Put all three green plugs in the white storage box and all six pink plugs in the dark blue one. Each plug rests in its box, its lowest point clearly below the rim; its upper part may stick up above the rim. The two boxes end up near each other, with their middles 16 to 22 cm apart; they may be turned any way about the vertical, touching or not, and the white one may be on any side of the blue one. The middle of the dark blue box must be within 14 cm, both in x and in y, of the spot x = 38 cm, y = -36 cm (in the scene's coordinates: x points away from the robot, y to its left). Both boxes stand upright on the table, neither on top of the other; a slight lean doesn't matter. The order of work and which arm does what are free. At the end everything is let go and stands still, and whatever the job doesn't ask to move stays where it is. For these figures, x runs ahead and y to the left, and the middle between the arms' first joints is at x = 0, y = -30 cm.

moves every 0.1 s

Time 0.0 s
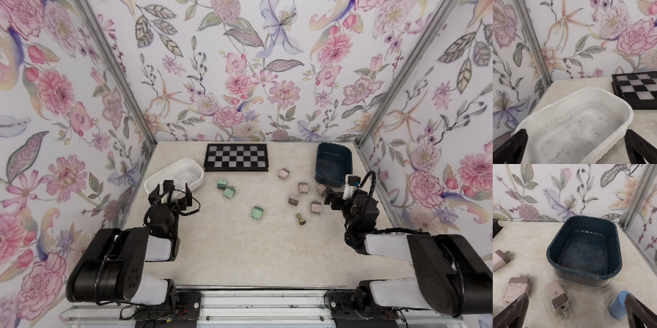C550 R590664363508525597600495493095 L426656360482506598597518517095

L508502499496501500500
L515504498493502500500
L528507496487504500473
L536509495483504500473
L528510497484502500486
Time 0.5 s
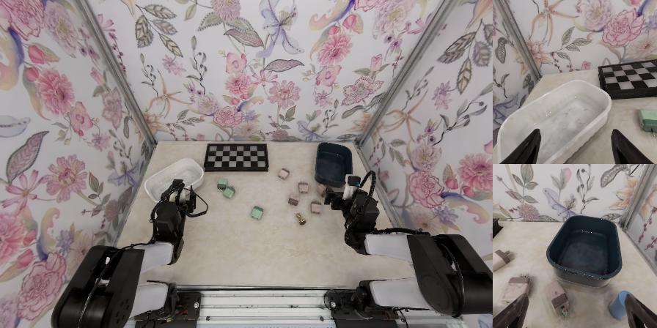C550 R590664363508525597600495493095 L436657358488516598598520508069

L526514496481501500500
L528520494477501500500
L523515494481500500500
R499501501498498500500 L528512494481501500500
R499503502495496499500 L528515492479501501500
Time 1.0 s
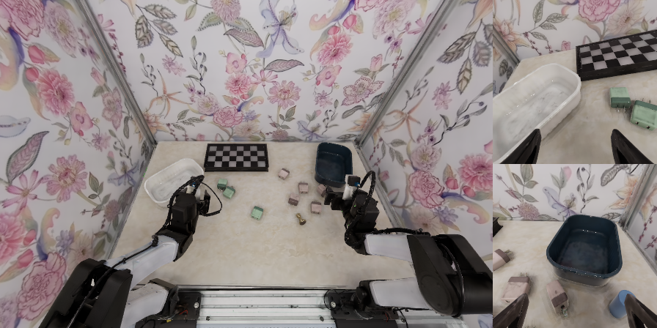C550 R589665363508527596600495493095 L449662357494538592598522498069

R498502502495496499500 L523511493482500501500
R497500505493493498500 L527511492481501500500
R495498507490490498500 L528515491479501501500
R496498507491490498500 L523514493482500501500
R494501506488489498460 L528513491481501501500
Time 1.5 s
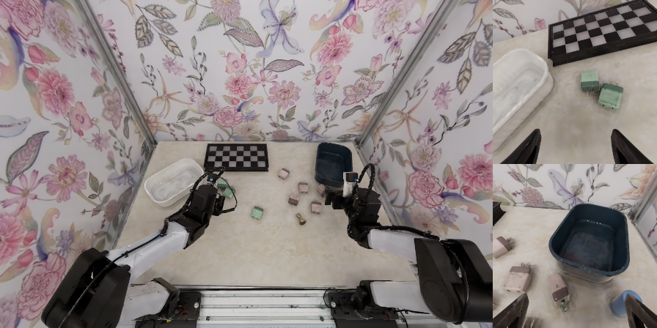C550 R589667365501537593600493501085 L463666355499557582597521487069

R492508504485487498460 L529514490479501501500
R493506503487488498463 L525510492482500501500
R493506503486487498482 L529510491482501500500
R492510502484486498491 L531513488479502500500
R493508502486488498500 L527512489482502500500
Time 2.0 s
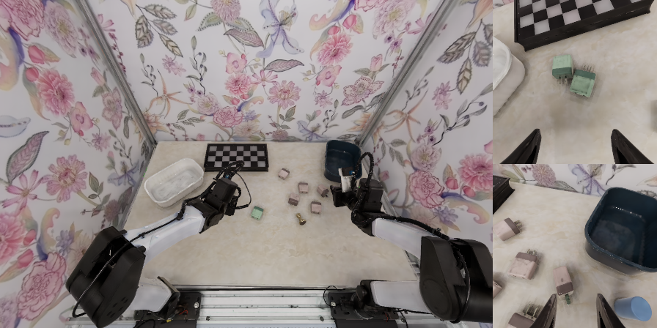C550 R588668367491552585598491515039 L475670353501574568596518479069

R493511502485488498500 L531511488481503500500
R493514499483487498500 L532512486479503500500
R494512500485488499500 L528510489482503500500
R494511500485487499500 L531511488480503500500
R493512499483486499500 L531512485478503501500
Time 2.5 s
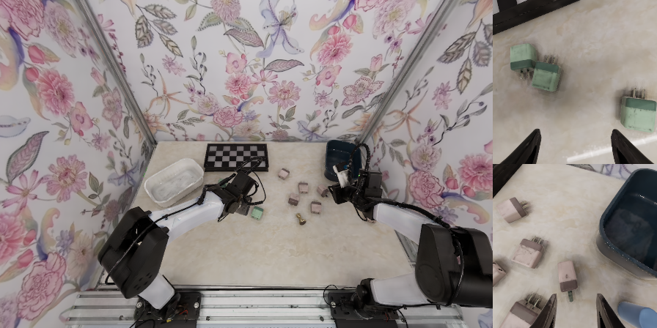C550 R586672368483566573595492529039 L488674352505586551595512470069

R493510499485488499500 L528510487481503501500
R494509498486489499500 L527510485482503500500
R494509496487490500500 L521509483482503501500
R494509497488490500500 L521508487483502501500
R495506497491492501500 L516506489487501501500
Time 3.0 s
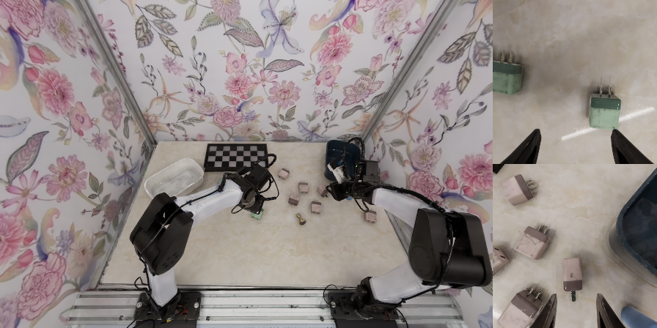C550 R585675369478577560591495540039 L500677350507594534593506464069

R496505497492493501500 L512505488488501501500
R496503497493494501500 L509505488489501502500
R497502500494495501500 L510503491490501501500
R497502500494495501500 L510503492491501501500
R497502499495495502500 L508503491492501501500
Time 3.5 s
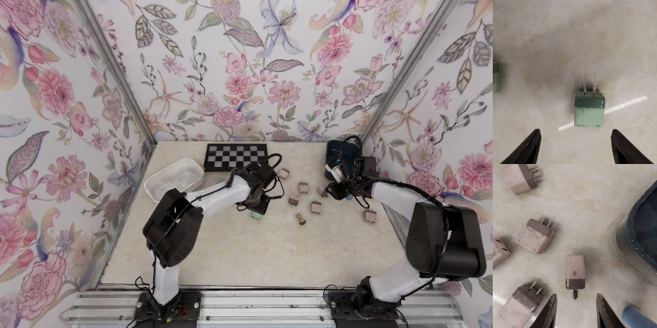C550 R585676369476581553589496545039 L504678348508597525592502461069

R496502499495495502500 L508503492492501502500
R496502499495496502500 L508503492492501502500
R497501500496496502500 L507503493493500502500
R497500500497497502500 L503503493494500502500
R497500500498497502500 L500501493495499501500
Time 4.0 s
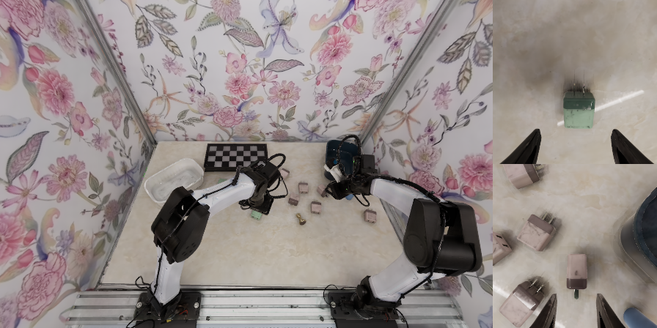C550 R584677369475584549588498548039 L507679347508598519592501460069

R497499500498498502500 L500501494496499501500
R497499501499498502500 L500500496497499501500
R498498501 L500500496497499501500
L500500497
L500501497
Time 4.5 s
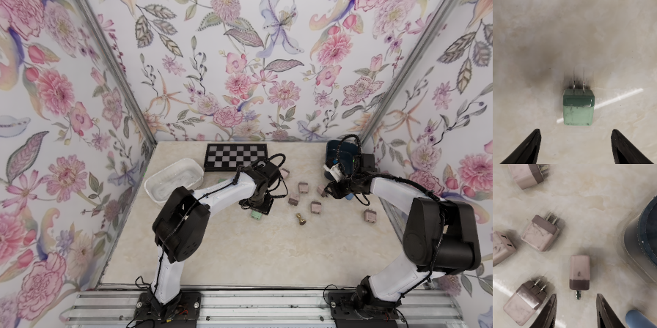C550 R584676369473584548587500550039 L507679347507598517592500461069

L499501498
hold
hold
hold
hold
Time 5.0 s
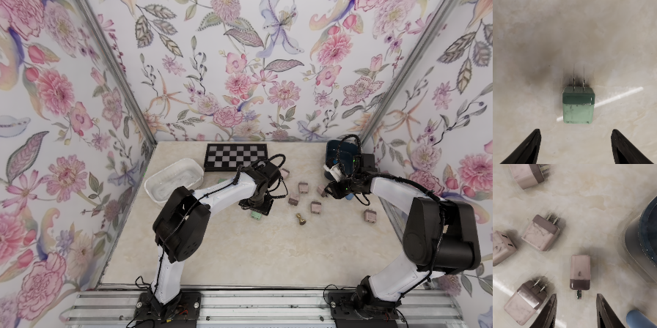C550 R583676369473584547587500550039 L507679346507598516592500461069

R499507505499501500515 L502507502
R497513510497502499515 L504514503500501500500
R496520513496503498508 L505521503
R497520514497503497500 L506523504
R498517512498504497500 L505521503501502499500
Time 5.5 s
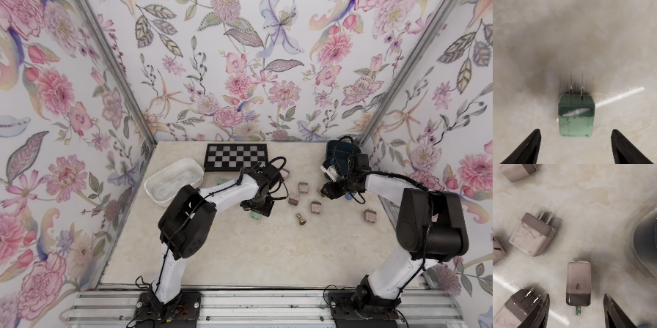C550 R583683371473586543587503549053 L508684347506599516592501461069

R500509510500504497500 L503516501
R501507509501504497500 L501515500
R501506508502503497500 L500514500
R501508507501503497500 L499515499
R501509506501503497500 L498515498
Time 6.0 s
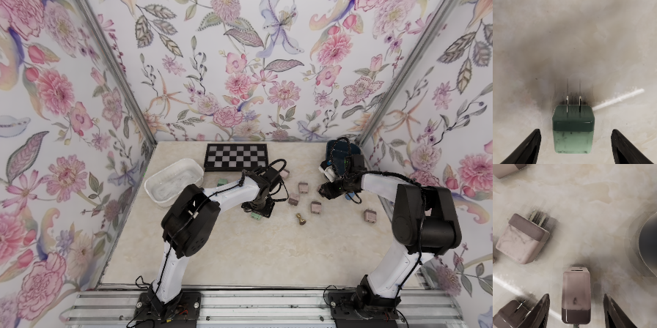C550 R583686373474587542588503547053 L509688348507598516592500461069

R501507505501502497500 L498513498
R501507504501502497500 L498512498
R501508503501502497500 L498513498
R500509503501502498500 L498513498
R500508502 L498511498
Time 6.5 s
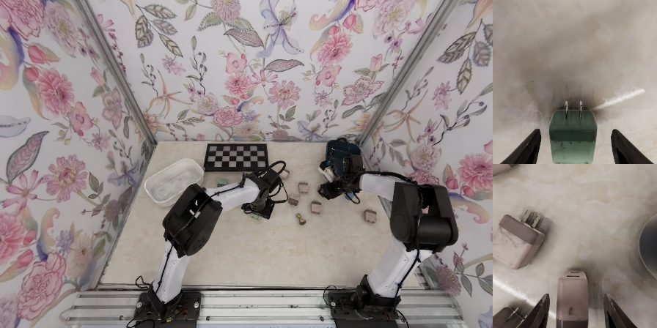C550 R583688374475587543588502547053 L509691348507598517592500461069

R500506500 L498509498
R500505499 L498507497
R500505499 L498506497
R500505498 L497507497
R500505497 L497505497
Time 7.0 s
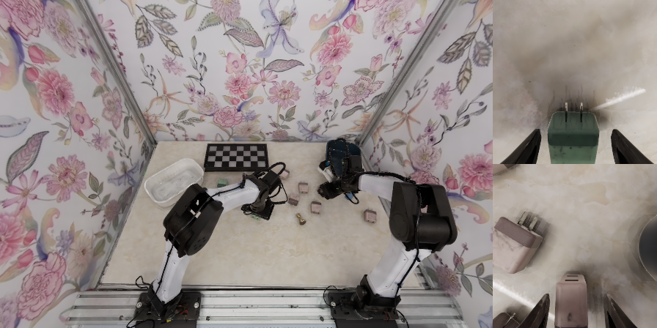C550 R583689375476587544589501546053 L509692347507598516592500460069

R500504497 L499503499
R501502498
hold
hold
hold
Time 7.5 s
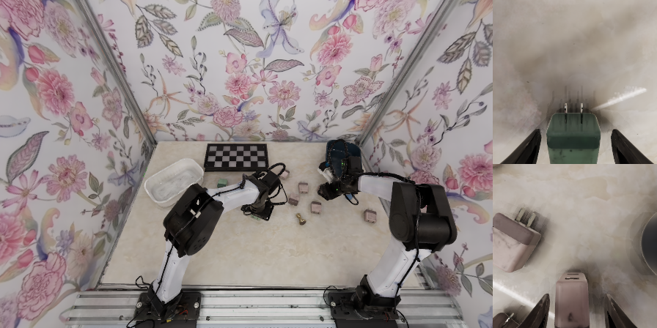C550 R583690374477587543589501545053 L509693347507598516591500459069

hold
R500499500500500500460 L500499500500500501460
R500499500500500500460 L500499500500500501460
R500499500500500500465 L500499500500500500460
R500499500500500500474 L500499500500500500460
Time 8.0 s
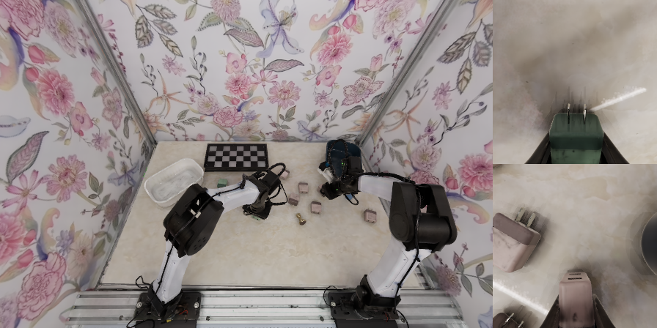C550 R583690374477587543589501545027 L509693347507598516591500459041

R500499500500500500474 L500499500500500500460
R500499500500500500474 L500498500500500500460
R500488500 L498488500500501500490
R500477500 L497477501500502500490
R502456502498505500490 L485459506500505500490
R503436506498510500490 L474441513501506499490
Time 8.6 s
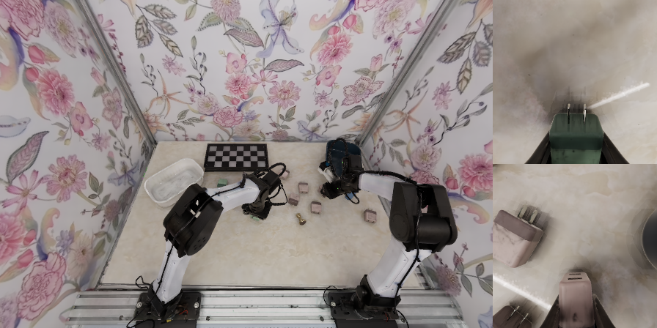C550 R583687374478589540590502543027 L507690346505599513590501456041

R508430515499514500490 L465439518503506497490
R512438517498516500490 L458442521504505497490
R516455514495517501490 L458453518503506497490
R513475505493514501490 L471467511502506498490
R516490509491514501490 L472472511502507498490
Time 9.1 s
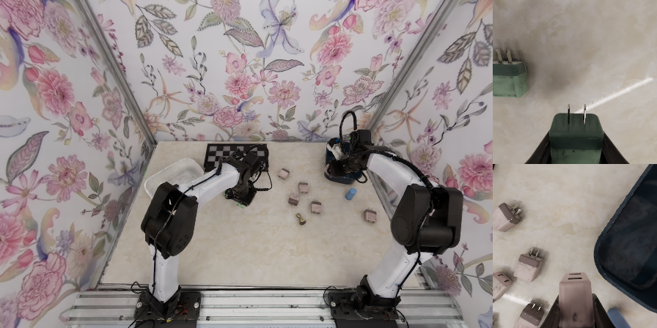C550 R586665383485588546596502528027 L492677353506599513588501452041

R519498514490515501490 L469472513503507498490
R525496523491517501490 L463468517504506497490
R522493517494514501490 L469469516504504497490
R522499516495514501490 L469470516505505496490
R522507516494515502490 L469473516504507496490
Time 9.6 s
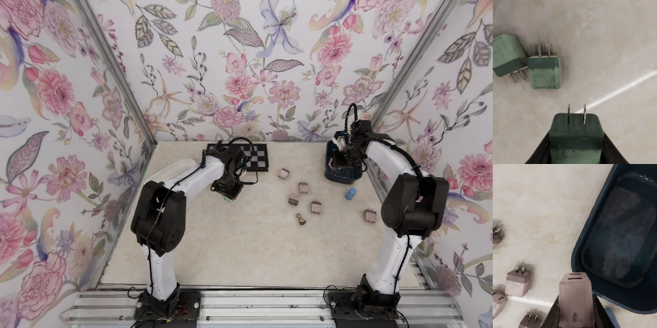C550 R593664392491591541599505512027 L480674357507599511585500447041

R524513523494516502490 L463473517504507496490
R520512518495513502490 L469474516505505497490
R517516512495513501490 L469476515505506497490
R514517509496513501490 L469478515505507497490
R514521513496515502490 L463478517505507497490
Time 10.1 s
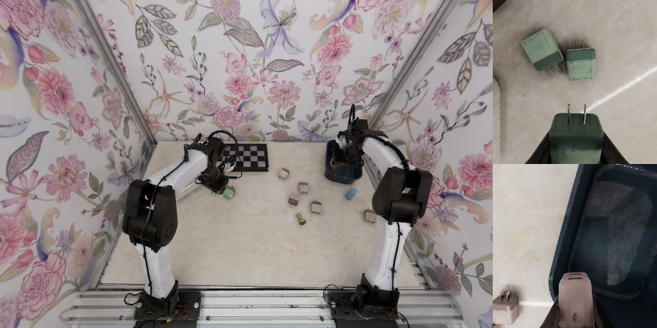C550 R598672399494593536600508496027 L466671363508599510582499442041

R513517511497512501490 L468480516505505497490
R512517509498512501490 L468484515504506498490
R511516506498511501490 L469488515503507498490
R510516507499512501490 L463491517503507498490
R510513508500509500490 L468494514502505498490
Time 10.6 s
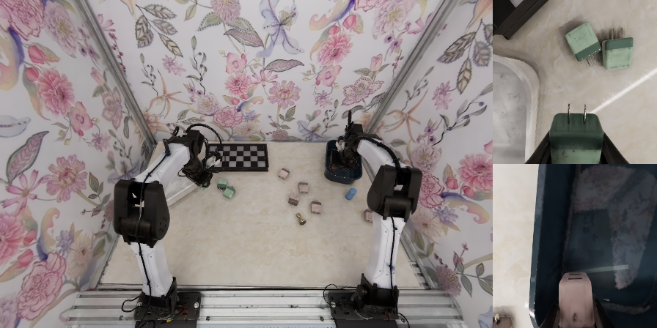C550 R600681400496595531598509483027 L451668369509599513579500439041

R509512508501509500490 L468499514501505498490
R509510508502508500490 L468499515501507498490
R509512508501508500490 L463500517501507497490
R508512505500507500490 L469499514502505498490
R507514502499506500490 L469501513502505498490
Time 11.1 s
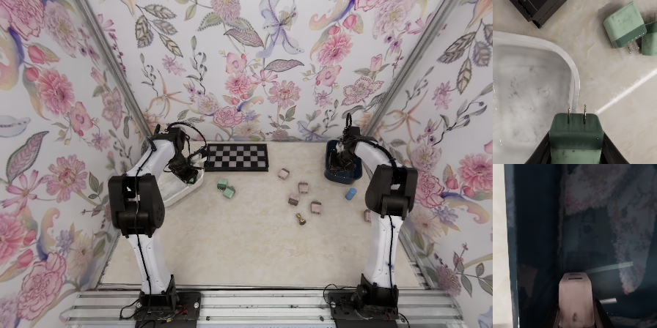C550 R600686402497595531596511476027 L437670374510599512576500435041

R507511502500505500490 L470503513501507498490
R507509503500505499490 L465506517502507497490
R507508502500504499490 L469504513502505498490
R506507501500503499490 L470509510501505498490
R506506501 L473512512502506498490
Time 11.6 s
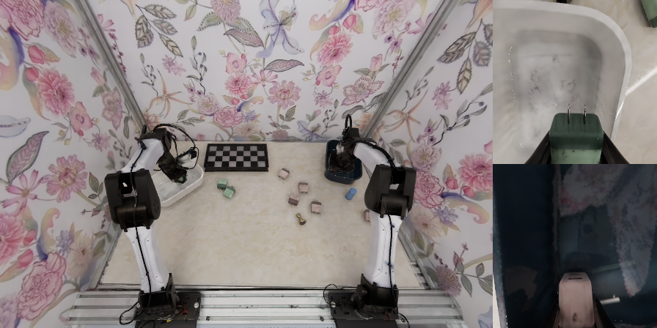C550 R601687402498595531596511473027 L425675378511599511572499431041

R506505500 L474513514502506498490
R506504500 L478520510502504498490
R506504500 L484521508503504498490
R505503500 L492520508503503498490
R504503500 L496515506503502497490
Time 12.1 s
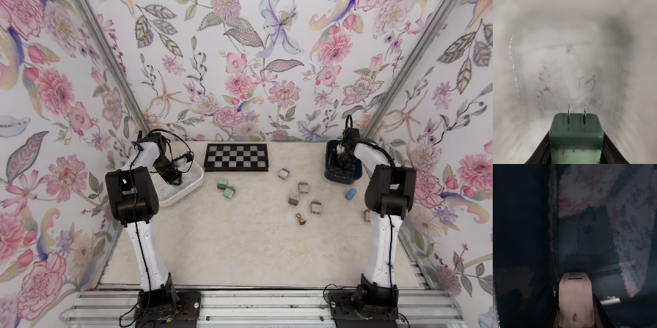C550 R602688402499595532595510472027 L419683381512599510568499427041

R502503500 L497516504502501497490
R501502500 L497515502502500497490
L497515502
L497514501
L497512502
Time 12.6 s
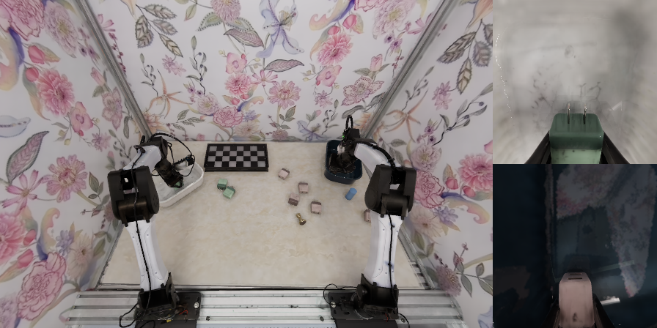C550 R602688403499595532595510471027 L419688381512599510567499426041

L497511501
L497511501
L498512500
L497509501
L497506501
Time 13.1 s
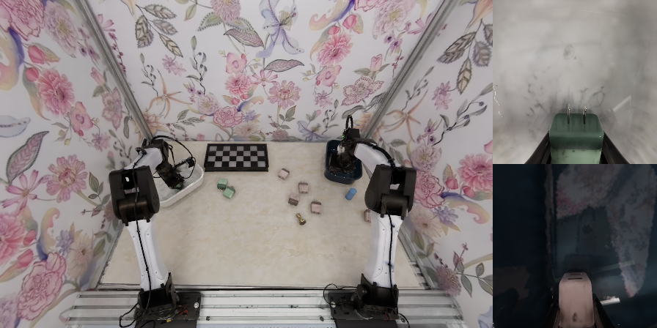C550 R602688403499595532595510471027 L419691381512599510567500426041

L498504501
L498502500
L498502500
L498502499
L498501499
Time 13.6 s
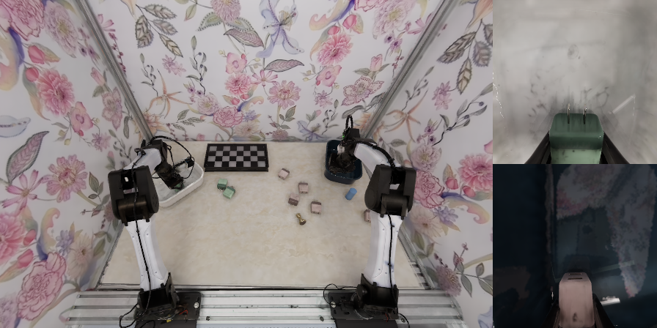C550 R602688403499595532595510471027 L418692381514598512568499426041

hold
L500502499
L500502499
hold
L500502499
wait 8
R500500499499500500514 L500501499499500501514
R500500499499500500511 L500501499499500501512
R499500499499500500510 L500501499499500501511
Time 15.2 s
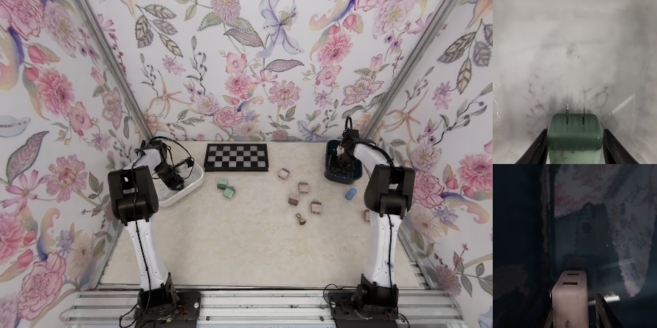C550 R602690402499596529595510471037 L418692381515598511568498427052

R500495501 L499499500
R500478505504500500500 L500487502501500500500
R500467506504500500500 L500476503
R497451506505501499500 L501459504502498500500
R495439505507502498500 L502442505502495500500
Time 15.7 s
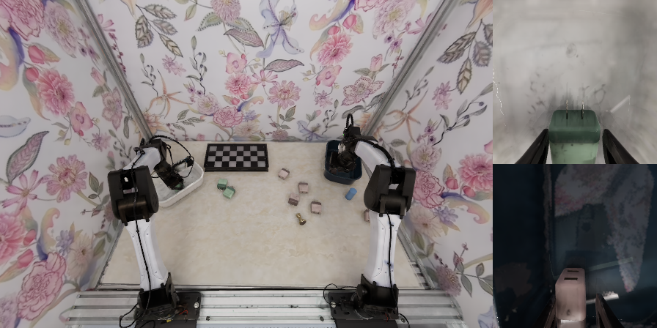C550 R603685403500596529595509470037 L418689381515598510568498427052

R481446500508504497500 L512440504502491501500
R469450496509506496500 L523443501502487500500
R464456496510506496500 L526451497501487500500
R457465499511507495530 L535456499502486501500
R459475501512509495530 L537459502503485501500
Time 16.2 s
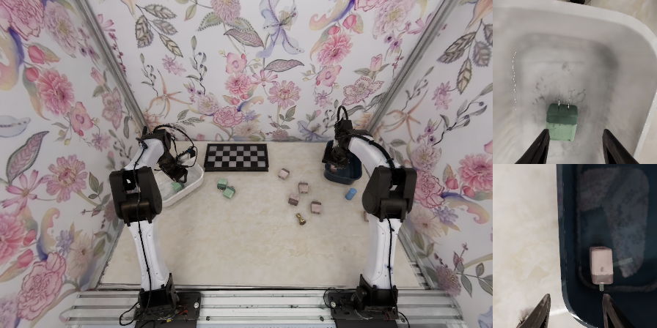C550 R591675400506594533594506467059 L426679382514599510576496436052

R460480501513511494516 L539461503504483502500
R471480504513509496500 L529465503505486501500
R471478506514509496500 L529469504505485502500
R468478506515509496500 L530471504506483502500
R463481503515511495500 L535473504505482502500
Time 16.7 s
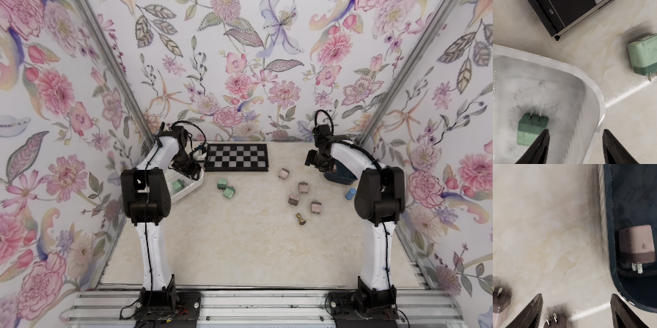C550 R577677398515592537591501460067 L439676382510599510585496448052

R471480504514509496500 L528474504506485501500
R467481504515508496500 L531478503506485501500
R468482504515509496500 L532480505506484501500
R465485503515511495500 L535482505506482501500
R475484504514510496500 L527482506506485501500
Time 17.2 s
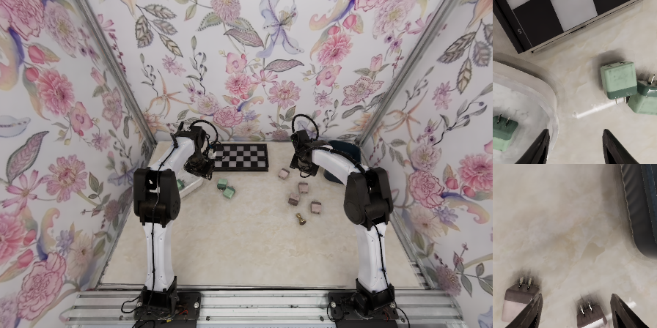C550 R562677396524587544589499454067 L453676382507599510592497461052

R470490503513509495500 L529486507507486500500
R470495503512509495500 L527489508507485500500
R471499504511510495500 L526492509506485501500
R479499505509509496500 L519493507505487501500
R482498503508508496500 L516497507504489501500
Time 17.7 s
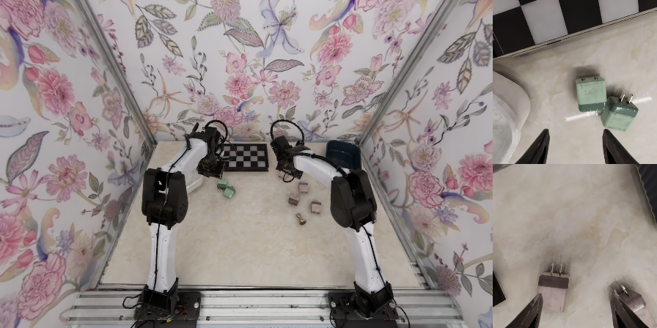C550 R549679396531581549586499449067 L463676382505599513596498473052

R486496501507507496500 L514500508504490500500
R487495501507506496500 L512502508504491501500
R489496501506505496500 L511502508504493501500
R491497501505505497500 L510501507504494501500
R492496501505504497500 L508500506503495501500
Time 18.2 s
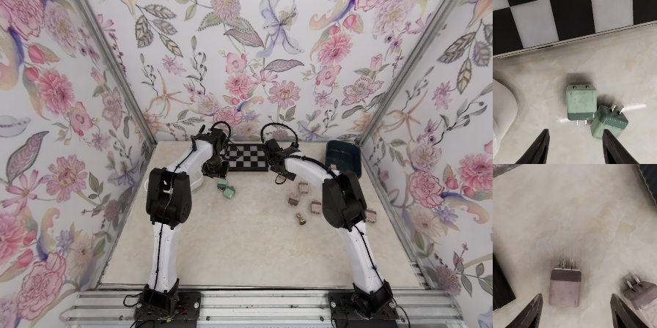C550 R544680396536578551583498444067 L466678383504599515598499481052

R493496500505503498500 L506501505503495501500
R493496500504503497500 L505503504503496501500
R492496500504503497500 L505504504503496501500
R492497501504503497500 L505504504502496501500
R494497499504502498500 L504501504503497501500
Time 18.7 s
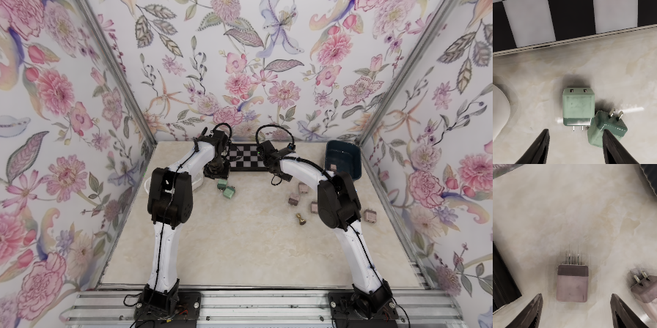C550 R541681396538577551582498443067 L467680383504599515599498484052

R497495500503502498500 L503499504503498501500
R499494501503502498500 L503497504503498501500
R500494501503502498500 L503496504503498501500
R500495501503501498500 L503495504503498501500
R499495501503501498500 L503495503
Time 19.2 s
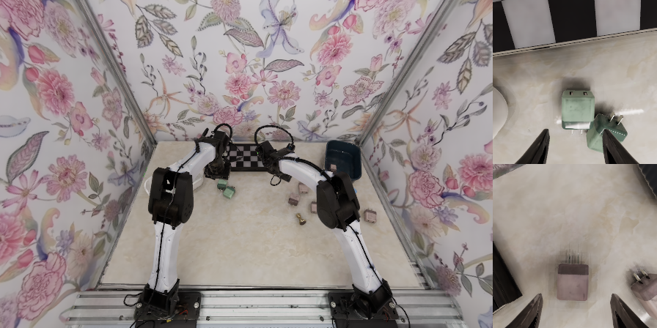C550 R541680396539576552581498442067 L468681383503599516599499486052

R499496501503501499500 L502496503
R499496501 L500496502
R499497501 L499496502
R500498501 L499496501
R500498501 L500496501
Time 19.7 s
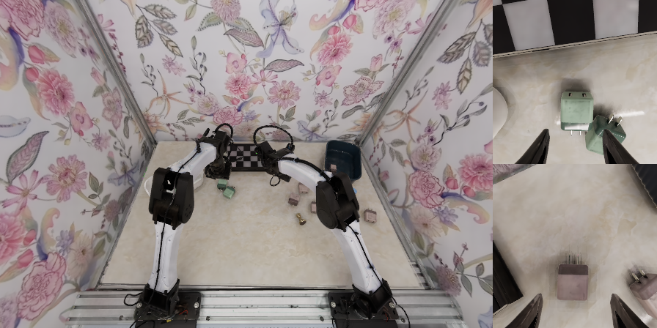C550 R541680396540575553581498441067 L468681383502599517599500487052

R499498501 L500497501
R500499501 L500497501
L500497501
L500497501
L501497501
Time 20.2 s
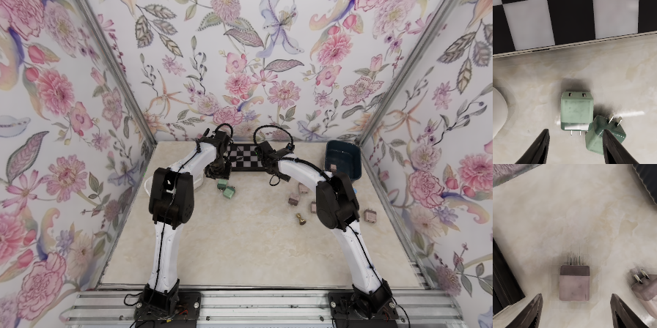C550 R541680396540575553581498441067 L468681384502598517599500487052

L501497501
L501497501
L500497501
L500497501
L500497501
L501497500
L501497500
L501497500
L500497501
R502506504 L501505502
R504513507 L502514503
R505519510 L502521503
R505524510499500500500 L501527502
R506528510 L500532499497500501500
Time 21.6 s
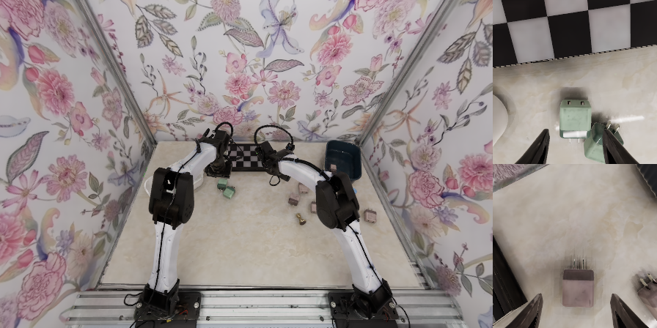C550 R541681398539574555581501441067 L469681386504598521599499487052

R505527506 L499531496496500501500
R503526504497500499500 L499532495495500502500
R502523503 L498534494494500502500
R502523502 L498536493494500502500
R502525501 L498537492494500502500
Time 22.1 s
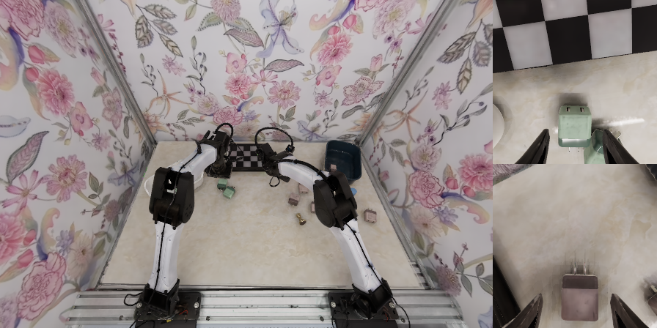C550 R542685399540574555581501441067 L469683387504597523599499486052

R503527500497500499500 L498538492494500502500
R503527501497500499500 L498538492494500502500
R503525500497500499500 L498535493494500502500
R503521500497500499500 L498532492494500502500
R503518500497500499500 L498530492494500502500
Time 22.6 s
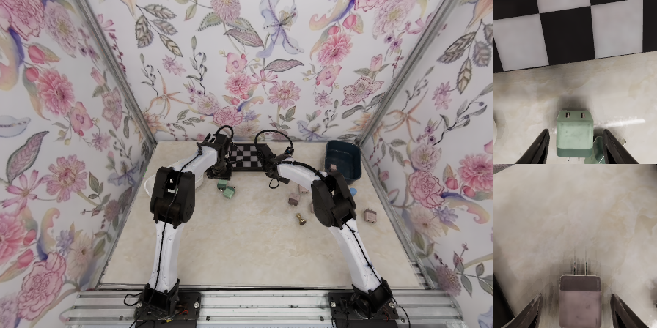C550 R542688399540574555581501441067 L469686387504597523599499486052

R503516500 L498529491494500502500
R503516500497500499500 L498529491493500502500
R503517500497500499500 L497528490493500502500
R503514500 L498525491494500502500
R501508500 L498515493496500501500
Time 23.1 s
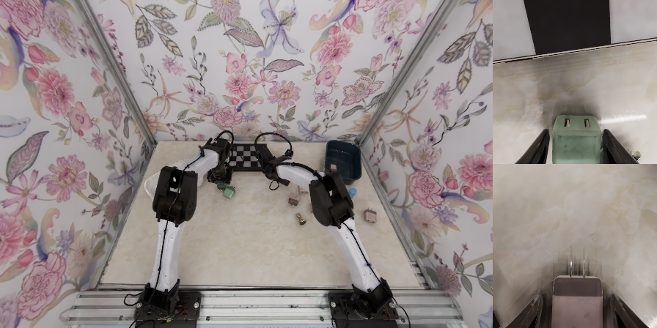C550 R543692399541574553580498441067 L469692385502598517599500487052

L500504498
R498498501 L501498502
R498498501 L501497502
R498498501 L501497501
R498498501 L501497501
R498498501 L501498501
R498498501 L501498501
R499498501 L500498501
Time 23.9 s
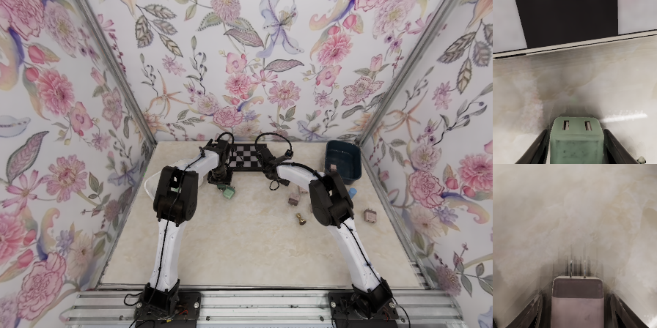C550 R542693399540575553581498441067 L469693385502599517599500486052

R500498501 L500498501
L500498501
L500498501
L500498501
L500498501
L500498501
L500498501
L500498501
L500498501
L500498501
R501499500500500500460 L500498501500500500460
R501499500500500500460 L500498501500500500460
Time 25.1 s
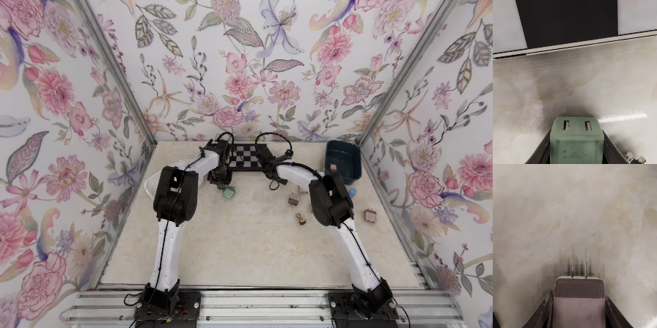C550 R542693399540575553581498441044 L469693385502599517599500486041

R500499500500500500460 L500497501501500500460
R500498500500500500460 L500498500500500500460
R500498500500500500460 L500499500500500500460
R500498500500500500460 L500498500
R499488500 L499489499500503500490
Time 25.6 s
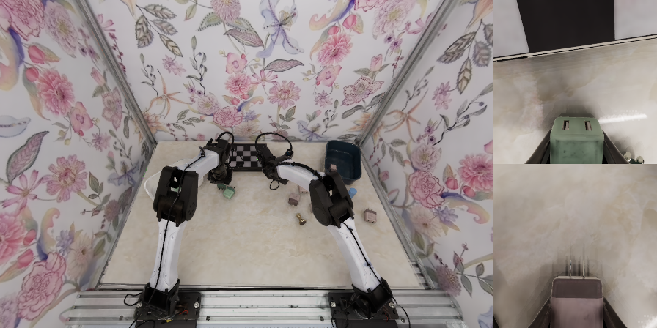C550 R543692399540575553581498441041 L469693385502598517599500486041

R499478499 L498479498499506500490
R508463502499497502490 L490460497500511500490
R518453503498495503490 L482444495500516500490
R530450505498494504490 L471442492500517500490
R536451508499494505490 L462446491500516500490
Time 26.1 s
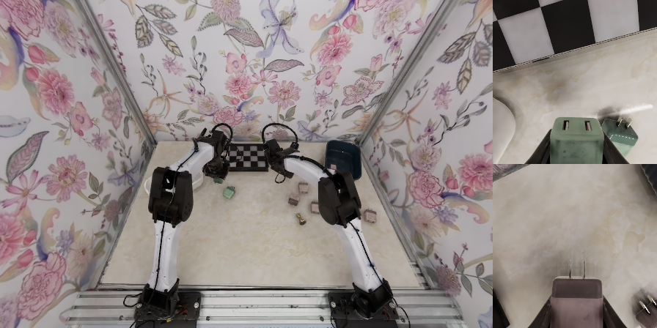C550 R549681402537577552582499443041 L464680385504598517597500474041

R537460507499493505490 L459455488500515500490
R522478503498493504490 L472473488498512500490
R520487502497491504490 L474479487498513500490
R522488505498491504490 L471480488499514499490
R528483507499490505490 L464476488500515499490
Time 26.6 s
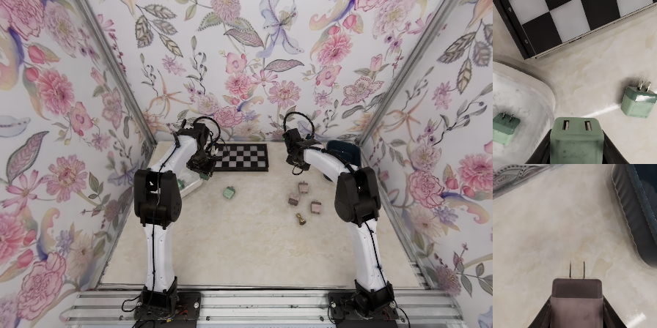C550 R563676404532581549585498447041 L452671383506599515592500461041

R521480508501493505490 L469477491501511499490
R525478510502493506490 L468480490501512499490
R525480511502492506490 L469484489501514498490
R529481512502490506490 L464484488501516498490
R520481511503492505490 L470485490501512498490
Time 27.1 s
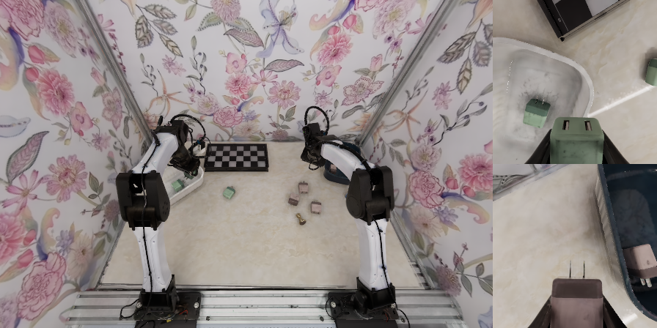C550 R578674407527584547587499452041 L437667380508599514587500451041

R523480512504492505490 L469488489501512498490
R523480514504491506490 L470491489501514498490
R528479517504490506490 L465491489501516498490
R519479516505491505490 L471491490501512498490
R522488514503492505490 L472493491501512498490
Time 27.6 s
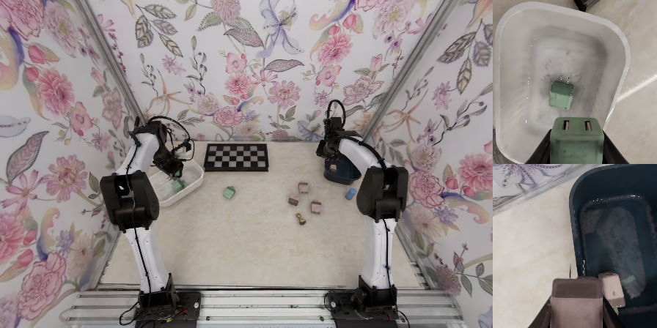C550 R592670411521584549590504456040 L422666378509599513581500441041

R522501511500491505490 L475497492501513498490
R527507512499490505490 L473500492501514497490
R528520513498489505490 L470508491501513497490
R530531510496490505490 L471516492500513497490
R520531508496490505490 L480519493499512497490
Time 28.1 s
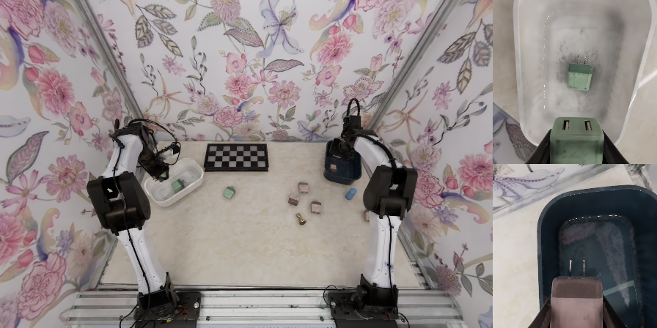C550 R607673415515586549592506462040 L410665375510598514573502432041

R506534506497491505490 L492534494498510497490
R495534505499491505490 L500548496497508496490
R491527506500493504490 L504548496497506496490
R489529506501494504490 L502543500499504497490
R490529506501496503490 L501538503501502497490
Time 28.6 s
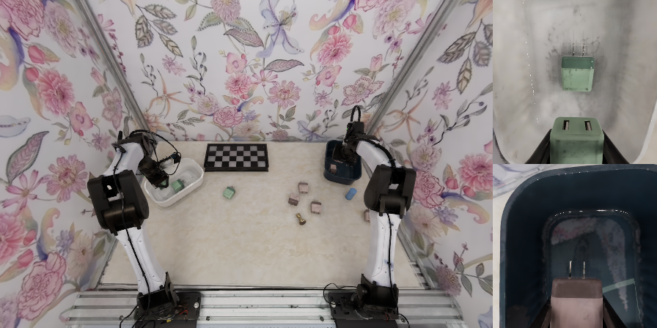C550 R610682415510588547594507466040 L409676374511599511569500427041

R491529504501497503490 L502536502500502497490
R491523504501497502490 L502530501499501497490
R491520505502497502490 L502528499499501497490
R491517505502497502490 L503527498499501497490
R492517504502497503490 L503527496498501496490
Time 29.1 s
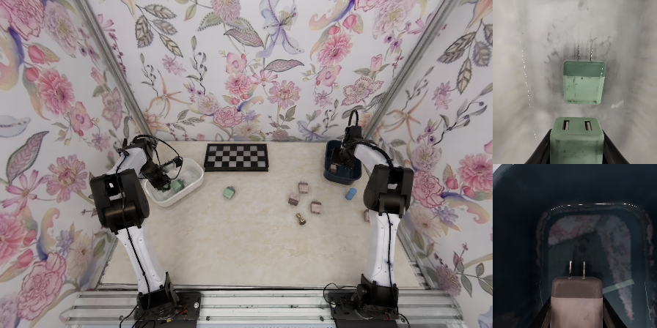C550 R610687415510587547594507467040 L408683375511599513568502427041

R492516503501498503490 L503525496498501496490
R492516503501498503490 L503523496498501496490
R491514503500497503490 L504523495497501496490
R491514502500498503490 L504524494497501496490
R491514502500497503490 L504525494497501496490
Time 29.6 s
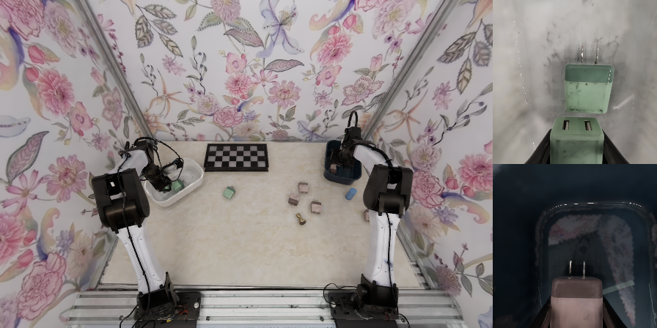C550 R609688415510587548594508467040 L408687375510599514568503427041

R491512502500498502490 L504522493497501496490
R491511502501498502490 L504519493497501496490
R493511501 L504516493497501496490
R495508501 L504515493497501496490
R496503502 L504515492497501496490
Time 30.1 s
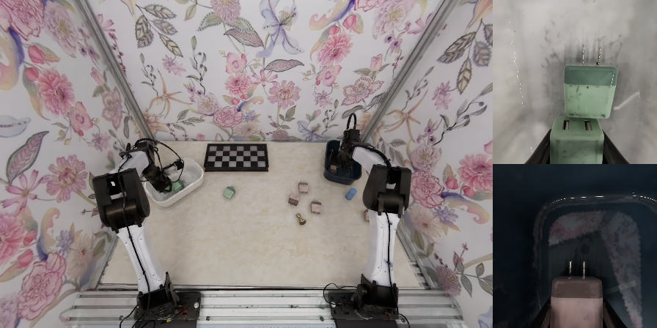C550 R609691416508587548594509468040 L408688376511598514568503427041

R497500501 L504515492497501496490
R498499500 L504513493497501496490
L502508496498501497490
L500503499
hold
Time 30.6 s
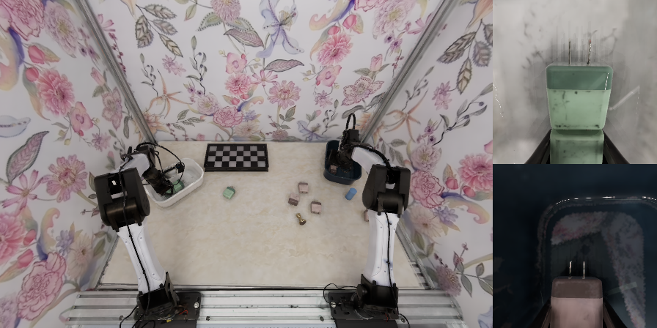C550 R608691416507587549594510469040 L409692374514598511568499426041

hold
hold
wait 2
R500499499499500500514 L500499500500500501514
R501499499499500500512 L500498500500500501512
R500499499499500500511 L500498500500500501511
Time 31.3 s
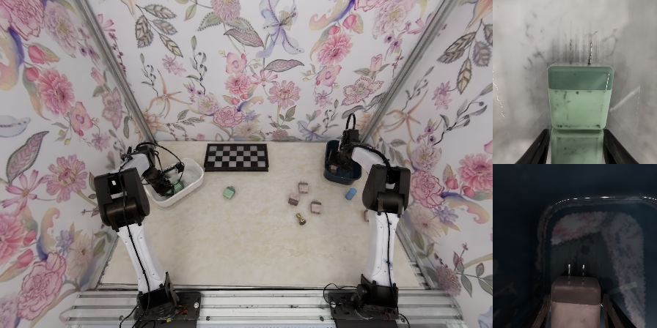C550 R608691416507587549594510469052 L409692374515598512567499426052

L500498500
R500490500 L500488501
R500480502 L500479501
R501461503 L502461501500499500500
R501446504 L504447502
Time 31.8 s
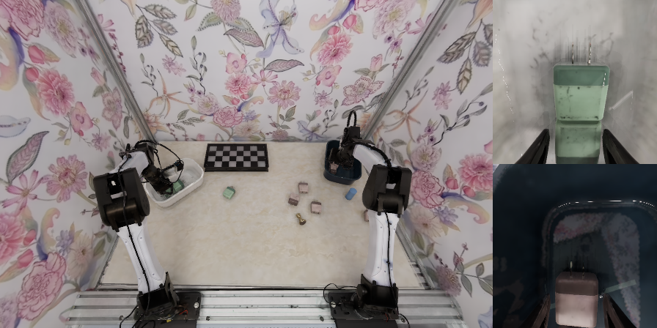C550 R608686416507588548594510469052 L409688375515598511567498426052

R497446498502499499500 L520443499501496500500
R492451491500497499500 L536444495500493500500
R483464481499496498500 L548454492500492500500
R475465478500494498500 L553463494500492501500
R471465476503494497500 L548472494500491501500
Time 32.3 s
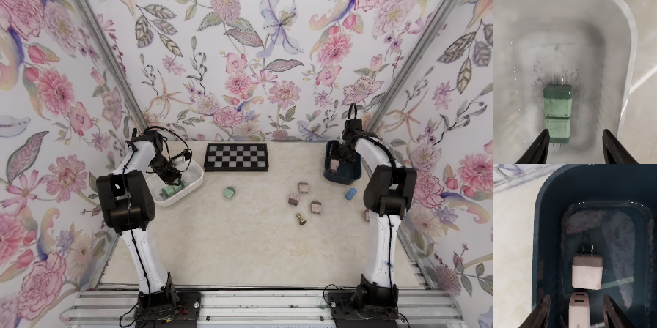C550 R602676411505589545596509472052 L423673376515598513570499429052

R469470476504494497510 L543481492500489501516
R471477477505494496510 L541487491499489501516
R472482479506495496505 L542487493500489502509
R484483490506497496500 L527486497502491502500
R484483492507497496500 L529487497503491502500
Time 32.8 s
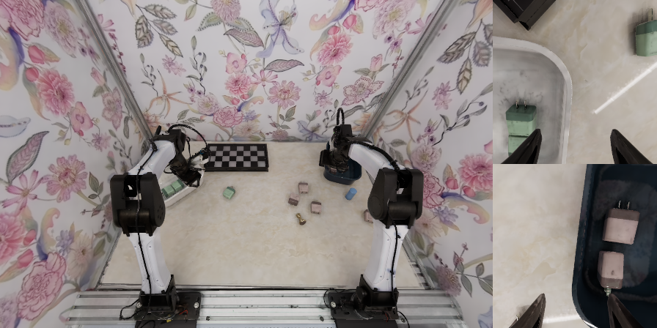C550 R588675399502591542598507481061 L441672373514599509575495434067

R482484491508497496500 L531489497503490502500
R477488481507497496500 L537490498504489502500
R484484489507498497500 L529489500504492502500
R481484492508498497500 L530490501505492502500
R478489489507498498500 L531491502505491502500
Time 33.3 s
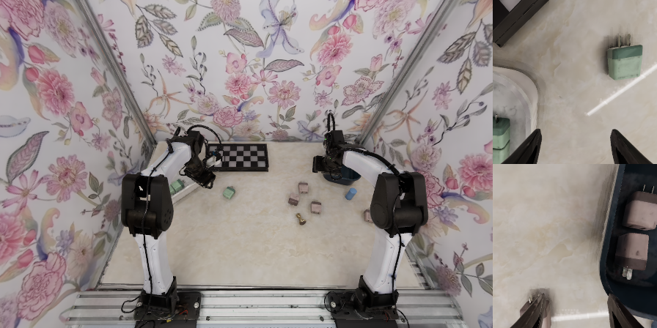C550 R580676392502590544599504487061 L454673372513599509579496439067

R475495481506497497500 L536494501505490502500
R473494481506497497500 L541497501504490501500
R476491486508498498500 L540500500504490501500
R481489491508499498500 L532502501504490501500
R490487497508501498500 L519503503503491502500
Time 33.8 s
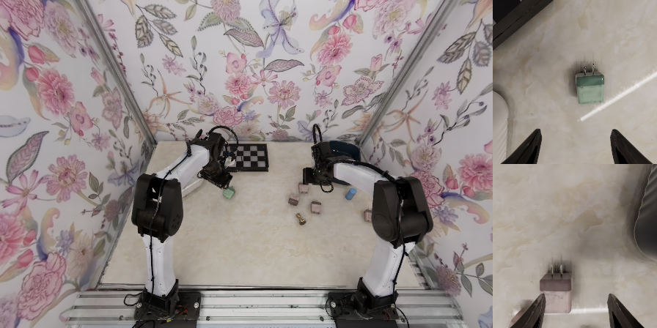C550 R568681381501590543600501495061 L470673371512598513583497444067

R493487500508501498500 L513507503502492502500
R494487500507501499500 L510510504502493502500
R494488498507501499500 L511512503501494502500
R494487499507501499500 L511512502501495502500
R495487500507501499500 L510511501501496502500
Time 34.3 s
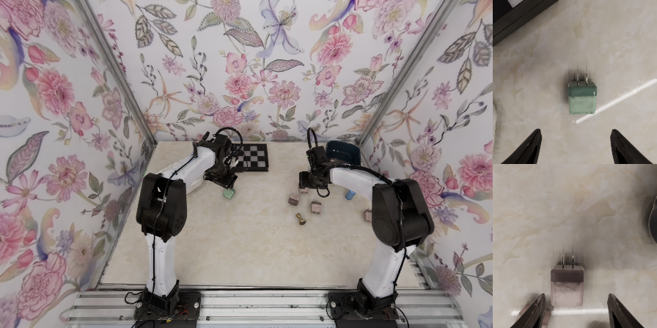C550 R564682378501590544600500497061 L474675371511598514586498449067

R498486503506502499500 L506508501501497502500
R499486503506502499500 L504509502501497502500
R499487502506502499500 L503511502501497503500
R497488501506501499500 L504513501501497503500
R497488501506501500500 L504513500501497503500
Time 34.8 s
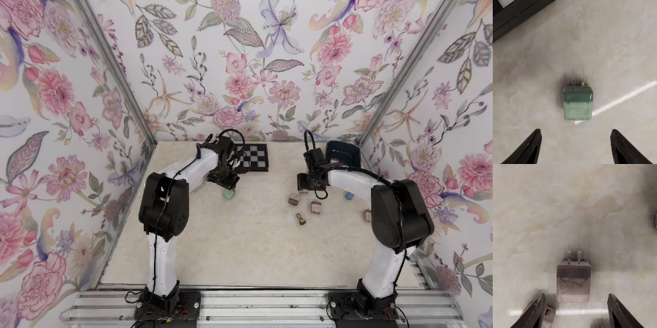C550 R563683377501590544600500498061 L476677371510598514587498451067

R499486503506502500500 L502510501501498502500
R501485505506502500500 L501506502501498502500
R502484506506502500500 L500505502501498502500
R502485505506502500500 L500504502
R502485505506502500500 L500504502
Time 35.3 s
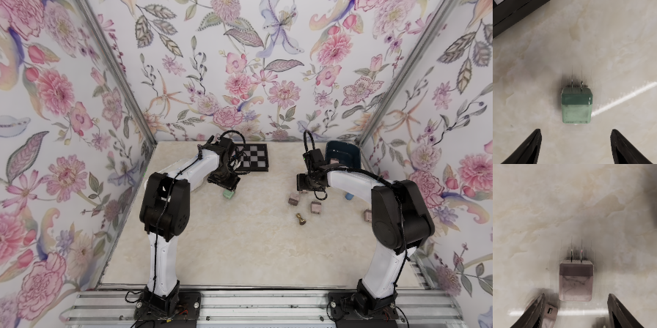C550 R562682377501589545600500498061 L476679371510598515587499452067

R502487505505502500500 L500504501
R502492504503501499500 L500503501
R501498502
hold
hold
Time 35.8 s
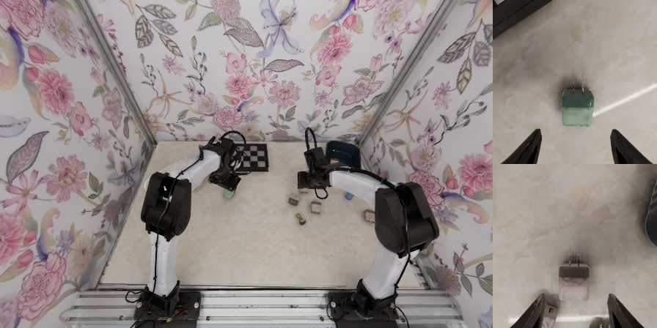C550 R563679378502587549600499496061 L476679372509598515588500452067

hold
hold
R500508503 L502507500
R500514506 L503514501
R499522508 L504521501500501500500
R499528508499501500500 L504522501
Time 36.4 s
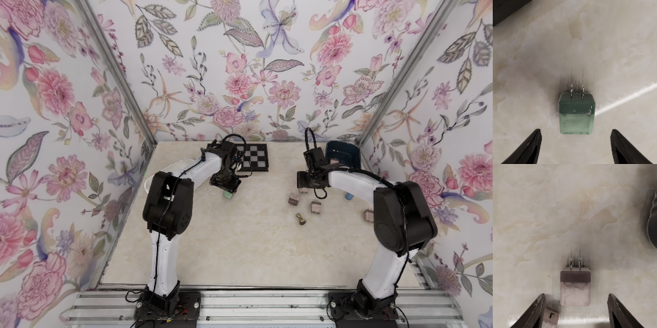C550 R562681379502587550600500496061 L477684371508599514588500452067

R500530506 L504518503
R501523503 L503509505
R501521501 L503506505
R501521500 L502505504
R502523499 L502507503
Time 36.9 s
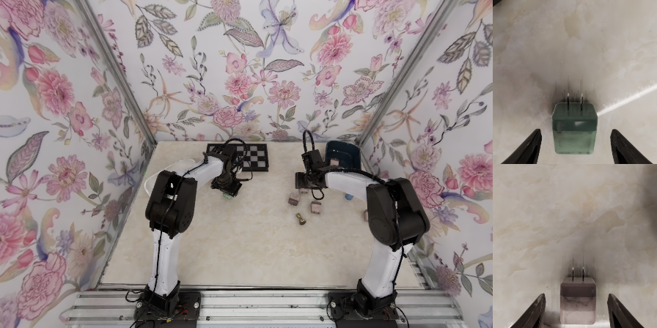C550 R562685382502586551600500496061 L477689371508599515588500452067

R502525497497500499500 L502508502501501500500
R502525496497500499500 L501509502
R502524497 L501509501
R502521497 L501506501
R502518497 L501503502
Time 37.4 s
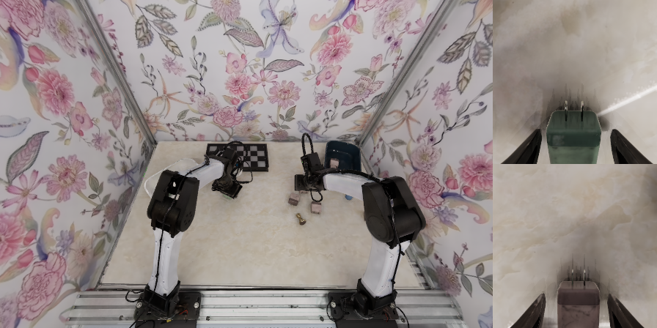C550 R562688382502586551600500496061 L477693371508599515588500452067

R502516497 L501500502
R502515496497500499500 L501499502
R502516496497500499500
R503514495497500499500
R502509497
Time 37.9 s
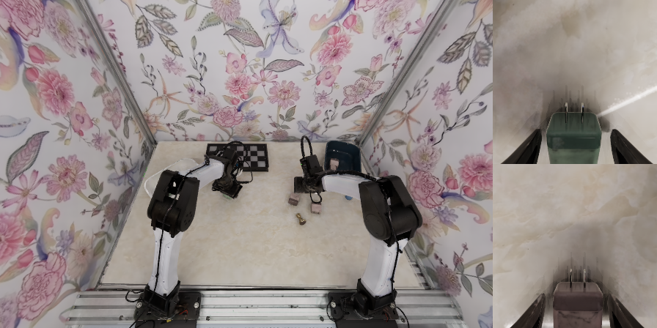C550 R562692381503587549600499496061 L478693372509599515588500452067

R501502499
hold
hold
hold
hold
R500499500500500500460 L500499501500501499460
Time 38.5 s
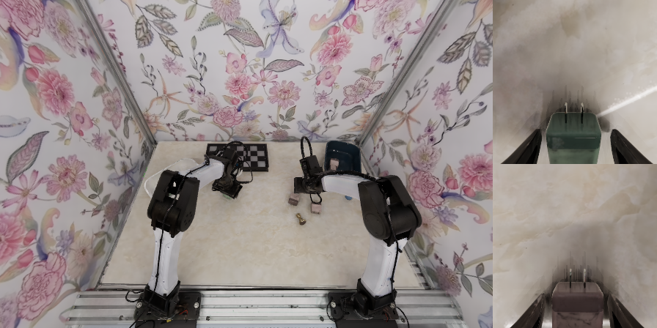C550 R562692381503587549600499496052 L478693372509599515587500451058

R500499500500500500460 L500499501500501500460
R500499500500500500460 L500499501500500500460
R500499500500500500460 L500498501500500500460
R500498500500500500460 L500498501500500500460
R500498500500500500460 L500498501500500500460
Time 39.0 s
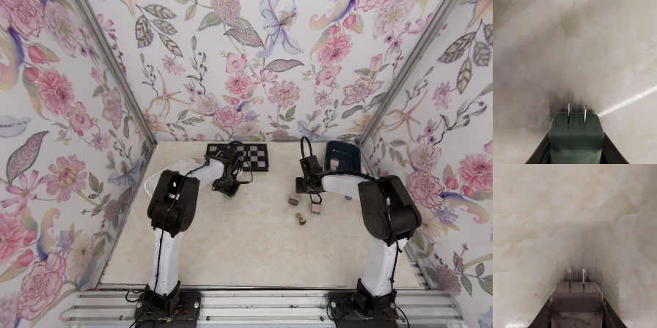C550 R562692381503587549600499496041 L478693372508599515587500451041

R501489501500501500490 L499488501501501500490
R502479501500502500490 L498478501
R510460505500504499490 L490458504502504499490
R517441511500505498490 L483440507503507498490
R530430520502506498490 L469432513504509498490
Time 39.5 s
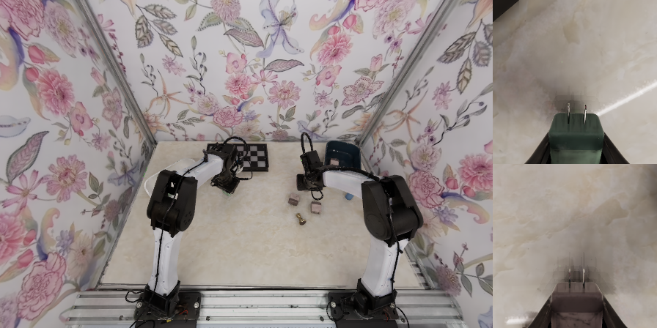C550 R564685382505588547600498494041 L476686374508599514584501446041

R543429524503507498490 L455429516504509497490
R549448518501507497490 L451442515503508497490
R546466512498505497490 L453458509502509497490
R540477510497503497490 L459470505500510497490
R525486506497500498490 L476480499499509497490
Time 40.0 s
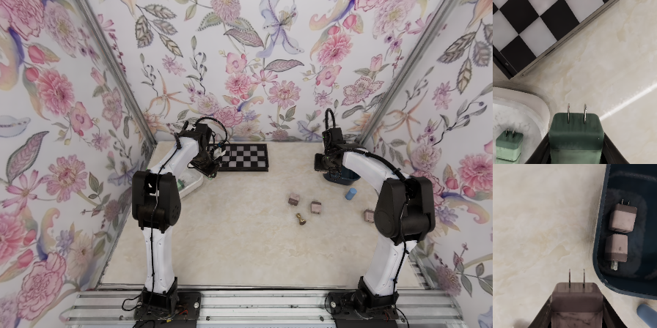C550 R581667392512586550599496483041 L457669382511598518581502441041

R525493510497500498490 L477485504500508496490
R528500511496501499490 L473495506500508496490
R535499517497502499490 L465500510499508496490
R528498513 L471501508499506497490
R527499514499500500490 L472504509500506497490
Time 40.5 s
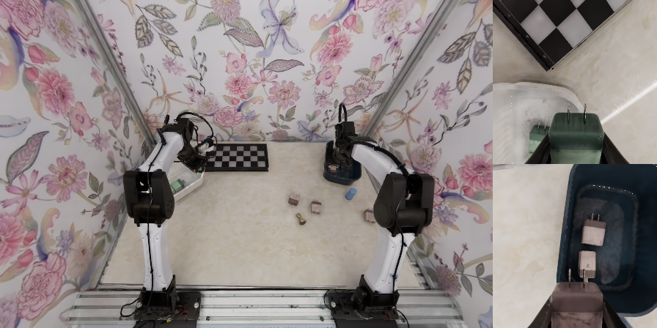C550 R594666397517587547597493479041 L444668387513597518577502436041

R527502516498500500490 L474507508500507496490
R532505521499500500490 L470510512501508495490
R524505515 L476507509501506496490
R525510511498501501490 L479512506501505496490
R525512514499500501490 L485516505501506496490
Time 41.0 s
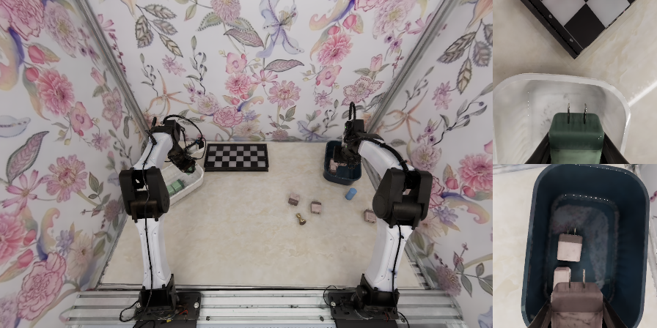C550 R605669403519587545597491476041 L433673391516597517573501431041

R529514520500501501490 L485520508502507495490
R530522519500501500490 L488528508502506495490
R530527517500502500490 L490531506502505496490
R522523515 L497525504503504496490
R515520516502501500490 L502524502502503496490
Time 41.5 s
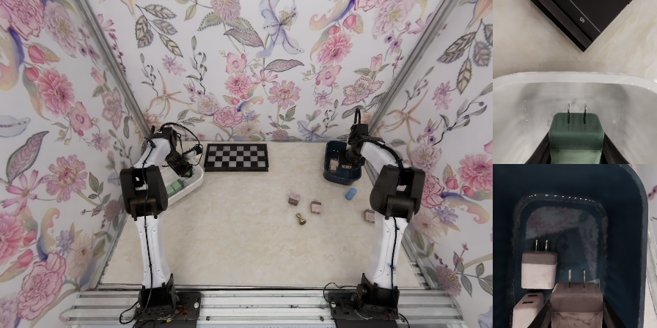C550 R616681407522589541596489472041 L429684392518597516568500427041

R511516516503501500490 L503521502502501496490
R509513515504501500490 L502519502502500496490
R508508513504500500490 L502514501501500497490
R508507511504501500490 L502511501501500497490
R507507510504501499490 L502509500501500497490
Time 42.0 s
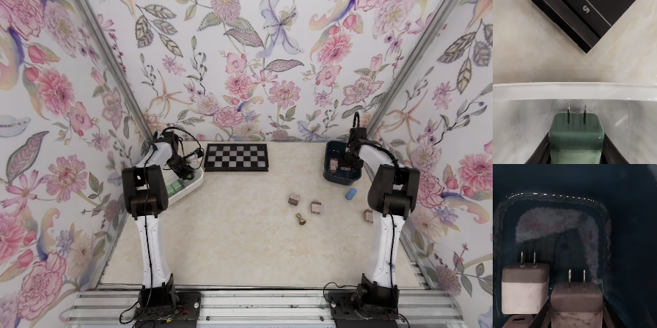C550 R618686409522588542595489471041 L429689393518597518568501426041

R506509509503501499490 L502509499500500496490
R505512506 L502509498500500496490
R505513503 L502508498500500496490
R504514502 L502506497500500497490
R504514502 L502505497499500497490
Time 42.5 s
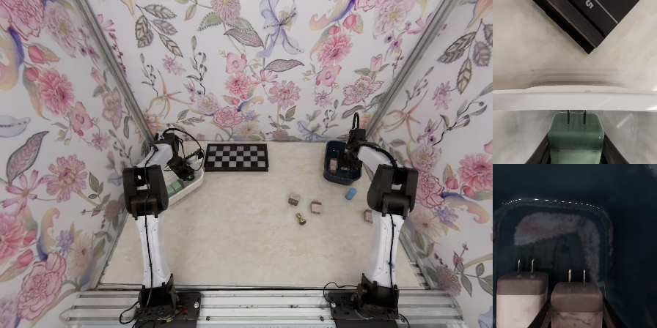C550 R619688411523587544595489471041 L429691393518597518567501426041

R504515501500502500490 L502504497499500496490
R504513501 L502503497499500497490
R504511500 L502502497499500497490
R504508501 L501502497500500497490
R503507501 L501502497
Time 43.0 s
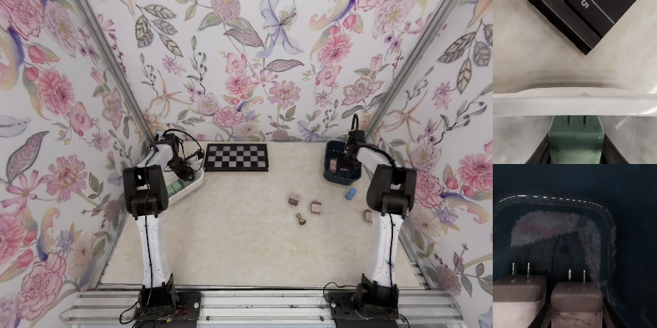C550 R619690411523587543595489471041 L430691393520596518567500426041

R503507500 L500501498
R503507500 L500501498
R503506500 L500501498
R503505499 L500501498
R502502499 L500501498
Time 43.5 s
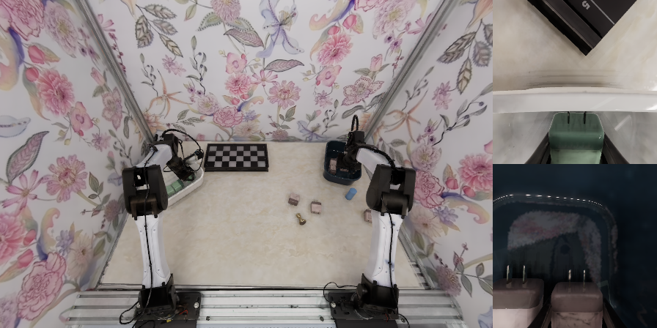C550 R620691412524587543595489470041 L430691393522596518567499426041

L500501498
L500501498
L500501498
L500501498
R500501499499499500514 L500501498499499500514
R500501499499499500511 L500501498499499500512
R500501499499500500510 L500500498499499500511
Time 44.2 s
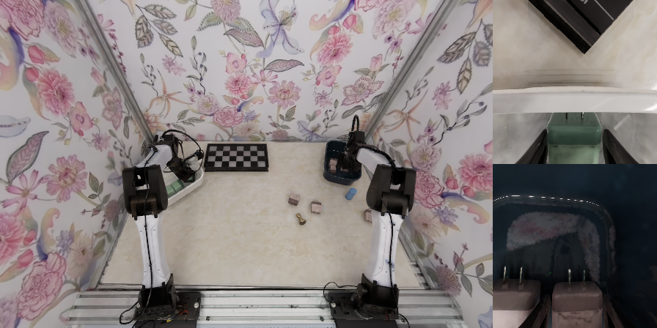C550 R620691412524587544595489469051 L430692392522596517567498426052

L500498499
R499489500 L499497501
R499478500 L500497501
R492465497500500501500 L500496501
R485454493500501501500 L499497501
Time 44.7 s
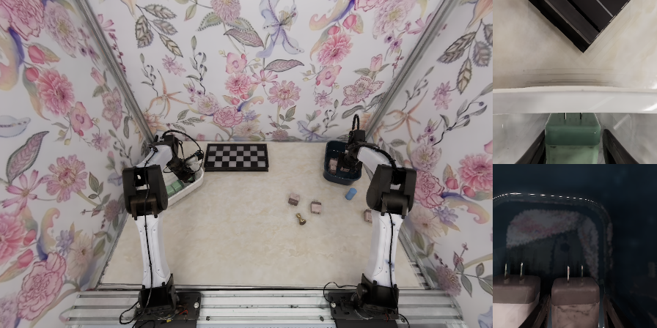C550 R620691410523588540594489469051 L430692392522596517567498426052

R483454491 L499497501
R477447488502502501500 L500497501
R468441487504501502500 L500497501
R462442483504502502500 L499497501
R470456484503501502500 L499497501
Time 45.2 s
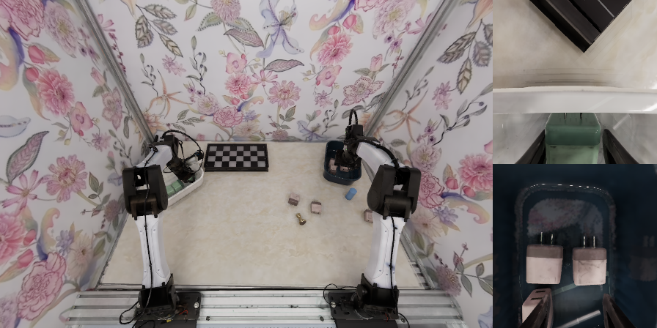C550 R611680405522590538594490468051 L430692392522596517568498426052

R470466481502502502500 L499497502
R469472478500503502500 L499497502
R465471473500503502500 L499497502
R474469481502503501500 L499498501
R470467481503502502516 L500498501
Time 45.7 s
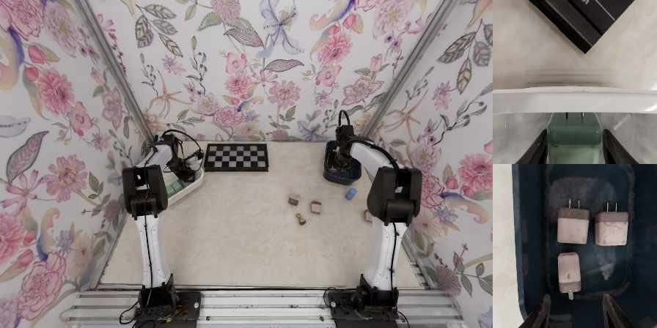C550 R599677397520592535594491467055 L430692393522596518568498426052

R468468480503503502516
R464471473501503502509
R472474479502503502500
R470475479502502502500 L500493501
R470476477502503502500 L500486502501501500500
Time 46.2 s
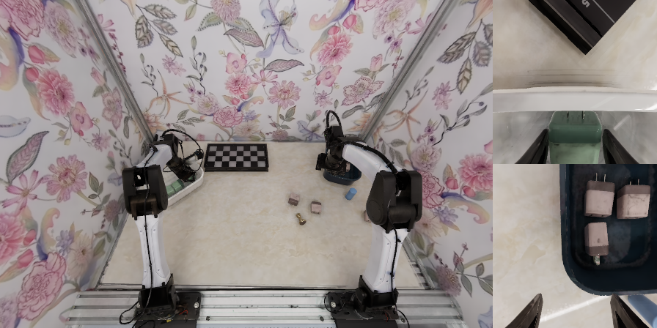C550 R587673390519592533594493467067 L430691393522596518568499426052

R466477472501503502500 L501481503
R474477478502503502500 L501485501
R471478478502503502500 L502480498
R470480477502504502500 L502475495500501501500
R466482471501504502500 L502467494
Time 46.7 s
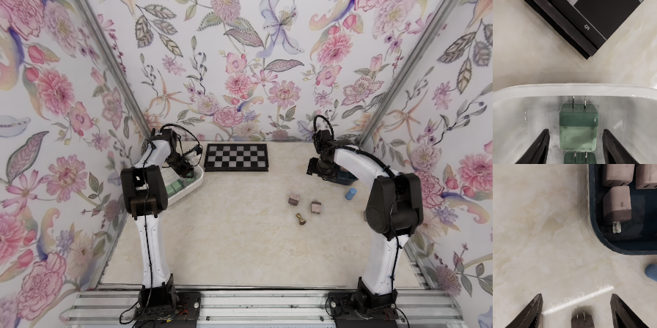C550 R575672382518594531593494465067 L430685394521596519568499426052

R475482477501503502500 L502471495
R473483477502503502500 L504468488502501503500
R472485476502503502500 L506468480502501504500
R468487472501504503500 L508468473501501505500
R475485478501503502500 L506477479501500504500
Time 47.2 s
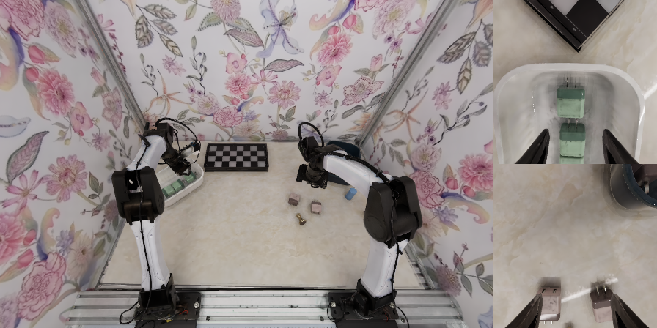C550 R563673373516595528593495464067 L429672389518596521568503427052

R473488478502503503500 L509485476501500505500
R475492478502504502500 L511493472500500505500
R476494477501504502500 L511496470500500505500
R481490485502503502500 L508492482502501504500
R485492488503502502500 L506493488504500503488
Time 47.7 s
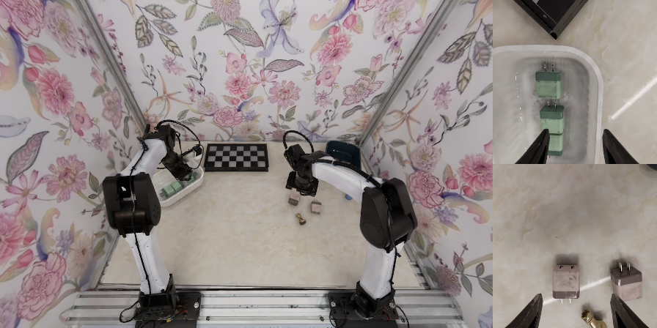C550 R553676366515595526593496463067 L432668379514597520568506427049

R489495490503503502500 L505498489503500503488
R491496491502502502500 L505502486502500503493
R491493494503502503500 L506501489502501503500
R490492496504501503500 L506499492503501503500
R491492496503501502500 L505499495503501502500
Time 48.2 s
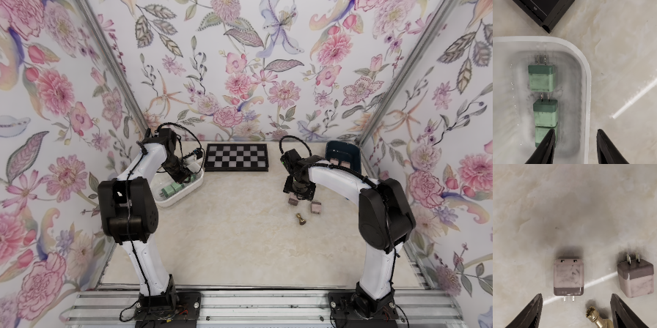C550 R551680363515596525592496460067 L433668374512597521568508427041

R492492497503500502500 L504501496502500502500
R493493498503500502500 L504504496
R494496498503500502500 L504506495
R495497497502500502500 L505506494502501502500
R495494498502500502500 L504503496502501502500
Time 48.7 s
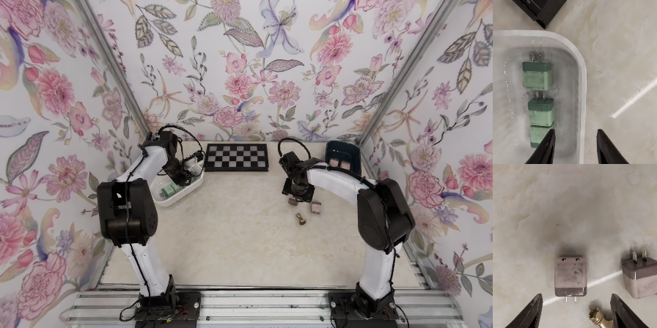C550 R550681362515596525591496460067 L434670373511597521568508427041

R495492499502500502500 L504500499503501502500
R495491499 L503499501503501501500
R495491498 L503500500
R496492498 L503500499
R496492498 L503500498
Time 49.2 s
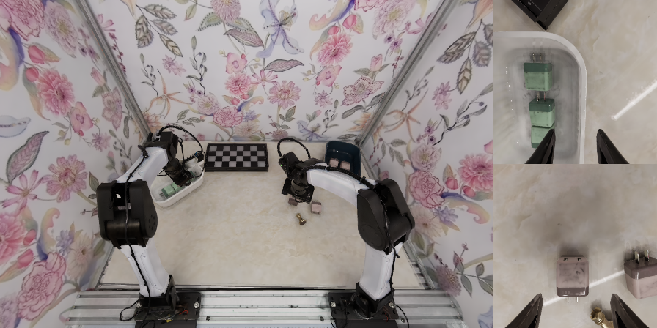C550 R550681362514596526591497460067 L434670373510597523568510427041

R497492499 L503500498
R498492499 L502499500
R499494499 L501500500
R500496499
hold
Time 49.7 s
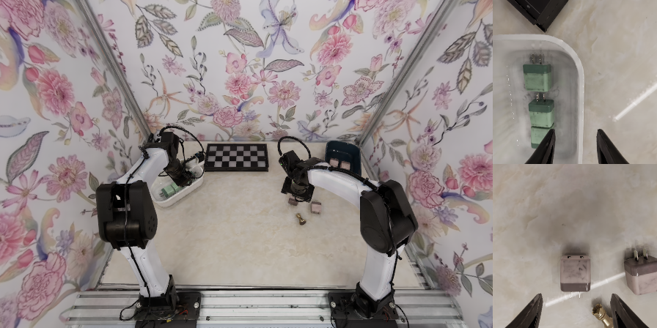C550 R549679363513595528591499460067 L435670373510597524567511427041

hold
hold
hold
hold
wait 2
R501508504 L501508501
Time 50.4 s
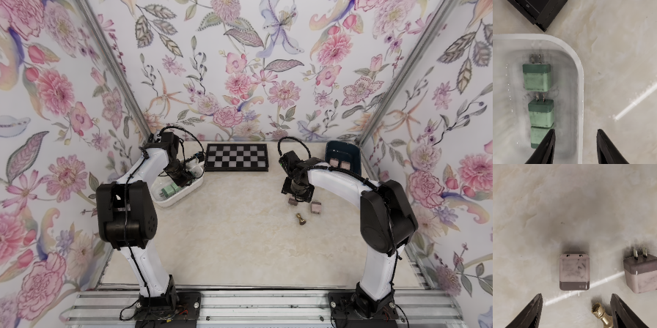C550 R549679362513595527591499460067 L435670372510597524567511427041

R501514506 L503516502
R501521508500499500500 L503523503
R501527508 L504524504
R501531507 L503524506
R502527506499498499500 L501519506
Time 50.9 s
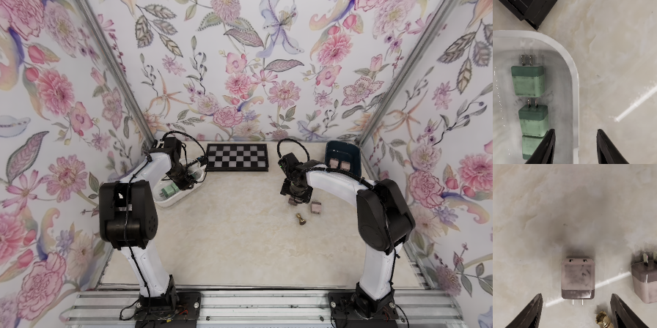C550 R548683363512595528592500460067 L436675372510596525567512427041

R502523506 L501519505
R502520506 L500520504
R502521505 L500523502
R503523504 L501524502497500500500
R503521503 L500522502496500500500
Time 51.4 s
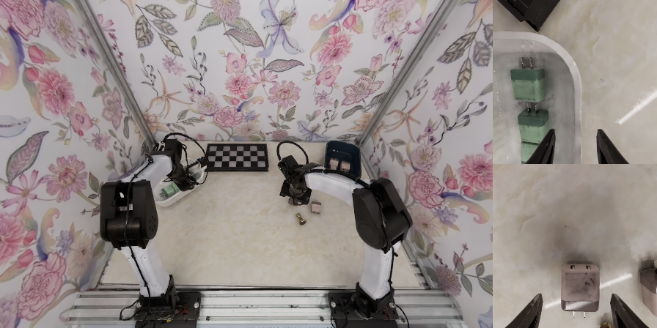C550 R548686364512595529592500461067 L436678373510596527567513427041

R503520503 L501523501496500500500
R503520503 L500523500496500500500
R503520502 L501522500497500500500
R504519502 L501520500497500500500
R504516501 L501518500497500500500
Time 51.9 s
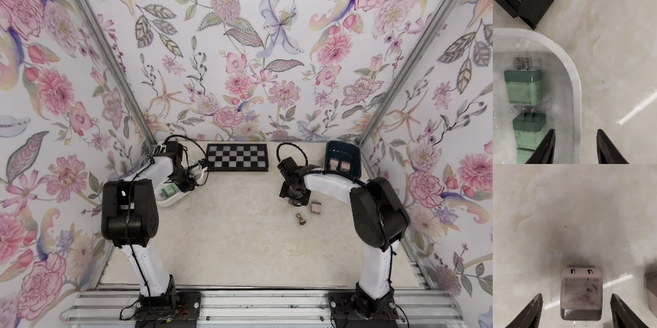C550 R548689364512595529592501461067 L436680373510596527567514427041

R504514502 L500516500496500500500
R503514501 L500516499496500500500
R503514501 L500516499496500500500
R503512501 L500515499496500500500
R502508500 L500513499497500500500
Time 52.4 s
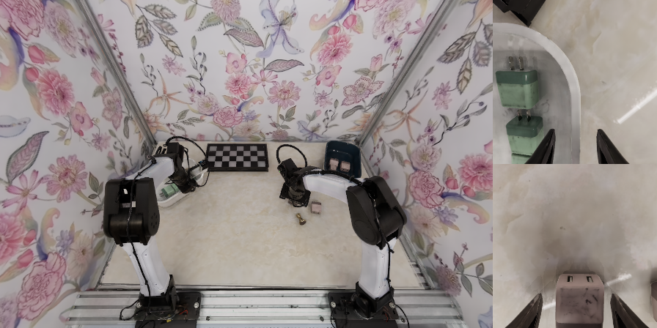C550 R549692364512595527592499461067 L436683373510597524567512427041

R501502501 L500507500
hold
hold
hold
hold
hold
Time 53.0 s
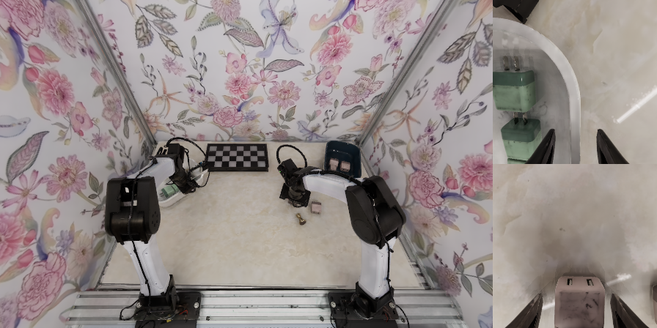C550 R549692365512595527592499462067 L436684373509597524567511427041

R500499500500500500460 L501500500499500500460
R500499500500500500460 L501499500499500500460
R500499500500500500460 L500499500500500500483
R500499500500500500460 L500499500499500500495
R500498500500500500460 L500499500499500500495
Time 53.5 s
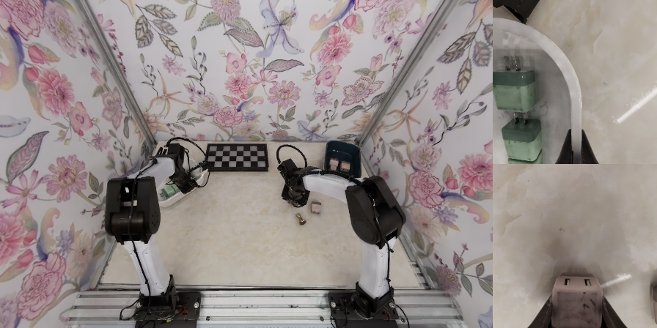C550 R549692365512595527592499462041 L436684373509597524567512427006

R500498500500500500460 L500498500499500500495
R500488500 L502497494500499500495
R500477500 L504495488500498500495
R508465504 L509494479500495500495
R514454510501499500490 L514492470500493500495
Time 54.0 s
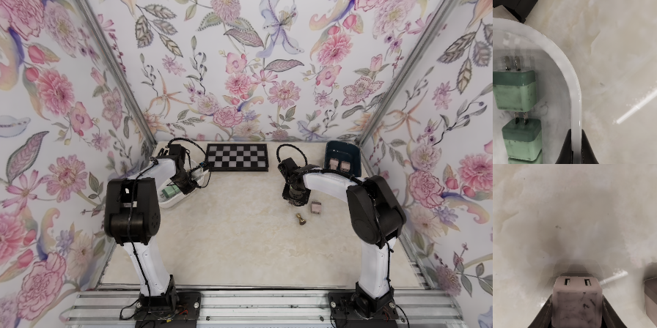C550 R550690364514596525592497462041 L437684371508597524569512428006

R517451513 L515491469500492500495
R524454515502498499490 L520491472500490500495
R528460515501497499490 L524492476501488500495
R533465515500497498490 L528493475501487500495
R526471511501497499490 L521493481502489499495
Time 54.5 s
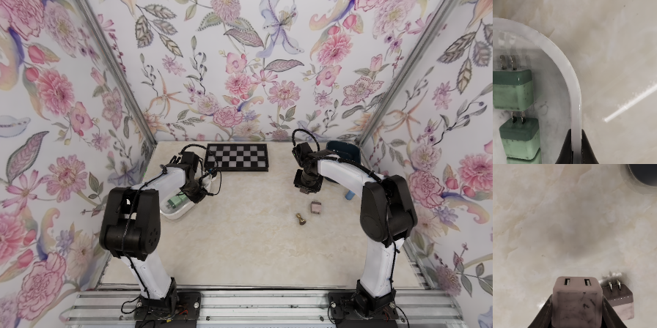C550 R562678371515596525592496461041 L448684361506597523575511434006

R526475513501496499490 L522493486502488499495
R527477514501496499490 L525493492502488499495
R531475519502496500490 L531493492502487500495
R526479518502497500490 L525493493502489500495
R527485517500496499490 L525493496502489499495
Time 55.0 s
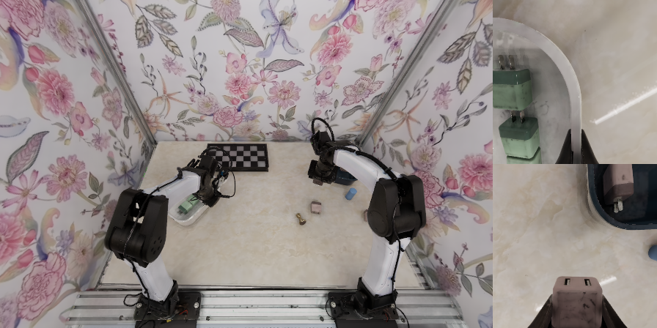C550 R575671377516595526592495461041 L460684358503597524581512442006

R527491516499495499490 L526493501502489499495
R532494519498495498490 L530493504502488499495
R526496515499496499490 L525493506502491500495
R528496516499497499490 L524494507502491500495
R528497517499496499490 L522494508502491500495
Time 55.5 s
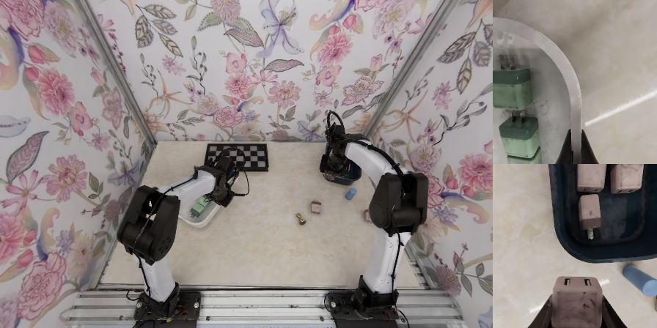C550 R588670383517595525593493464041 L472683358502597524586511450006

R532497522500496499490 L525494510502490501495
R527498517500497499490 L519494509502492501495
R527501516499496499490 L519494508502493501495
R527503517499496499490 L517494508502493501495
R531505522500496499490 L520494510502492501495
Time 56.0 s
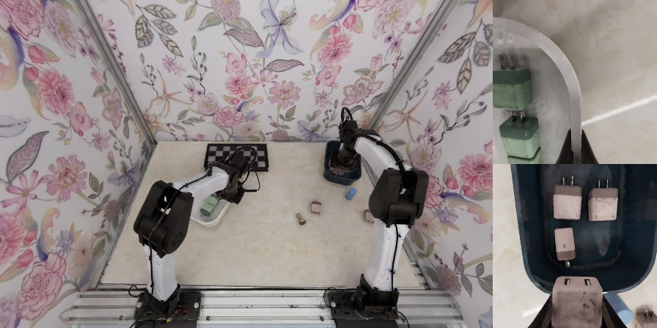C550 R601671391518595525593491465041 L482683360499597523590511457006

R525505517500497499490 L514495509503493501495
R525510515499497499490 L515495508502494500495
R524514516499496499490 L514495508502494501495
R523516518500496499490 L515496510502494501495
R518523513500497499490 L515497509502495501495
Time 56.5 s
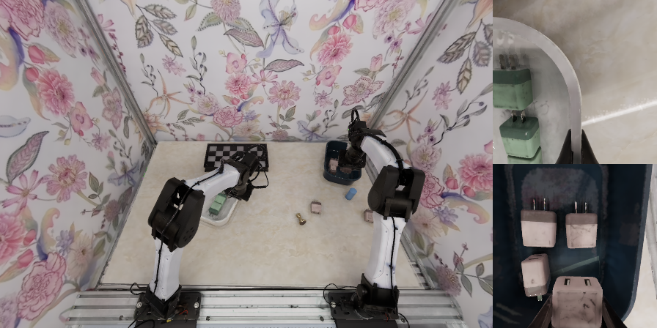C550 R612677396519596522594489467041 L489684363498597524592512462006

R511525509 L512498507502495501495
R504523510503497500490 L510498506502495500495
R500518509503497500490 L506497505502497500495
R499517509503498500490 L505498504
R500516509 L505498504501498499495
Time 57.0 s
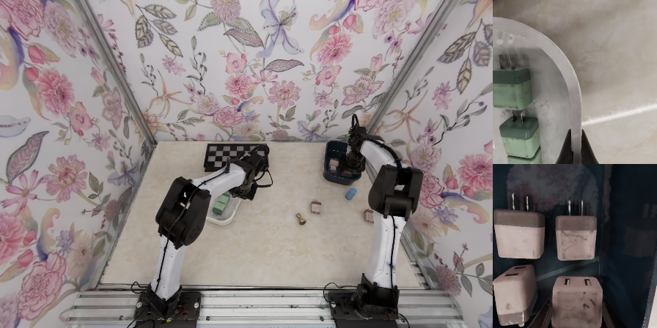C550 R615684397519595523594488469041 L492684364495597524593513466006

R499517507 L506499505
R499517506 L506499505
R499515506 L505500504
R499513506 L504500503
R499513505 L504499503
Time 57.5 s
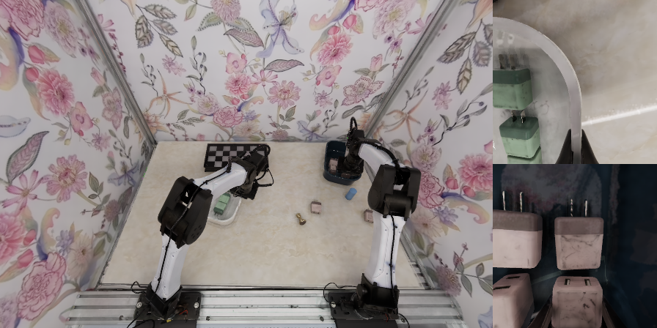C550 R615688397519595524594488469041 L493684365495597524593513467006

R499514504 L504499503
R499512505 L504500503
R499509505 L503499502
R499506505 L503499502
R499505504 L502499502
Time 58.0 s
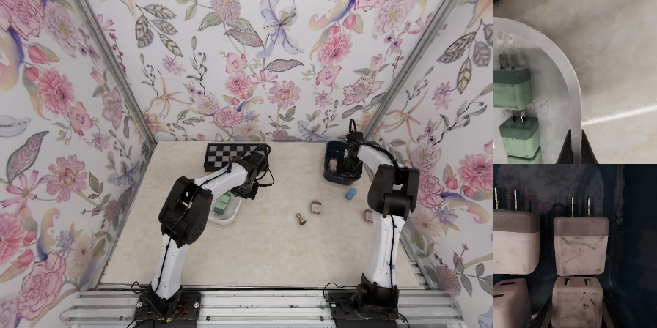C550 R615690397520595524594488469041 L493684365495597524594513467006

R499505504 L502499502
R499505503 L502499502
R499504503 L502499502
R499503502 L502499502
R499502501 L502499502
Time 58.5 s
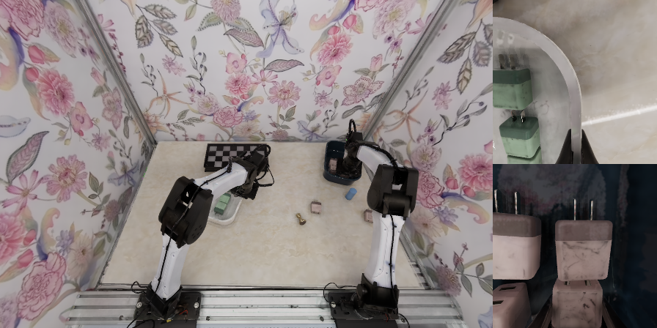C550 R615691398519595525594489469041 L493684365495597524593513467006

L501499502
L501500502
L501500502
L501499502
L501499502
L501500502
L501500502
L501500502
L501500502
L501500502
L501500502
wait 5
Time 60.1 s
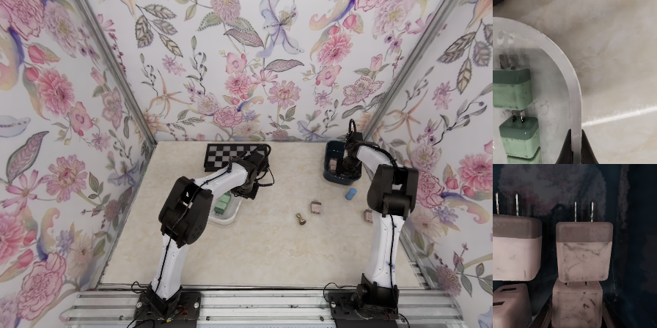C550 R615691398519595525594489469041 L494684365495597525594513467006

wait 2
R500500499499500500514 L500500500500499500520
R500500499499500500511 L500500500500499500520
R500500499499500500511 L498499498499499501516
R500497500 L494499493497500503500
R500489500 L492489490496500504500
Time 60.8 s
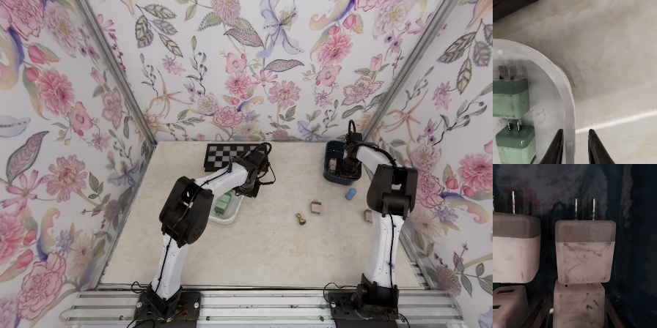C550 R615692398519595524595489469051 L496684368498596528594511468025

R501482501 L492480489495501504500
R502466501503500502500 L493462490496501503500
R503452503506500505500 L494448491497501503500
R508443500508500508500 L485449488497500502500
R515430498510500510500 L475454483497499502500
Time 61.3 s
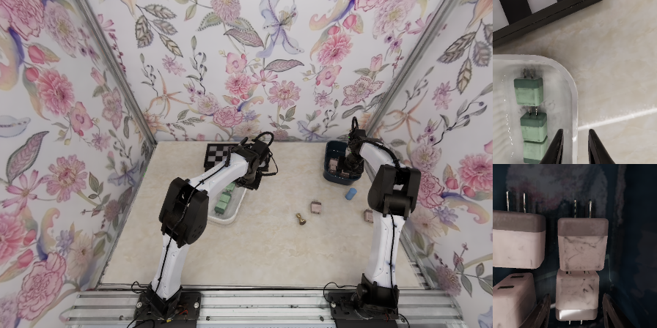C550 R615687397514596523595494469051 L497671368499596528594511468025

R521431498512500509500 L460470476496499503540
R521437497512500507500 L451478476497498502540
R516449496510499506500 L447485479497498502540
R508461498508498504500 L460490485498499502531
R508469499507498503488 L470493489499501501521
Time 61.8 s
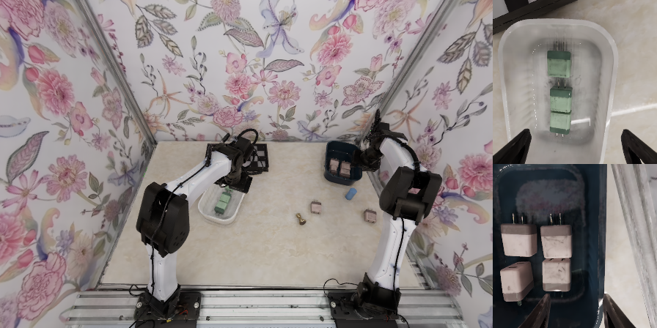C550 R623676396506596529594505467049 L483665363496597525595511472091

R507470500508498502488 L475497488500502500506
R509471500508499502494 L475497487
R509471500508499502500 L476494490
R508471500508499501500 L480491494
R506472501508499500500 L485492494502501500500
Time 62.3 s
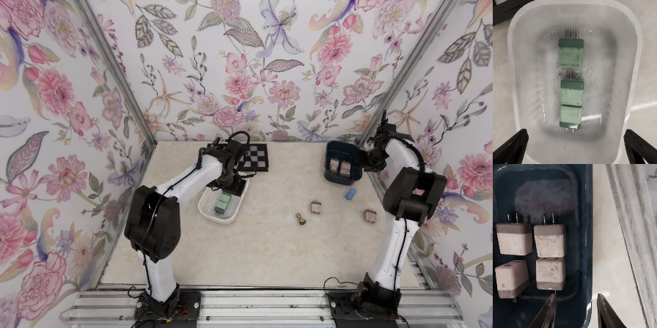C550 R626676394502595530594508467040 L476667361496597524595511471094

R503473502508499500500 L485494493
R502475502508499500500 L485495492
R503476503509499500500 L483495492500500500500
R505477503509500500500 L483494492
R505475505509500499500 L485493492
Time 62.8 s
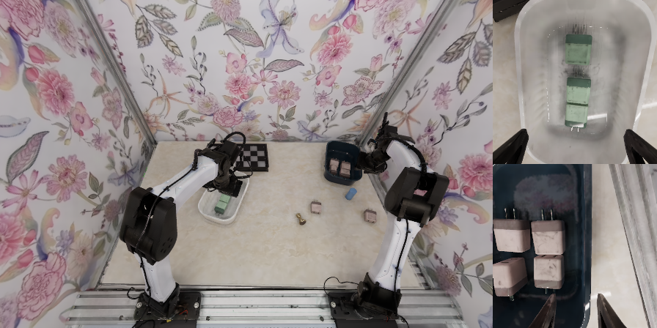C550 R626677393500595530594510468040 L473667360496597524595511472094

R505473506509500499500 L489493492
R503472506508500498500 L492493493
R502472505508499498500 L492493493
R503472505508500498500 L492493493
R503472505508500498500 L492493493
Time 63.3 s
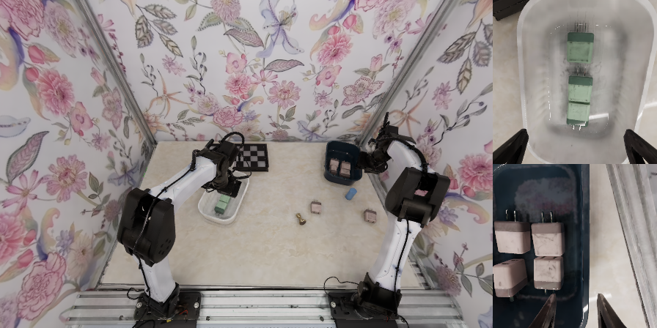C550 R626676394500595532594511468040 L472667359497597525595510472094

R503475505507500499500 L493494494
R502483503505500499500 L495496496
R501494501 L497501496
L498503497
R500504500 L499503497
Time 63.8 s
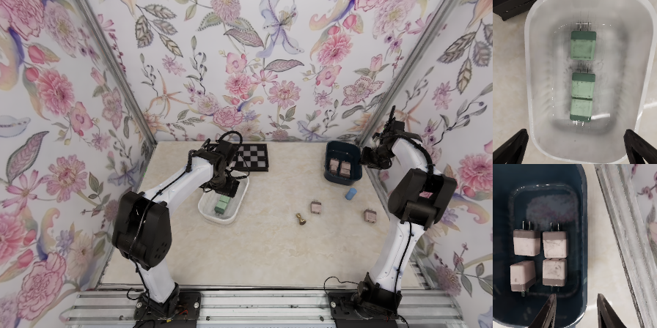C550 R627669395501592538594512469040 L471665358497597526595511471094

R500504499 L499502498
R500504499
R500504499
R500504499
R500504499
R500504499
R500504499
R500503500
R500503500
R500502500
R500503500
R500502500
R500502500
R500502500
R500502500
R502510502
R503517504
R504525506500499500500
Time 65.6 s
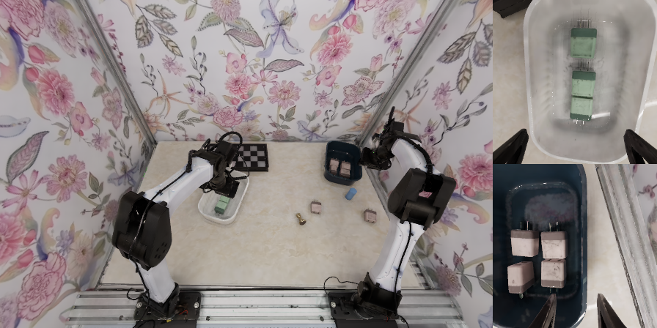C550 R627671395501593538594512469040 L471665358497597525595511471094

R504528506
R504526506500498500500
R503516506
R502512506
R501510505
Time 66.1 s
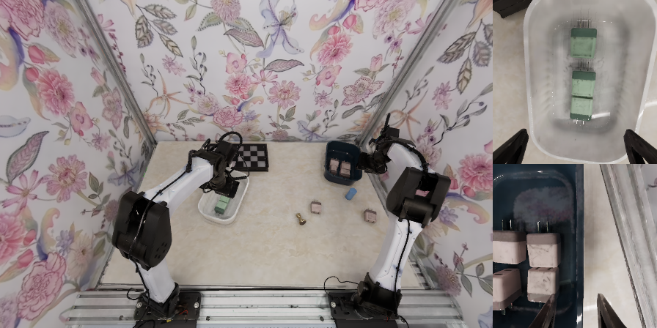C550 R629679396501593537595511470040 L471665358497597525595511471094

R500512503
R500513502
R500511502
R500510503
R501511503
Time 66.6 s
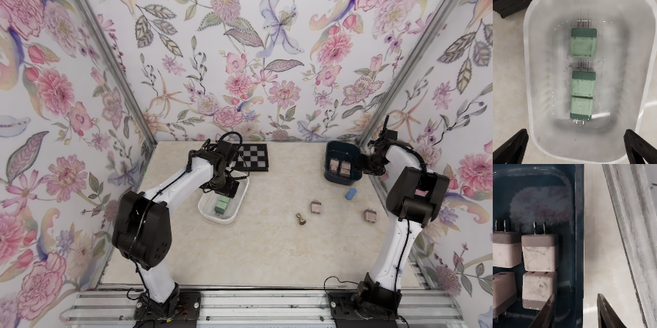C550 R629682397501593537595511470040 L471665358497597525595511471094

R500511502
R500510501
R500507501
R500505501
R500504501
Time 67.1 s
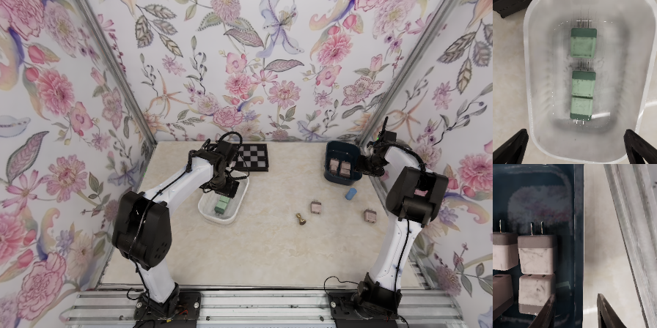C550 R629684397501593537595511470040 L471665358497597525595511471094

R500504501
R500504501
R500503500
R500502500
hold
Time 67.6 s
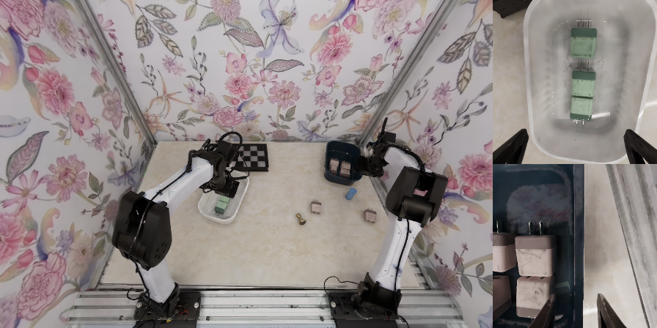C550 R629685397500593537595512470040 L471665358497597525595511471094

hold
hold
R500500500500500500460
R500499500500500500460
R500499500500500500483
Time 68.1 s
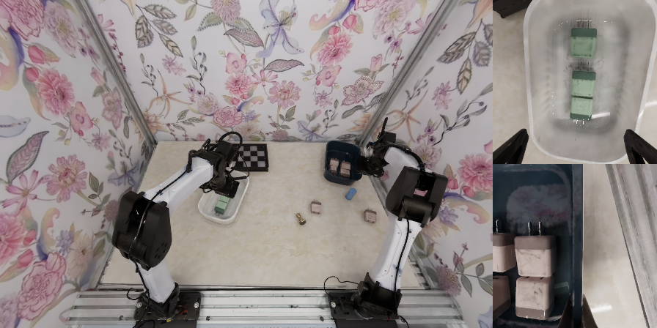C550 R629685397500593537595512470006 L471665358497597525595511471094

R499499500500500500495
R499499500500500500495
R499498500500500500495
R494497499500501500495
R488496499500503500495
R474494497499507500495
R463493494499511500495
R465493495499509500495
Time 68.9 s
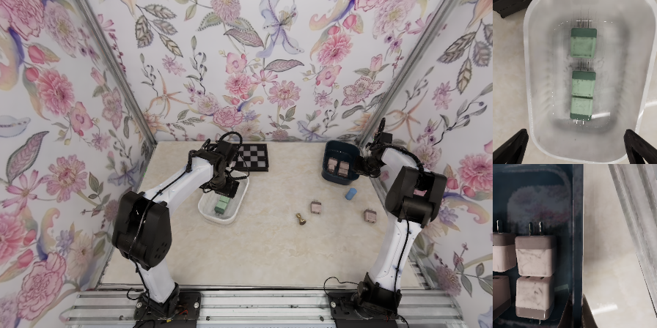C550 R624685397502593538593512464006 L471665358497597525595511471094

R459493492499510500495
R458493490499512499495
R458493487499514499495
R454493486499514499495
R453493484499514499495
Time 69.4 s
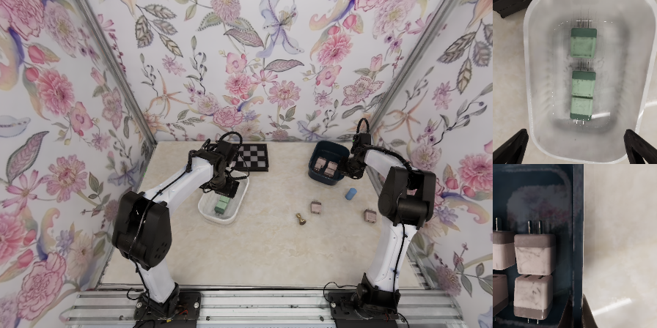C550 R608685394507593537588512453006 L471665358497597525595511471094

R456492483499515499495
R457492481499515499495
R458492479499516499495
R460492477499515499495
R461492475499515499495
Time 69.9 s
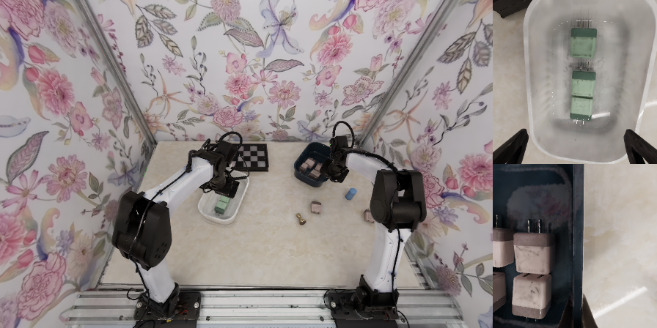C550 R590685390512593536580512441006 L471665358497597525595511471094

R461492474499515499495
R463491473499514499495
R463491471499514499495
R463491469499513499495
R465491468499513498495
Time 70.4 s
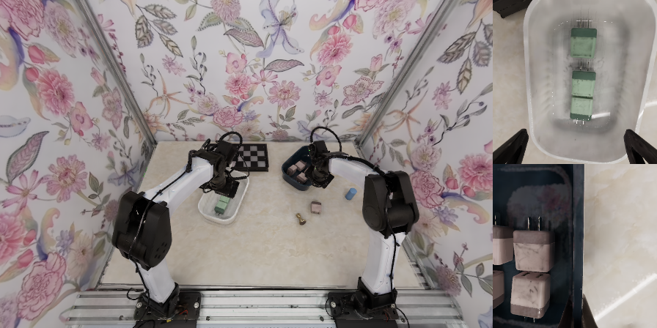C550 R574685383517592534571512431006 L471665358497597525595511471094

R466491466499511498495
R467490465499511498495
R469490465499510498495
R470490464499508498495
R471490462499506498495
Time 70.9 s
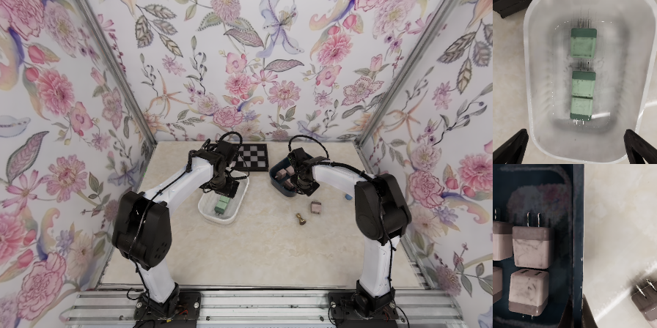C550 R558685373520593532566512426006 L471665358497597525595511471094

R473490462499505498495
R473489461500501498495
R474489460500498498495
R476489461500496498495
R479489463500492498495
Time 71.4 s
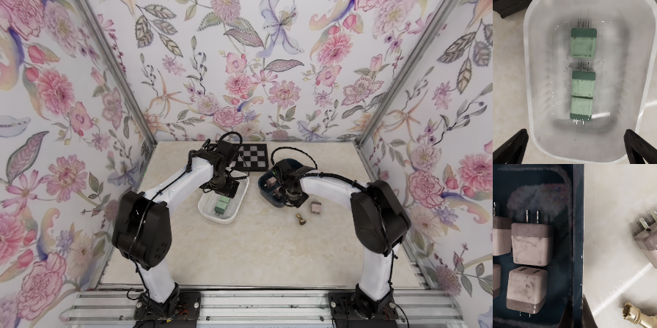C550 R545685360519593533568512428005 L471665358497597525595511471094

R483489467500490498495
R489489472500490498495
R491490477501487498495
R493491480501486498495
R494491483501486498495
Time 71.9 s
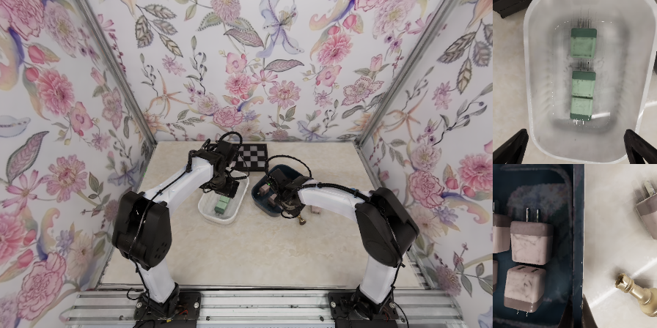C550 R540685352515593535576512436005 L471665358497597525595511471094

R494491486501484498495
R495492487500484498495
R496493488500485498495
R496493488500484498495
R496493488500483498495
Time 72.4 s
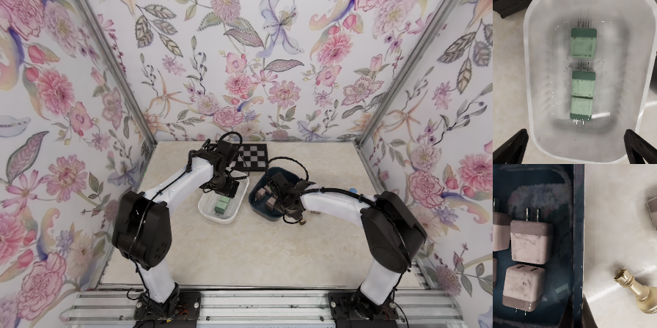C550 R539685349509593537584512448005 L471665358497597525595511471094

R496494488500483498495
R496494489500484498495
R497495490500486498495
R497495491500488498495
R498496491500489498495
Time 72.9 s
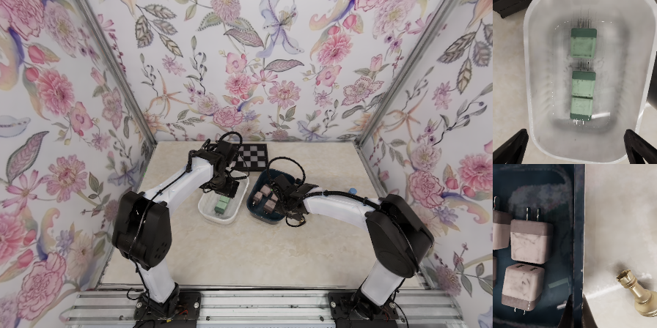C550 R538685348504592538591512460005 L471665358497597525595511471094

R499496491500491498495
R499496491500493498495
R500496492499495498495
R501496492499496499495
R501496491499496498495
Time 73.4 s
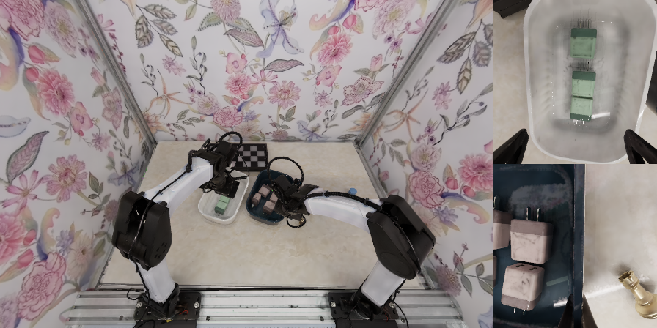C550 R537685347503592538593512464005 L471665358497597525595511471094

R501496492500497498495
R501496495
R502497498
R503497500
R503498501
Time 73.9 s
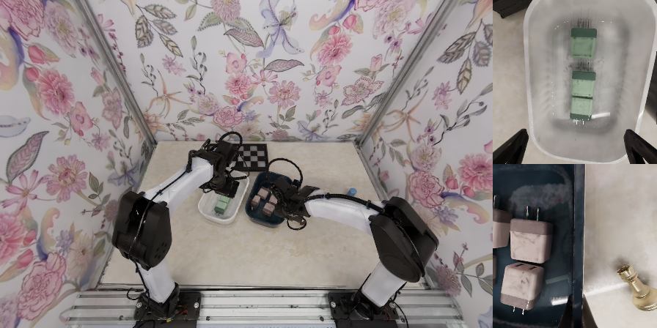C550 R537684345502593538594511468005 L471665358497597525595511471094

R502498501
R502498501
R502499502
R502499502
R501499502
R501499502
R501499502
R501499502
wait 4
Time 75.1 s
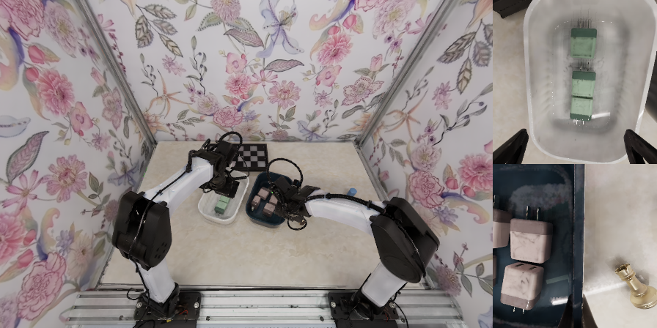C550 R537684345503593537594510468005 L471665358497597525595511471094

R500499501500501500520
R500499501500501500520
R499499501500500501515
R497498502
R497488501
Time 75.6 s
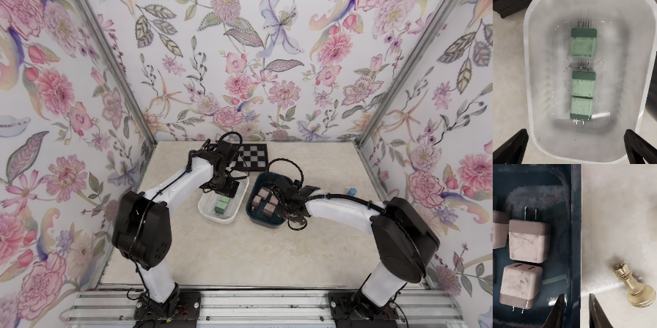C550 R538684345504593537594509466024 L471665358497597525595511471094

R496479500
R497466501499498501500
R498457502
R513466504496496500500
R528479504492494498500
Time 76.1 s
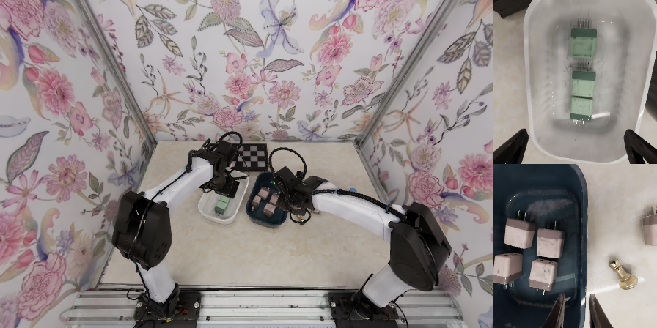C550 R539671347503592539594511467024 L471665358497597525595511471094

R541497505489493497540
R542506505488491497540
R537509505489489499524
R521508501492489500500
R520511501492489501500
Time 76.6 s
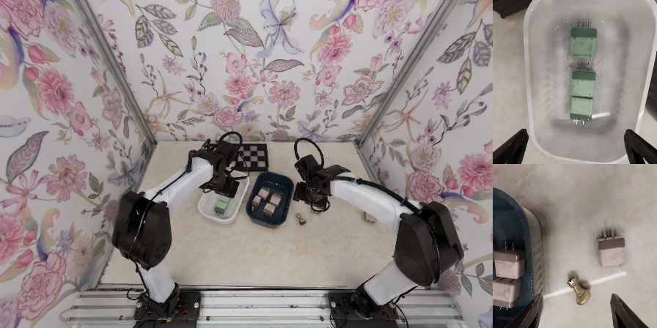C550 R556671351506595530595504468067 L471665358497597525595511471094

R520514501491490501500
R522517501491490501500
R518516500492492501500
R512518499492492501500
R508520498491492501500
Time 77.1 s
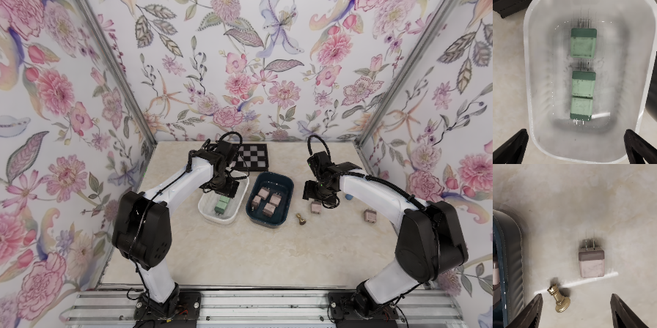C550 R565672353506596527596501473067 L471665358497597525595511471094

R508521498491493501500
R509519499492494501500
R506516499493495502500
R502514498494495502500
R501515498494496502500
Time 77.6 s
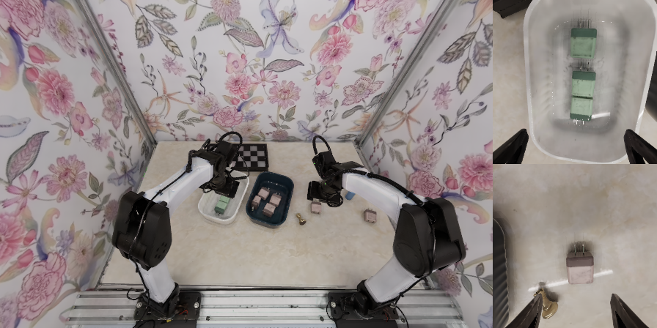C550 R569675354507597523597499476067 L471665358497597525595511471094

R502515499494496502500
R503516499494496502500
R503515499494496502500
R500514499495497502500
R497512499495497503500
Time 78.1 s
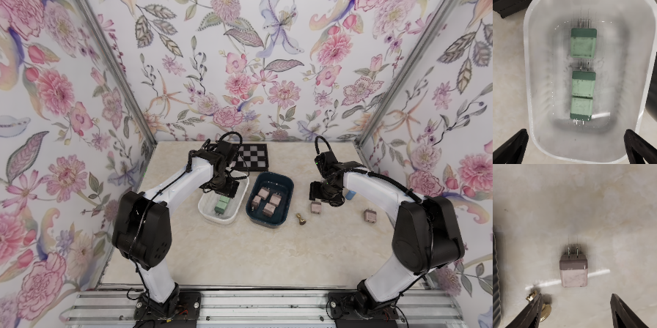C550 R572676354507597521597498477067 L471665358497597525595511471094

R496512499495497503500
R496512499495497503500
R496511499496498503500
R496510499496498503500
R497508499497498503500
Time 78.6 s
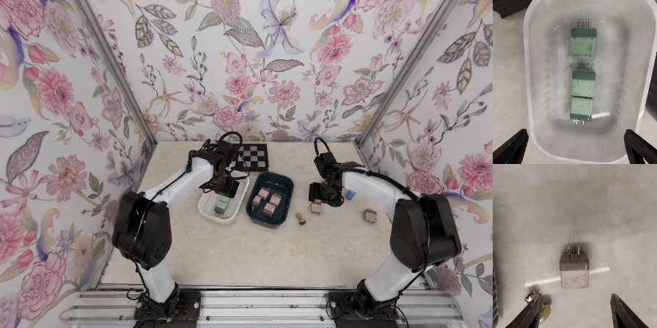C550 R571678354506598518598498479067 L471665358497597525595511471094

R498504500498499502500
R498501501
hold
hold
R500499501
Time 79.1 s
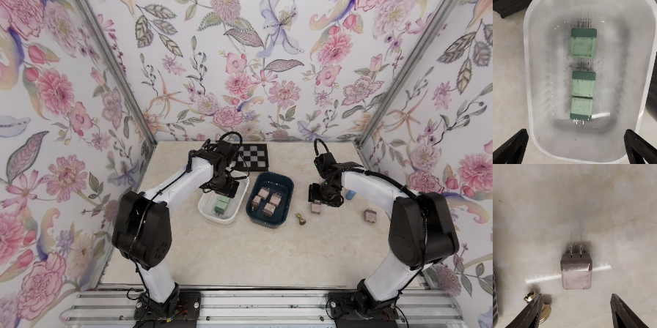C550 R571679353504598517598500479067 L471665358497597525595511471094

R500498501
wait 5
R500507500500499500500
R501515500
R501522500500498500500
R501527499
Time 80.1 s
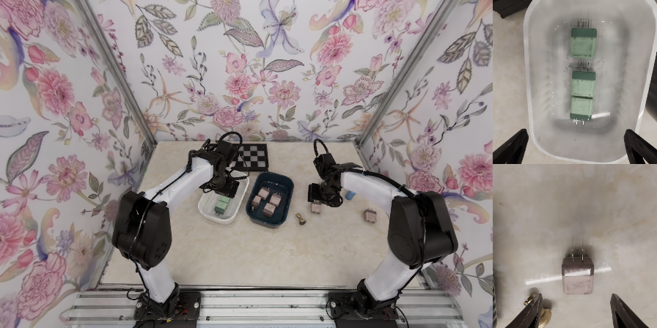C550 R571681354504598518598500480067 L471665358497597525595511471094

R502527499499498500500
R501519500
R501515501
R501514500
R501516498500499500500
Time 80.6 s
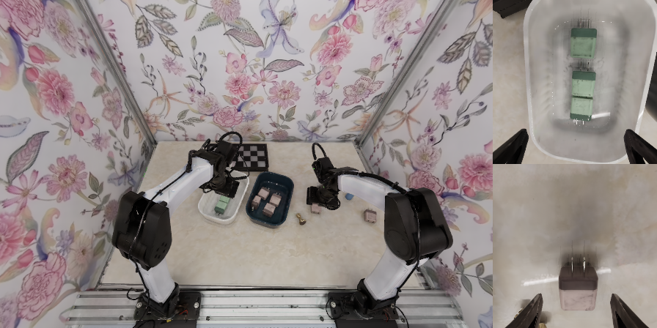C550 R571686355504598518598500482067 L471665358497597525595511471094

R501517497
R501517497
R501516497
R501514497
R501511497
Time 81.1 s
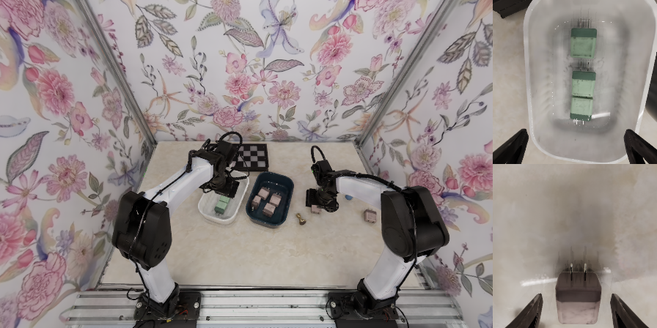C550 R571690355504598518598499482067 L471665358497597525595511471094

R501509497
R501508497
R502508496
R502508495
R502507496
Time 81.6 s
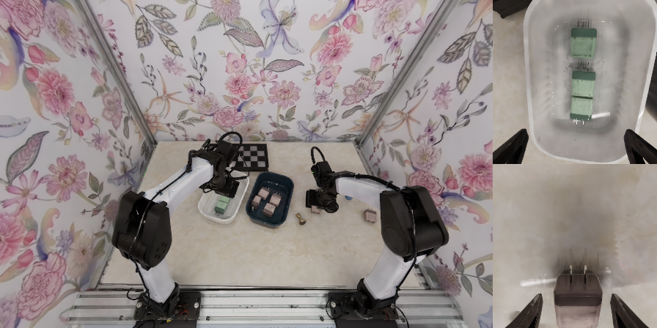C550 R571691354504598518598499482067 L471665358497597525595511471094

R501504498
hold
hold
hold
hold
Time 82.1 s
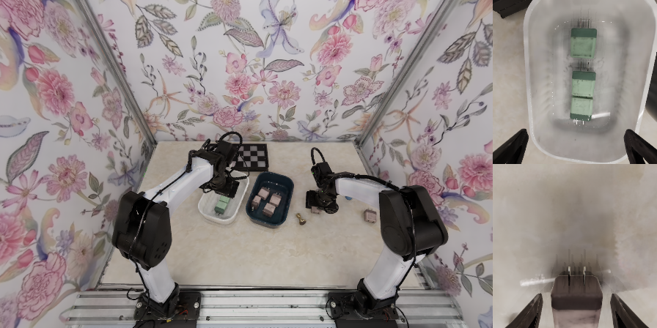C550 R571692354504598517598499482067 L471665358497597525595511471094

R500500499500500500460
R500499499500500500460
R500499499500500500460
R500499500500500500460
R500498500500500500460
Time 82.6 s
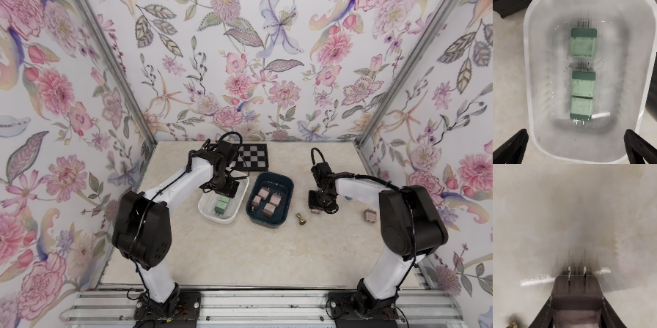C550 R571692354504598517598499482040 L471665358497597525595511471094

R500498500500500500460
R499487500
R498477501501501500490
R492456506502503499490
R484435513505504500490
R471426524507506500490
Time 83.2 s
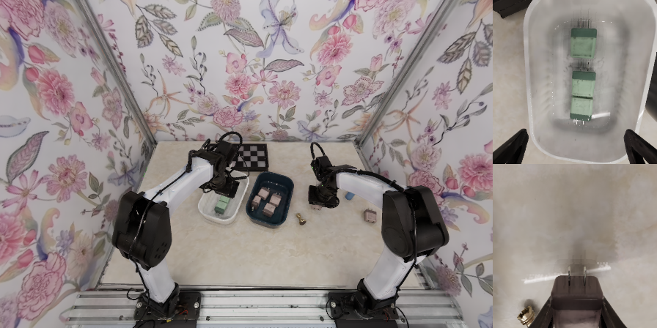C550 R569682357503598518598500481040 L471665358497597525595511471094

R462430525507507499490
R461453520503507497490
R465477515499508496490
R470495512496508495490
R483499507497508495490
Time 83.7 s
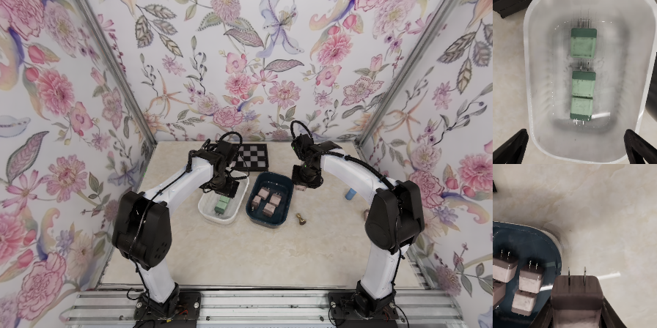C550 R551667367503597523597502478040 L471665358497597525595511471094

R481500511500507496490
R477502515502507496490
R469505523503507497490
R476505517503506497490
R480513514503506497490
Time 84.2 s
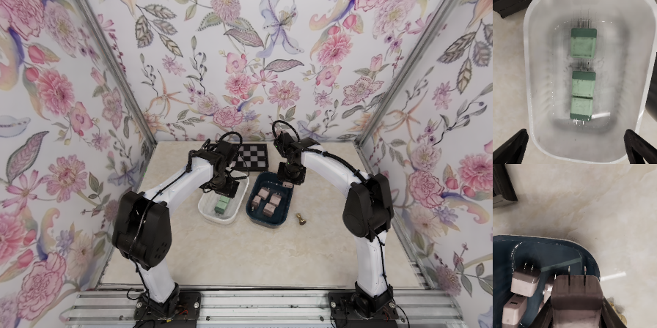C550 R540671373505597523597501474040 L471665358497597525595511471094

R484519513503506497490
R483521516504506497490
R487525515505505497490
R491524513506505498490
R493520511506504499490
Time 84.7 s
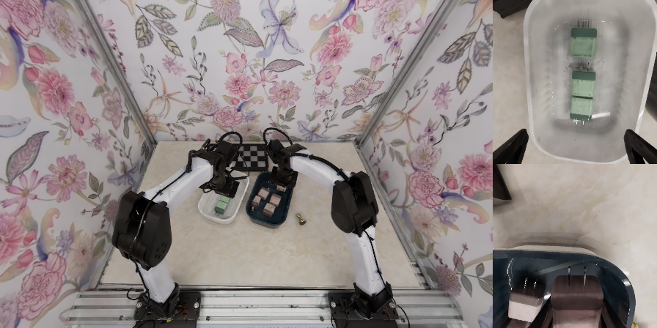C550 R536681375508597523595499470040 L471665358497597525595511471094

R497515509505503498490
R499516507504503498490
R499516506504502498490
R499515504503502498490
R499513505503502498490
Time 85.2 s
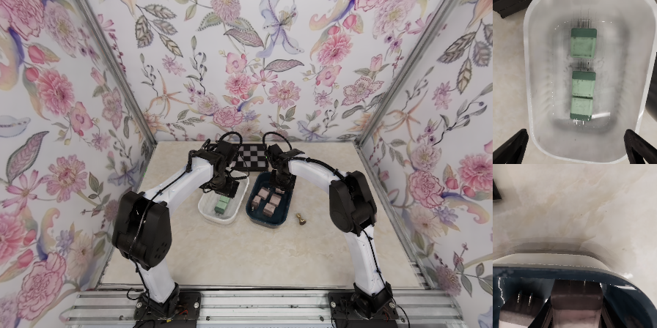C550 R535686376508597524595500469040 L471665358497597525595511471094

R499511505503502498490
R499512504503502497490
R500513504503502497490
R500514504502502497490
R500510504502502497490
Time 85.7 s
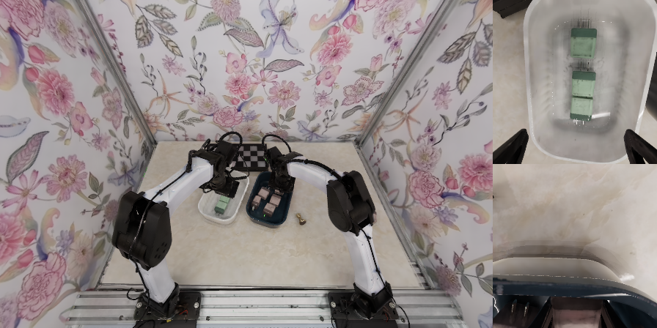C550 R535690376508597524595500468040 L471665358497597525595511471094

R500507504502502498490
R500504503503502498490
R500502503503501498490
R500502503503501498490
R501502503503501498490
R501502503503501498490
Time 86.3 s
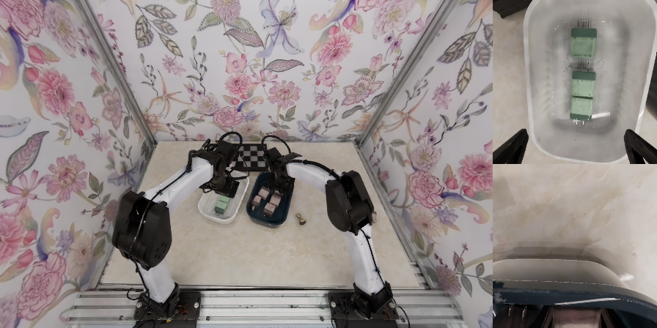C550 R535691376509597524595500468040 L471665358497597525595511471094

R501502503502502498490
R501502503502502498490
R500502503502501498514 L492499497501498499500
R501502503502501498512 L485498493501497499500
R501501503502501498511 L480498491501496498500
R501502501 L481491492502496498500
R500490498499500500500 L490488497504498497500
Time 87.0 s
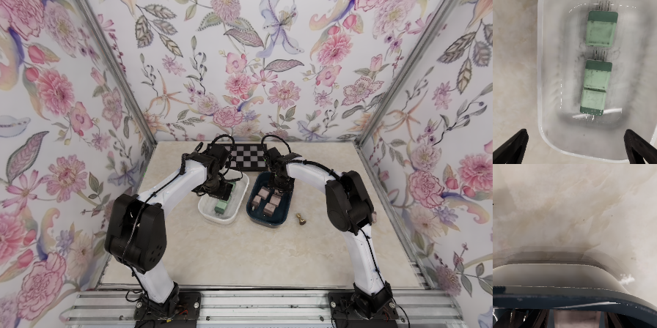C550 R535690377510596526595499467052 L464667355495597523596511476094

R499478495497499501500 L498490499504500498500
R499463496497499501500 L501493499503501498500
R498450498 L501494499
R498450497 L502494499
R511454490498499502500 L501493499
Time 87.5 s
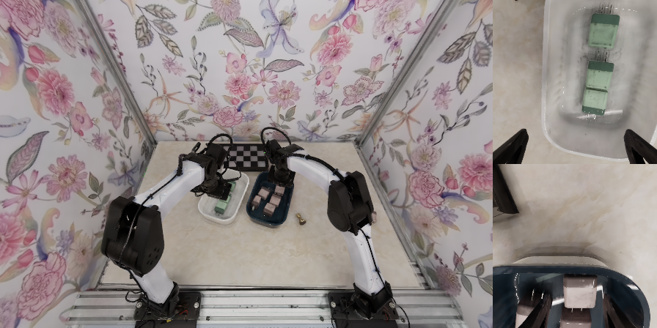C550 R535681378510596526594499467052 L463666355496597525597510477094

R523457483497499501500 L501494499
R534461480497499502516 L501496499
R541464480498499503516
R545470480499498503509
R531477485499497503500
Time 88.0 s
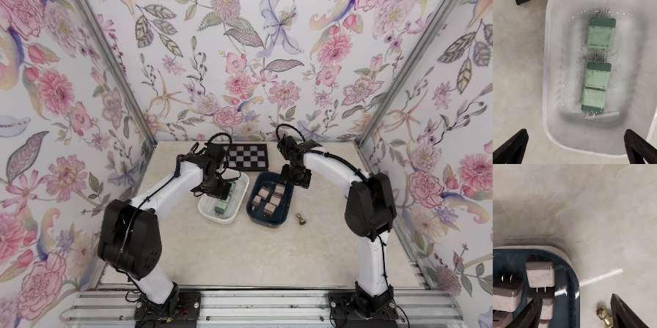C550 R549673371513597521594495465067 L464665355497596526597510476094

R527482486500496504500
R527484487501496505500
R534486483501496505500
R528483490503497505500
R527483493504497506500
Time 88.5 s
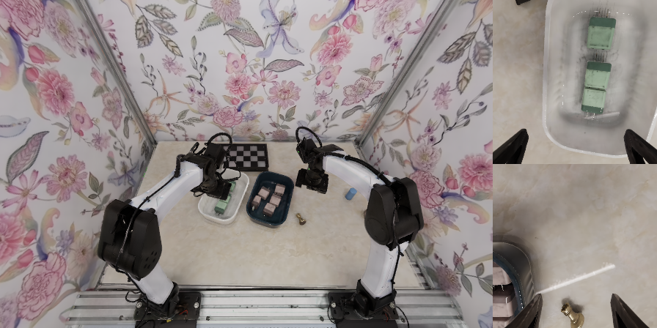C550 R563673365513597518593494465067 L464665355497596526597510476094

R527485492504496506500
R532489487502496505500
R526487491503497505500
R526487492503496505500
R527489491504495505500
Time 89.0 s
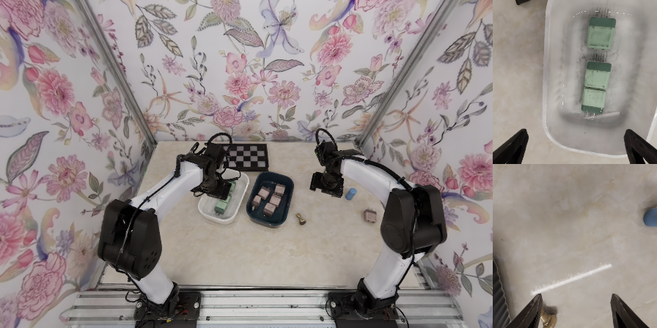C550 R576674361512598517593495465067 L464665355497596526597510476094

R532491487503495505500
R526490490503496504500
R525490492504496504500
R526491492504495504500
R531493488503495505500
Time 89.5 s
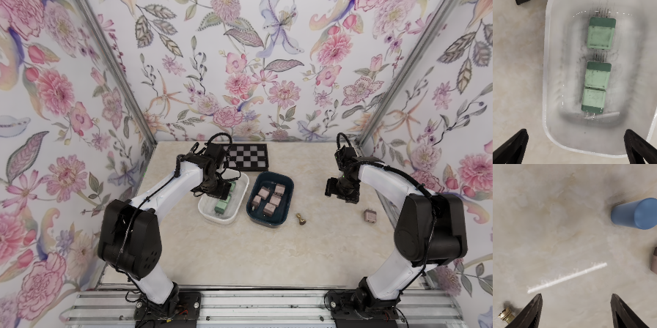C550 R590676355511598515593495464067 L464665355497596526597510476094

R526491491504496504500
R525492492504495504500
R526493491504494504500
R531494489504495504500
R526493492504496504500
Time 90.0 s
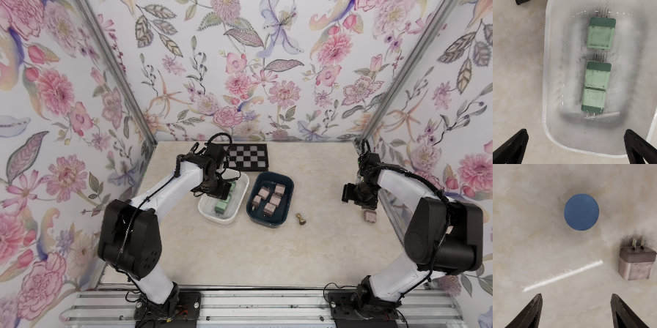C550 R605678349510599513593495463067 L464665355497596526597510476094

R525493493505495503500
R524493494505494503500
R525494492505494503500
R520492494505495503500
R515492497505495503500
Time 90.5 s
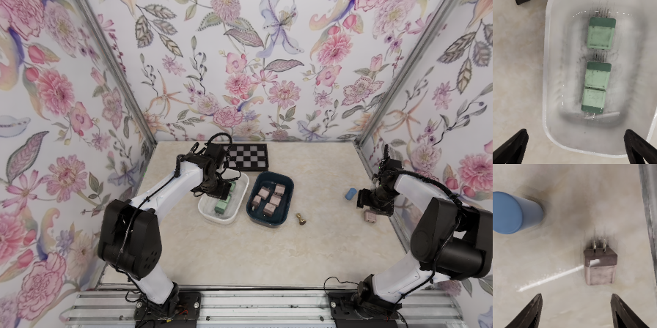C550 R617680345510599512593495463067 L464665355497596526597510476094

R510492499505494503500
R509492499505495503500
R509493498505496503500
R507493499504496503500
R503493500504496503500
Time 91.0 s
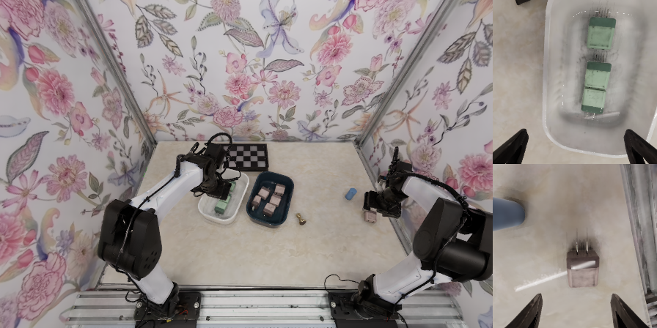C550 R622680343510599513593495464067 L464665355497596526597510476094

R502493501504496503500
R502494501504497504500
R503494501504497504500
R504495500504498504500
R501495502504497503500
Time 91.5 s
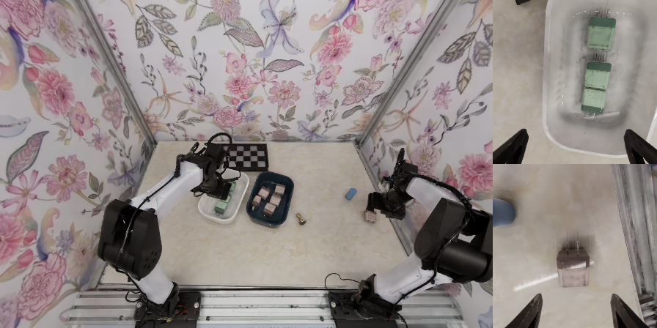C550 R625680342509599513593496465067 L464665355497596526597510476094

R498495503504497503500
R496495504504497503500
R496495503503497504500
R495495503503498504500
R495495502503498504500
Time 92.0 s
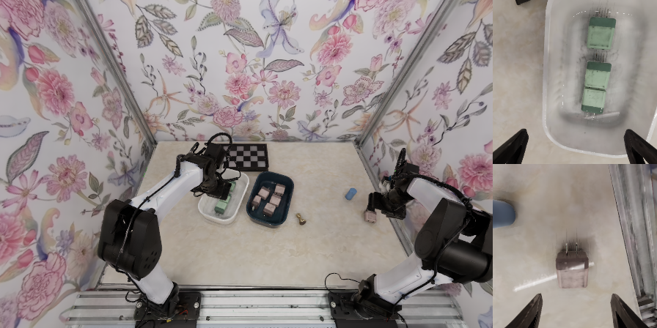C550 R625680342509599514594497466067 L464665355497596526597510476094

R496495502503498503500
R498495501502499502500
R499495501
R499496500
R500496500
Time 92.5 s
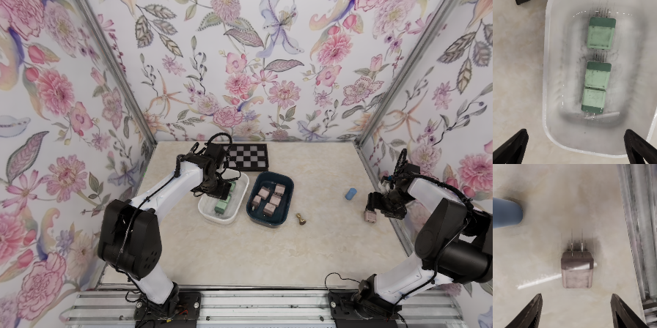C550 R624680343506599516594500467067 L464665355497596526597510476094

R500496500
R501496500
R501498500
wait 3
R502507502
R502514503500499500500
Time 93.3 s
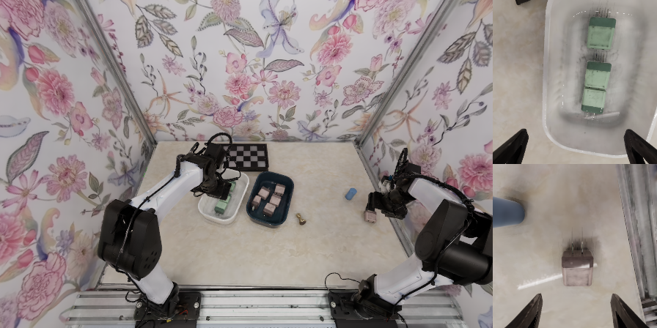C550 R624679343506598517594500467067 L464665355497596526597510476094

R503521504
R503527504
R501531502499498500500
R500526501
R500522501
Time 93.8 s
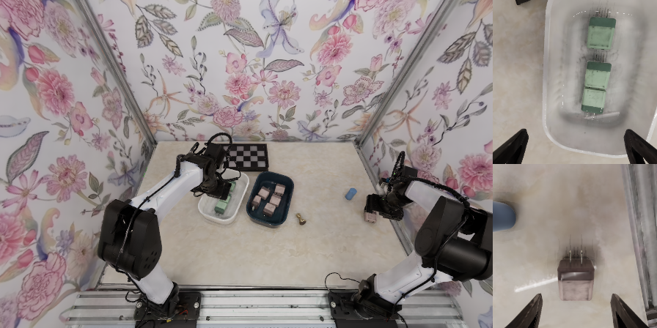C550 R625684344507598518595499468067 L464665355497596526597510476094

R501520502
R500522501
R499523499
R499523498
R499522498
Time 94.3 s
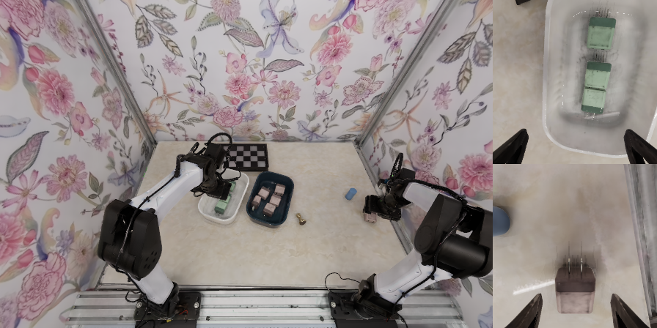C550 R626687345507598519595499469067 L464665355497596526597510476094

R499520498
R498517498
R498514498
R498514498
R498514497497500502500
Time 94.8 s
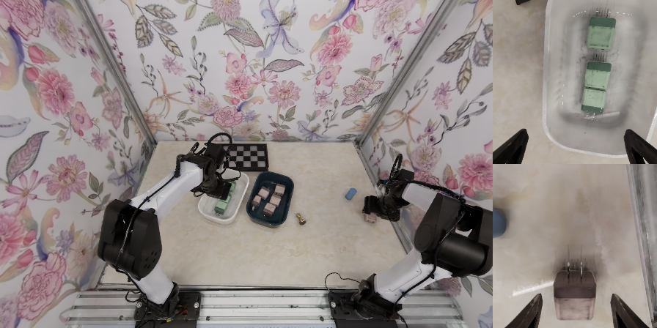C550 R626689345507598519595499469067 L464665355497596526597510476094

R498514497497500502500
R498512497
R498506498
hold
hold
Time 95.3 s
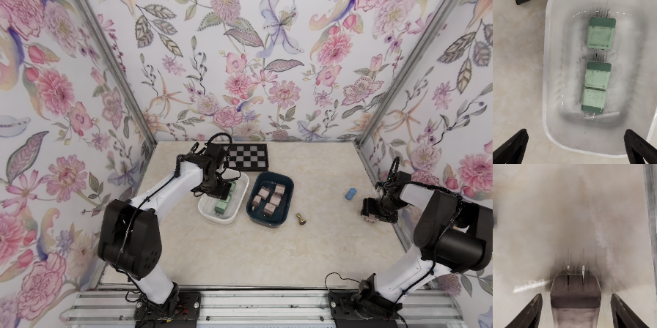C550 R625692344506598517595500469067 L464665355497596526597510476094

hold
hold
hold
R500500500500500500460
R500500500500500500460
R500500500500500500460
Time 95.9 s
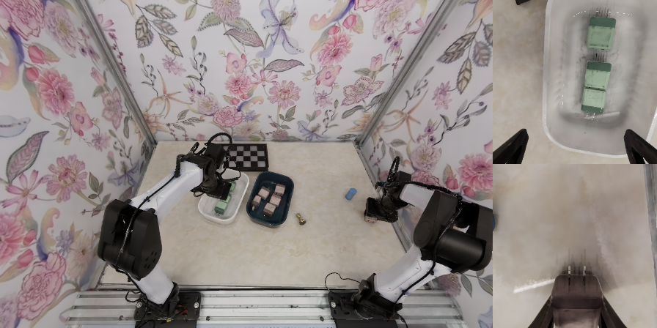C550 R625692344506598517595500469040 L464665355497596526597510476094

R500499500500500500460
R500499500500500500460
R500499500500500500460
R495490501
R490481503
R472470510501501500490
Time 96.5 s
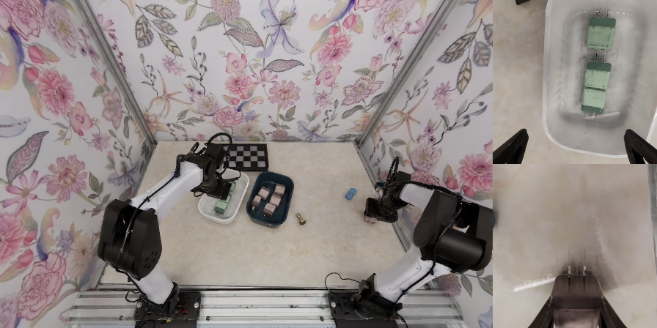C550 R624691344505599515595500469040 L464665355497596526597510476094

R457459517503502500490
R453457522505503499490
R458461519504505499490
R464469515503507499490
R478477508501507499490
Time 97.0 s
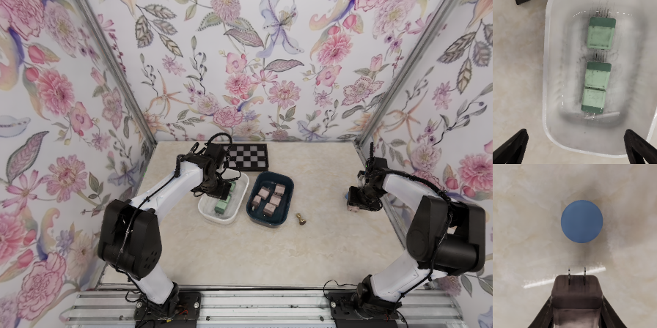C550 R604681351502598518596503471040 L464665355497596526597510476094

R478478509502507498490
R474476512503506498490
R467474516504505498490
R475477513504505498490
R476480513503506498490
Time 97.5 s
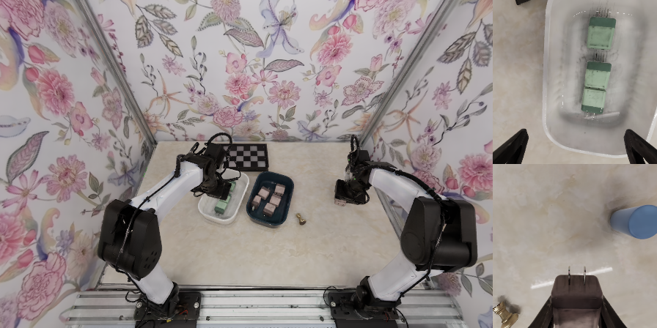C550 R591676355501598520595505470040 L464665355497596526597510476094

R474483512502506498490
R468482516502506497490
R475486513502505497490
R475489512501505498490
R474490512501506498490
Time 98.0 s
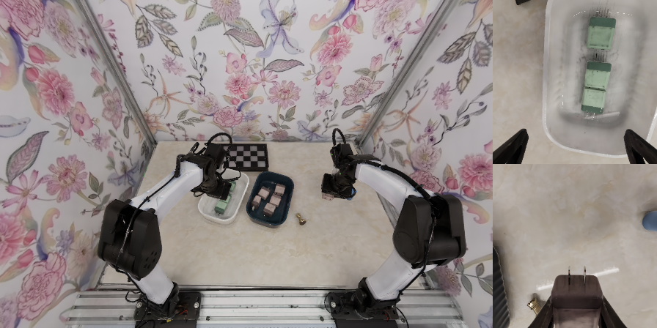C550 R579672360501598521595506468040 L464665355497596526597510476094

R468488516502506497490
R475490513502505497490
R474490512502505498490
R474491513502506498490
R468491517503506497490
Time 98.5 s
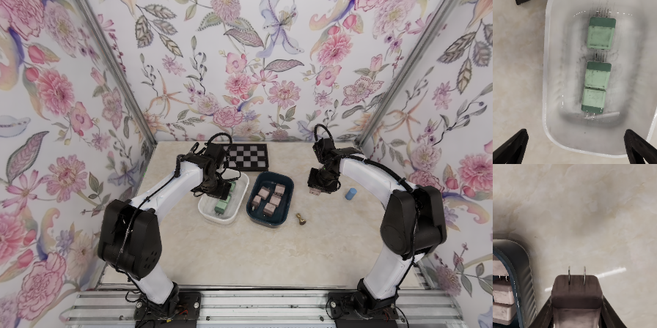C550 R566671365501597523594507466040 L464665355497596526597510476094

R474492513503504497490
R473493512502504497490
R473494513502505497490
R468494518503506497490
R476495514503505497490
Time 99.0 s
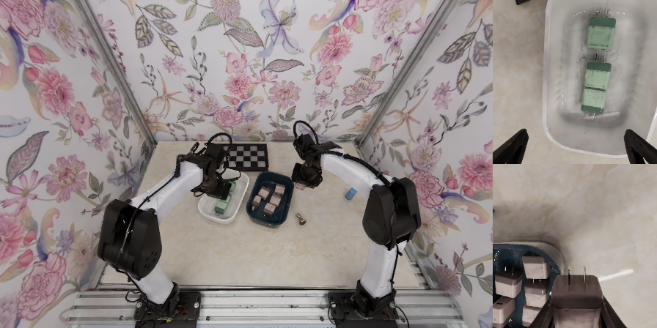C550 R551670371500597524594508466040 L464665355497596526597510476094

R474498511502505497490
R473499513502505497490
R468501517503505497490
R478500513503505497490
R476504510503504497490
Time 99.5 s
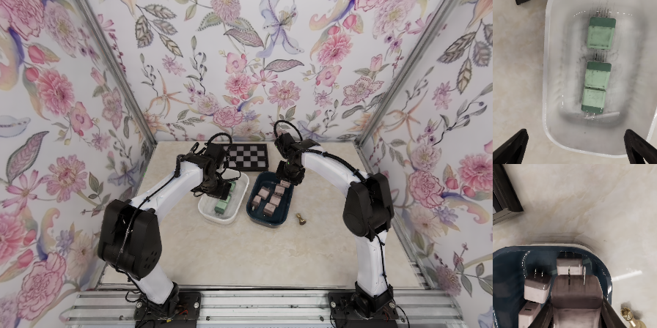C550 R538672375500597525593509465040 L464665355497596526597510476094

R475507512503505497490
R474508515504505497490
R478514514504505497490
R482515509503504497490
R486513510504504497490
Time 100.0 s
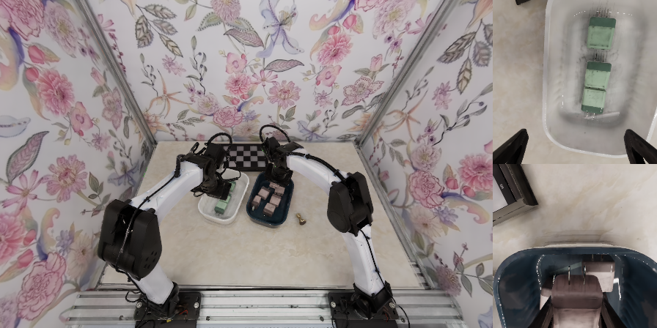C550 R528679377501597524592508462040 L464665355497596526597510476094

R491506512505504498490
R494504512506503498490
R496503511506503498490
R496504511506503498490
R496507509505502498490
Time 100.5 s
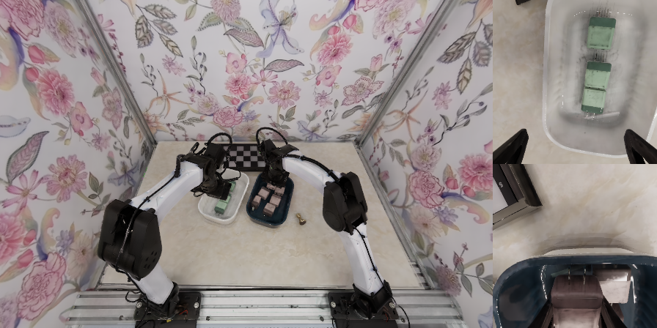C550 R526682379501597526592510461040 L464665355497596526597510476094

R497508508504502497490
R498509506504502497490
R499510505504502497490
R500510505504502497490
R501507504503502497490
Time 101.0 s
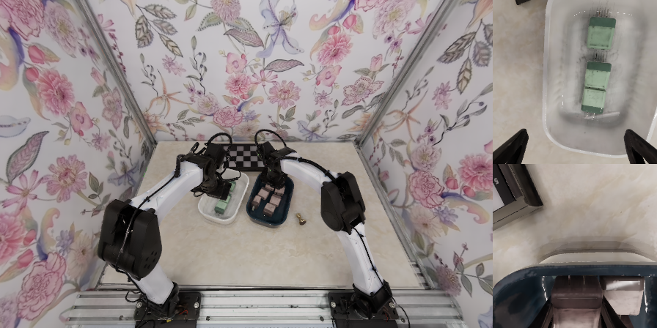C550 R525685380500596527591511461040 L464665355497596526597510476094

R501505504503502497490
R501503504503502497490
R502503503503502496490
R502503503502502496490
R502504502502501496490
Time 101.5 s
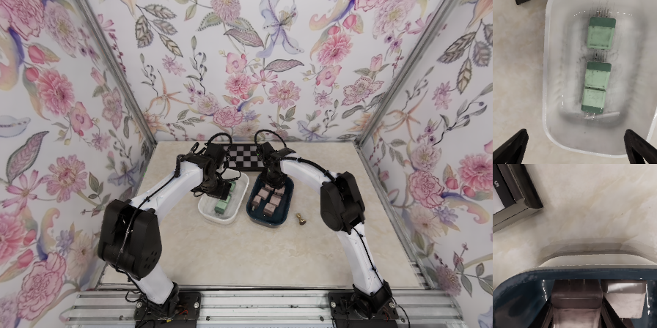C550 R525686380501596528591510460040 L464665355497596526597510476094

R502503502502501497490
R501500502
R501500502
R501501502
R501501502
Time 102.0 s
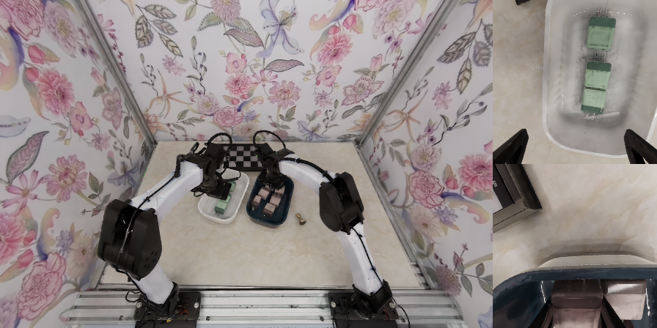C550 R525686380503596529591509460040 L464665355497596526597510476094

R501501502
hold
R500500501500500500514
R500500501500500500512
R500500501500500500511
hold
R500489496
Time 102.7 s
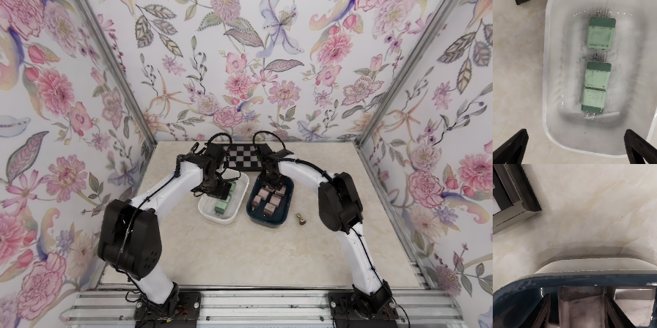C550 R525687381504595530591509460052 L464665355497596526597510476094

R500481495
R502465492
R504449491
R504442491
R505438490
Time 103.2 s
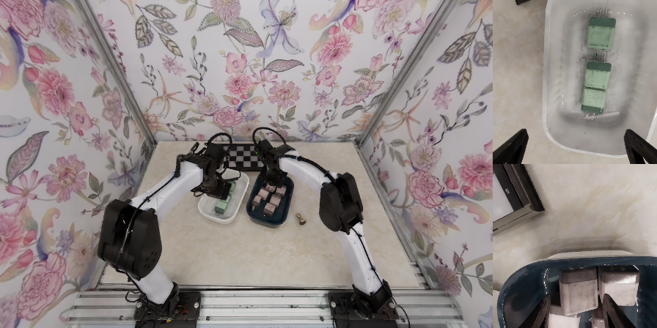C550 R525680380505596528591507460052 L464665355497596526597510476094

R505444489501500502514
R505452489501500501514
R505464490500500501508
R504473492
R503477493
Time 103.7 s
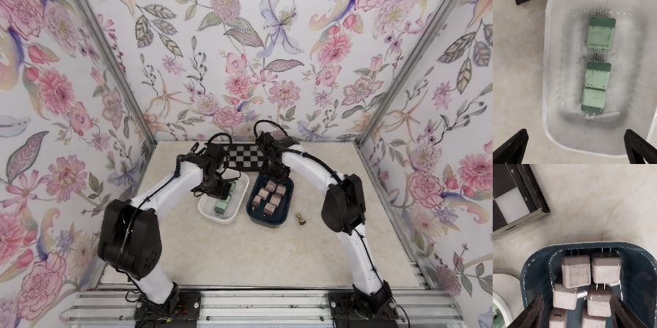C550 R526672379505596527591506460065 L464665355497596526597510476094

R502478494
R501478496
R501478496502500502500
R500479497503500502500
R500482498503500502500
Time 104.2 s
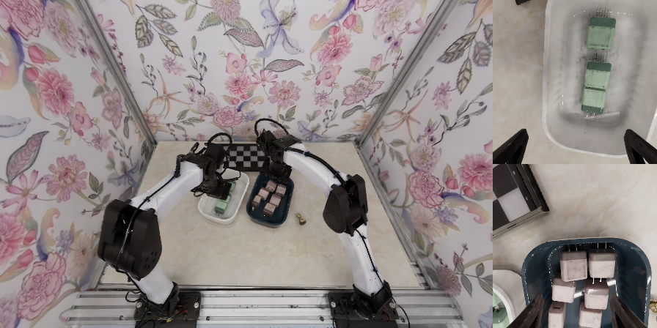C550 R527668377505596528591507460065 L464665355497596526597510476094

R500489500
hold
R500506500
R500507500
R499507500
R499506500
R500506500
R500506500
R500506500
R499506500
R500506500
R500506500
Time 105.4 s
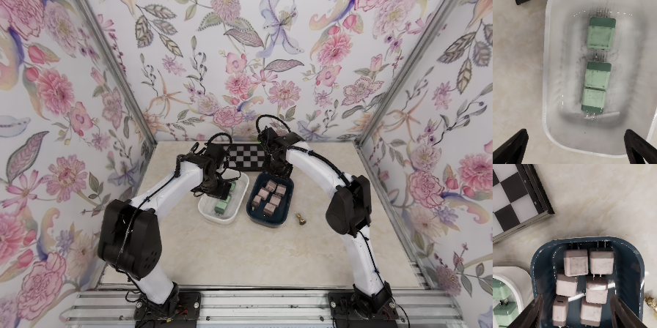C550 R527665377504595530591509460065 L464665355497596526597510476094

R500505500
R500504500
R500503500
R500502500
hold
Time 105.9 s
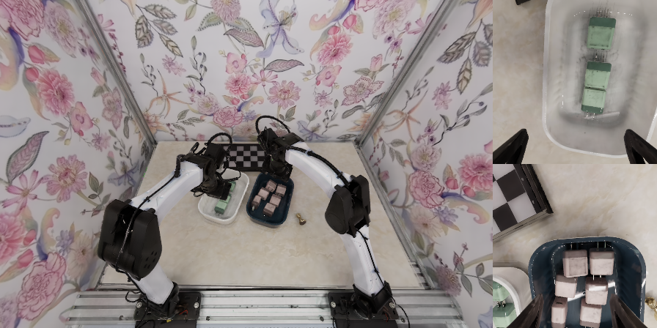C550 R527666377504596529591509460065 L464665355497596526597510476094

hold
hold
hold
hold
hold
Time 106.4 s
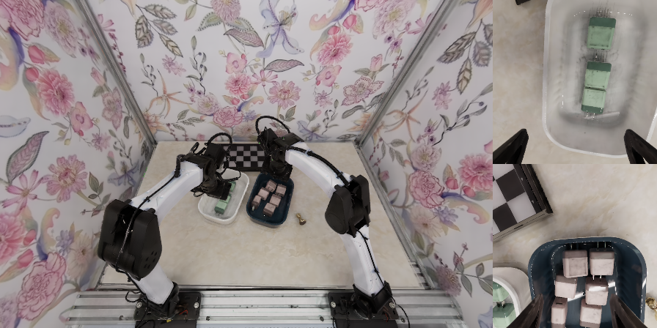C550 R527666377504596529591508460065 L464665355497596526597510476094

hold
hold
hold
hold
hold
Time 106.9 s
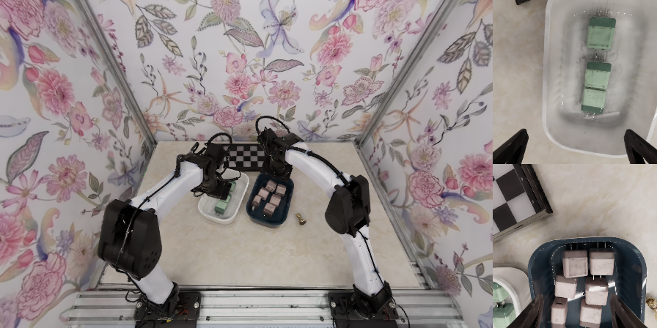C550 R527666377504596529591508460065 L464665355497596526597510476094

done
